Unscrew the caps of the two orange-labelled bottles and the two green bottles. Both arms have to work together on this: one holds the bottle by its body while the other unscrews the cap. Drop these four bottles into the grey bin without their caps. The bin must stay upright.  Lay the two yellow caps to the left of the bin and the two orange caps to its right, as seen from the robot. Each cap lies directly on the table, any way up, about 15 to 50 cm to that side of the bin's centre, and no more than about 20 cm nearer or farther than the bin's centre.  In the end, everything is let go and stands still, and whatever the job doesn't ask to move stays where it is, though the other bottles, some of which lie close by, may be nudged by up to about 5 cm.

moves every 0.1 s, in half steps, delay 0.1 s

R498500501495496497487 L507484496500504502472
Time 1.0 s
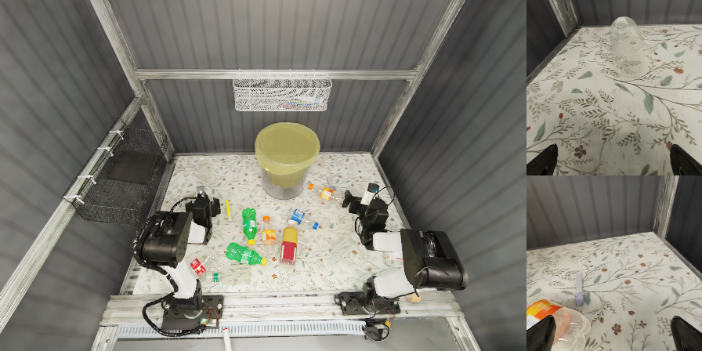C550 R606695385514526596598511483092 L428709386469536588595512528092

R493502504488494491487 L515470491499508504472
R483502510472482480493 L533428477498518508485
R475496516460472471500 L553392464499528512500
R466494520447458464500 L578382446496540517500
R457512514436448459500 L592398431488550524500
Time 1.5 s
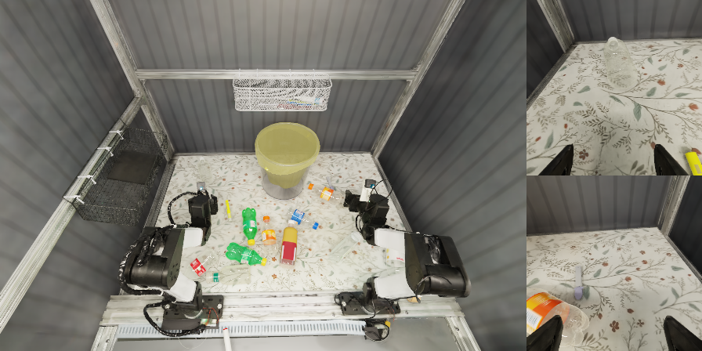C550 R604692389509537592600498491079 L434690383478529593597514519065

R450536504426438460500 L606434418482560530500
R446548492419432461500 L614450411481566534500
R443558488418426467500 L620454409484572537500
R441558481419422471500 L625450408490576539500
R436552475421416480500 L623446408496578540500
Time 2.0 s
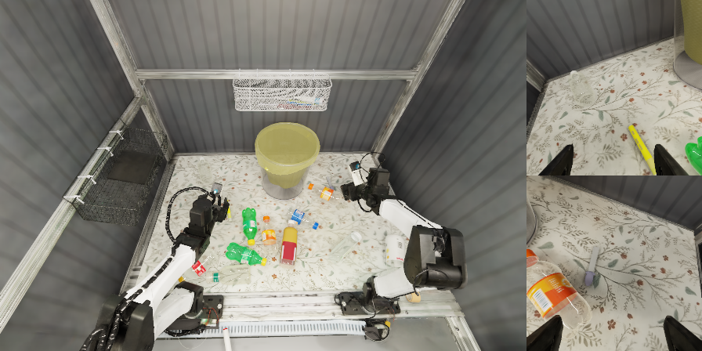C550 R598692396492569572593479531079 L458674368512530595592531478065

R433544472423412486500 L623444406500580539500
R436536469431416495500 L612446411505576536500
R438532459435420502500 L601448419509570531500
R446528451447436507500 L572464438508554525500
R455520449457450507500 L551472453506540518500
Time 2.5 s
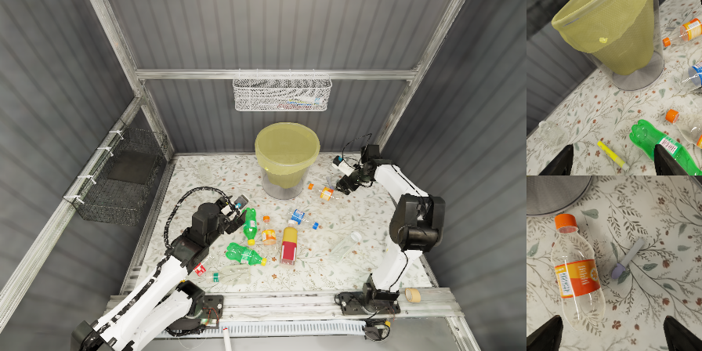C550 R590697400474589537568490573079 L481663354548533581565549442065

R464514447469466509500 L526482472503522511500
R472506456477478509500 L515482481505514505500
R476504465483486508500 L507482489504508501500
R479502476488490507500 L504480493504504499500
R480502480490492508500 L503480495
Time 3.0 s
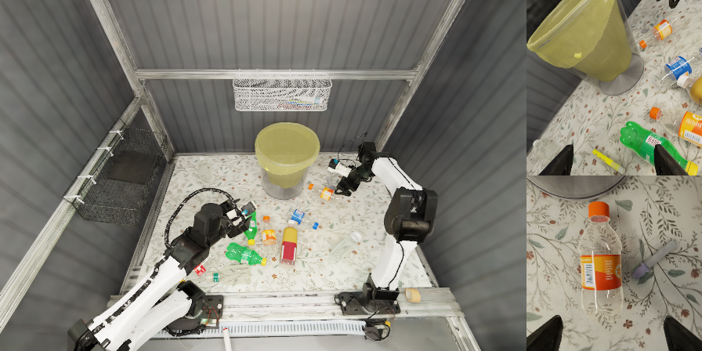C550 R588698396470592524559498581079 L484663351553536577557552436065

R482502483490494506500 L503478495
R483502485492496506500 L503478497
R488502489495496505500 L503484497
R495500495 L500492498
hold
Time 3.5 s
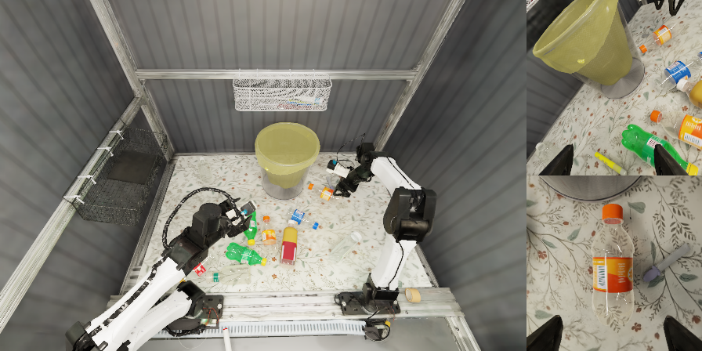C550 R585699393466592520556503583079 L485660350554533577557552437065

hold
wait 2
R497512503
R490524506
R481548510
R471572509498500500500
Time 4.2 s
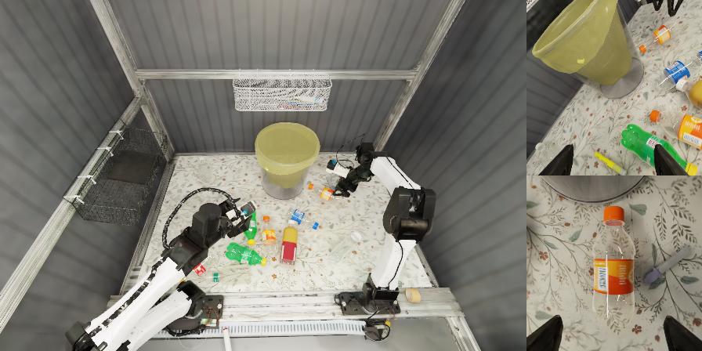C550 R584700394465592521555502583079 L485660350554534577557552437065

R468588512
R469590517
R474580520502502499500
R478570521505504497500
R487552519505504497500
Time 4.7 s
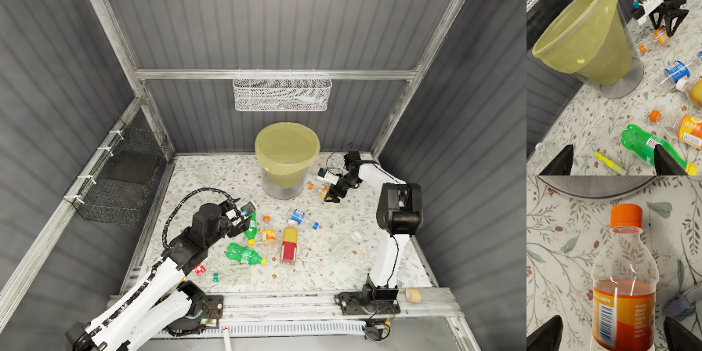C550 R577715396464592517553505584079 L485660350554534577557552437065

R492540515503506497500
R500526508503506497500
R501518502501506496500
R504516499499504496500
R503514497499504496500
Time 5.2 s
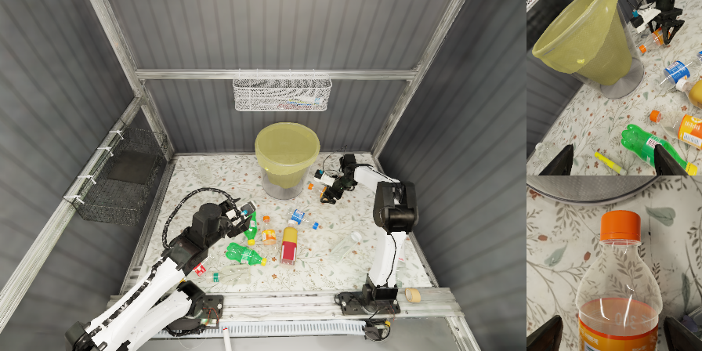C550 R576719398464591519554503584079 L485660350554534577557552437065

R503514497499504496500
R503514495499504496500
R503512495
R505506497
hold
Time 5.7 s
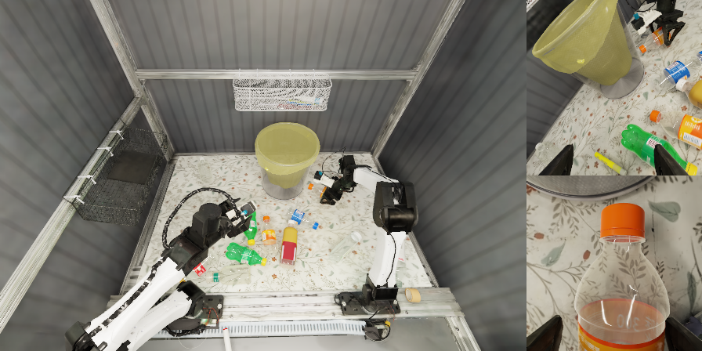C550 R576720397466592519555503583079 L485660350554534577557552437065

hold
hold
hold
hold
R500498500500500500495
R500498500500500500495
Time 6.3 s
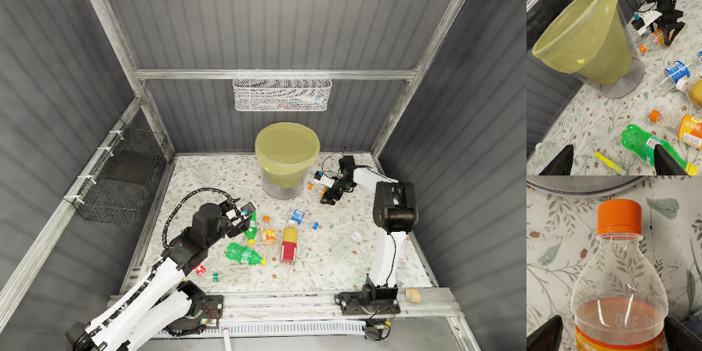C550 R576721398466592519555503583077 L485660350554534577557552437065

R500498500500500500491
R500498500500500500491
R500498500500500500491
R500498500500500500491
R500498500500500500491
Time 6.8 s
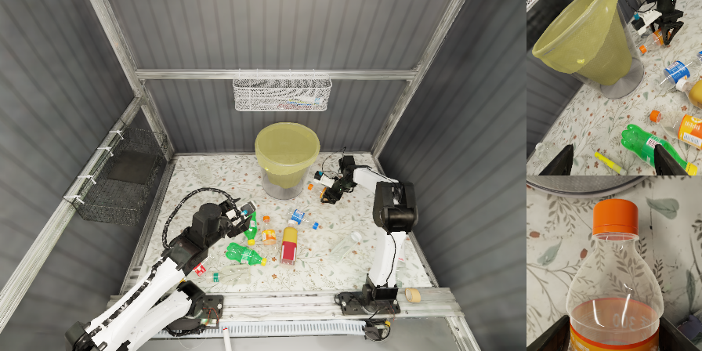C550 R576721398466592519555503583062 L485660350554534577557552437065

R500498500500500500491
R500498500500500500491
R500498500500500500495
R500498500500500500495
R500480498500500500495 L505500497503504505500
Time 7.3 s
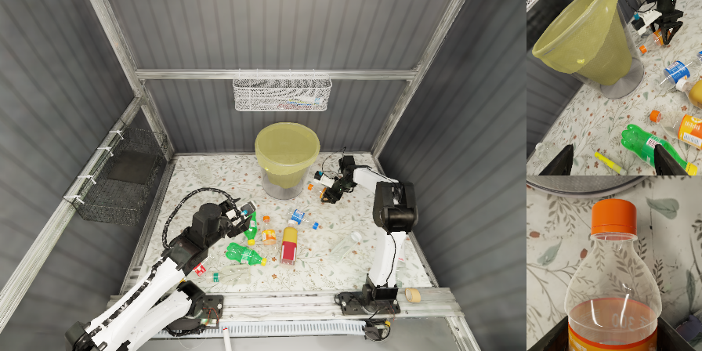C550 R576721398466592519555503583060 L485660350554534577557552437065

R502462499500500500506 L508500492506508510500
R502416484501496502500 L516502479513516520500
R502368478505494503500 L523502469520522528500
R485342447516484508500 L526504461526526536500
R470338416526474513500 L524508461529526540500
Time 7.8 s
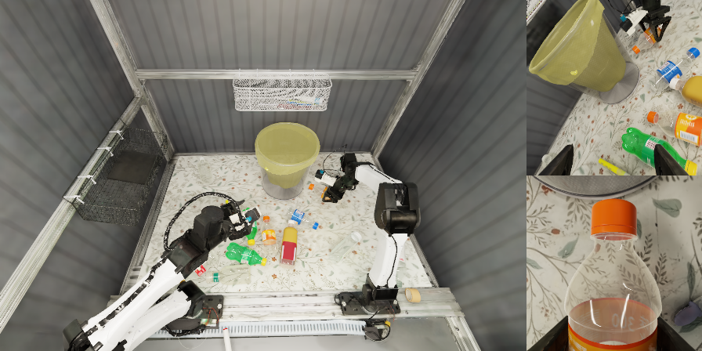C550 R576709394466592518554503584060 L490658345561532573543564436065

R440380379530458520500 L522516462530526545500
R414424362531446524500 L520520464532526545500
R384454373536432528500 L520522464532526545500
R368456396543422532500 L520524464534526546500
R354446425553416536500 L517528467532524543500
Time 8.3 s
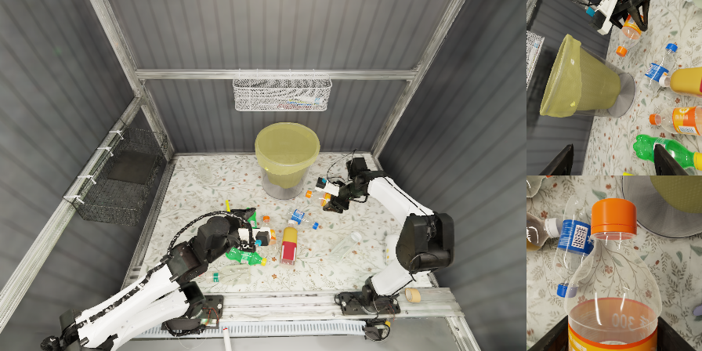C550 R561694368450584520526493596060 L498656335568531566514583446064

R346440442557412542500 L515530473529522540500
R341438451559410544500 L506530483523514533500
R341440453558410546500 L503528488516508527500
R354440456554418547500 L499528496510504519500
R366446459548424545500 L496528501503500513500
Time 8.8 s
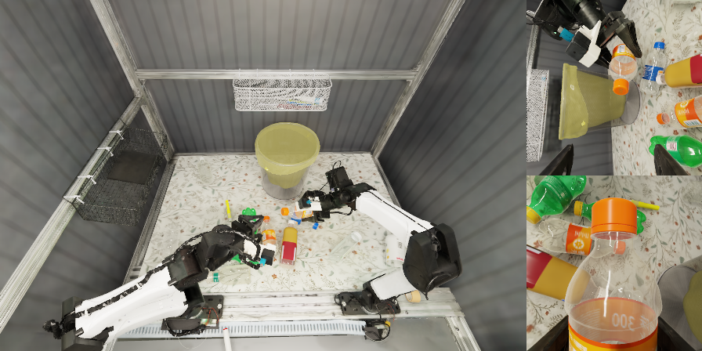C550 R529685357425566507478465591060 L502657330571532562494591460064

R402462473536442536500 L493528502499498510500
R428468484527456530500 L493528502498498508500
R457466497521474522500 L495528503498498508500
R472466503518484519500 L495528503497498505500
R482470506513490516500 L495522503
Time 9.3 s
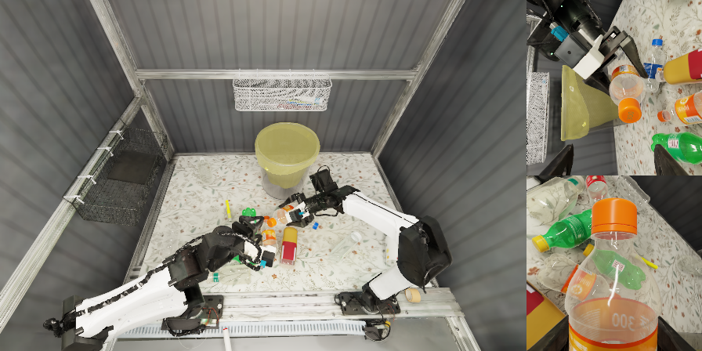C550 R516682352417556496462450578060 L501659330570534563491591460064

R486474505509492513500 L497512503
R487478503508492510500 L498504501
R489478501506492510500
R489482503506494508500
R493486502503496505500
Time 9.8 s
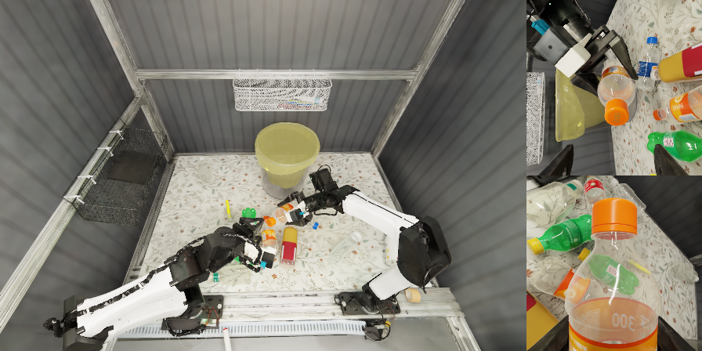C550 R515679353415552495462446575060 L501660330570535562490591460065

R496496501
hold
hold
hold
hold
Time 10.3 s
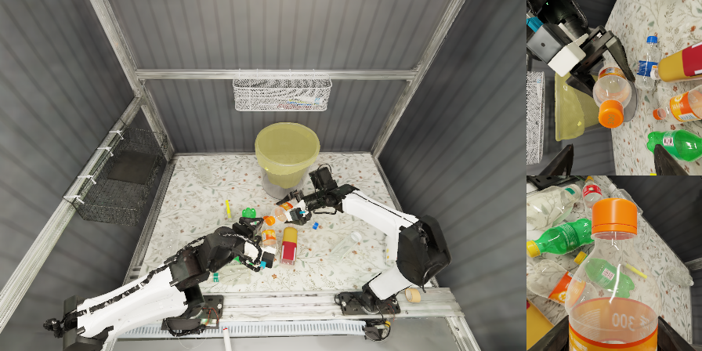C550 R514679353414551494462445574060 L501660330570535563491591460064

hold
L507502506
L513504514
L524508527
L536508538
L541508540
L544502538505504495500
L539494526508506494500
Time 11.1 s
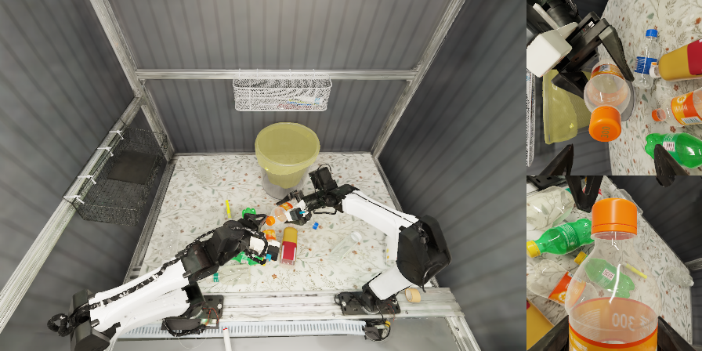C550 R514679353414551494462445574060 L505666337566540563489589456064

L532486521508506494500
L524484512508506494500
L517484506507504496500
L514482503507504496500
L512486503505504497500
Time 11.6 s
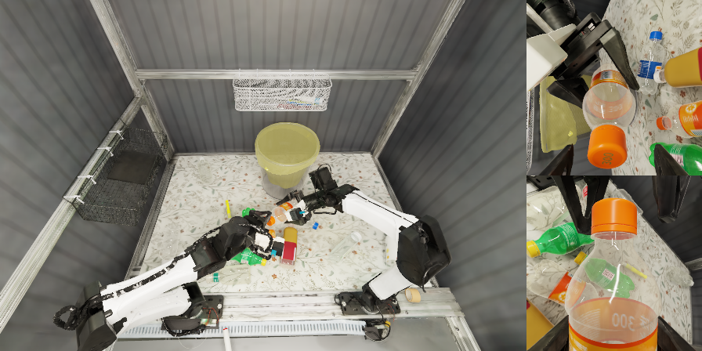C550 R514679353414551494462445574060 L507665340568537563490590458064

L510488502505504497500
L510488501504504499500
L508490500
L506492501
L504490501
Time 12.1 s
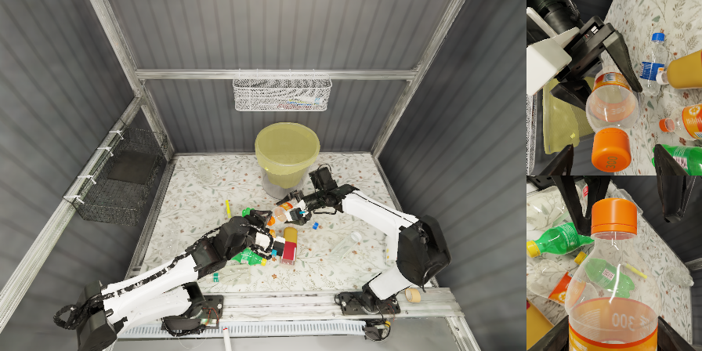C550 R514679353414551494462445574060 L508665340568536563490591459064

L504490501
L502492499
L502492500
L500492500
L500494500
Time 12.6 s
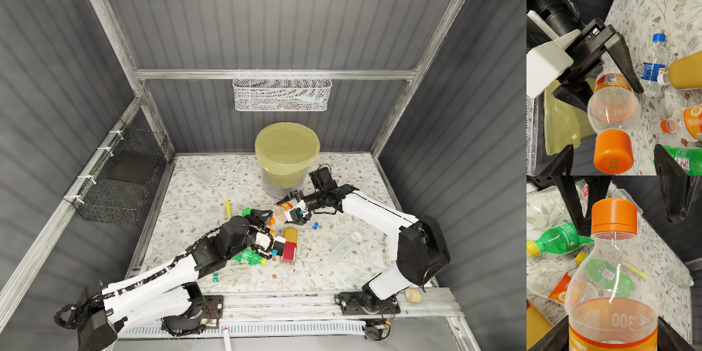C550 R514679353414551494462445574060 L508664340569536563490591459064

hold
hold
hold
hold
L498502500500500500460
L498502500500500500460
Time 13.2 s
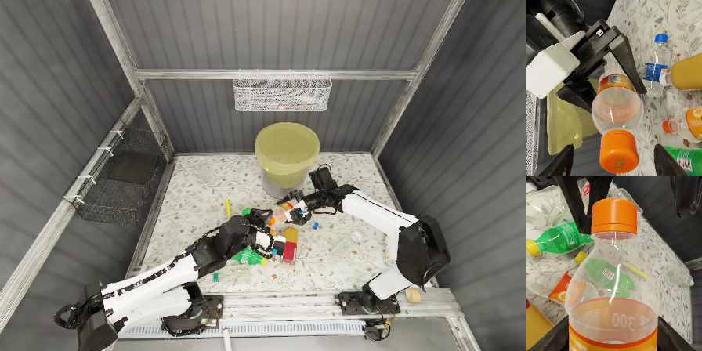C550 R514679353414551494462445574060 L509664340569535563490591460047

L498502500500500500460
L500498500500500498471
L500498500500500498472
L500498500500500498472
hold
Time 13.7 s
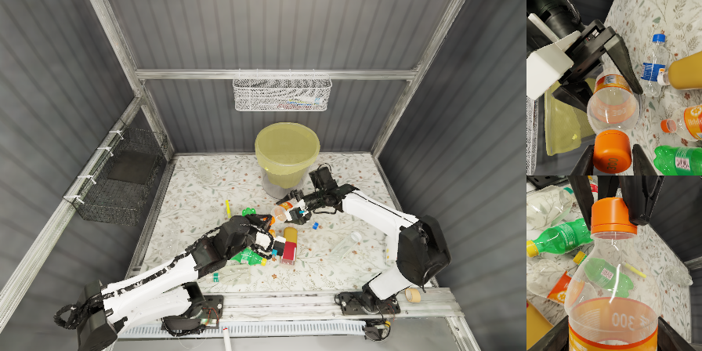C550 R514678353414551495462445574060 L508664340569536563489591459029

L502498500486490482490
L502498500470482465490
L500498500440464435490
L500498502416448410490
L500496500398438391490
L498496501390432383490
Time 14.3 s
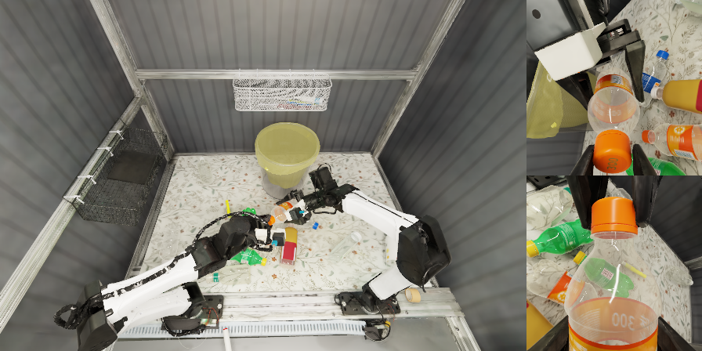C550 R514678353414551495462445574060 L507665340568534565529569434029

L496496499386430380490
L495494497385430378490
L493492496383430377490
L493494496383430377490
L493494496386430382490
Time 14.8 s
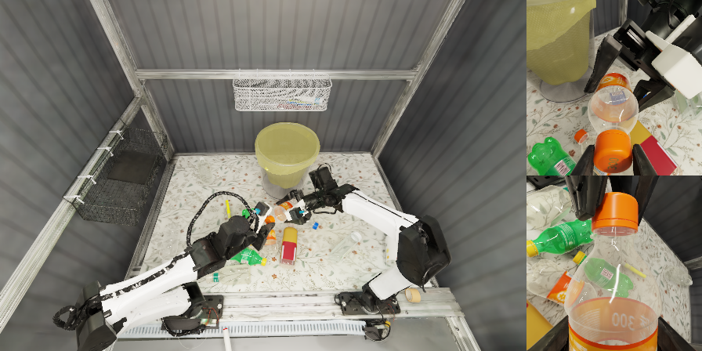C550 R514678353414551495463444574060 L506667339563535569577479440029

L492494498391432385490
L486490490407442404490
L477486484422450418490
L472484478447464443490
L471486478464474464490
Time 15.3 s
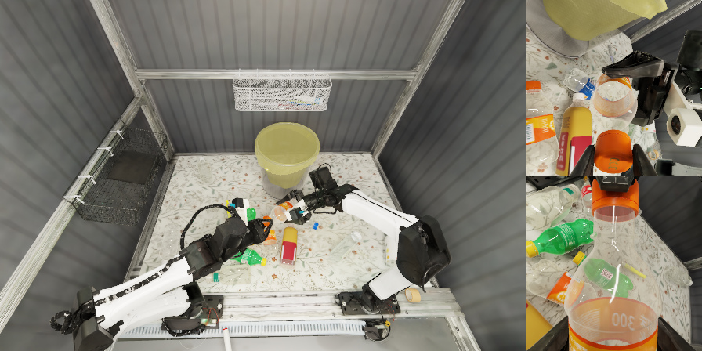C550 R514678353414551494462444574060 L504665335561537570557418493029

L479500484477484484490
L484518492484490500490
L490524498490494508490
L492522498494496509490
L492518498496496509490
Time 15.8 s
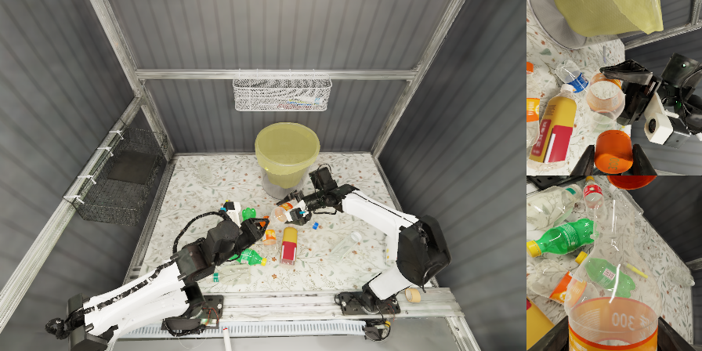C550 R514679353414551494462445574060 L502663333561536570548412503029

L494518499496498509490
L494516499496498507490
L496510501499498506490
L498504501
hold
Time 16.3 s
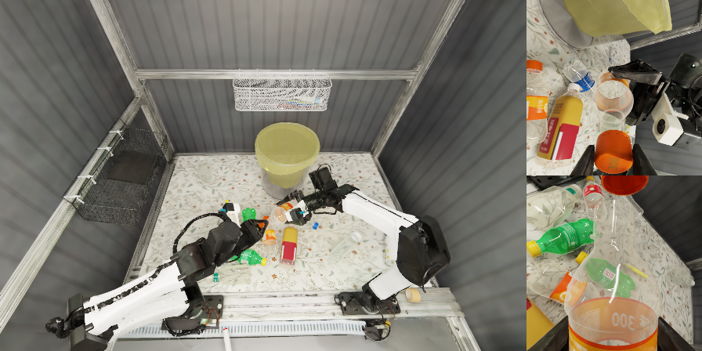C550 R514679353414551494462445574060 L501665333559540571551414505029

hold
hold
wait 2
R504484507504504499500 L502498500500502500506
R509468515507508498500
R519426530514516493500
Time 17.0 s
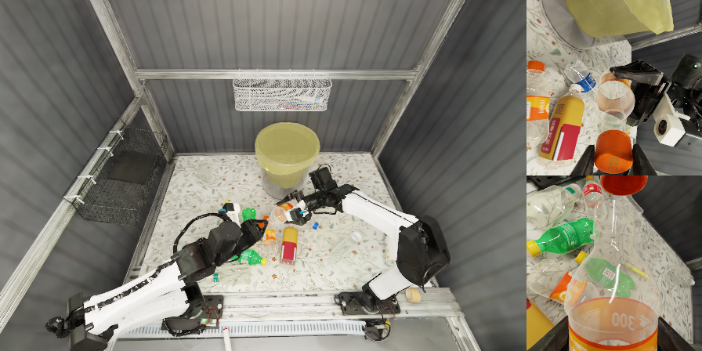C550 R514679353415552495462445575060 L501665333559540571551414506029

R530384545523524489500
R539344556532530488500 L515508508504506509500
R550332556533534486500 L529514518506508516500
R557344560529538483500 L564528539515520537500
R560360563524542479500 L594542559523532554500
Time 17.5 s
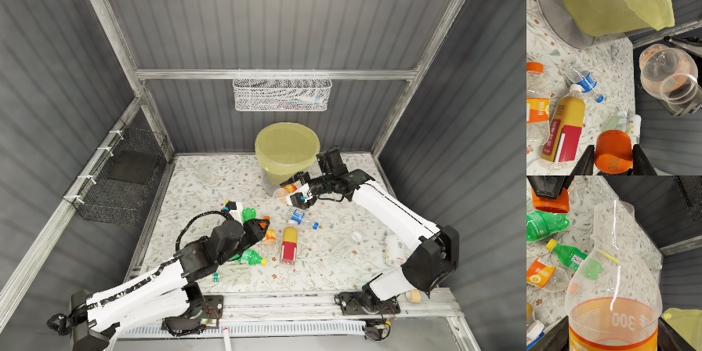C550 R518652364419555518469433568060 L505668335558544569559419502029

R558382581524544477500 L615548573530544561500
R553400600524548477500 L622546579535552565500
R543436629524552477500 L624538579537560563500
R535458645526554478500 L628536580537564563500
R527478660528554480500 L624548579536568563500
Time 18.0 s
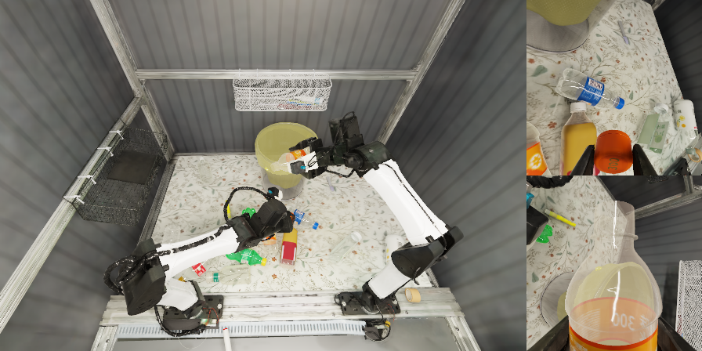C550 R524630384433556548479423560060 L530679352555559559583453469029

R521484667531554483500 L615564575530570568500
R517484657532550488500 L604584570522568566500
R516476649535546492500 L599596567517566564500
R514468613532536498500 L583616556508558556500
R514460582529528501500 L571630551503550552500
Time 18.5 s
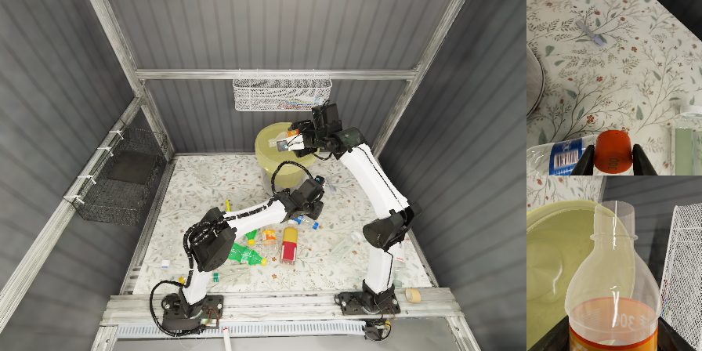C550 R526634412455555570486418555060 L558690369555568548572489432029

R513458547522518502500 L550634538495536544500
R511454528518512503500 L538632530491526535500
R508458517515508504500 L518616519489514528500
R505466514512506503500 L509598515488508522500
R503474511510504502500 L499574510490504516500
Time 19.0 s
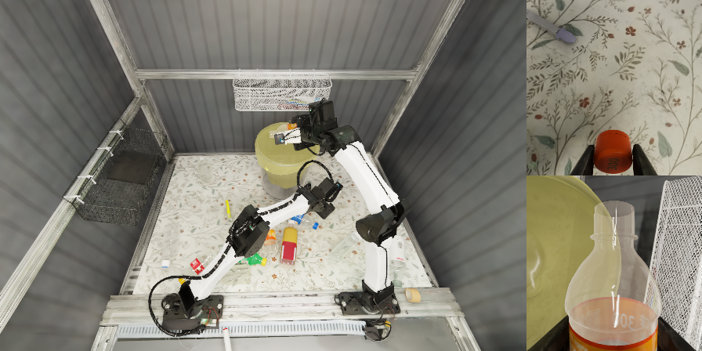C550 R528631417460551576488415551060 L570711377549578539561502421029

R504474509510504502500 L495556505491502512500
R502480507507502504500 L487542501491500510500
R500484506505502503500 L485534500492498508500
R501488504 L484530500492498506500
R501492502 L485530500494498507500
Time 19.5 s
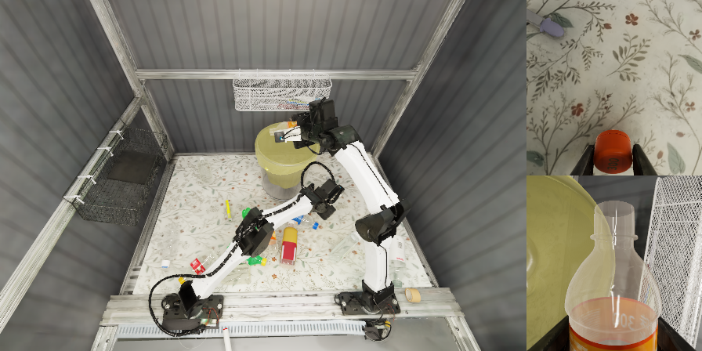C550 R528628418460548578490413548060 L571714378547580537560503420029

L485532500494498507500
L485530500494498507500
L487528501495498505500
L490520499
R502504500 L496510499
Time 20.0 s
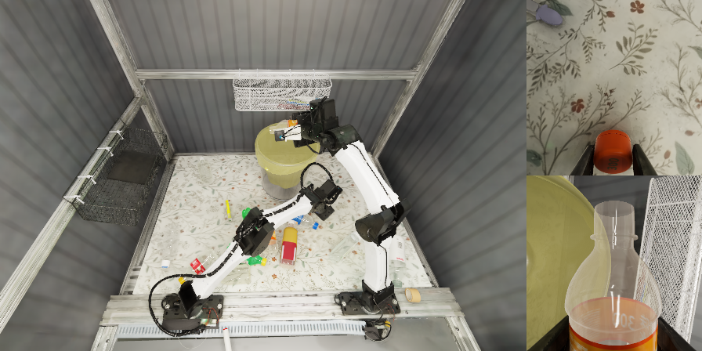C550 R528627418460547579491412547060 L569717378545582536560502420029

L499506496
L499506496
L499506496
L501504496
hold
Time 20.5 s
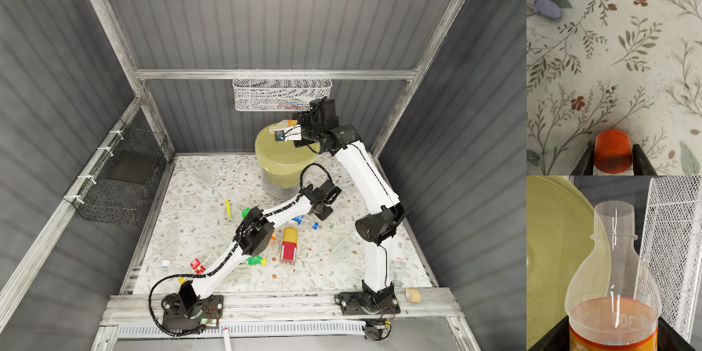C550 R528627418460547579491412547060 L569718378544582536560502420029

hold
hold
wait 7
R500502500500500500528 L501498502500500500540
R500502500500500500528 L500498502500500500540
R498502500500500500517 L500498502500500500530
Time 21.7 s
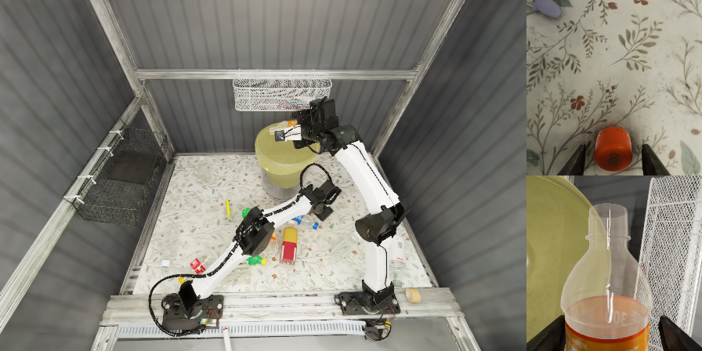C550 R528628418460547579491413548087 L569718378544582536560502420067

L502498500500500500507
hold
hold
hold
R500496500 L498502500
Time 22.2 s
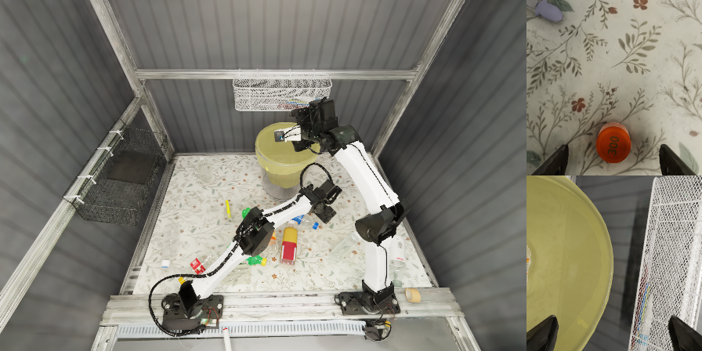C550 R528629418460548578490413548087 L569717378545582536560502420073

R500494500 L489488493500500500500
R502494500 L483472487500500498500
R502494499 L458434471499494496500
R502494499 L443374463501490488500
R500494498 L418346450495478486500
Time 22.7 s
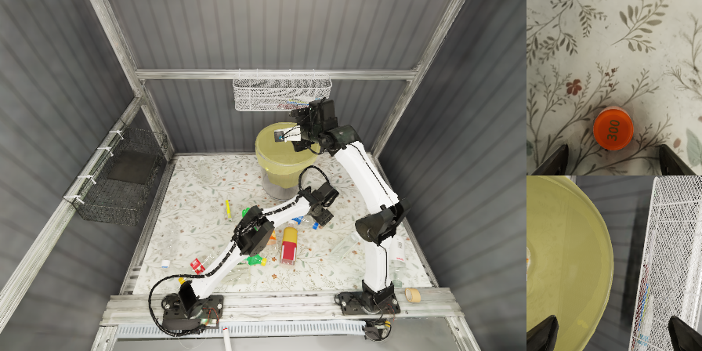C550 R528629419460548578490413548087 L562719373540586533562501421073

R503490497 L410332450492468483500
R508490485500502502500 L391362443478452490500
R515488475499504506500 L366406435465440501500
R537488437494510517500 L348458426451428514500
R558476403493516527500 L335488418445420523500
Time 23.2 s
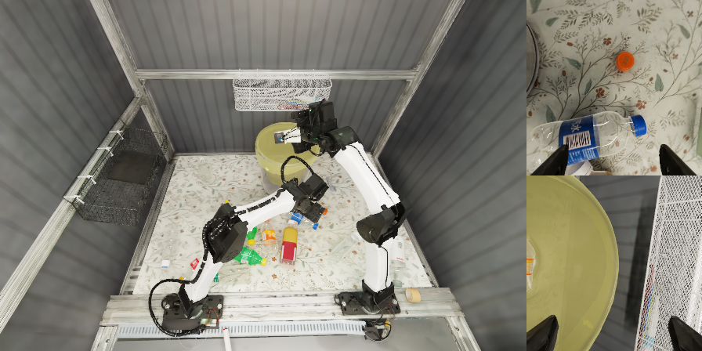C550 R529633416461551577492415552087 L542695363535588532580490441073

R573472378488526546500 L334496414443414529500
R575466375488536563500 L333494410446410532500
R570490396483544576500 L346486417455414530500
R565518417475548580500 L355484420461420529500
R556538436470550583500 L386482436471438524500
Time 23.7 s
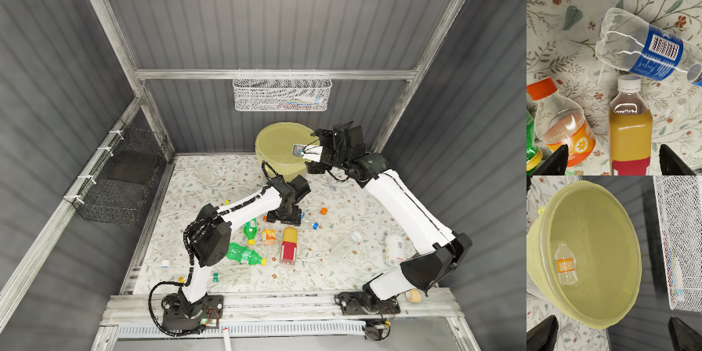C550 R545634390461548579530425560087 L515697349507599513599495492073

R550544443468550585500 L413484447479452519500
R547540444469550587500 L443484463486472513500
R549534446471552590500 L460484471492484508500
R547532452473552590500 L471482478497492505500
R544536456473552590500 L472482480497494505500
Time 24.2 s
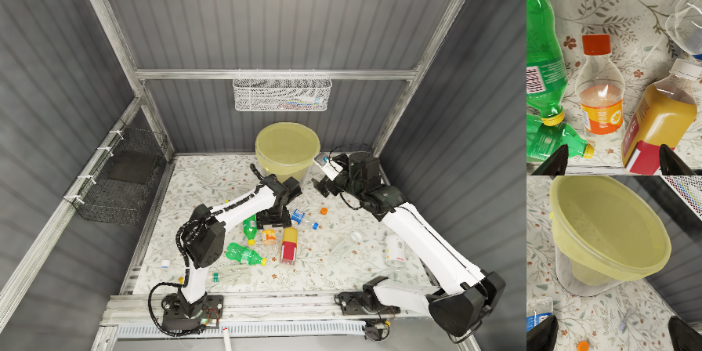C550 R556648376464546581576465554087 L508697344498600505599502511073

R541540461473550590500 L474482481
R540542465473550590500 L473482483
R539540469473550590500 L479484486
R537540468473550590500 L484490492
R534536474476546585500 L491498496
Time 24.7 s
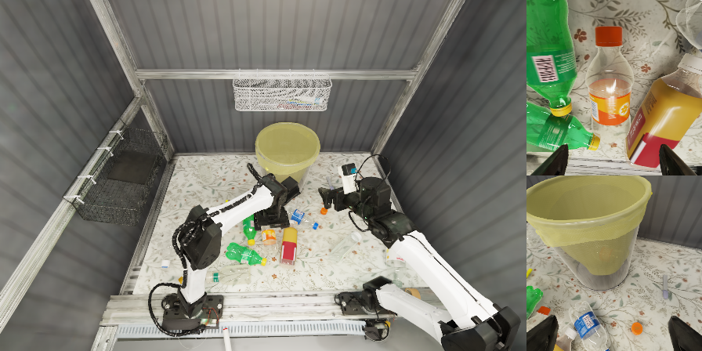C550 R564660366467543584594519527087 L505694342497600504599503512073

R531534475478542577500 L496504499
R523524483485532560500
R515516489491524545500
R509504498495514528500
R506500501498508516500
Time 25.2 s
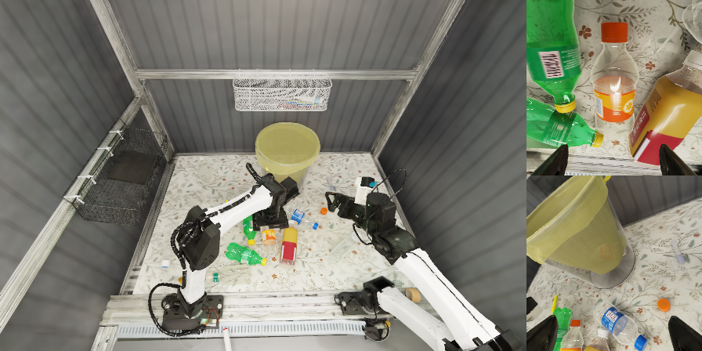C550 R567666361470541586585553505087 L504694341496600504599504512073

R503496503500504508500
hold
hold
hold
hold
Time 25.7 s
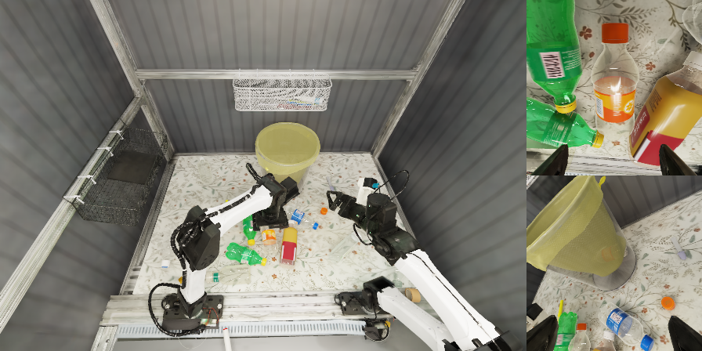C550 R567665361470540587583556502087 L504694341495600504599504512073

hold
hold
hold
R498502500500500500495 L501520502
R500502500500500500495 L501540502
R500502500500500500491 L500576502
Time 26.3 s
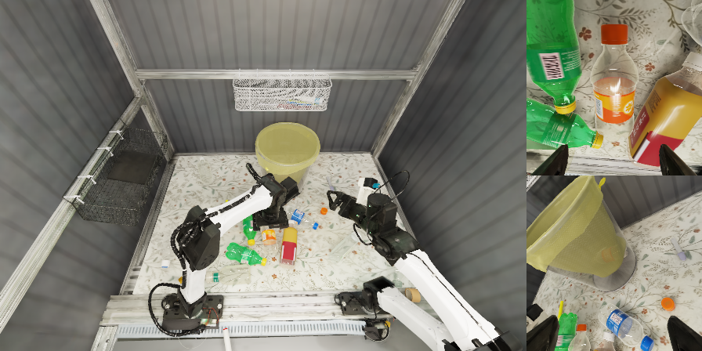C550 R567666361470540587583556502083 L504696342496600504599504513073

R500500500500500500491 L501602502
R500498500500500500491 L505608505
R500500500500500500491 L512604511505502495500
R500500500500500500491 L513580514505502495500
R500500500500500500494 L513556514505502495500
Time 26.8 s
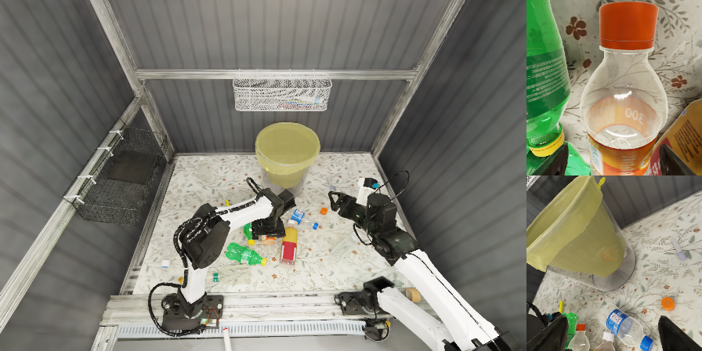C550 R567666361470540587583556502066 L502714340494600503599506513073

R500500500 L514532512505502495500
L507520506
L501514502
L498512500
L499512498
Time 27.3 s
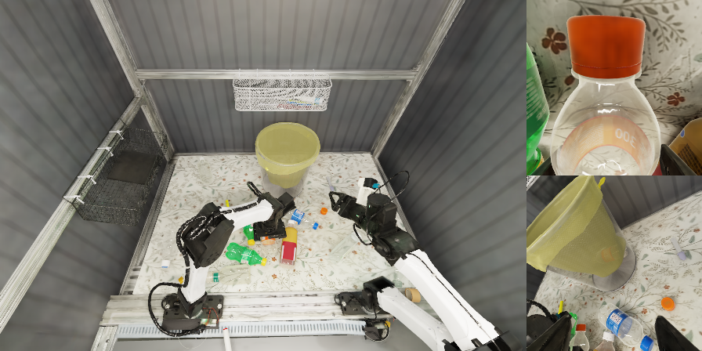C550 R567666361470540587583556502064 L504716342497600506599503513073

L497512495
L497512495
L497510495
L499506498
hold
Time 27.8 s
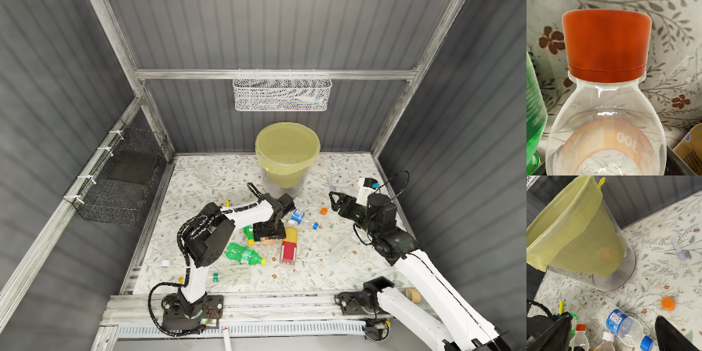C550 R567666361470540587583556502064 L504718342496600505599503512073

hold
hold
L500500500500500500495
L500500500500500500495
L500500500500500500491
L500500500500500500491
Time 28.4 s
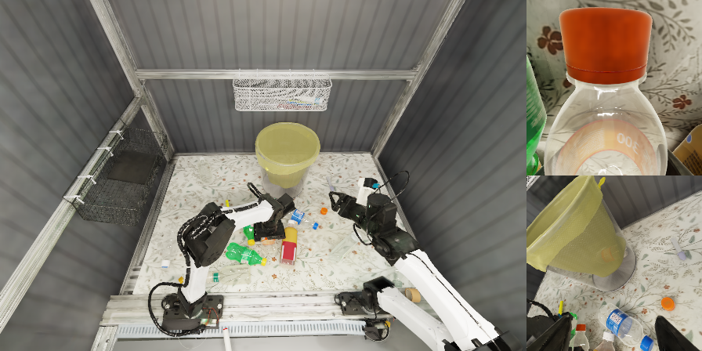C550 R567666361470540587583556502064 L504718342496600505599503512067

L500500500500500500491
L500500500500500500491
L500500500500500500491
L500500500500500500491
L500500500500500500491
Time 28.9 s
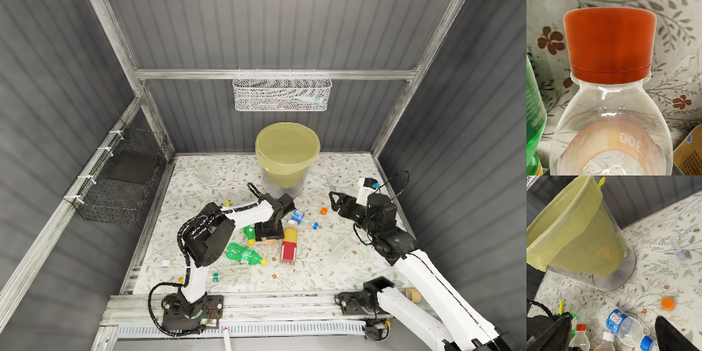C550 R567666361470540587583556502064 L504718342496600505599503512059

L500500500500500500495
L500500500500500500495
R491500494497496503500 L500482500500500500495
R481500487496494509500 L500462500500500500506
R459500467490486522500 L502412500502506499500
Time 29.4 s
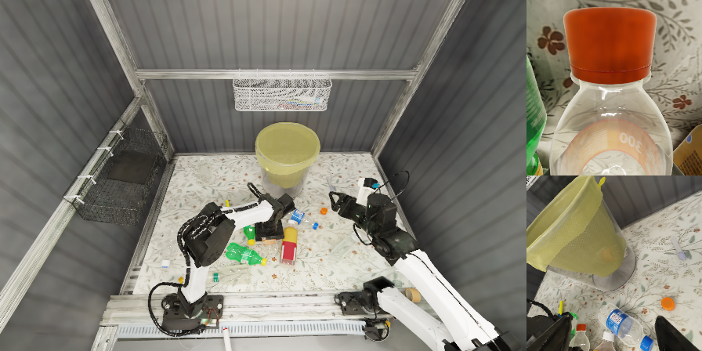C550 R567665361470540587582557502064 L504718342495600505599504512059

R441502450483480533500 L503364503505512495500
R426508436475472541500 L505344505518538486500
R419516430468470545500 L500342502530560481500
R417520427460468543500 L495380497538580481500
R416520425456466542500 L500418502546590483500
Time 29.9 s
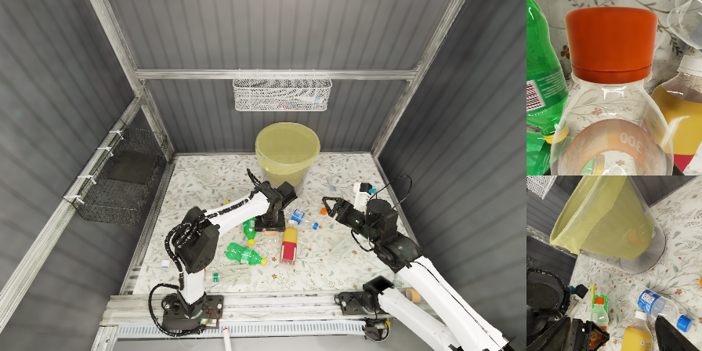C550 R553664350448537577565575507064 L505696345506599516599495490060

R418518425455466540500 L505450503551594488500
R418514423455466540500 L518460511559596488500
R426514427454470534500 L530450520568596486500
R432512433455472530500 L536440528574596484500
R451508450465478522500 L540432531580594487500
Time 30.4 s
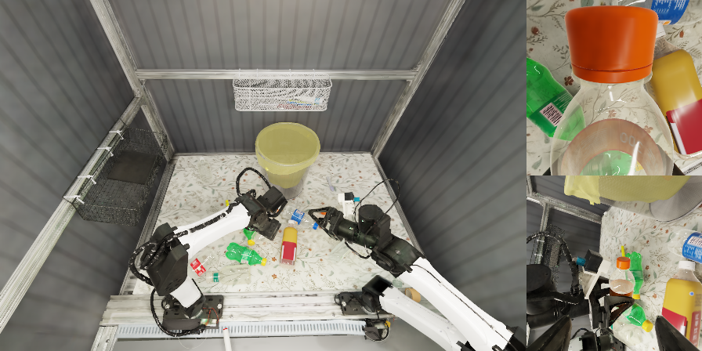C550 R538665336426538555545590499064 L503693344523592533578503438060

R464506464473484516500 L541430533583590490500
R477506478483490508500 L543428532588586494500
R483506485488492505500 L544426530592584497500
R490504491493496502500 L544420530597580500500
R493504494 L544414530601576501500
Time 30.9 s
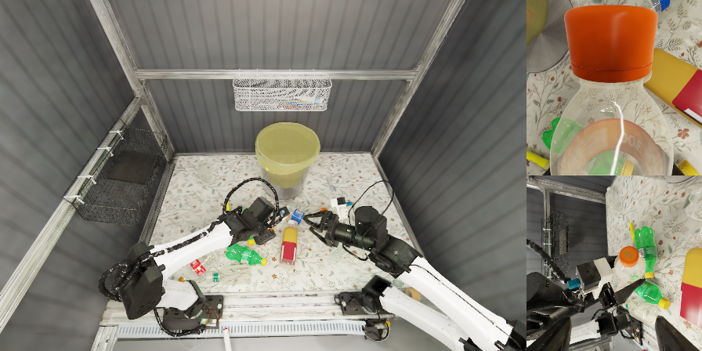C550 R534664332420538547538592491064 L505689347543575551537537415060

R493504494 L544412530598566503500
R493504494 L543410527595558502500
R495504497 L540412523577542497500
R496504499 L536414520564532494500
R498502500 L531420514544520489500
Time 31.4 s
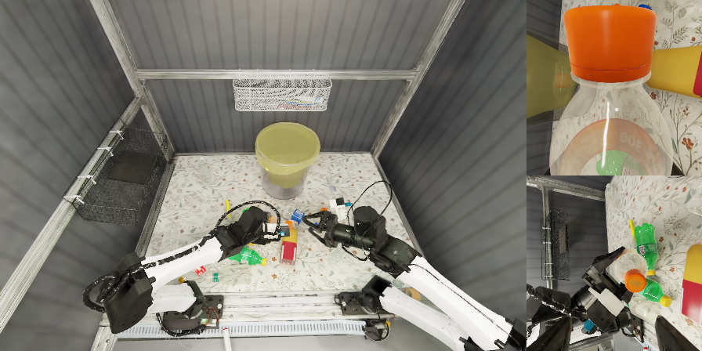C550 R533665331420538546538592490064 L509684350556556561504572431060

L526428511533514486500
L523438506523508483500
L520444503517506484500
L518446501515504483500
L518448501513504483500
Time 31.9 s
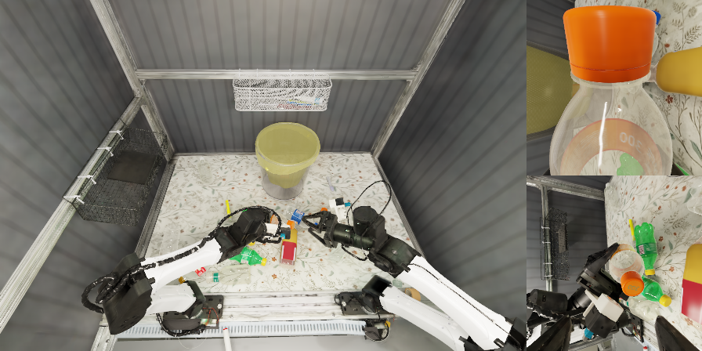C550 R533665331420538545538592490064 L510681351559551563501578437060

L516452502510504484500
L512468503507502489500
L508484502503502495500
L506492501
L504494499
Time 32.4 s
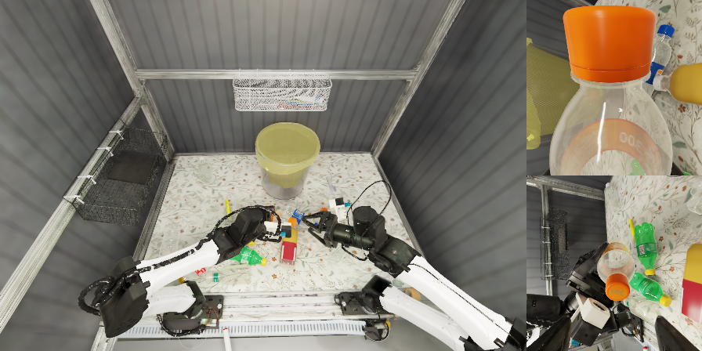C550 R533665331420538545538592490064 L512676351562544565505581441060

L502496499
L502498499
hold
hold
hold
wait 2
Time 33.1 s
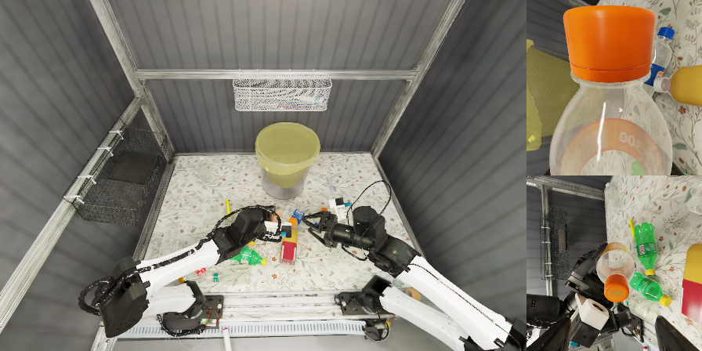C550 R533665331420538545538592490064 L512675351562543565505581441060

hold
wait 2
R493504504
R485508509
R471516517
R462522527
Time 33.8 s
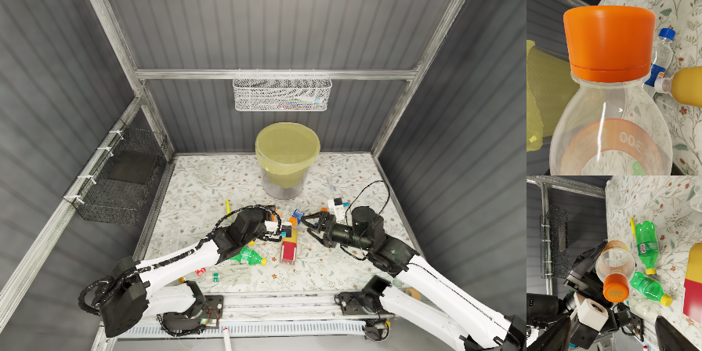C550 R531666331419539543539592491064 L512675351563543565505581441060

R459522533
R460516537504506501500
R471504534505506503500
R480496528507506506500
R491490520507506506500
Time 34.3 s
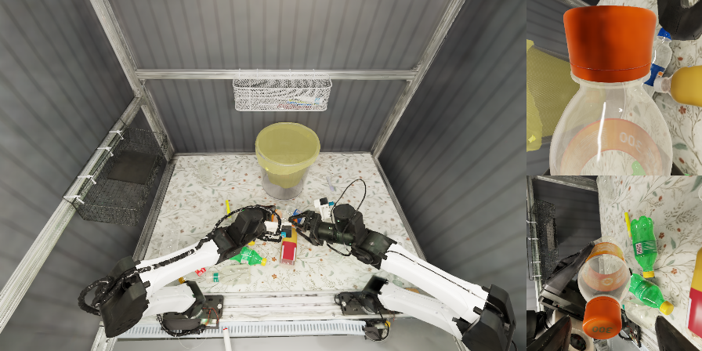C550 R523672335419541541540591490064 L512675351562544565505581441060

R497492514503506503500
R499496510502506500500
R502498509
R502498509
R502498509
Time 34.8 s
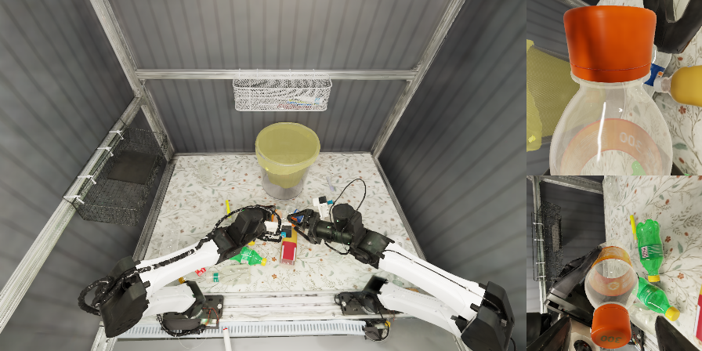C550 R522671336418539543539592491064 L512675351562544565505581441060

R502498507
R500498506
R499496504
R500496502
R500494500
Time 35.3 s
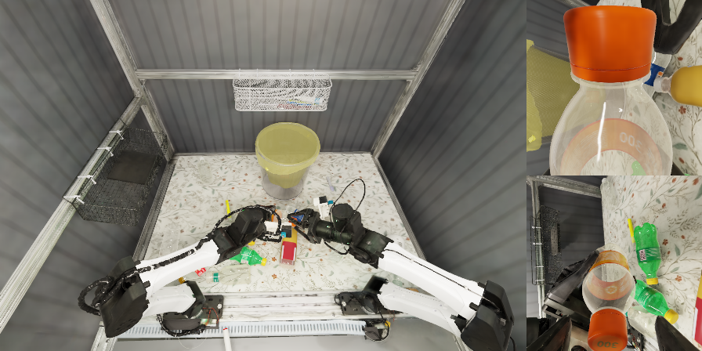C550 R522672337420540544540591490064 L512675351562544565505581441060

R498494500
R498494500
R498494500
R500494500
R500494500
R500494500502500500460
R500494500502500500460
R500494500502500500460
R502500500500500500471
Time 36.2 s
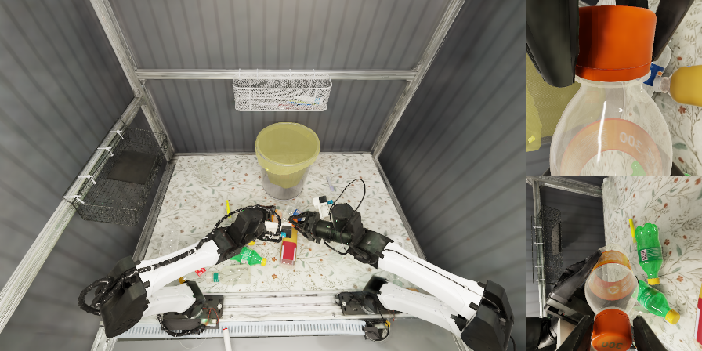C550 R522672337419539544539591490029 L512675351562544565504581441060

R502500500500500500472
R502500500500500500472
R502500500519492488490
R502500500538482479490
R502498500577464458490
R502500500609450439490
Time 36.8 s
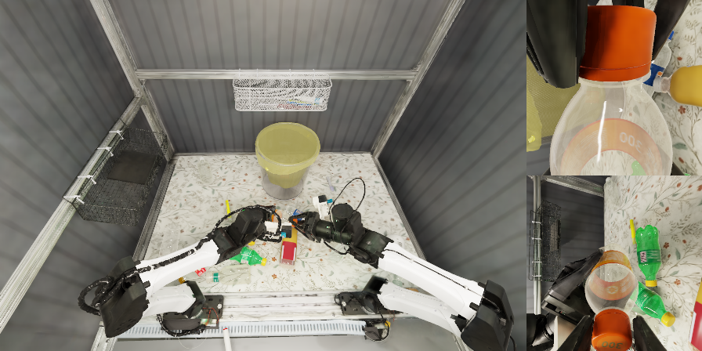C550 R522672337419539544546589505029 L512675351562544565504581441060

R502500499630440428490
R502500499640434420490
R505500497645432417490
R507500496647432416490
R507500496647430416490
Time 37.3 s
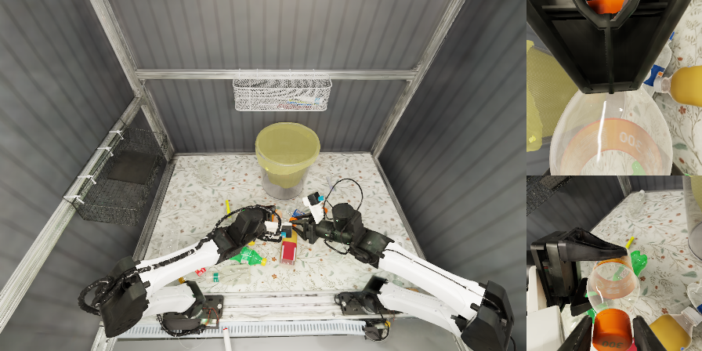C550 R524671339419539544557528578029 L512675351563543565505581441060

R509502496647430416490
R509502496643434419490
R509500496638436422490
R517498492618444433490
R526494488599452443490
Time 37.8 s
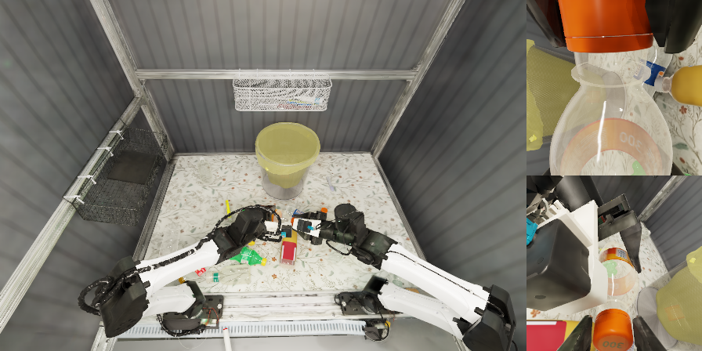C550 R525668340420539545513438578029 L512675351562543565505581441060

R533492484568468460490
R534492482544478472490
R520500485521486483490
R509512488507490489490
R502518492498492491490
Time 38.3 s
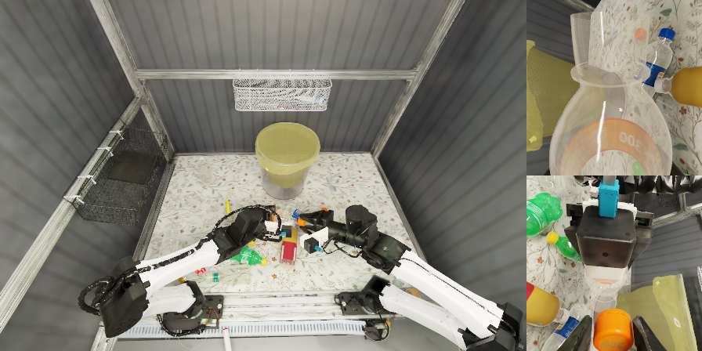C550 R530663339420537548493416554029 L512675351563543565505581441060

R500518492495494495490
R500518494495494497490
R500514494495496497490
R499514496494496499490
R499512496494498499490
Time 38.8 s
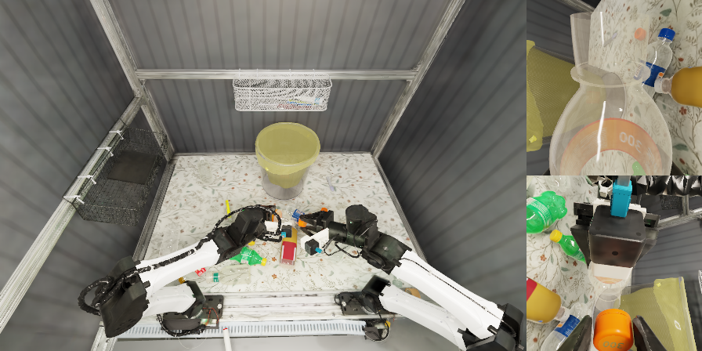C550 R530664338420538546491416554029 L512675351563543565505581441060

R500508498
R500506498
R500506500
R500504500
hold
hold
R500504500
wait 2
R501504502
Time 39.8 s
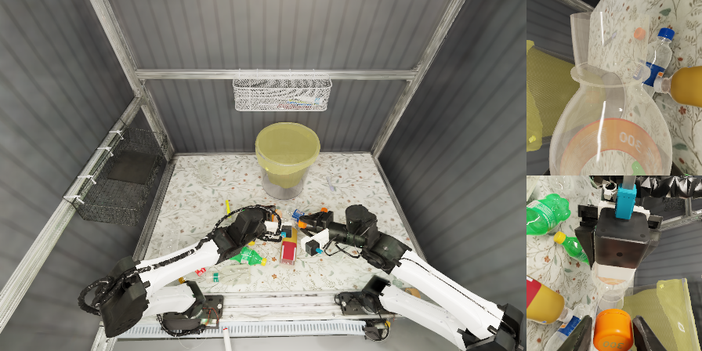C550 R530664337419539545490417555029 L512675351563543565505581441060

R501504502
hold
R512508509495508497506 L500488506
R524512519489514495500 L501476513500498498500
R553526543471536493500 L503444530501496496500
R578536559457552489500 L504418542501492496500
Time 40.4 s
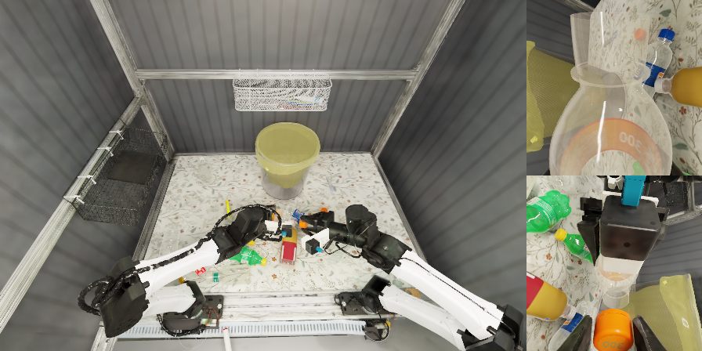C550 R533667340423543547493420560029 L513672352563543565505581441060

R595540572447566490500 L503404554501490496500
R605538574444574492500 L501406554499492498500
R609542573442578493500 L497418553496492501500
R610546571440578493500 L497424553493492502500
R612546572441580495500 L501426554493494502500
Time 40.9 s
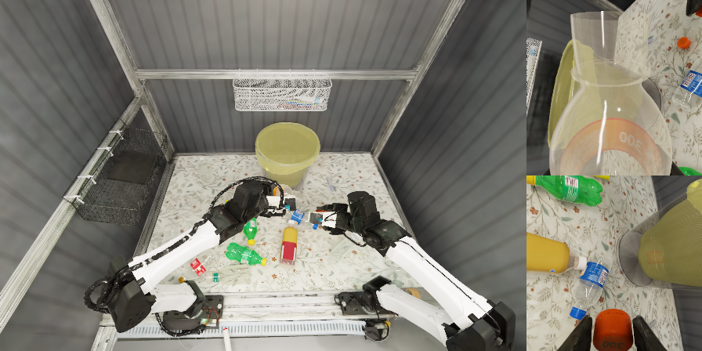C550 R555679356452567557522447582029 L513648364560536571514583446060

R612544570443582498500 L500426556493494502500
R614544571445582498500 L504434565493492502500
R614544571445582498500 L508442572493492502500
R615552573445582496500 L513460586494492500500
R614560571445580496500 L515472595494494500500
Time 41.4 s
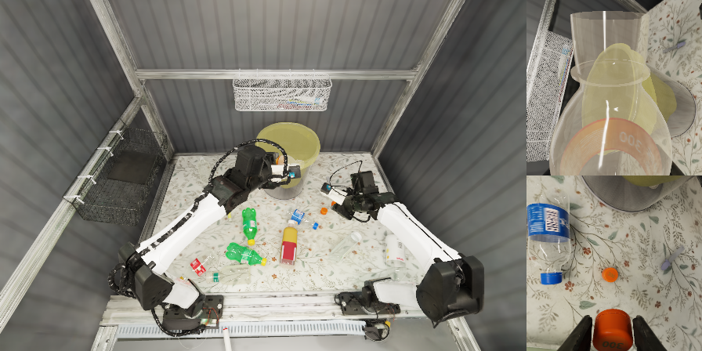C550 R579691371482587545564476572029 L515628379557534575520583448060

R603582564448570495500 L519488604494494500500
R591598556450560493500 L526496608496494499500
R564604541458544493500 L529508611
R543600532466530495500 L531516611499498498500
R526582521476518496500 L529518604
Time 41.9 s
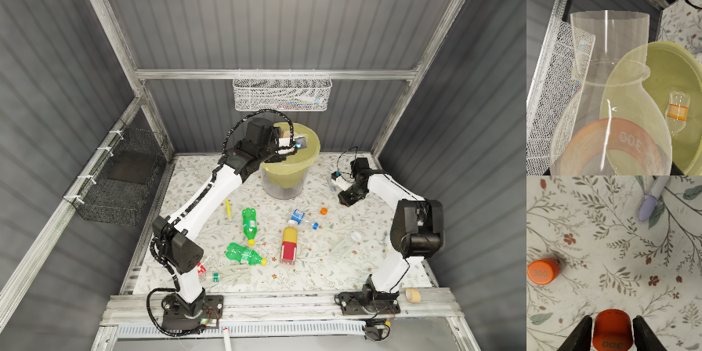C550 R595712382498598520587492549029 L520624402554532578524583449060

R516566519485510496500 L526520593499498498500
R512542518492506498500 L520518565
R509526515497502497500 L514518543
R507508512 L507518522
R508500510 L503514513
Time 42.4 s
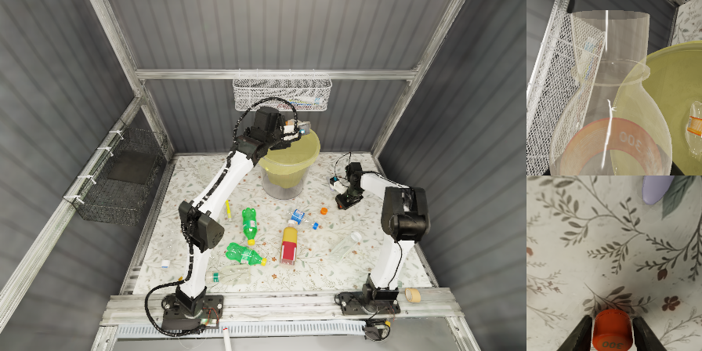C550 R596722383499599513589495545029 L524625414554530579526583450060

R506498508 L500518508
R507498506 L502522509
R505500503 L501520511
R505500503 L501520511
R506500501 L501520511
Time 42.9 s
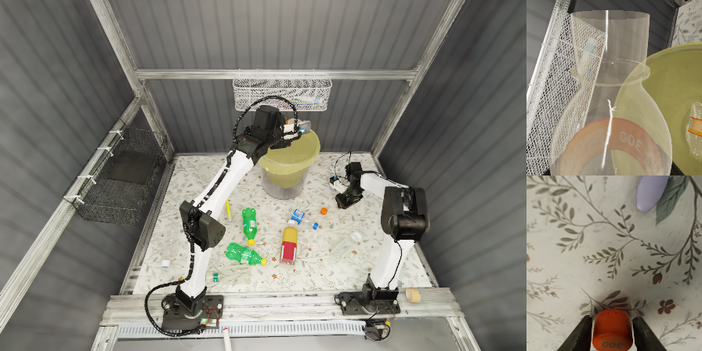C550 R596722384500599515589494545029 L523625414554531578526582450060

R505500497 L500514506
R504502493 L501506502
R500502492
R499502496
hold
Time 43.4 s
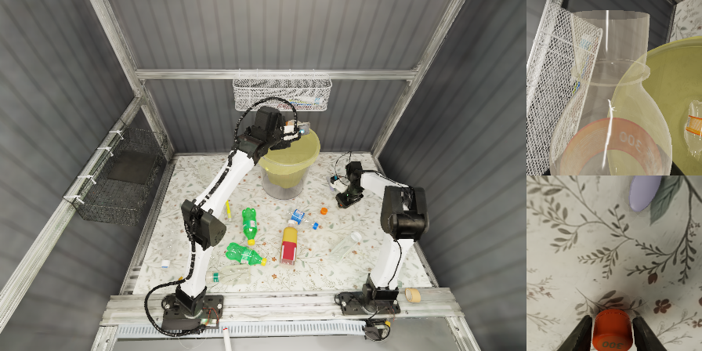C550 R597722384500599513589494545029 L524627415554532578525582449060

hold
hold
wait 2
R498500500500500500540 L500498500500500498528
R498500500500500500540 L500498500500500498528
R500500500500500500540 L500498500500500498518
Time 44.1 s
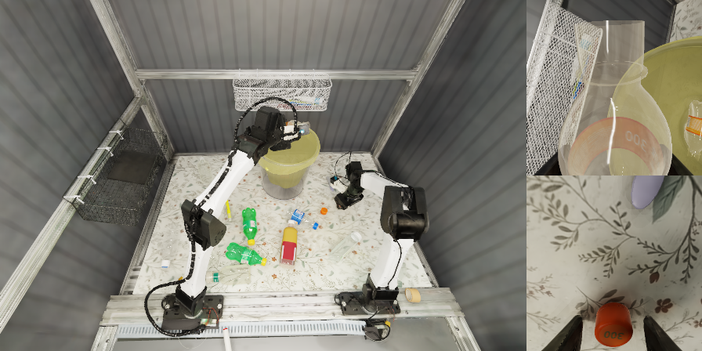C550 R597722384500599513589494545068 L524627415554532578525582448086

R500500500500500500518
R500500500500500500510
hold
L498496500
L499494498
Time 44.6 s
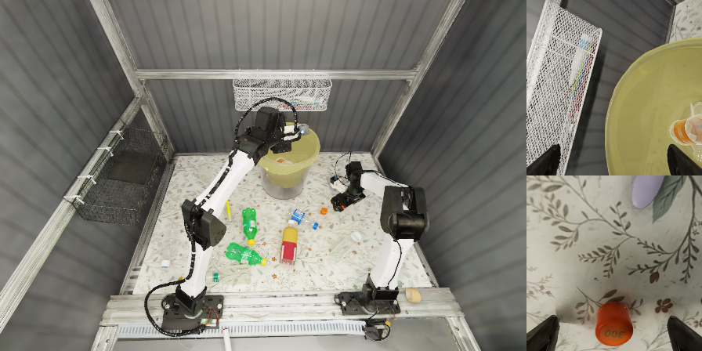C550 R597722384500599513589494545086 L524628416554532578526582448087

R499484496 L492494490
R496466491504500501500 L486494484
R483426477510502502500 L463488458500498498500
R472386464516504502500 L443466434503496495500
R442364444517508504500 L423450414505494489500
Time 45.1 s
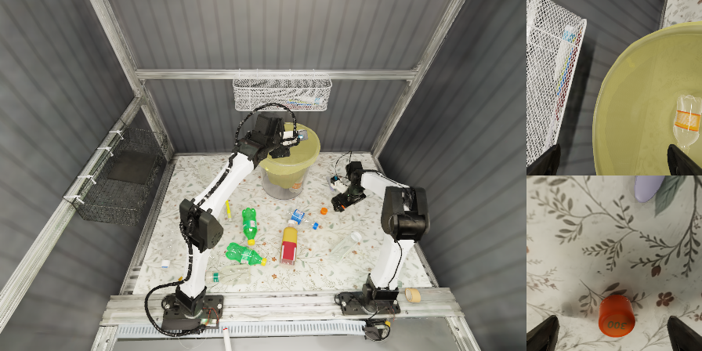C550 R597716382500599514589493544086 L520636411552539576523579443087

R414372424515512508500 L416438408510492484500
R388416407503514511500 L415454414508488484500
R380456397495518513500 L415478420504488485500
R374484402489520512500 L417502429500486485500
R371492409489520512500 L414518434498484485500
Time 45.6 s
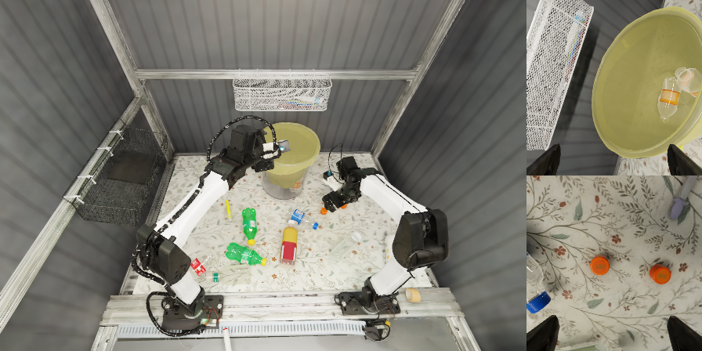C550 R574698368495598521590495543086 L502632393550535579533577446087

R367492423491522512500 L413524436496480483500
R367492431493522513500 L413522438499480481500
R363490446493524511500 L410524442499478481500
R359486462493526511500 L409526446499476481500
R352488481494530509500 L410530450497474481500
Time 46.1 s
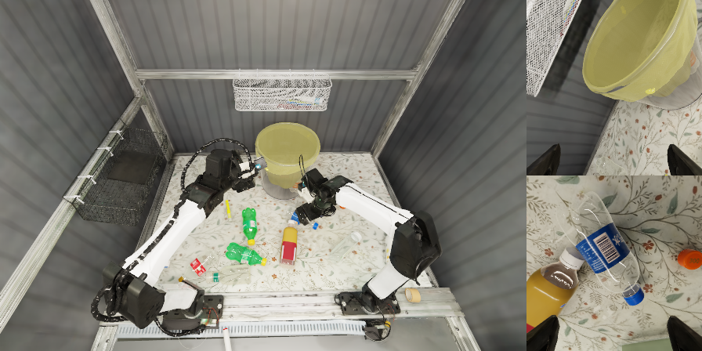C550 R544698355490598515591504540086 L483641380541535584547571448087

R353494485494532507500 L411534452497472481500
R354494489492534506500 L409540454497470481500
R355494494493536504500 L409542454497468481500
R358494497493540504500 L408544458497466479500
R361496493493540502500 L407546460497464479500
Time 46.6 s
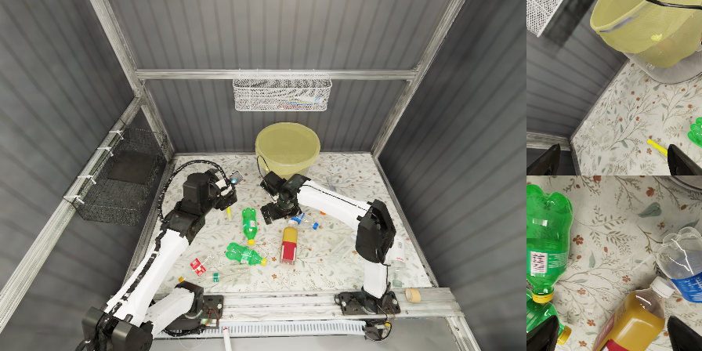C550 R510697354486598512596510527086 L463652370528534590565563456087

R389498490492538500500 L412544465497464481500
R412498490493534496500 L422540468497466481500
R455500489493528494500 L444526477500474485500
R482500489494522492500 L460518486501482490500
R507502487496516491500 L481506495501490494500
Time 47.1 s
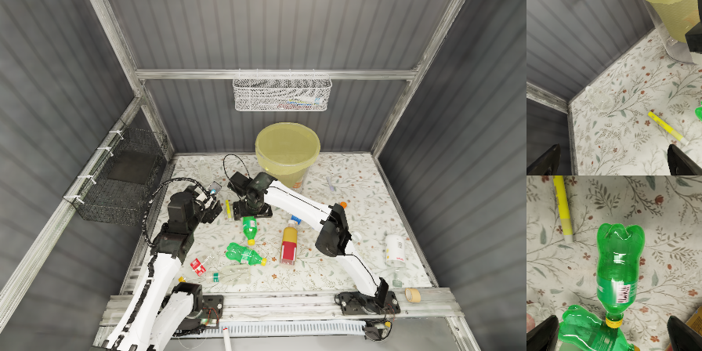C550 R489697353486598511598513512086 L448660363513534593579554470087

R508500492498510493500 L488500499500494498500
R508502492500506494500 L496496499
R503500495 L496496499
L496496499
L496496499
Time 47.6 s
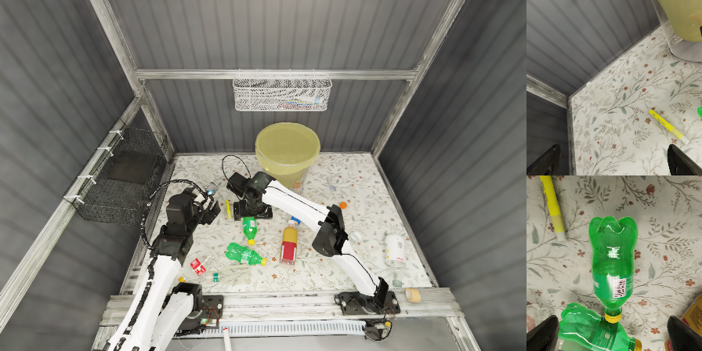C550 R491696352488599510599511508086 L447661363511534593580553471087

R499504498 L496496499
L496496499
hold
hold
hold
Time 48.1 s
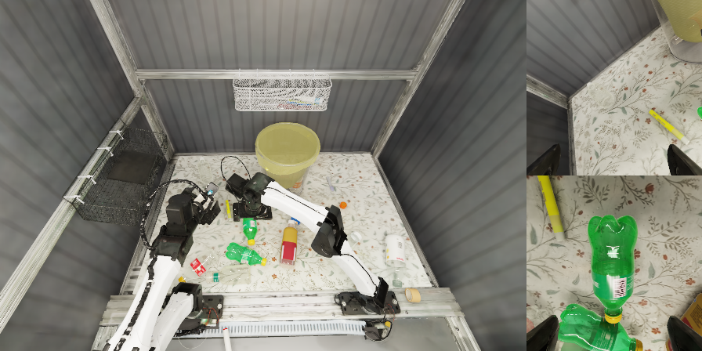C550 R490697352490599511599509507086 L447660363511534593580553471087

hold
R496518501 L500498500500500500495
R493536504 L500498500500500500495
R490572508 L500500500500500500491
R485598511 L500500500500500500491
R480600515 L500500500500500500491
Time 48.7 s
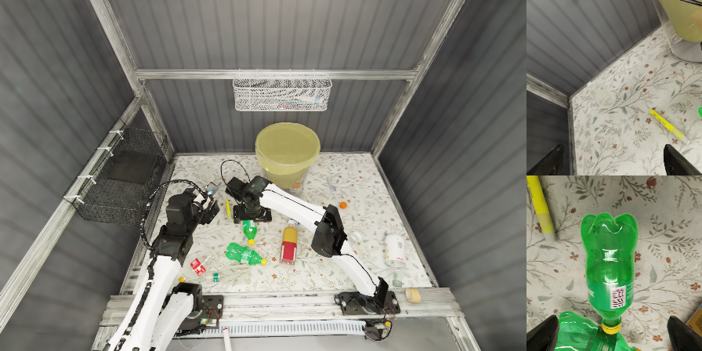C550 R491707351493599509600506507086 L447660363511534593580553472076

R474588522506500510500 L500498500500500500491
R474566522506500510500 L500498500500500500491
R481550518504500507500 L500498500500500500493
R488528515504500507500
R495516511
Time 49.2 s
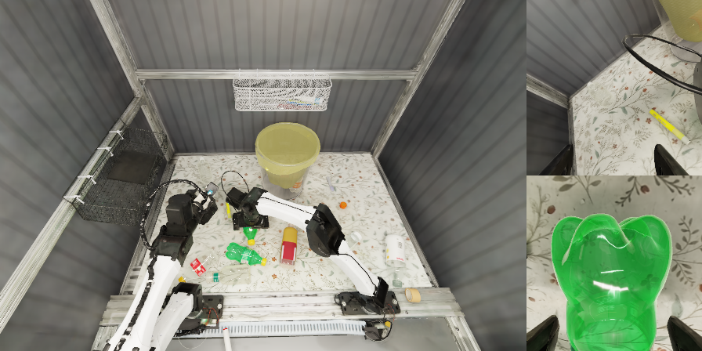C550 R488719353490599511599509507086 L447660363511534593580553472064

R500510506
R500502506
R503502505
R505502505
R505500503
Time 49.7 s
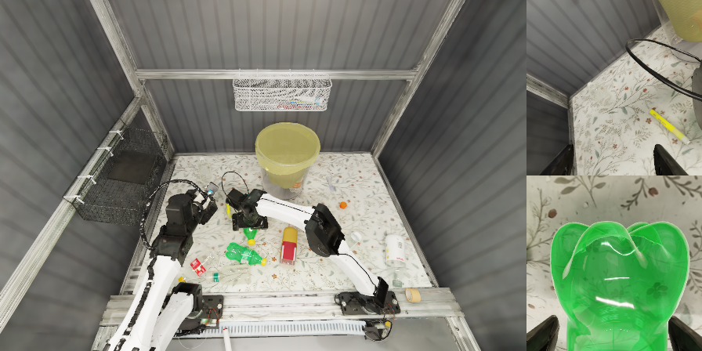C550 R487721353490599511599510507086 L447660363511534594580553472064

R501494502
R500492502
R498488501
R498488501
R500488502
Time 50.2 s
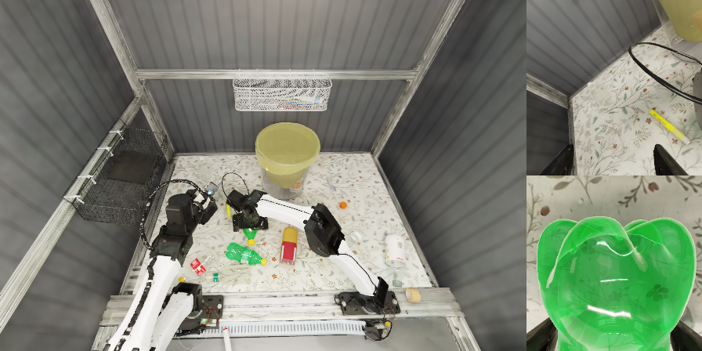C550 R487722353490599511599509508086 L447660363511534593580553472064

R500490502
R500490502500500500495
R500490502500500500495
R500490502500500500491
R498490501500500500491
R498492501500500502491
R498496501500500500491
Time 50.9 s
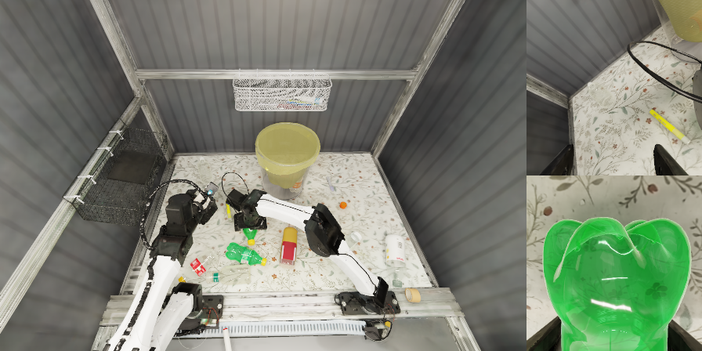C550 R487720354489599511599510508072 L447660363511534593580553472064

R500502500500500500491
R500502500500500500491
R500502500500500500491
R500502500500500500491
R500502500500500500491
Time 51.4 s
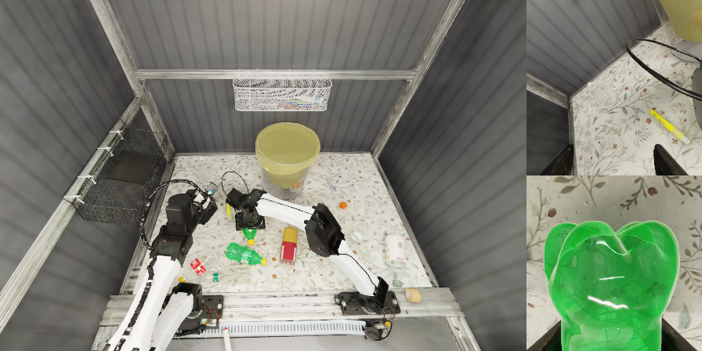C550 R487720353490599511599510508061 L447660363511534593580553472064

R500502500500500500491
R500502500500500500495
R500502500500500500495
R502486499500500500495 L513502491500506506500
R503468497500500500506 L527502484501512511500
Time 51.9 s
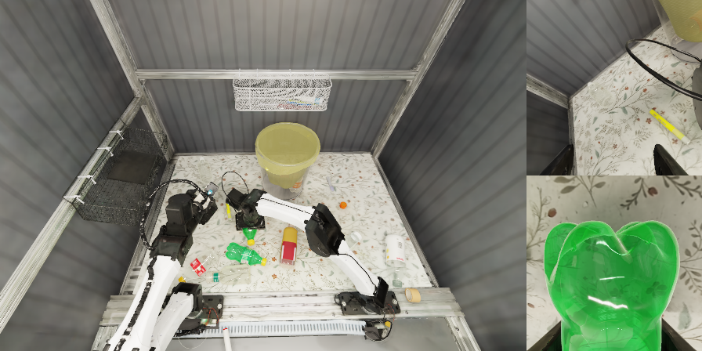C550 R487720353490599511599510508060 L446660363511534594580553472064

R513422491500506502500 L561502462504530524500
R520378487499510506500 L591506443506546534500
R546348483492530515500 L611514429507560545500
R568340478486550521500 L612526426507562551500
R591372476477570527500 L610538427509562554500
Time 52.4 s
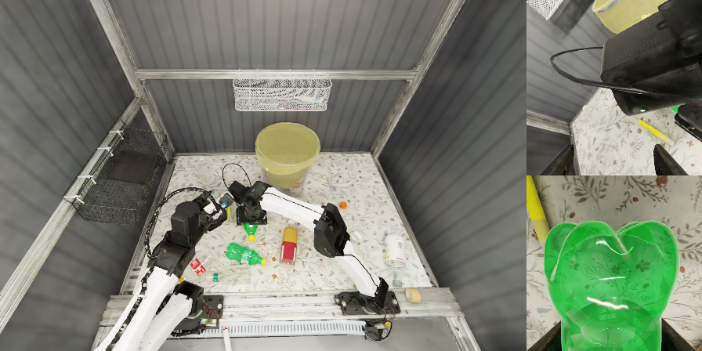C550 R491700352484598512599516499061 L465655352534528590558568456064

R602416472470582529500 L606540426513564555500
R599456470463588532500 L603540427519562554500
R583468476462590536500 L603534427523562554500
R562468483466586537500 L599530435527558548500
R551464488470580536500 L591528443528550544500
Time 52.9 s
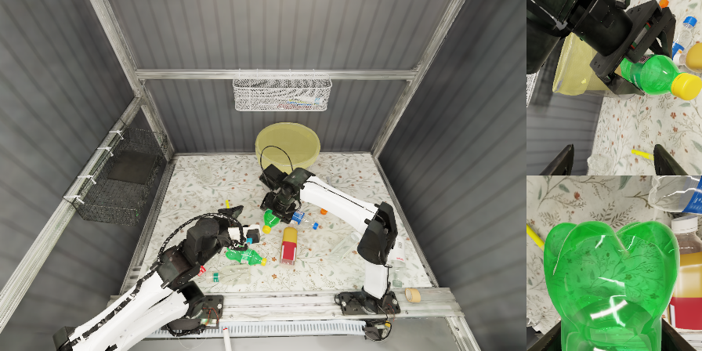C550 R512685348473596508580527446061 L491657336563532571513586450064

R529472491476560529500 L565522463523536533500
R517484490480544522500 L548514475519524521500
R501498494484526514500 L523506491514512510500
R495508495487516509500 L513502497509506504500
R493508496492508506500 L509506498506504501500
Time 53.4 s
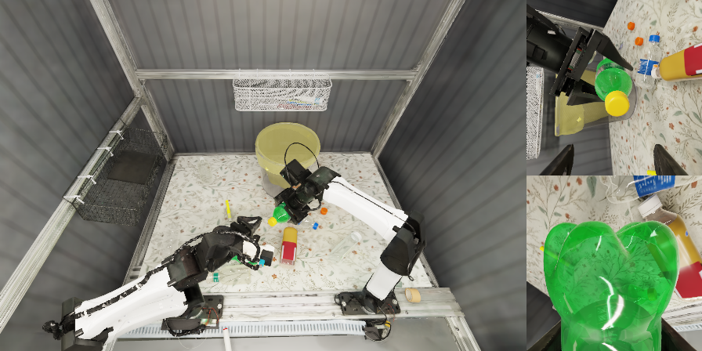C550 R517679347463593508559530425061 L500659331569535564493591458064

R493508496495504503500 L507508498
R493508496495504503500 L507508498
R495506495 L507510498
R495506495 L507512498
R497506495 L505512497
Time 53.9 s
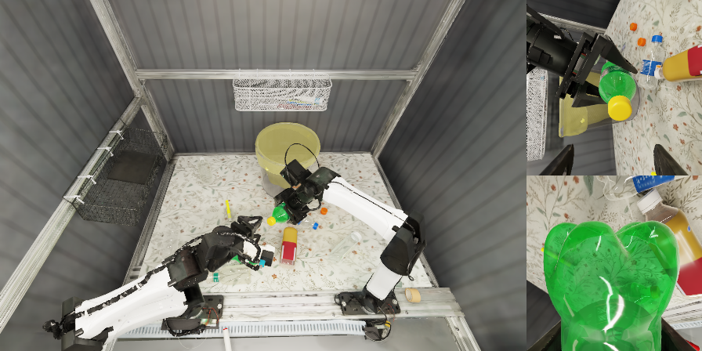C550 R516680346462592507556529423061 L500659331569534564492591460064

L502506499
hold
hold
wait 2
L507506506
L513510514
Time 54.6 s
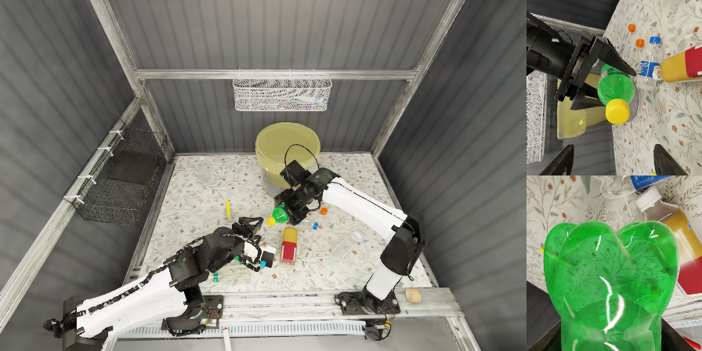C550 R516681346462592507556529422061 L501659331570534563492591460064

L525518525
L535520534
L538516539
L540510539
L531504531503502495500
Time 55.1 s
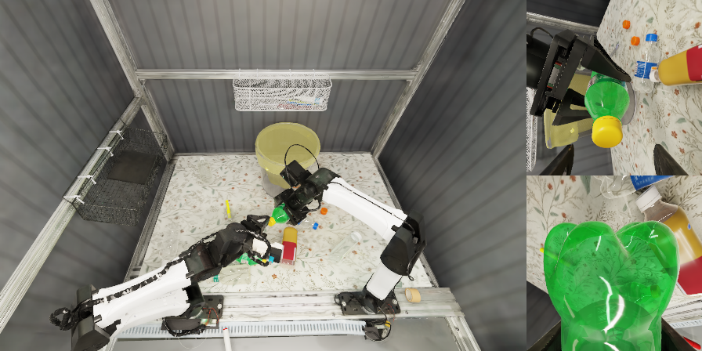C550 R516681346462592507556529422061 L507667336567539563488590458064

L523492522504502493500
L515488512504502493500
L508490508501502494500
L503490503
L501494502
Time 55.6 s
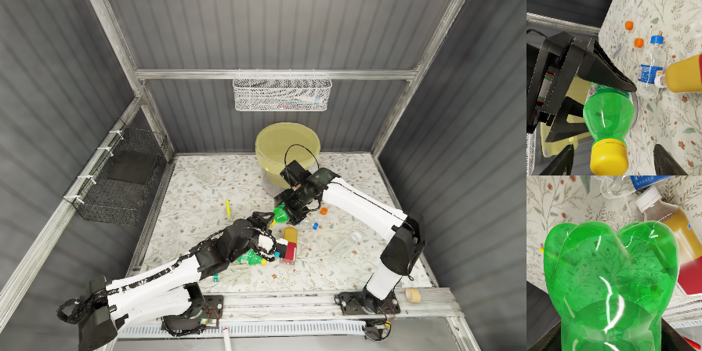C550 R516681346462592507556529422061 L510666339569536563490591460064

L501496502
L500496502
hold
hold
hold
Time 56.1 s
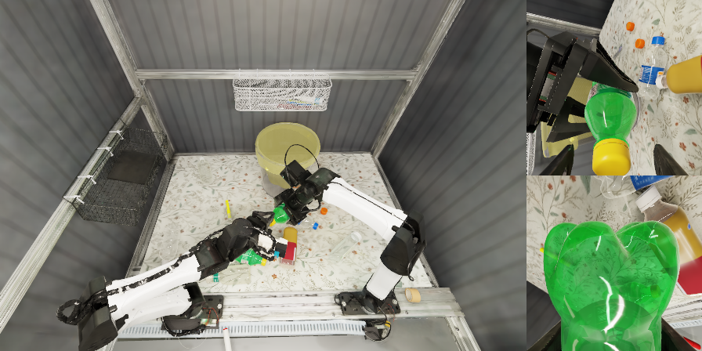C550 R516680346462592507556529422061 L510666339569536563490591459064

hold
L500496500500500500460
L500496500500500500460
L500496500500500500460
L500498500500500500471
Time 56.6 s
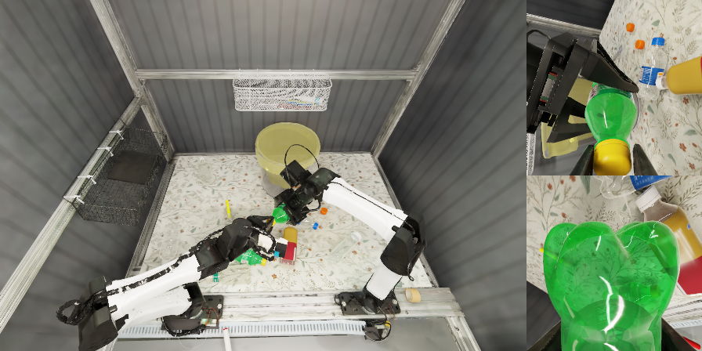C550 R516681346462592507556529422061 L510666339569535563490591459029

L500498500500500500471
L500498500500500500471
L500498500486490484490
L500498500469482467490
L500498500438464437490
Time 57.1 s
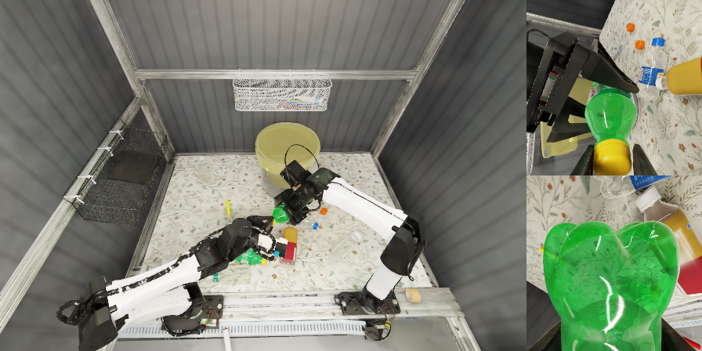C550 R516681346462592507556529422061 L510666339569535563495589456029

L500498500413450412490
L498498500397438393490
L496498499387434384490
L495498497382430379490
L495496495380430378490
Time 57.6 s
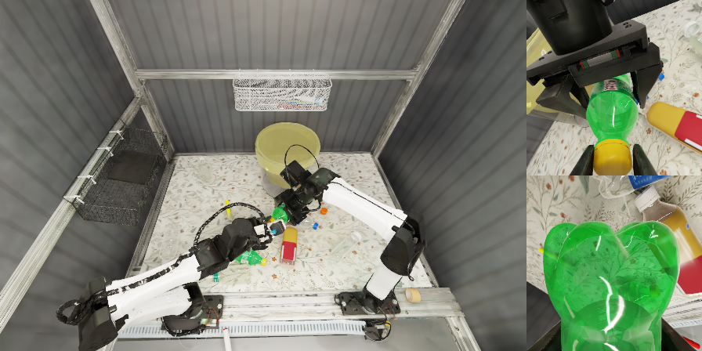C550 R516681346462592506556528422061 L508667340566532567556539427029

L493496494380430378490
L491498494380430378490
L492496492384432381490
L494496492387434384490
L487492486404444401490
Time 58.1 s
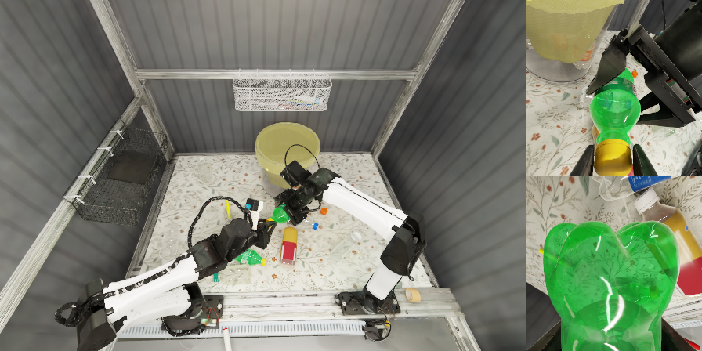C550 R517681346462592507556528422061 L506669339561536571575445464029

R498498501 L481488479420452418490
L476484473445468442490
L474486471462478463490
L480498480478486482490
L486504488487492493490
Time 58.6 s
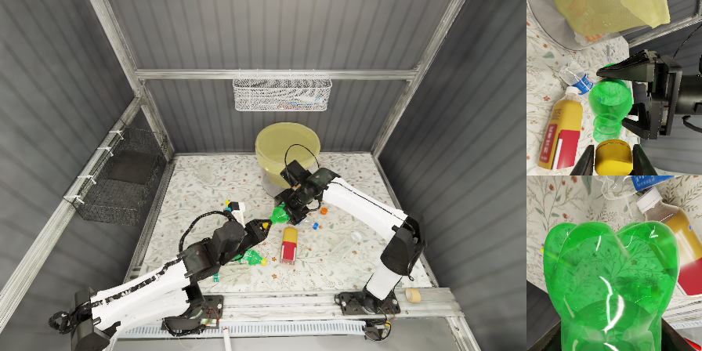C550 R516681347462592507556529422061 L504666334561537570552414501029

L493508496492494500490
L495508497496496501490
L497506497
L496502499
L496502499
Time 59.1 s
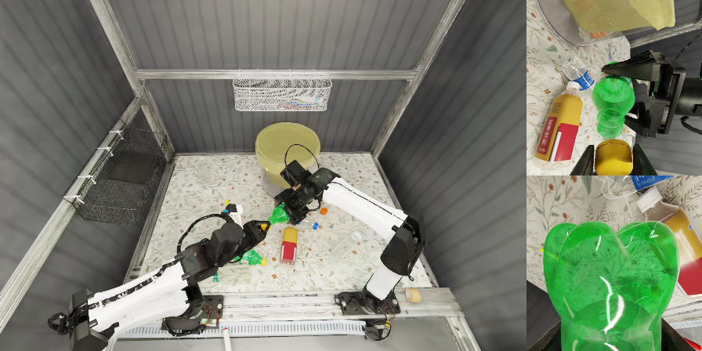C550 R516681347462592507556529422061 L503667333560539570550414505029

hold
hold
hold
hold
hold
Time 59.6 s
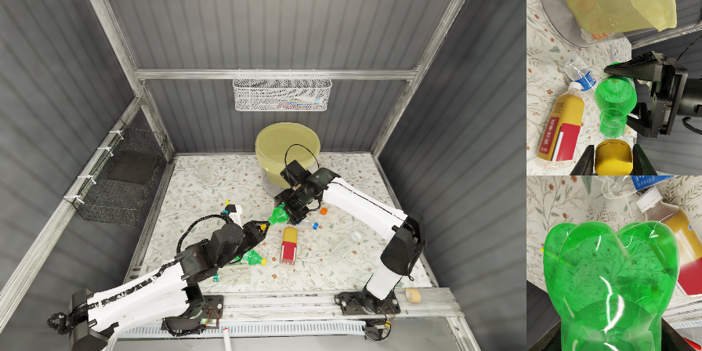C550 R516680347462592507556529422061 L503667333559539570551414505029

R505486503504500501500 L489506512500496508506
R511472507506502501500 L476512523498492514500
R523438514515504506500 L443526552496484532500
R536406522521506507500 L418542578492478547500
R549382527529508509500 L398556592485476558500
R555374528531510508500 L394570591475480564500
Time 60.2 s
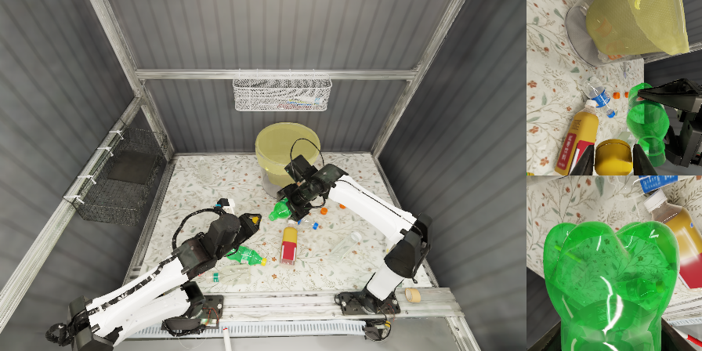C550 R518668350456589515551539423061 L491669344541549577562423515029

R559382528530510506500 L391576588468486562500
R559388528529510501500 L392576584462490558500
R556396541531512502500 L392570582458494549500
R553398551533514500500 L395568580454498544500
R543412573535514501500 L395570580449502537500
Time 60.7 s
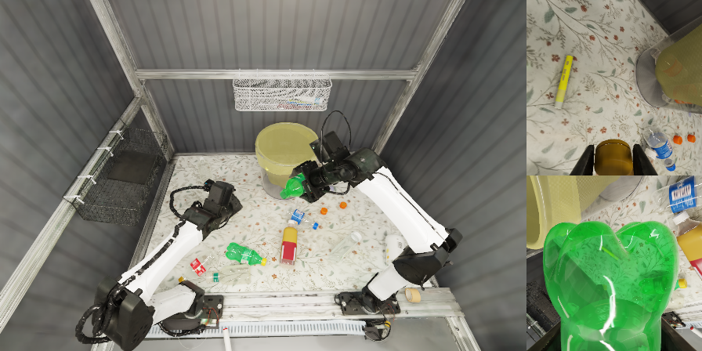C550 R527643357451579537541558429061 L467681365507574567579455542029

R534422591537516499500 L395570578446506532500
R515454619536516497500 L399580573445510523500
R497482640534516496500 L404588570444512517500
R484498653536514497500 L419608558444514510500
R478500658537512499500 L431622551445514505500
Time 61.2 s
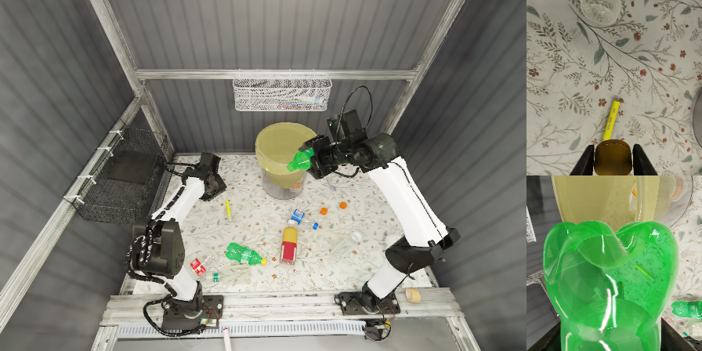C550 R530632377454569556532572438061 L445693386493590542583482553029

R476492659543512503500 L453628531452514500500
R473484660545512503500 L468626519459512498500
R476482651543512503500 L483608504468510496500
R476480642541512502500 L491592502476506496500
R484484610532510502500 L495568497483504496500
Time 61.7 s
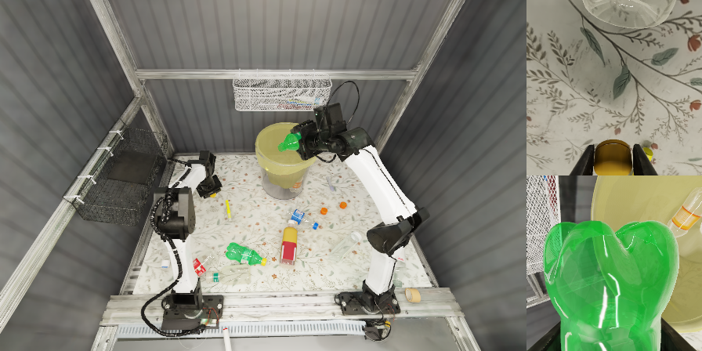C550 R525633403457556571527583451061 L439714393493597523586494551029

R491488584527508501500 L493552494486502497500
R497488553521506499500 L493534494490500498500
R501488537517504498500 L493526494493500496500
R501492529513504499500 L493522494493500496500
R501498527509502498500 L494522492493500496500
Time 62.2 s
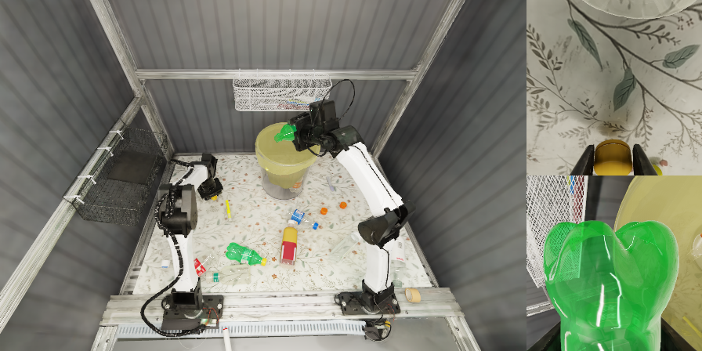C550 R524631411457549576524587458061 L439717393493598520586495550029

R502500525509504498500 L492524492493500496500
R502502525507504498500 L492526490490500498500
R501506521505502497500 L494522490492500498500
R500510516 L498514491494500499500
R500506508 L501504494
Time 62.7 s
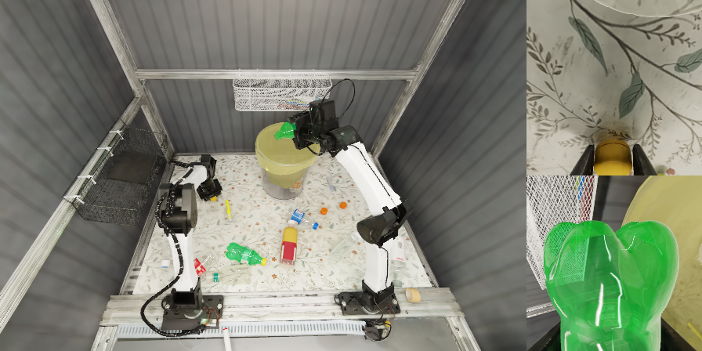C550 R524632414458547578525588460061 L438720393494598518586496551029

L501500496
R500494498
R500496498 L499500496
R499498498 L499500496
R500496498 L499500496
R500498498
hold
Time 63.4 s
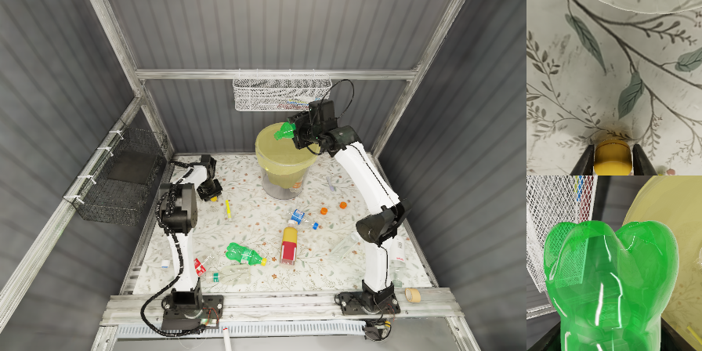C550 R524631414459547578525588461061 L438720393495598518586495550029

hold
hold
hold
R499502498500500500528 L499500498498500500535
R499502498500500500528 L499500498500500500535
R500502498500500500517 L499500498500500500521
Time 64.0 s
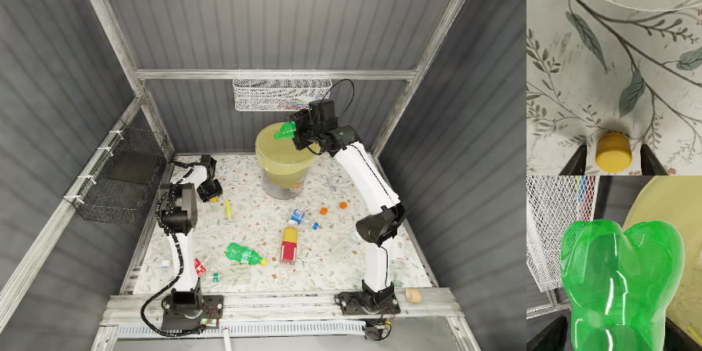C550 R524631414459546578525588461087 L438720393495598517586496551063

L500500500
hold
L501496504
R504494478501496496500 L500484500
R506490460500494494500 L500470498506502500500
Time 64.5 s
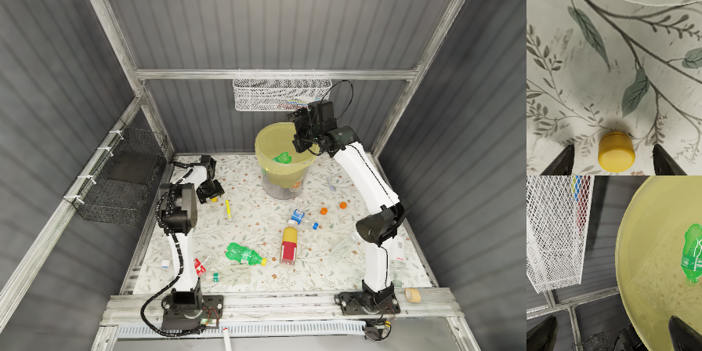C550 R524633415459548578526588460088 L438721392495598517586496551063

R510488412498484483500 L501436488512504501500
R514480372500474475500 L501400480520508501500
R498498340498456460500 L500370475530514504500
R476516329496440450500 L501358473536520505500
R451554343495428441500 L501366465541530510500
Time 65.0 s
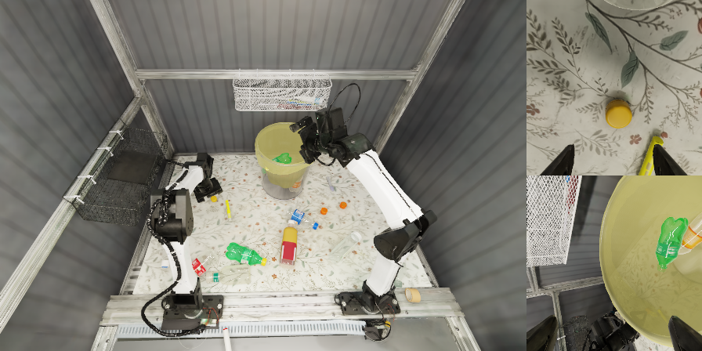C550 R527631393456554572545582466088 L438705388495596528589492545063

R439596358489420431500 L502376461544538513500
R432622371487414429500 L502390461548544521500
R430626377489410431500 L502392469554548524500
R426632384492406436500 L500400475558550531500
R423640391491404438500 L501406482559552536500
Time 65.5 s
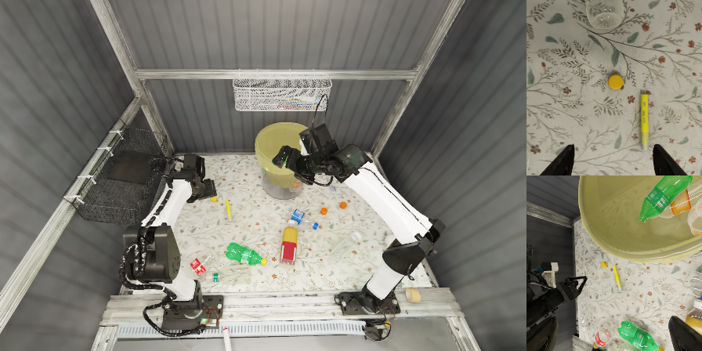C550 R515646368450574546582557499088 L438685376496585553598492519063

R420646395490402442500 L500408484560550540500
R419648397491402446500 L500404485561548543500
R422644395490400450500 L500402485562546547500
R424640394489398454500 L500398485564542549500
R424636394488396458500 L500396484563538551500
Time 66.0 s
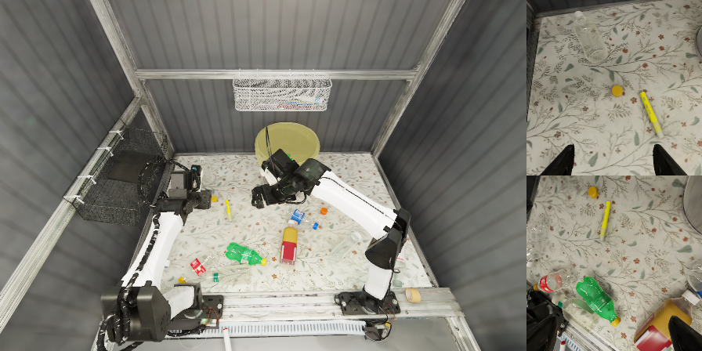C550 R500672350459590515582529549088 L438671368499563577599514490063

R422626395489396462500 L499394481563536553500
R430610402488404468500 L498398483559530552500
R439600406487410472500 L500404484555526551500
R466576423485432478500 L500422492545518541500
R487556439487450480500 L500436498536512530500
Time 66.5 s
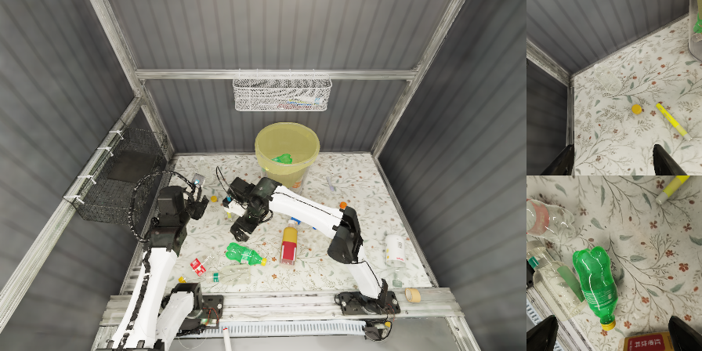C550 R483693336475596493546519587088 L438656362501538593587545481063

R505530456487470484500 L500452506526508519500
R510514470488484489500 L501462511520504511500
R511512472488490491500 L501468511515502506500
R511514474488494491500 L501470511514500502500
R510514476488496491500 L499470510514500502500
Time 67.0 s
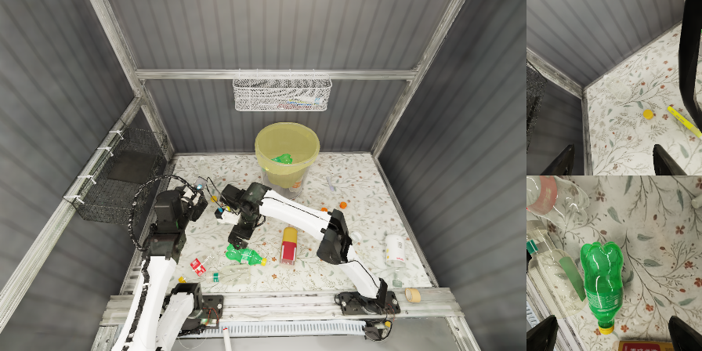C550 R483695334478597490537518591088 L438654362501533594582553481063

R508514475488496491500 L499470510515500500500
R508514477490498491500 L500472508513500499500
R506512483493498494500 L502480507508500500500
R505506489 L501488502
R503502495 L500494500
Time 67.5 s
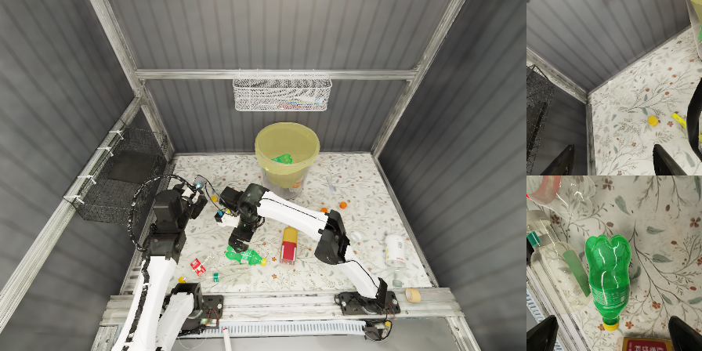C550 R484696330482597485536521591088 L438651363501528596582554484063

R504502499 L498496500
R504502501
hold
hold
hold
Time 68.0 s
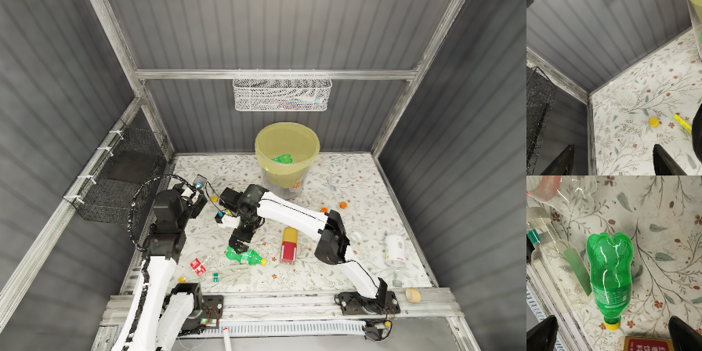C550 R484697330483597484536521591088 L438650363501527596582554484063

hold
R500496502
R498496501
R497494503
R497492503
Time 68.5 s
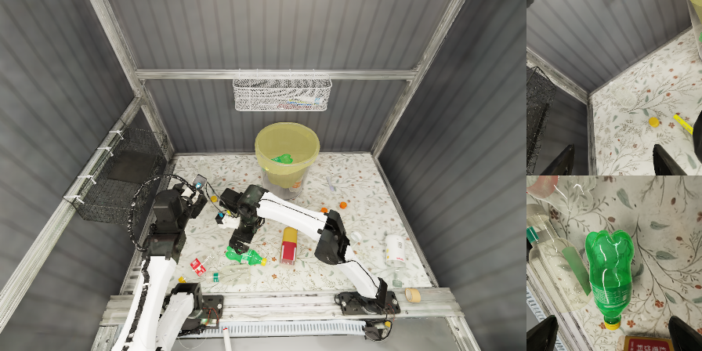C550 R485698330483597484536521591088 L438650363501527596582554484063

R497494503
R497492503
R497494503
R498494501
R500494502
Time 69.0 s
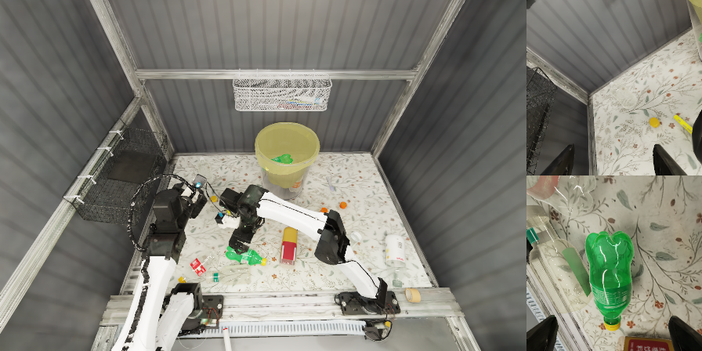C550 R485698330483597484536521591088 L438650363501527596582554484063

R500494502
R500494502
R500494502
R496508499500500500495
R490522498500500500495
R483550494500498500491
R481576487500498500491
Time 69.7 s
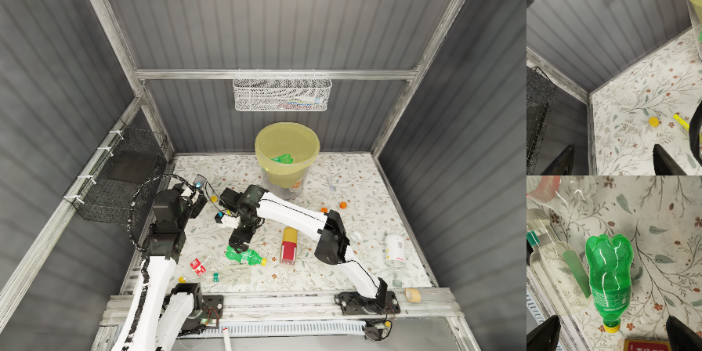C550 R483699331481597485535521591081 L438650363501527596582554484063

R480590482499496498494
R475584483
R471570491
R477576492
R485576492
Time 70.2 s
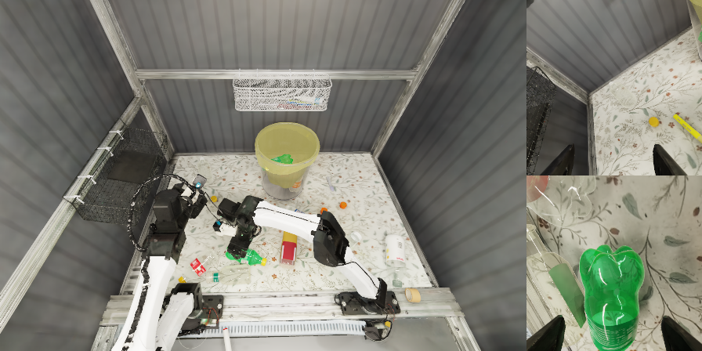C550 R480710328480597485533521592075 L438650363501527596582554484063

R490574491
R496568491498500493500
R501564490498500491500
R502554490496500491500
R504550493496500491500
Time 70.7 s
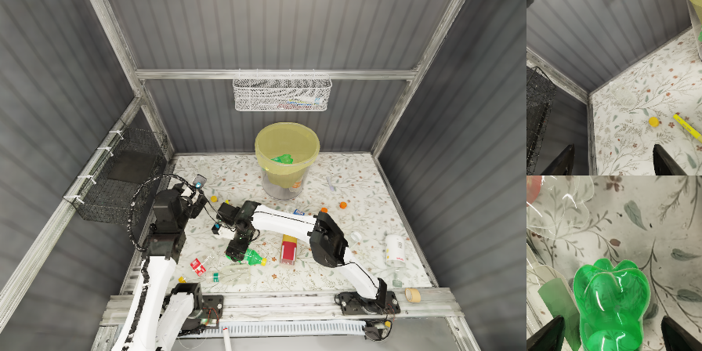C550 R478714328478597486533521592075 L438650363501527596582554484063

R506548491496500491500
R508546492496500491500
R508546492496500491500
R508544492497500489500
R508538492496500491500
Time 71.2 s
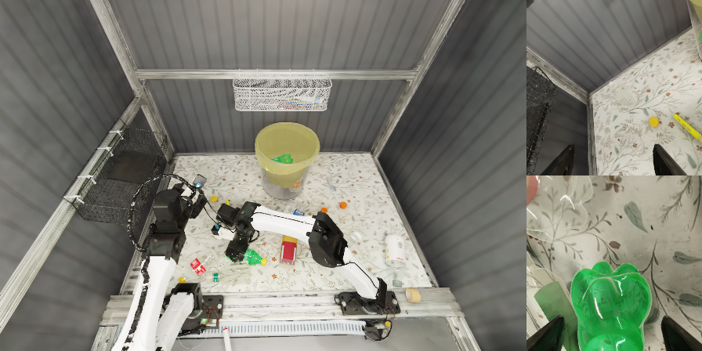C550 R478716327479597485533521592075 L438650363501527596582554484063

R508528494498500493500
R505510497
hold
R497496503
R498496501
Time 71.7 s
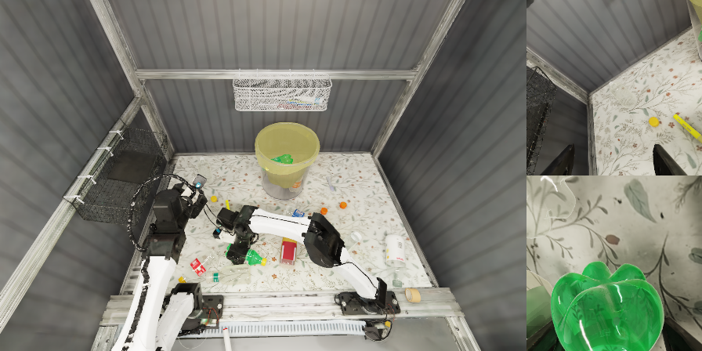C550 R479720326483597484534521592075 L438650363501527596582554484063

R498496501
R498496501
R498496501
R498496501
R498496501
R498496501
R498496501
R498496501500500500495
R498496501500500500495
R500498500500500500491
R505504497499500498491
R507506498499500498491
R507506498499500498491
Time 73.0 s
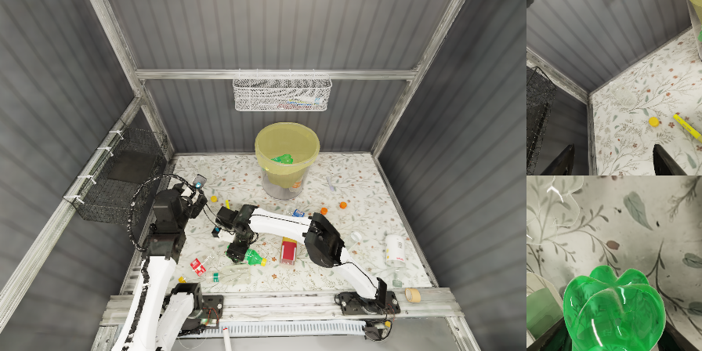C550 R478719327481597485534521592061 L438650363501527596582554484063

R507506498499500498491
R507506498499500498491
R507506498499500498491
R507506498499500498495
R505506497499500498495
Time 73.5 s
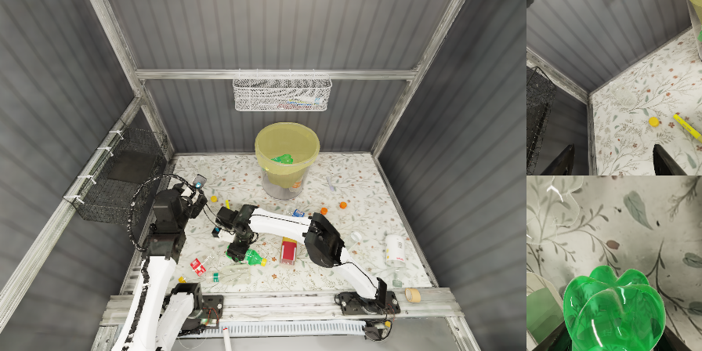C550 R478719327481597485534521592055 L438650363501527596582554484063

R507488498499500498495
R506470500499500498506
R514422503499506498500
R518376509498512500500
R530350526497538505500
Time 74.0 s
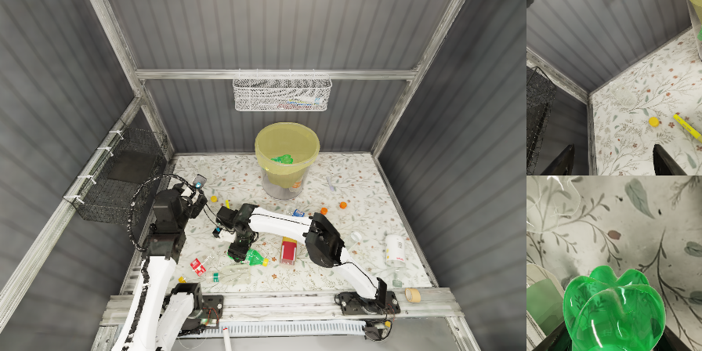C550 R480714326485597483536521591055 L438650363501527596582554484063

R548346537496562509500
R572374543492584508500
R574396550491598512500
R566424550488602515500 L517502492501506504500
R550440554489604520500 L531506485499514510500
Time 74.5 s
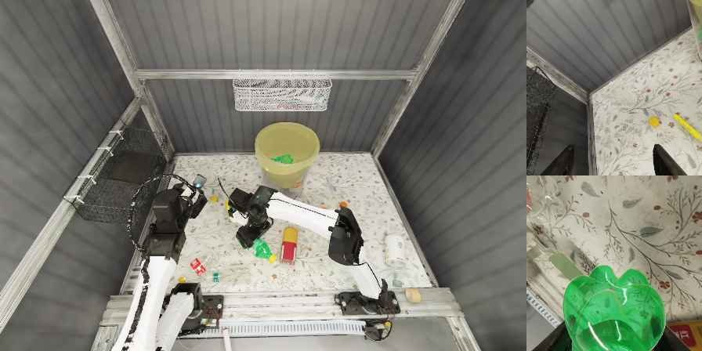C550 R494697331479597487572524564055 L438650363501527596582555484063

R543444558490606524500 L570514462500532523500
R538438559491606529500 L601530445497546534500
R538432561490606530500 L625548431495558544500
R536430561490606532500 L628562428495564552500
R538432561489606534500 L624566427498566557500
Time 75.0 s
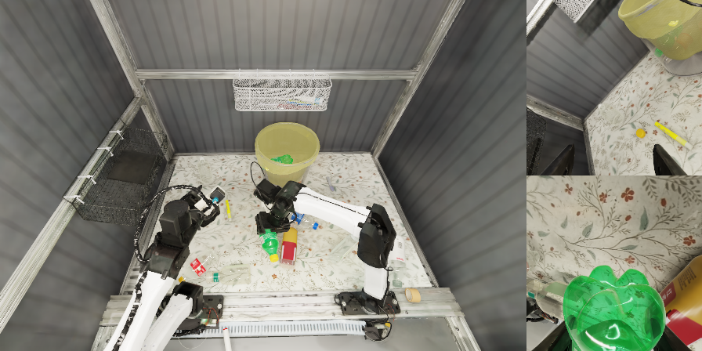C550 R507694338469595496595531505055 L460647352529522593562569464063

R540436560487604534500 L622570428503566561500
R543436558487604536500 L622566428509566560500
R542436560487602536500 L622562428516566558500
R539438557487594536500 L609556437522558553500
R536440555489586536500 L600552447523552547500
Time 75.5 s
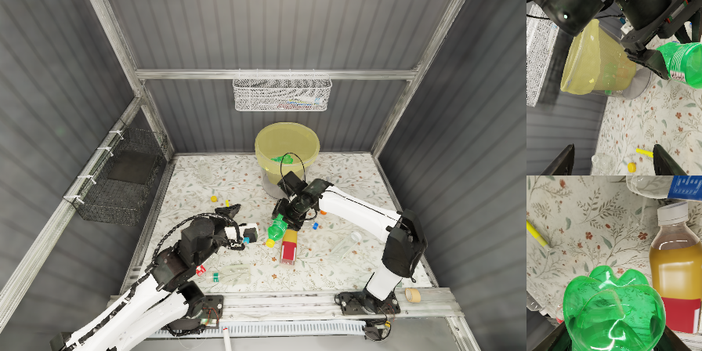C550 R518689345461592508575537444055 L490654336563530572514586451063

R522446545494566531500 L572542467520534536500
R512450534497550526500 L551528480516524525500
R497452526503530521500 L524520494513510514500
R495456521508518517500 L511514499508504508500
R493460519511510515500 L504516501
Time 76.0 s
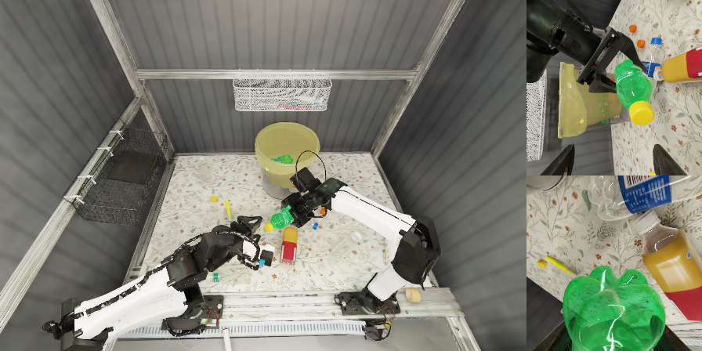C550 R521687349457589514551537422055 L500657330570533563493591460063

R494460517511506513500 L502518500
R494460517512504511500 L502520500
R494458517512502511500 L502520499
R494462515512502511500 L502518499
R495468513510502509500 L502512499
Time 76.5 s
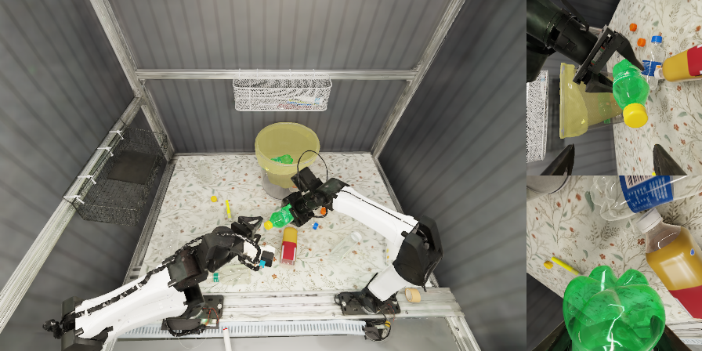C550 R521685350455587517548540422055 L500659330569534563491591460063

R494480509507500506500 L502506500
R494490507
R497496503
R497498503
hold
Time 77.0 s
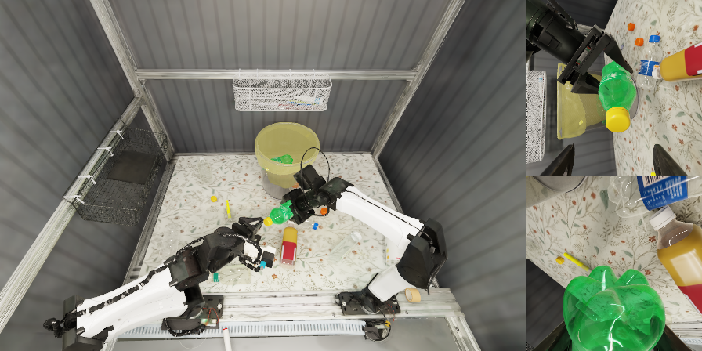C550 R520682351452585520547544423055 L501660331569534563491591460063

R500504500
R500506500
R500506500
R500506500
R500506500
R500506500
R500506500
R502506500 L502504507
R500504500 L507508514
L516516527
L521518538
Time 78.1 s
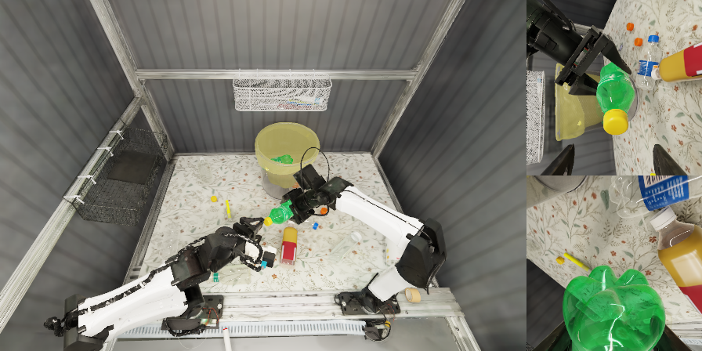C550 R520682352452586520547544423055 L502661332569536563490591460063

L526516542
L529510539503502495500
L526500527504504493500
L520490520504504491500
L513484514504504493500
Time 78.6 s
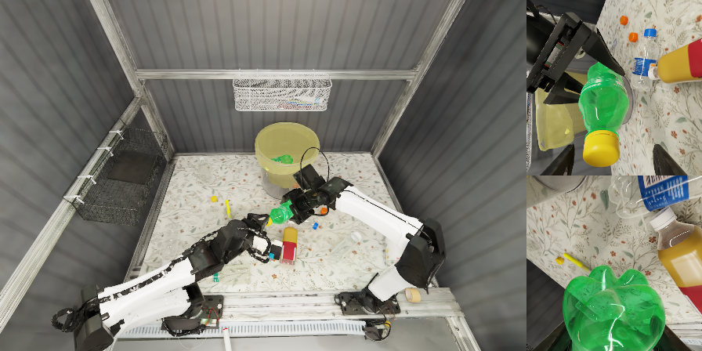C550 R520682352452586520547544423055 L506667338568538563489590458063

L508486508503502495500
L503490505
L501488504
L501490504
L499492504
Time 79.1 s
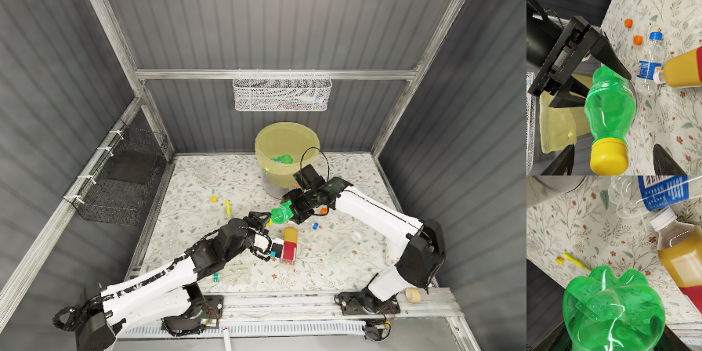C550 R520682352452586520547544423055 L507667339569536563490591459063

L499492504
L500492502
L500494500
L502494500
L502494500
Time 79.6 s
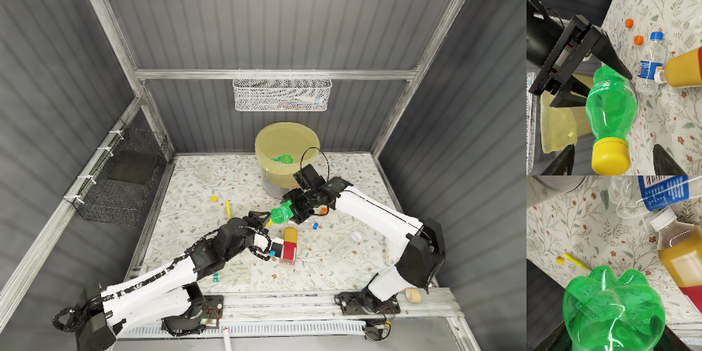C550 R520682352452586520547544423055 L507666339569536563490591459063

L500494500
L500494500
L500494500
L500494500
L500494500
L500496500
L500496500
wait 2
L500498500500500500460
L500498500500500500460
L500500500500500500460
L500500502500500500471
L500500502500500500472
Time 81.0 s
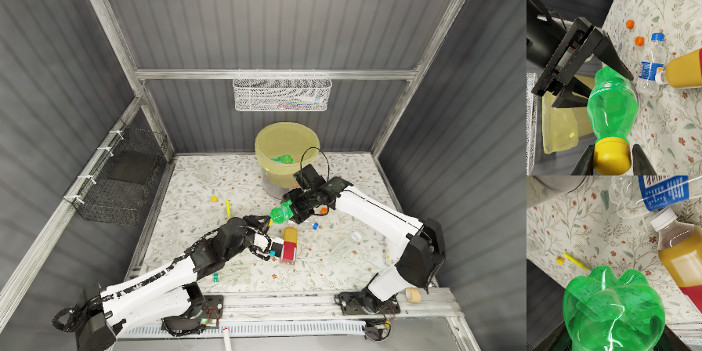C550 R520682352452586520547544423055 L507666339569536563490591459028

L500500500500500500472
L500500500486490484490
L500500502469482467490
L500500500438464437490
L498500500414450410490
L498498500395438393490
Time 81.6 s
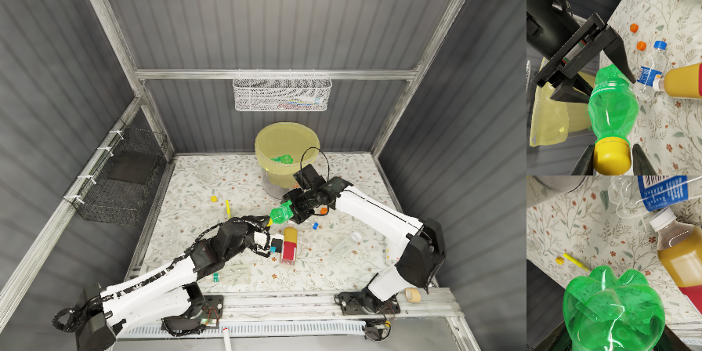C550 R520682352452586520547544423055 L507666340569534564514580442028

L496498499387434384490
L496498499384430379490
L495498497382430379490
L493498496381430377490
L491498496380430378490
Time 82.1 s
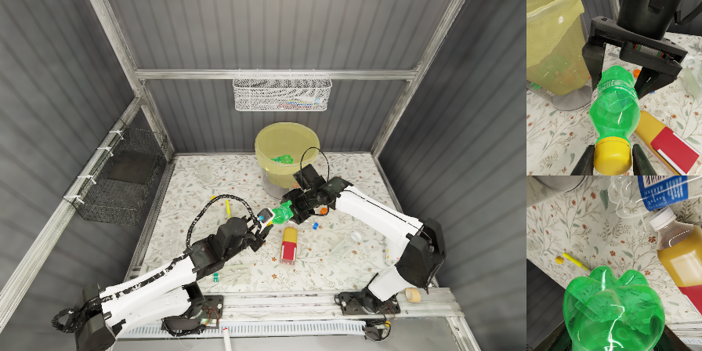C550 R520682351452586519547544423055 L505668340564533569573500432028

L493498494384432381490
L495500495387434386490
L489496487404444401490
L480492480418452417490
L473488475442466444490
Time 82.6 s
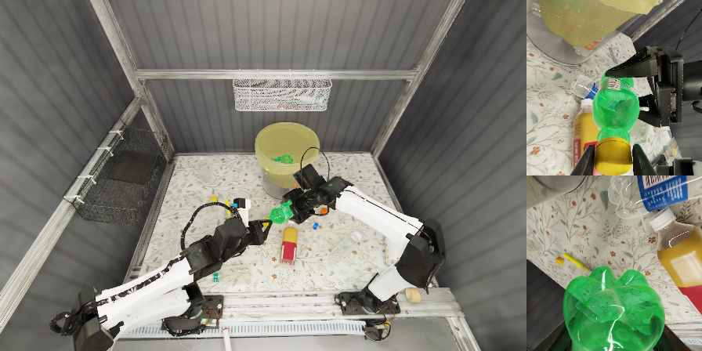C550 R520682352452586520547544423055 L503668337560537571563424486028

L472492474461478465490
L480508480475486485490
L488522489484492498490
L495526495488496505490
L495526497492496506490
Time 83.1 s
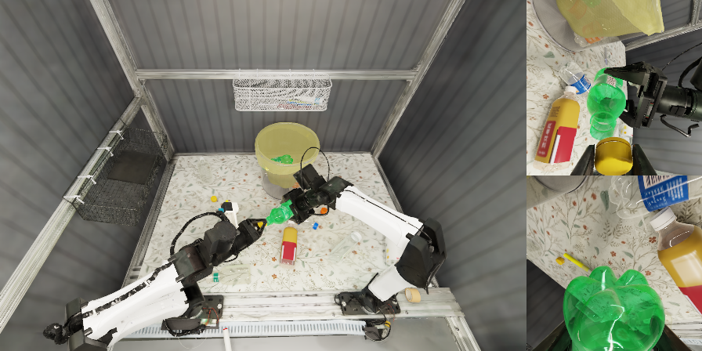C550 R520682352452586520547544423055 L500664334561536571549413502028

L497524497494498507490
L497522497494498507490
L497520497496498507490
L499516498497498505490
L498512500
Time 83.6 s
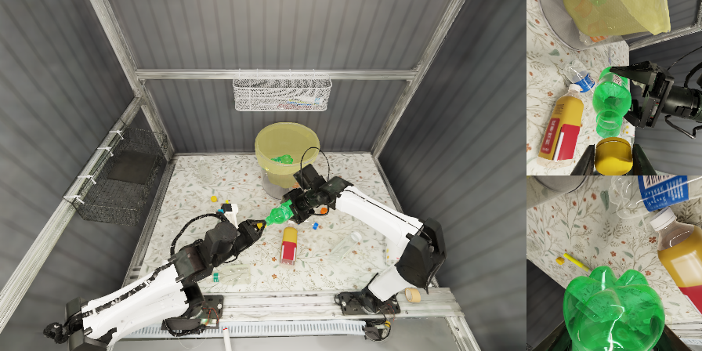C550 R520682352452586520547544423055 L500666333560538571550414505028

L500508502
L500506502
L500504500
hold
hold
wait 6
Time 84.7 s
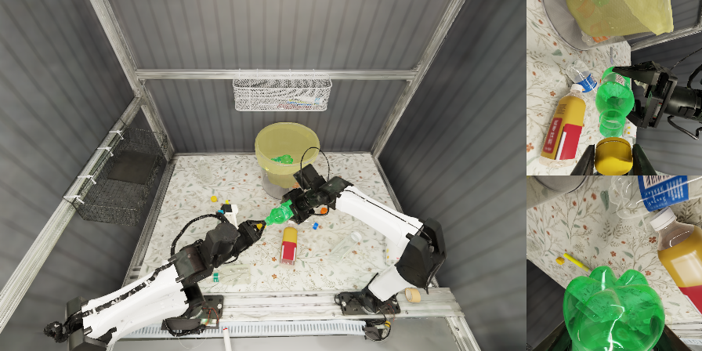C550 R520682352452586520547544423055 L500666333559539571550414505028

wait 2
R505486505502502500500 L487506509500498508506
R508474510504502501500 L472514520498494516500
R519436523512506503500 L437530546493486535500
R526400536519508505500 L407542565489480551500
R536372544525510506500 L387544576482478561500
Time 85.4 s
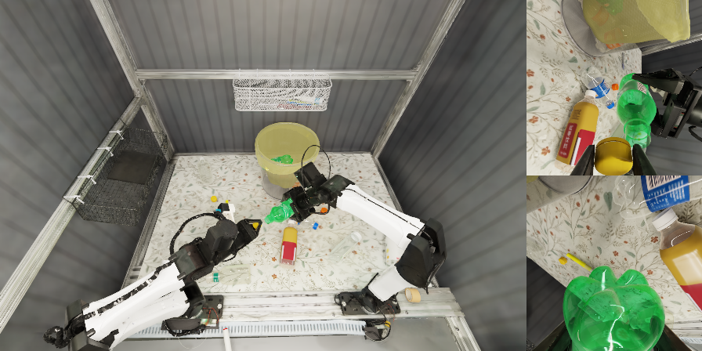C550 R521677355451584523544546423055 L491671339546548574560421514029

R542360544530510504500 L382550573475482566500
R548356539531512502500 L379556570465488563500
R550358538529512499500 L377560568458492559500
R550366546531512500500 L380560566452496550500
R549378558530514497500 L382554565450500543500
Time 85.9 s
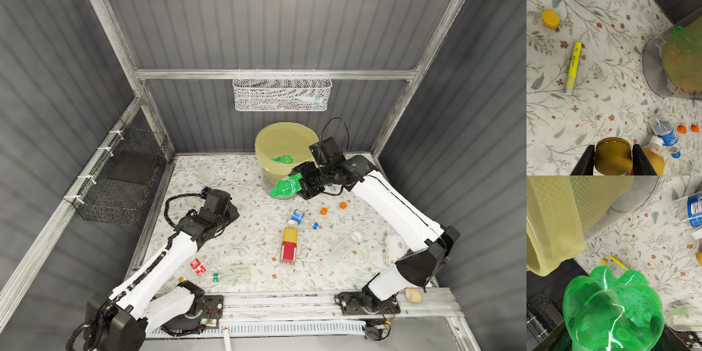C550 R526648366449574543534564431055 L464684357508576564580456542029

R541410583530516495500 L389560564446506532500
R532432601529516493500 L393566563444508525500
R523456619531516491500 L409584557447512515500
R518462631534516494500 L423598550450514508500
R510472639538516495500 L447604536458514502500
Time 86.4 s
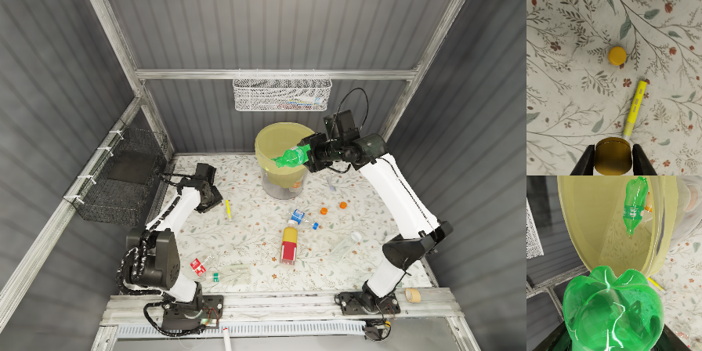C550 R531635387455565561527575440055 L442700372493594534583487554029

R504472646542516498500 L465600530465512499500
R499468640542514498500 L484580523476510498500
R499466632542512498500 L493564521485506496500
R503462600535510499500 L494540517493504496500
R504462571531508500500 L494526515
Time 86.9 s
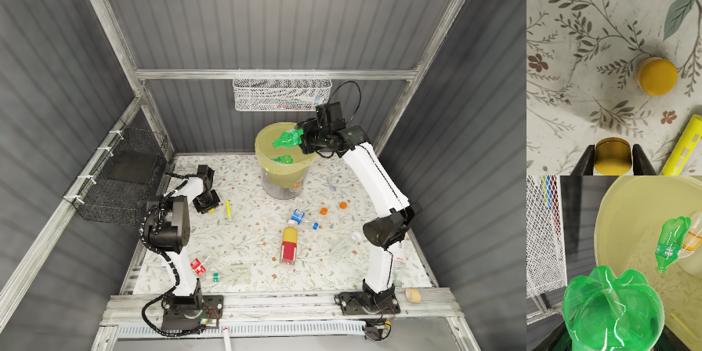C550 R530636412462555574524584451055 L438718376493598517586497552029

R506462541523504500500 L495510513
R506462524518502501500 L496502509
R506468518515502500500 L495500505
R507476514513502499500 L495502503
R505480514511502499500 L496502501
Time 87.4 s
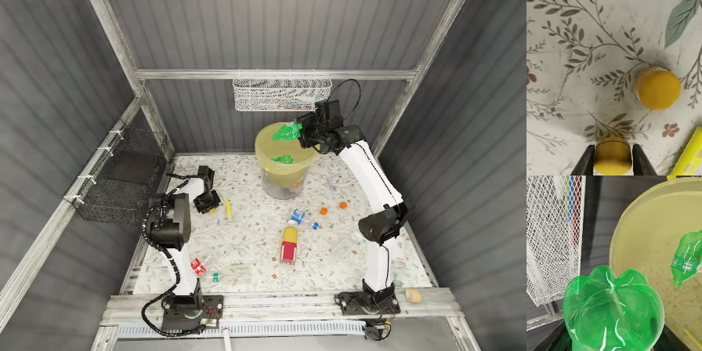C550 R531634416462550578522587455055 L438719377493598519586496551029

R505482514509502498500 L496502501
R503486511509502498500 L496500501
R504490507506502500500
R503496503
L500500494
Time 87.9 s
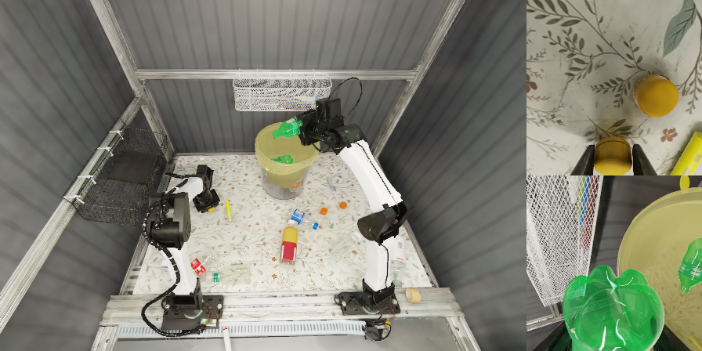C550 R531631418463546581522589460055 L438719378495598519586495551029

R501506496 L500502494
R499506496 L499502496
R499502496
R501492494
R501490494
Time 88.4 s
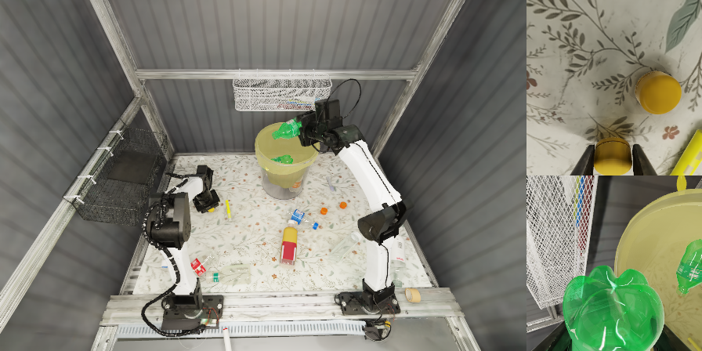C550 R531633419464547580523588459055 L438719378495598518586495551029

R501490494
R500490494
R501490494500500500537 L500500500500500500540
R501490494500500500537 L500500500500500500540
R501490494500500500521 L500500500500500500525
R501490496
R499494498
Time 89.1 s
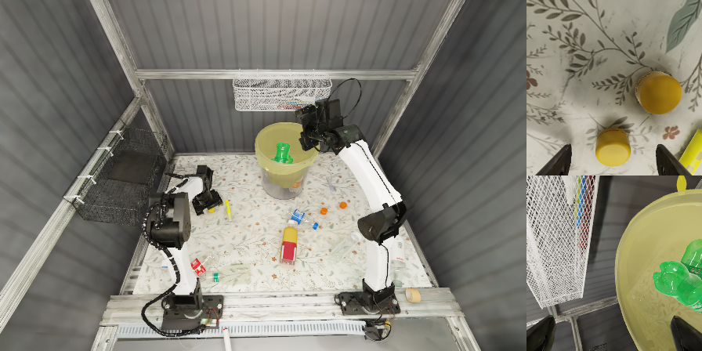C550 R531632418464547580523588459091 L438719378495598518586495551068

R499498498
hold
R505506489 L499482496
R510504478 L501462490504500501500
R528500441 L500412477512500501500
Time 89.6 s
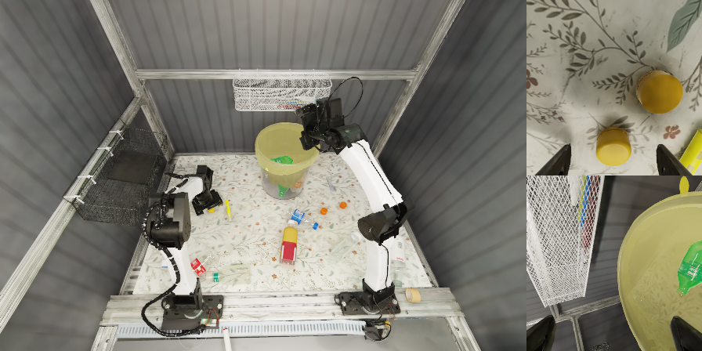C550 R532632417464548580523587458091 L438719377495598517586496551068

R539488413 L501362465525500500500
R545482398507500504500 L501332457533500500500
R541474403511500505500 L501338447531500502500
R529486435509500504500 L502392451518500501500
R515500465505500503500 L501438457508500500500
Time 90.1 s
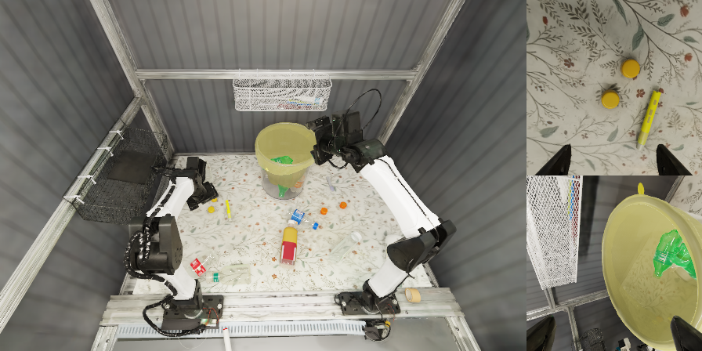C550 R541629396464547580523588458091 L437692372495594535586486550068

R503516495 L501474471
R497524505 L501486482
R496520509 L501488488
R496514509 L502488492
R496514509 L501490494
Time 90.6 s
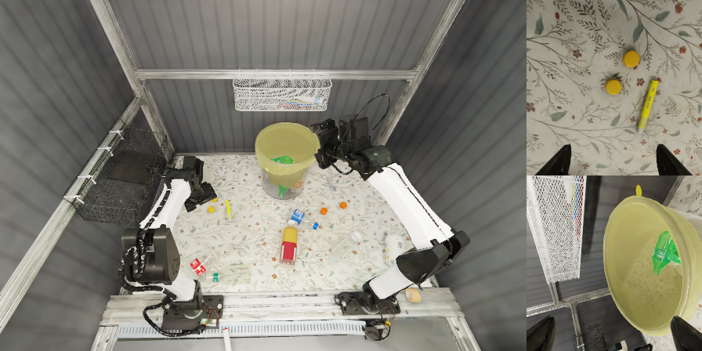C550 R542629394463546581523588459091 L437689369495594535586487550068

R496514507 L501494496
R499512506
R499508506
R499506504
R499504504
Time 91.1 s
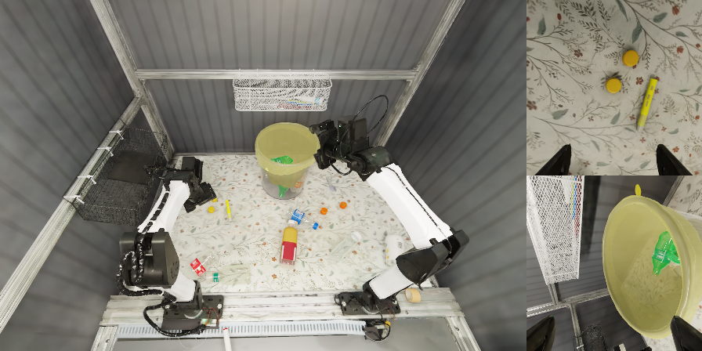C550 R542630395463546581523589460091 L438688368495593535586486550068

R500506502
R500504502
R500504502
R498504501
R498504501
R498504501
R498504501
R498504500
hold
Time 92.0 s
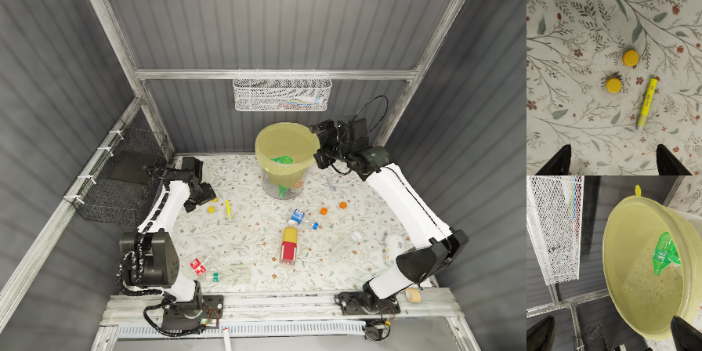C550 R542631395464546581522588459091 L438688368495593535586486550068

hold
hold
hold
hold
hold
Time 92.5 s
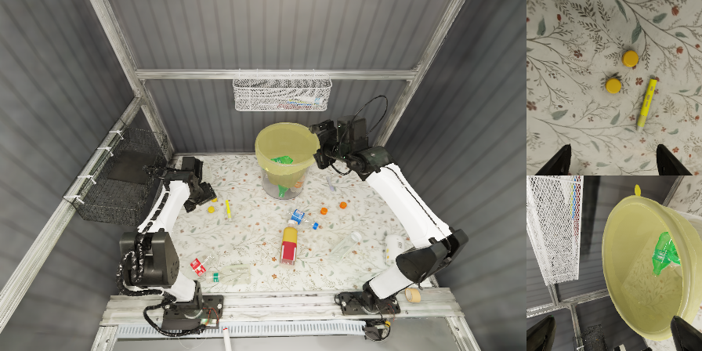C550 R542631395464546581522588459091 L437688368495593536586486550069

hold
hold
hold
hold
hold
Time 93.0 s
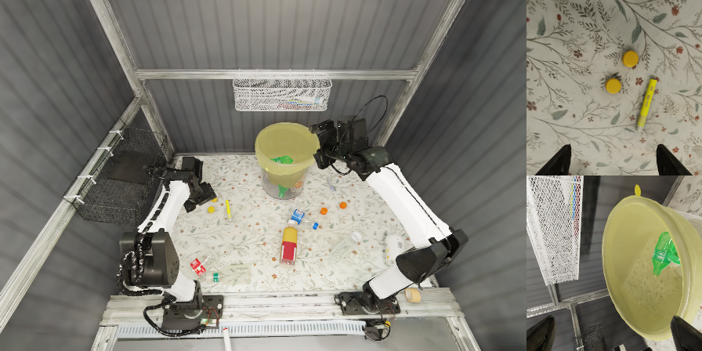C550 R542631395464546581522588459091 L437688368495593536586486550069

hold
hold
hold
hold
hold
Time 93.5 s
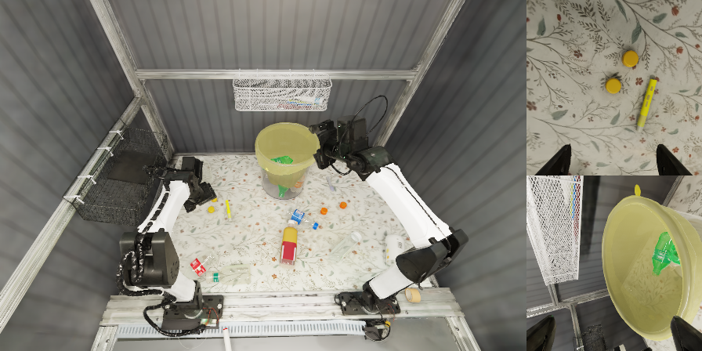C550 R542631395464547581522588459091 L437688368495593536586486550069

done
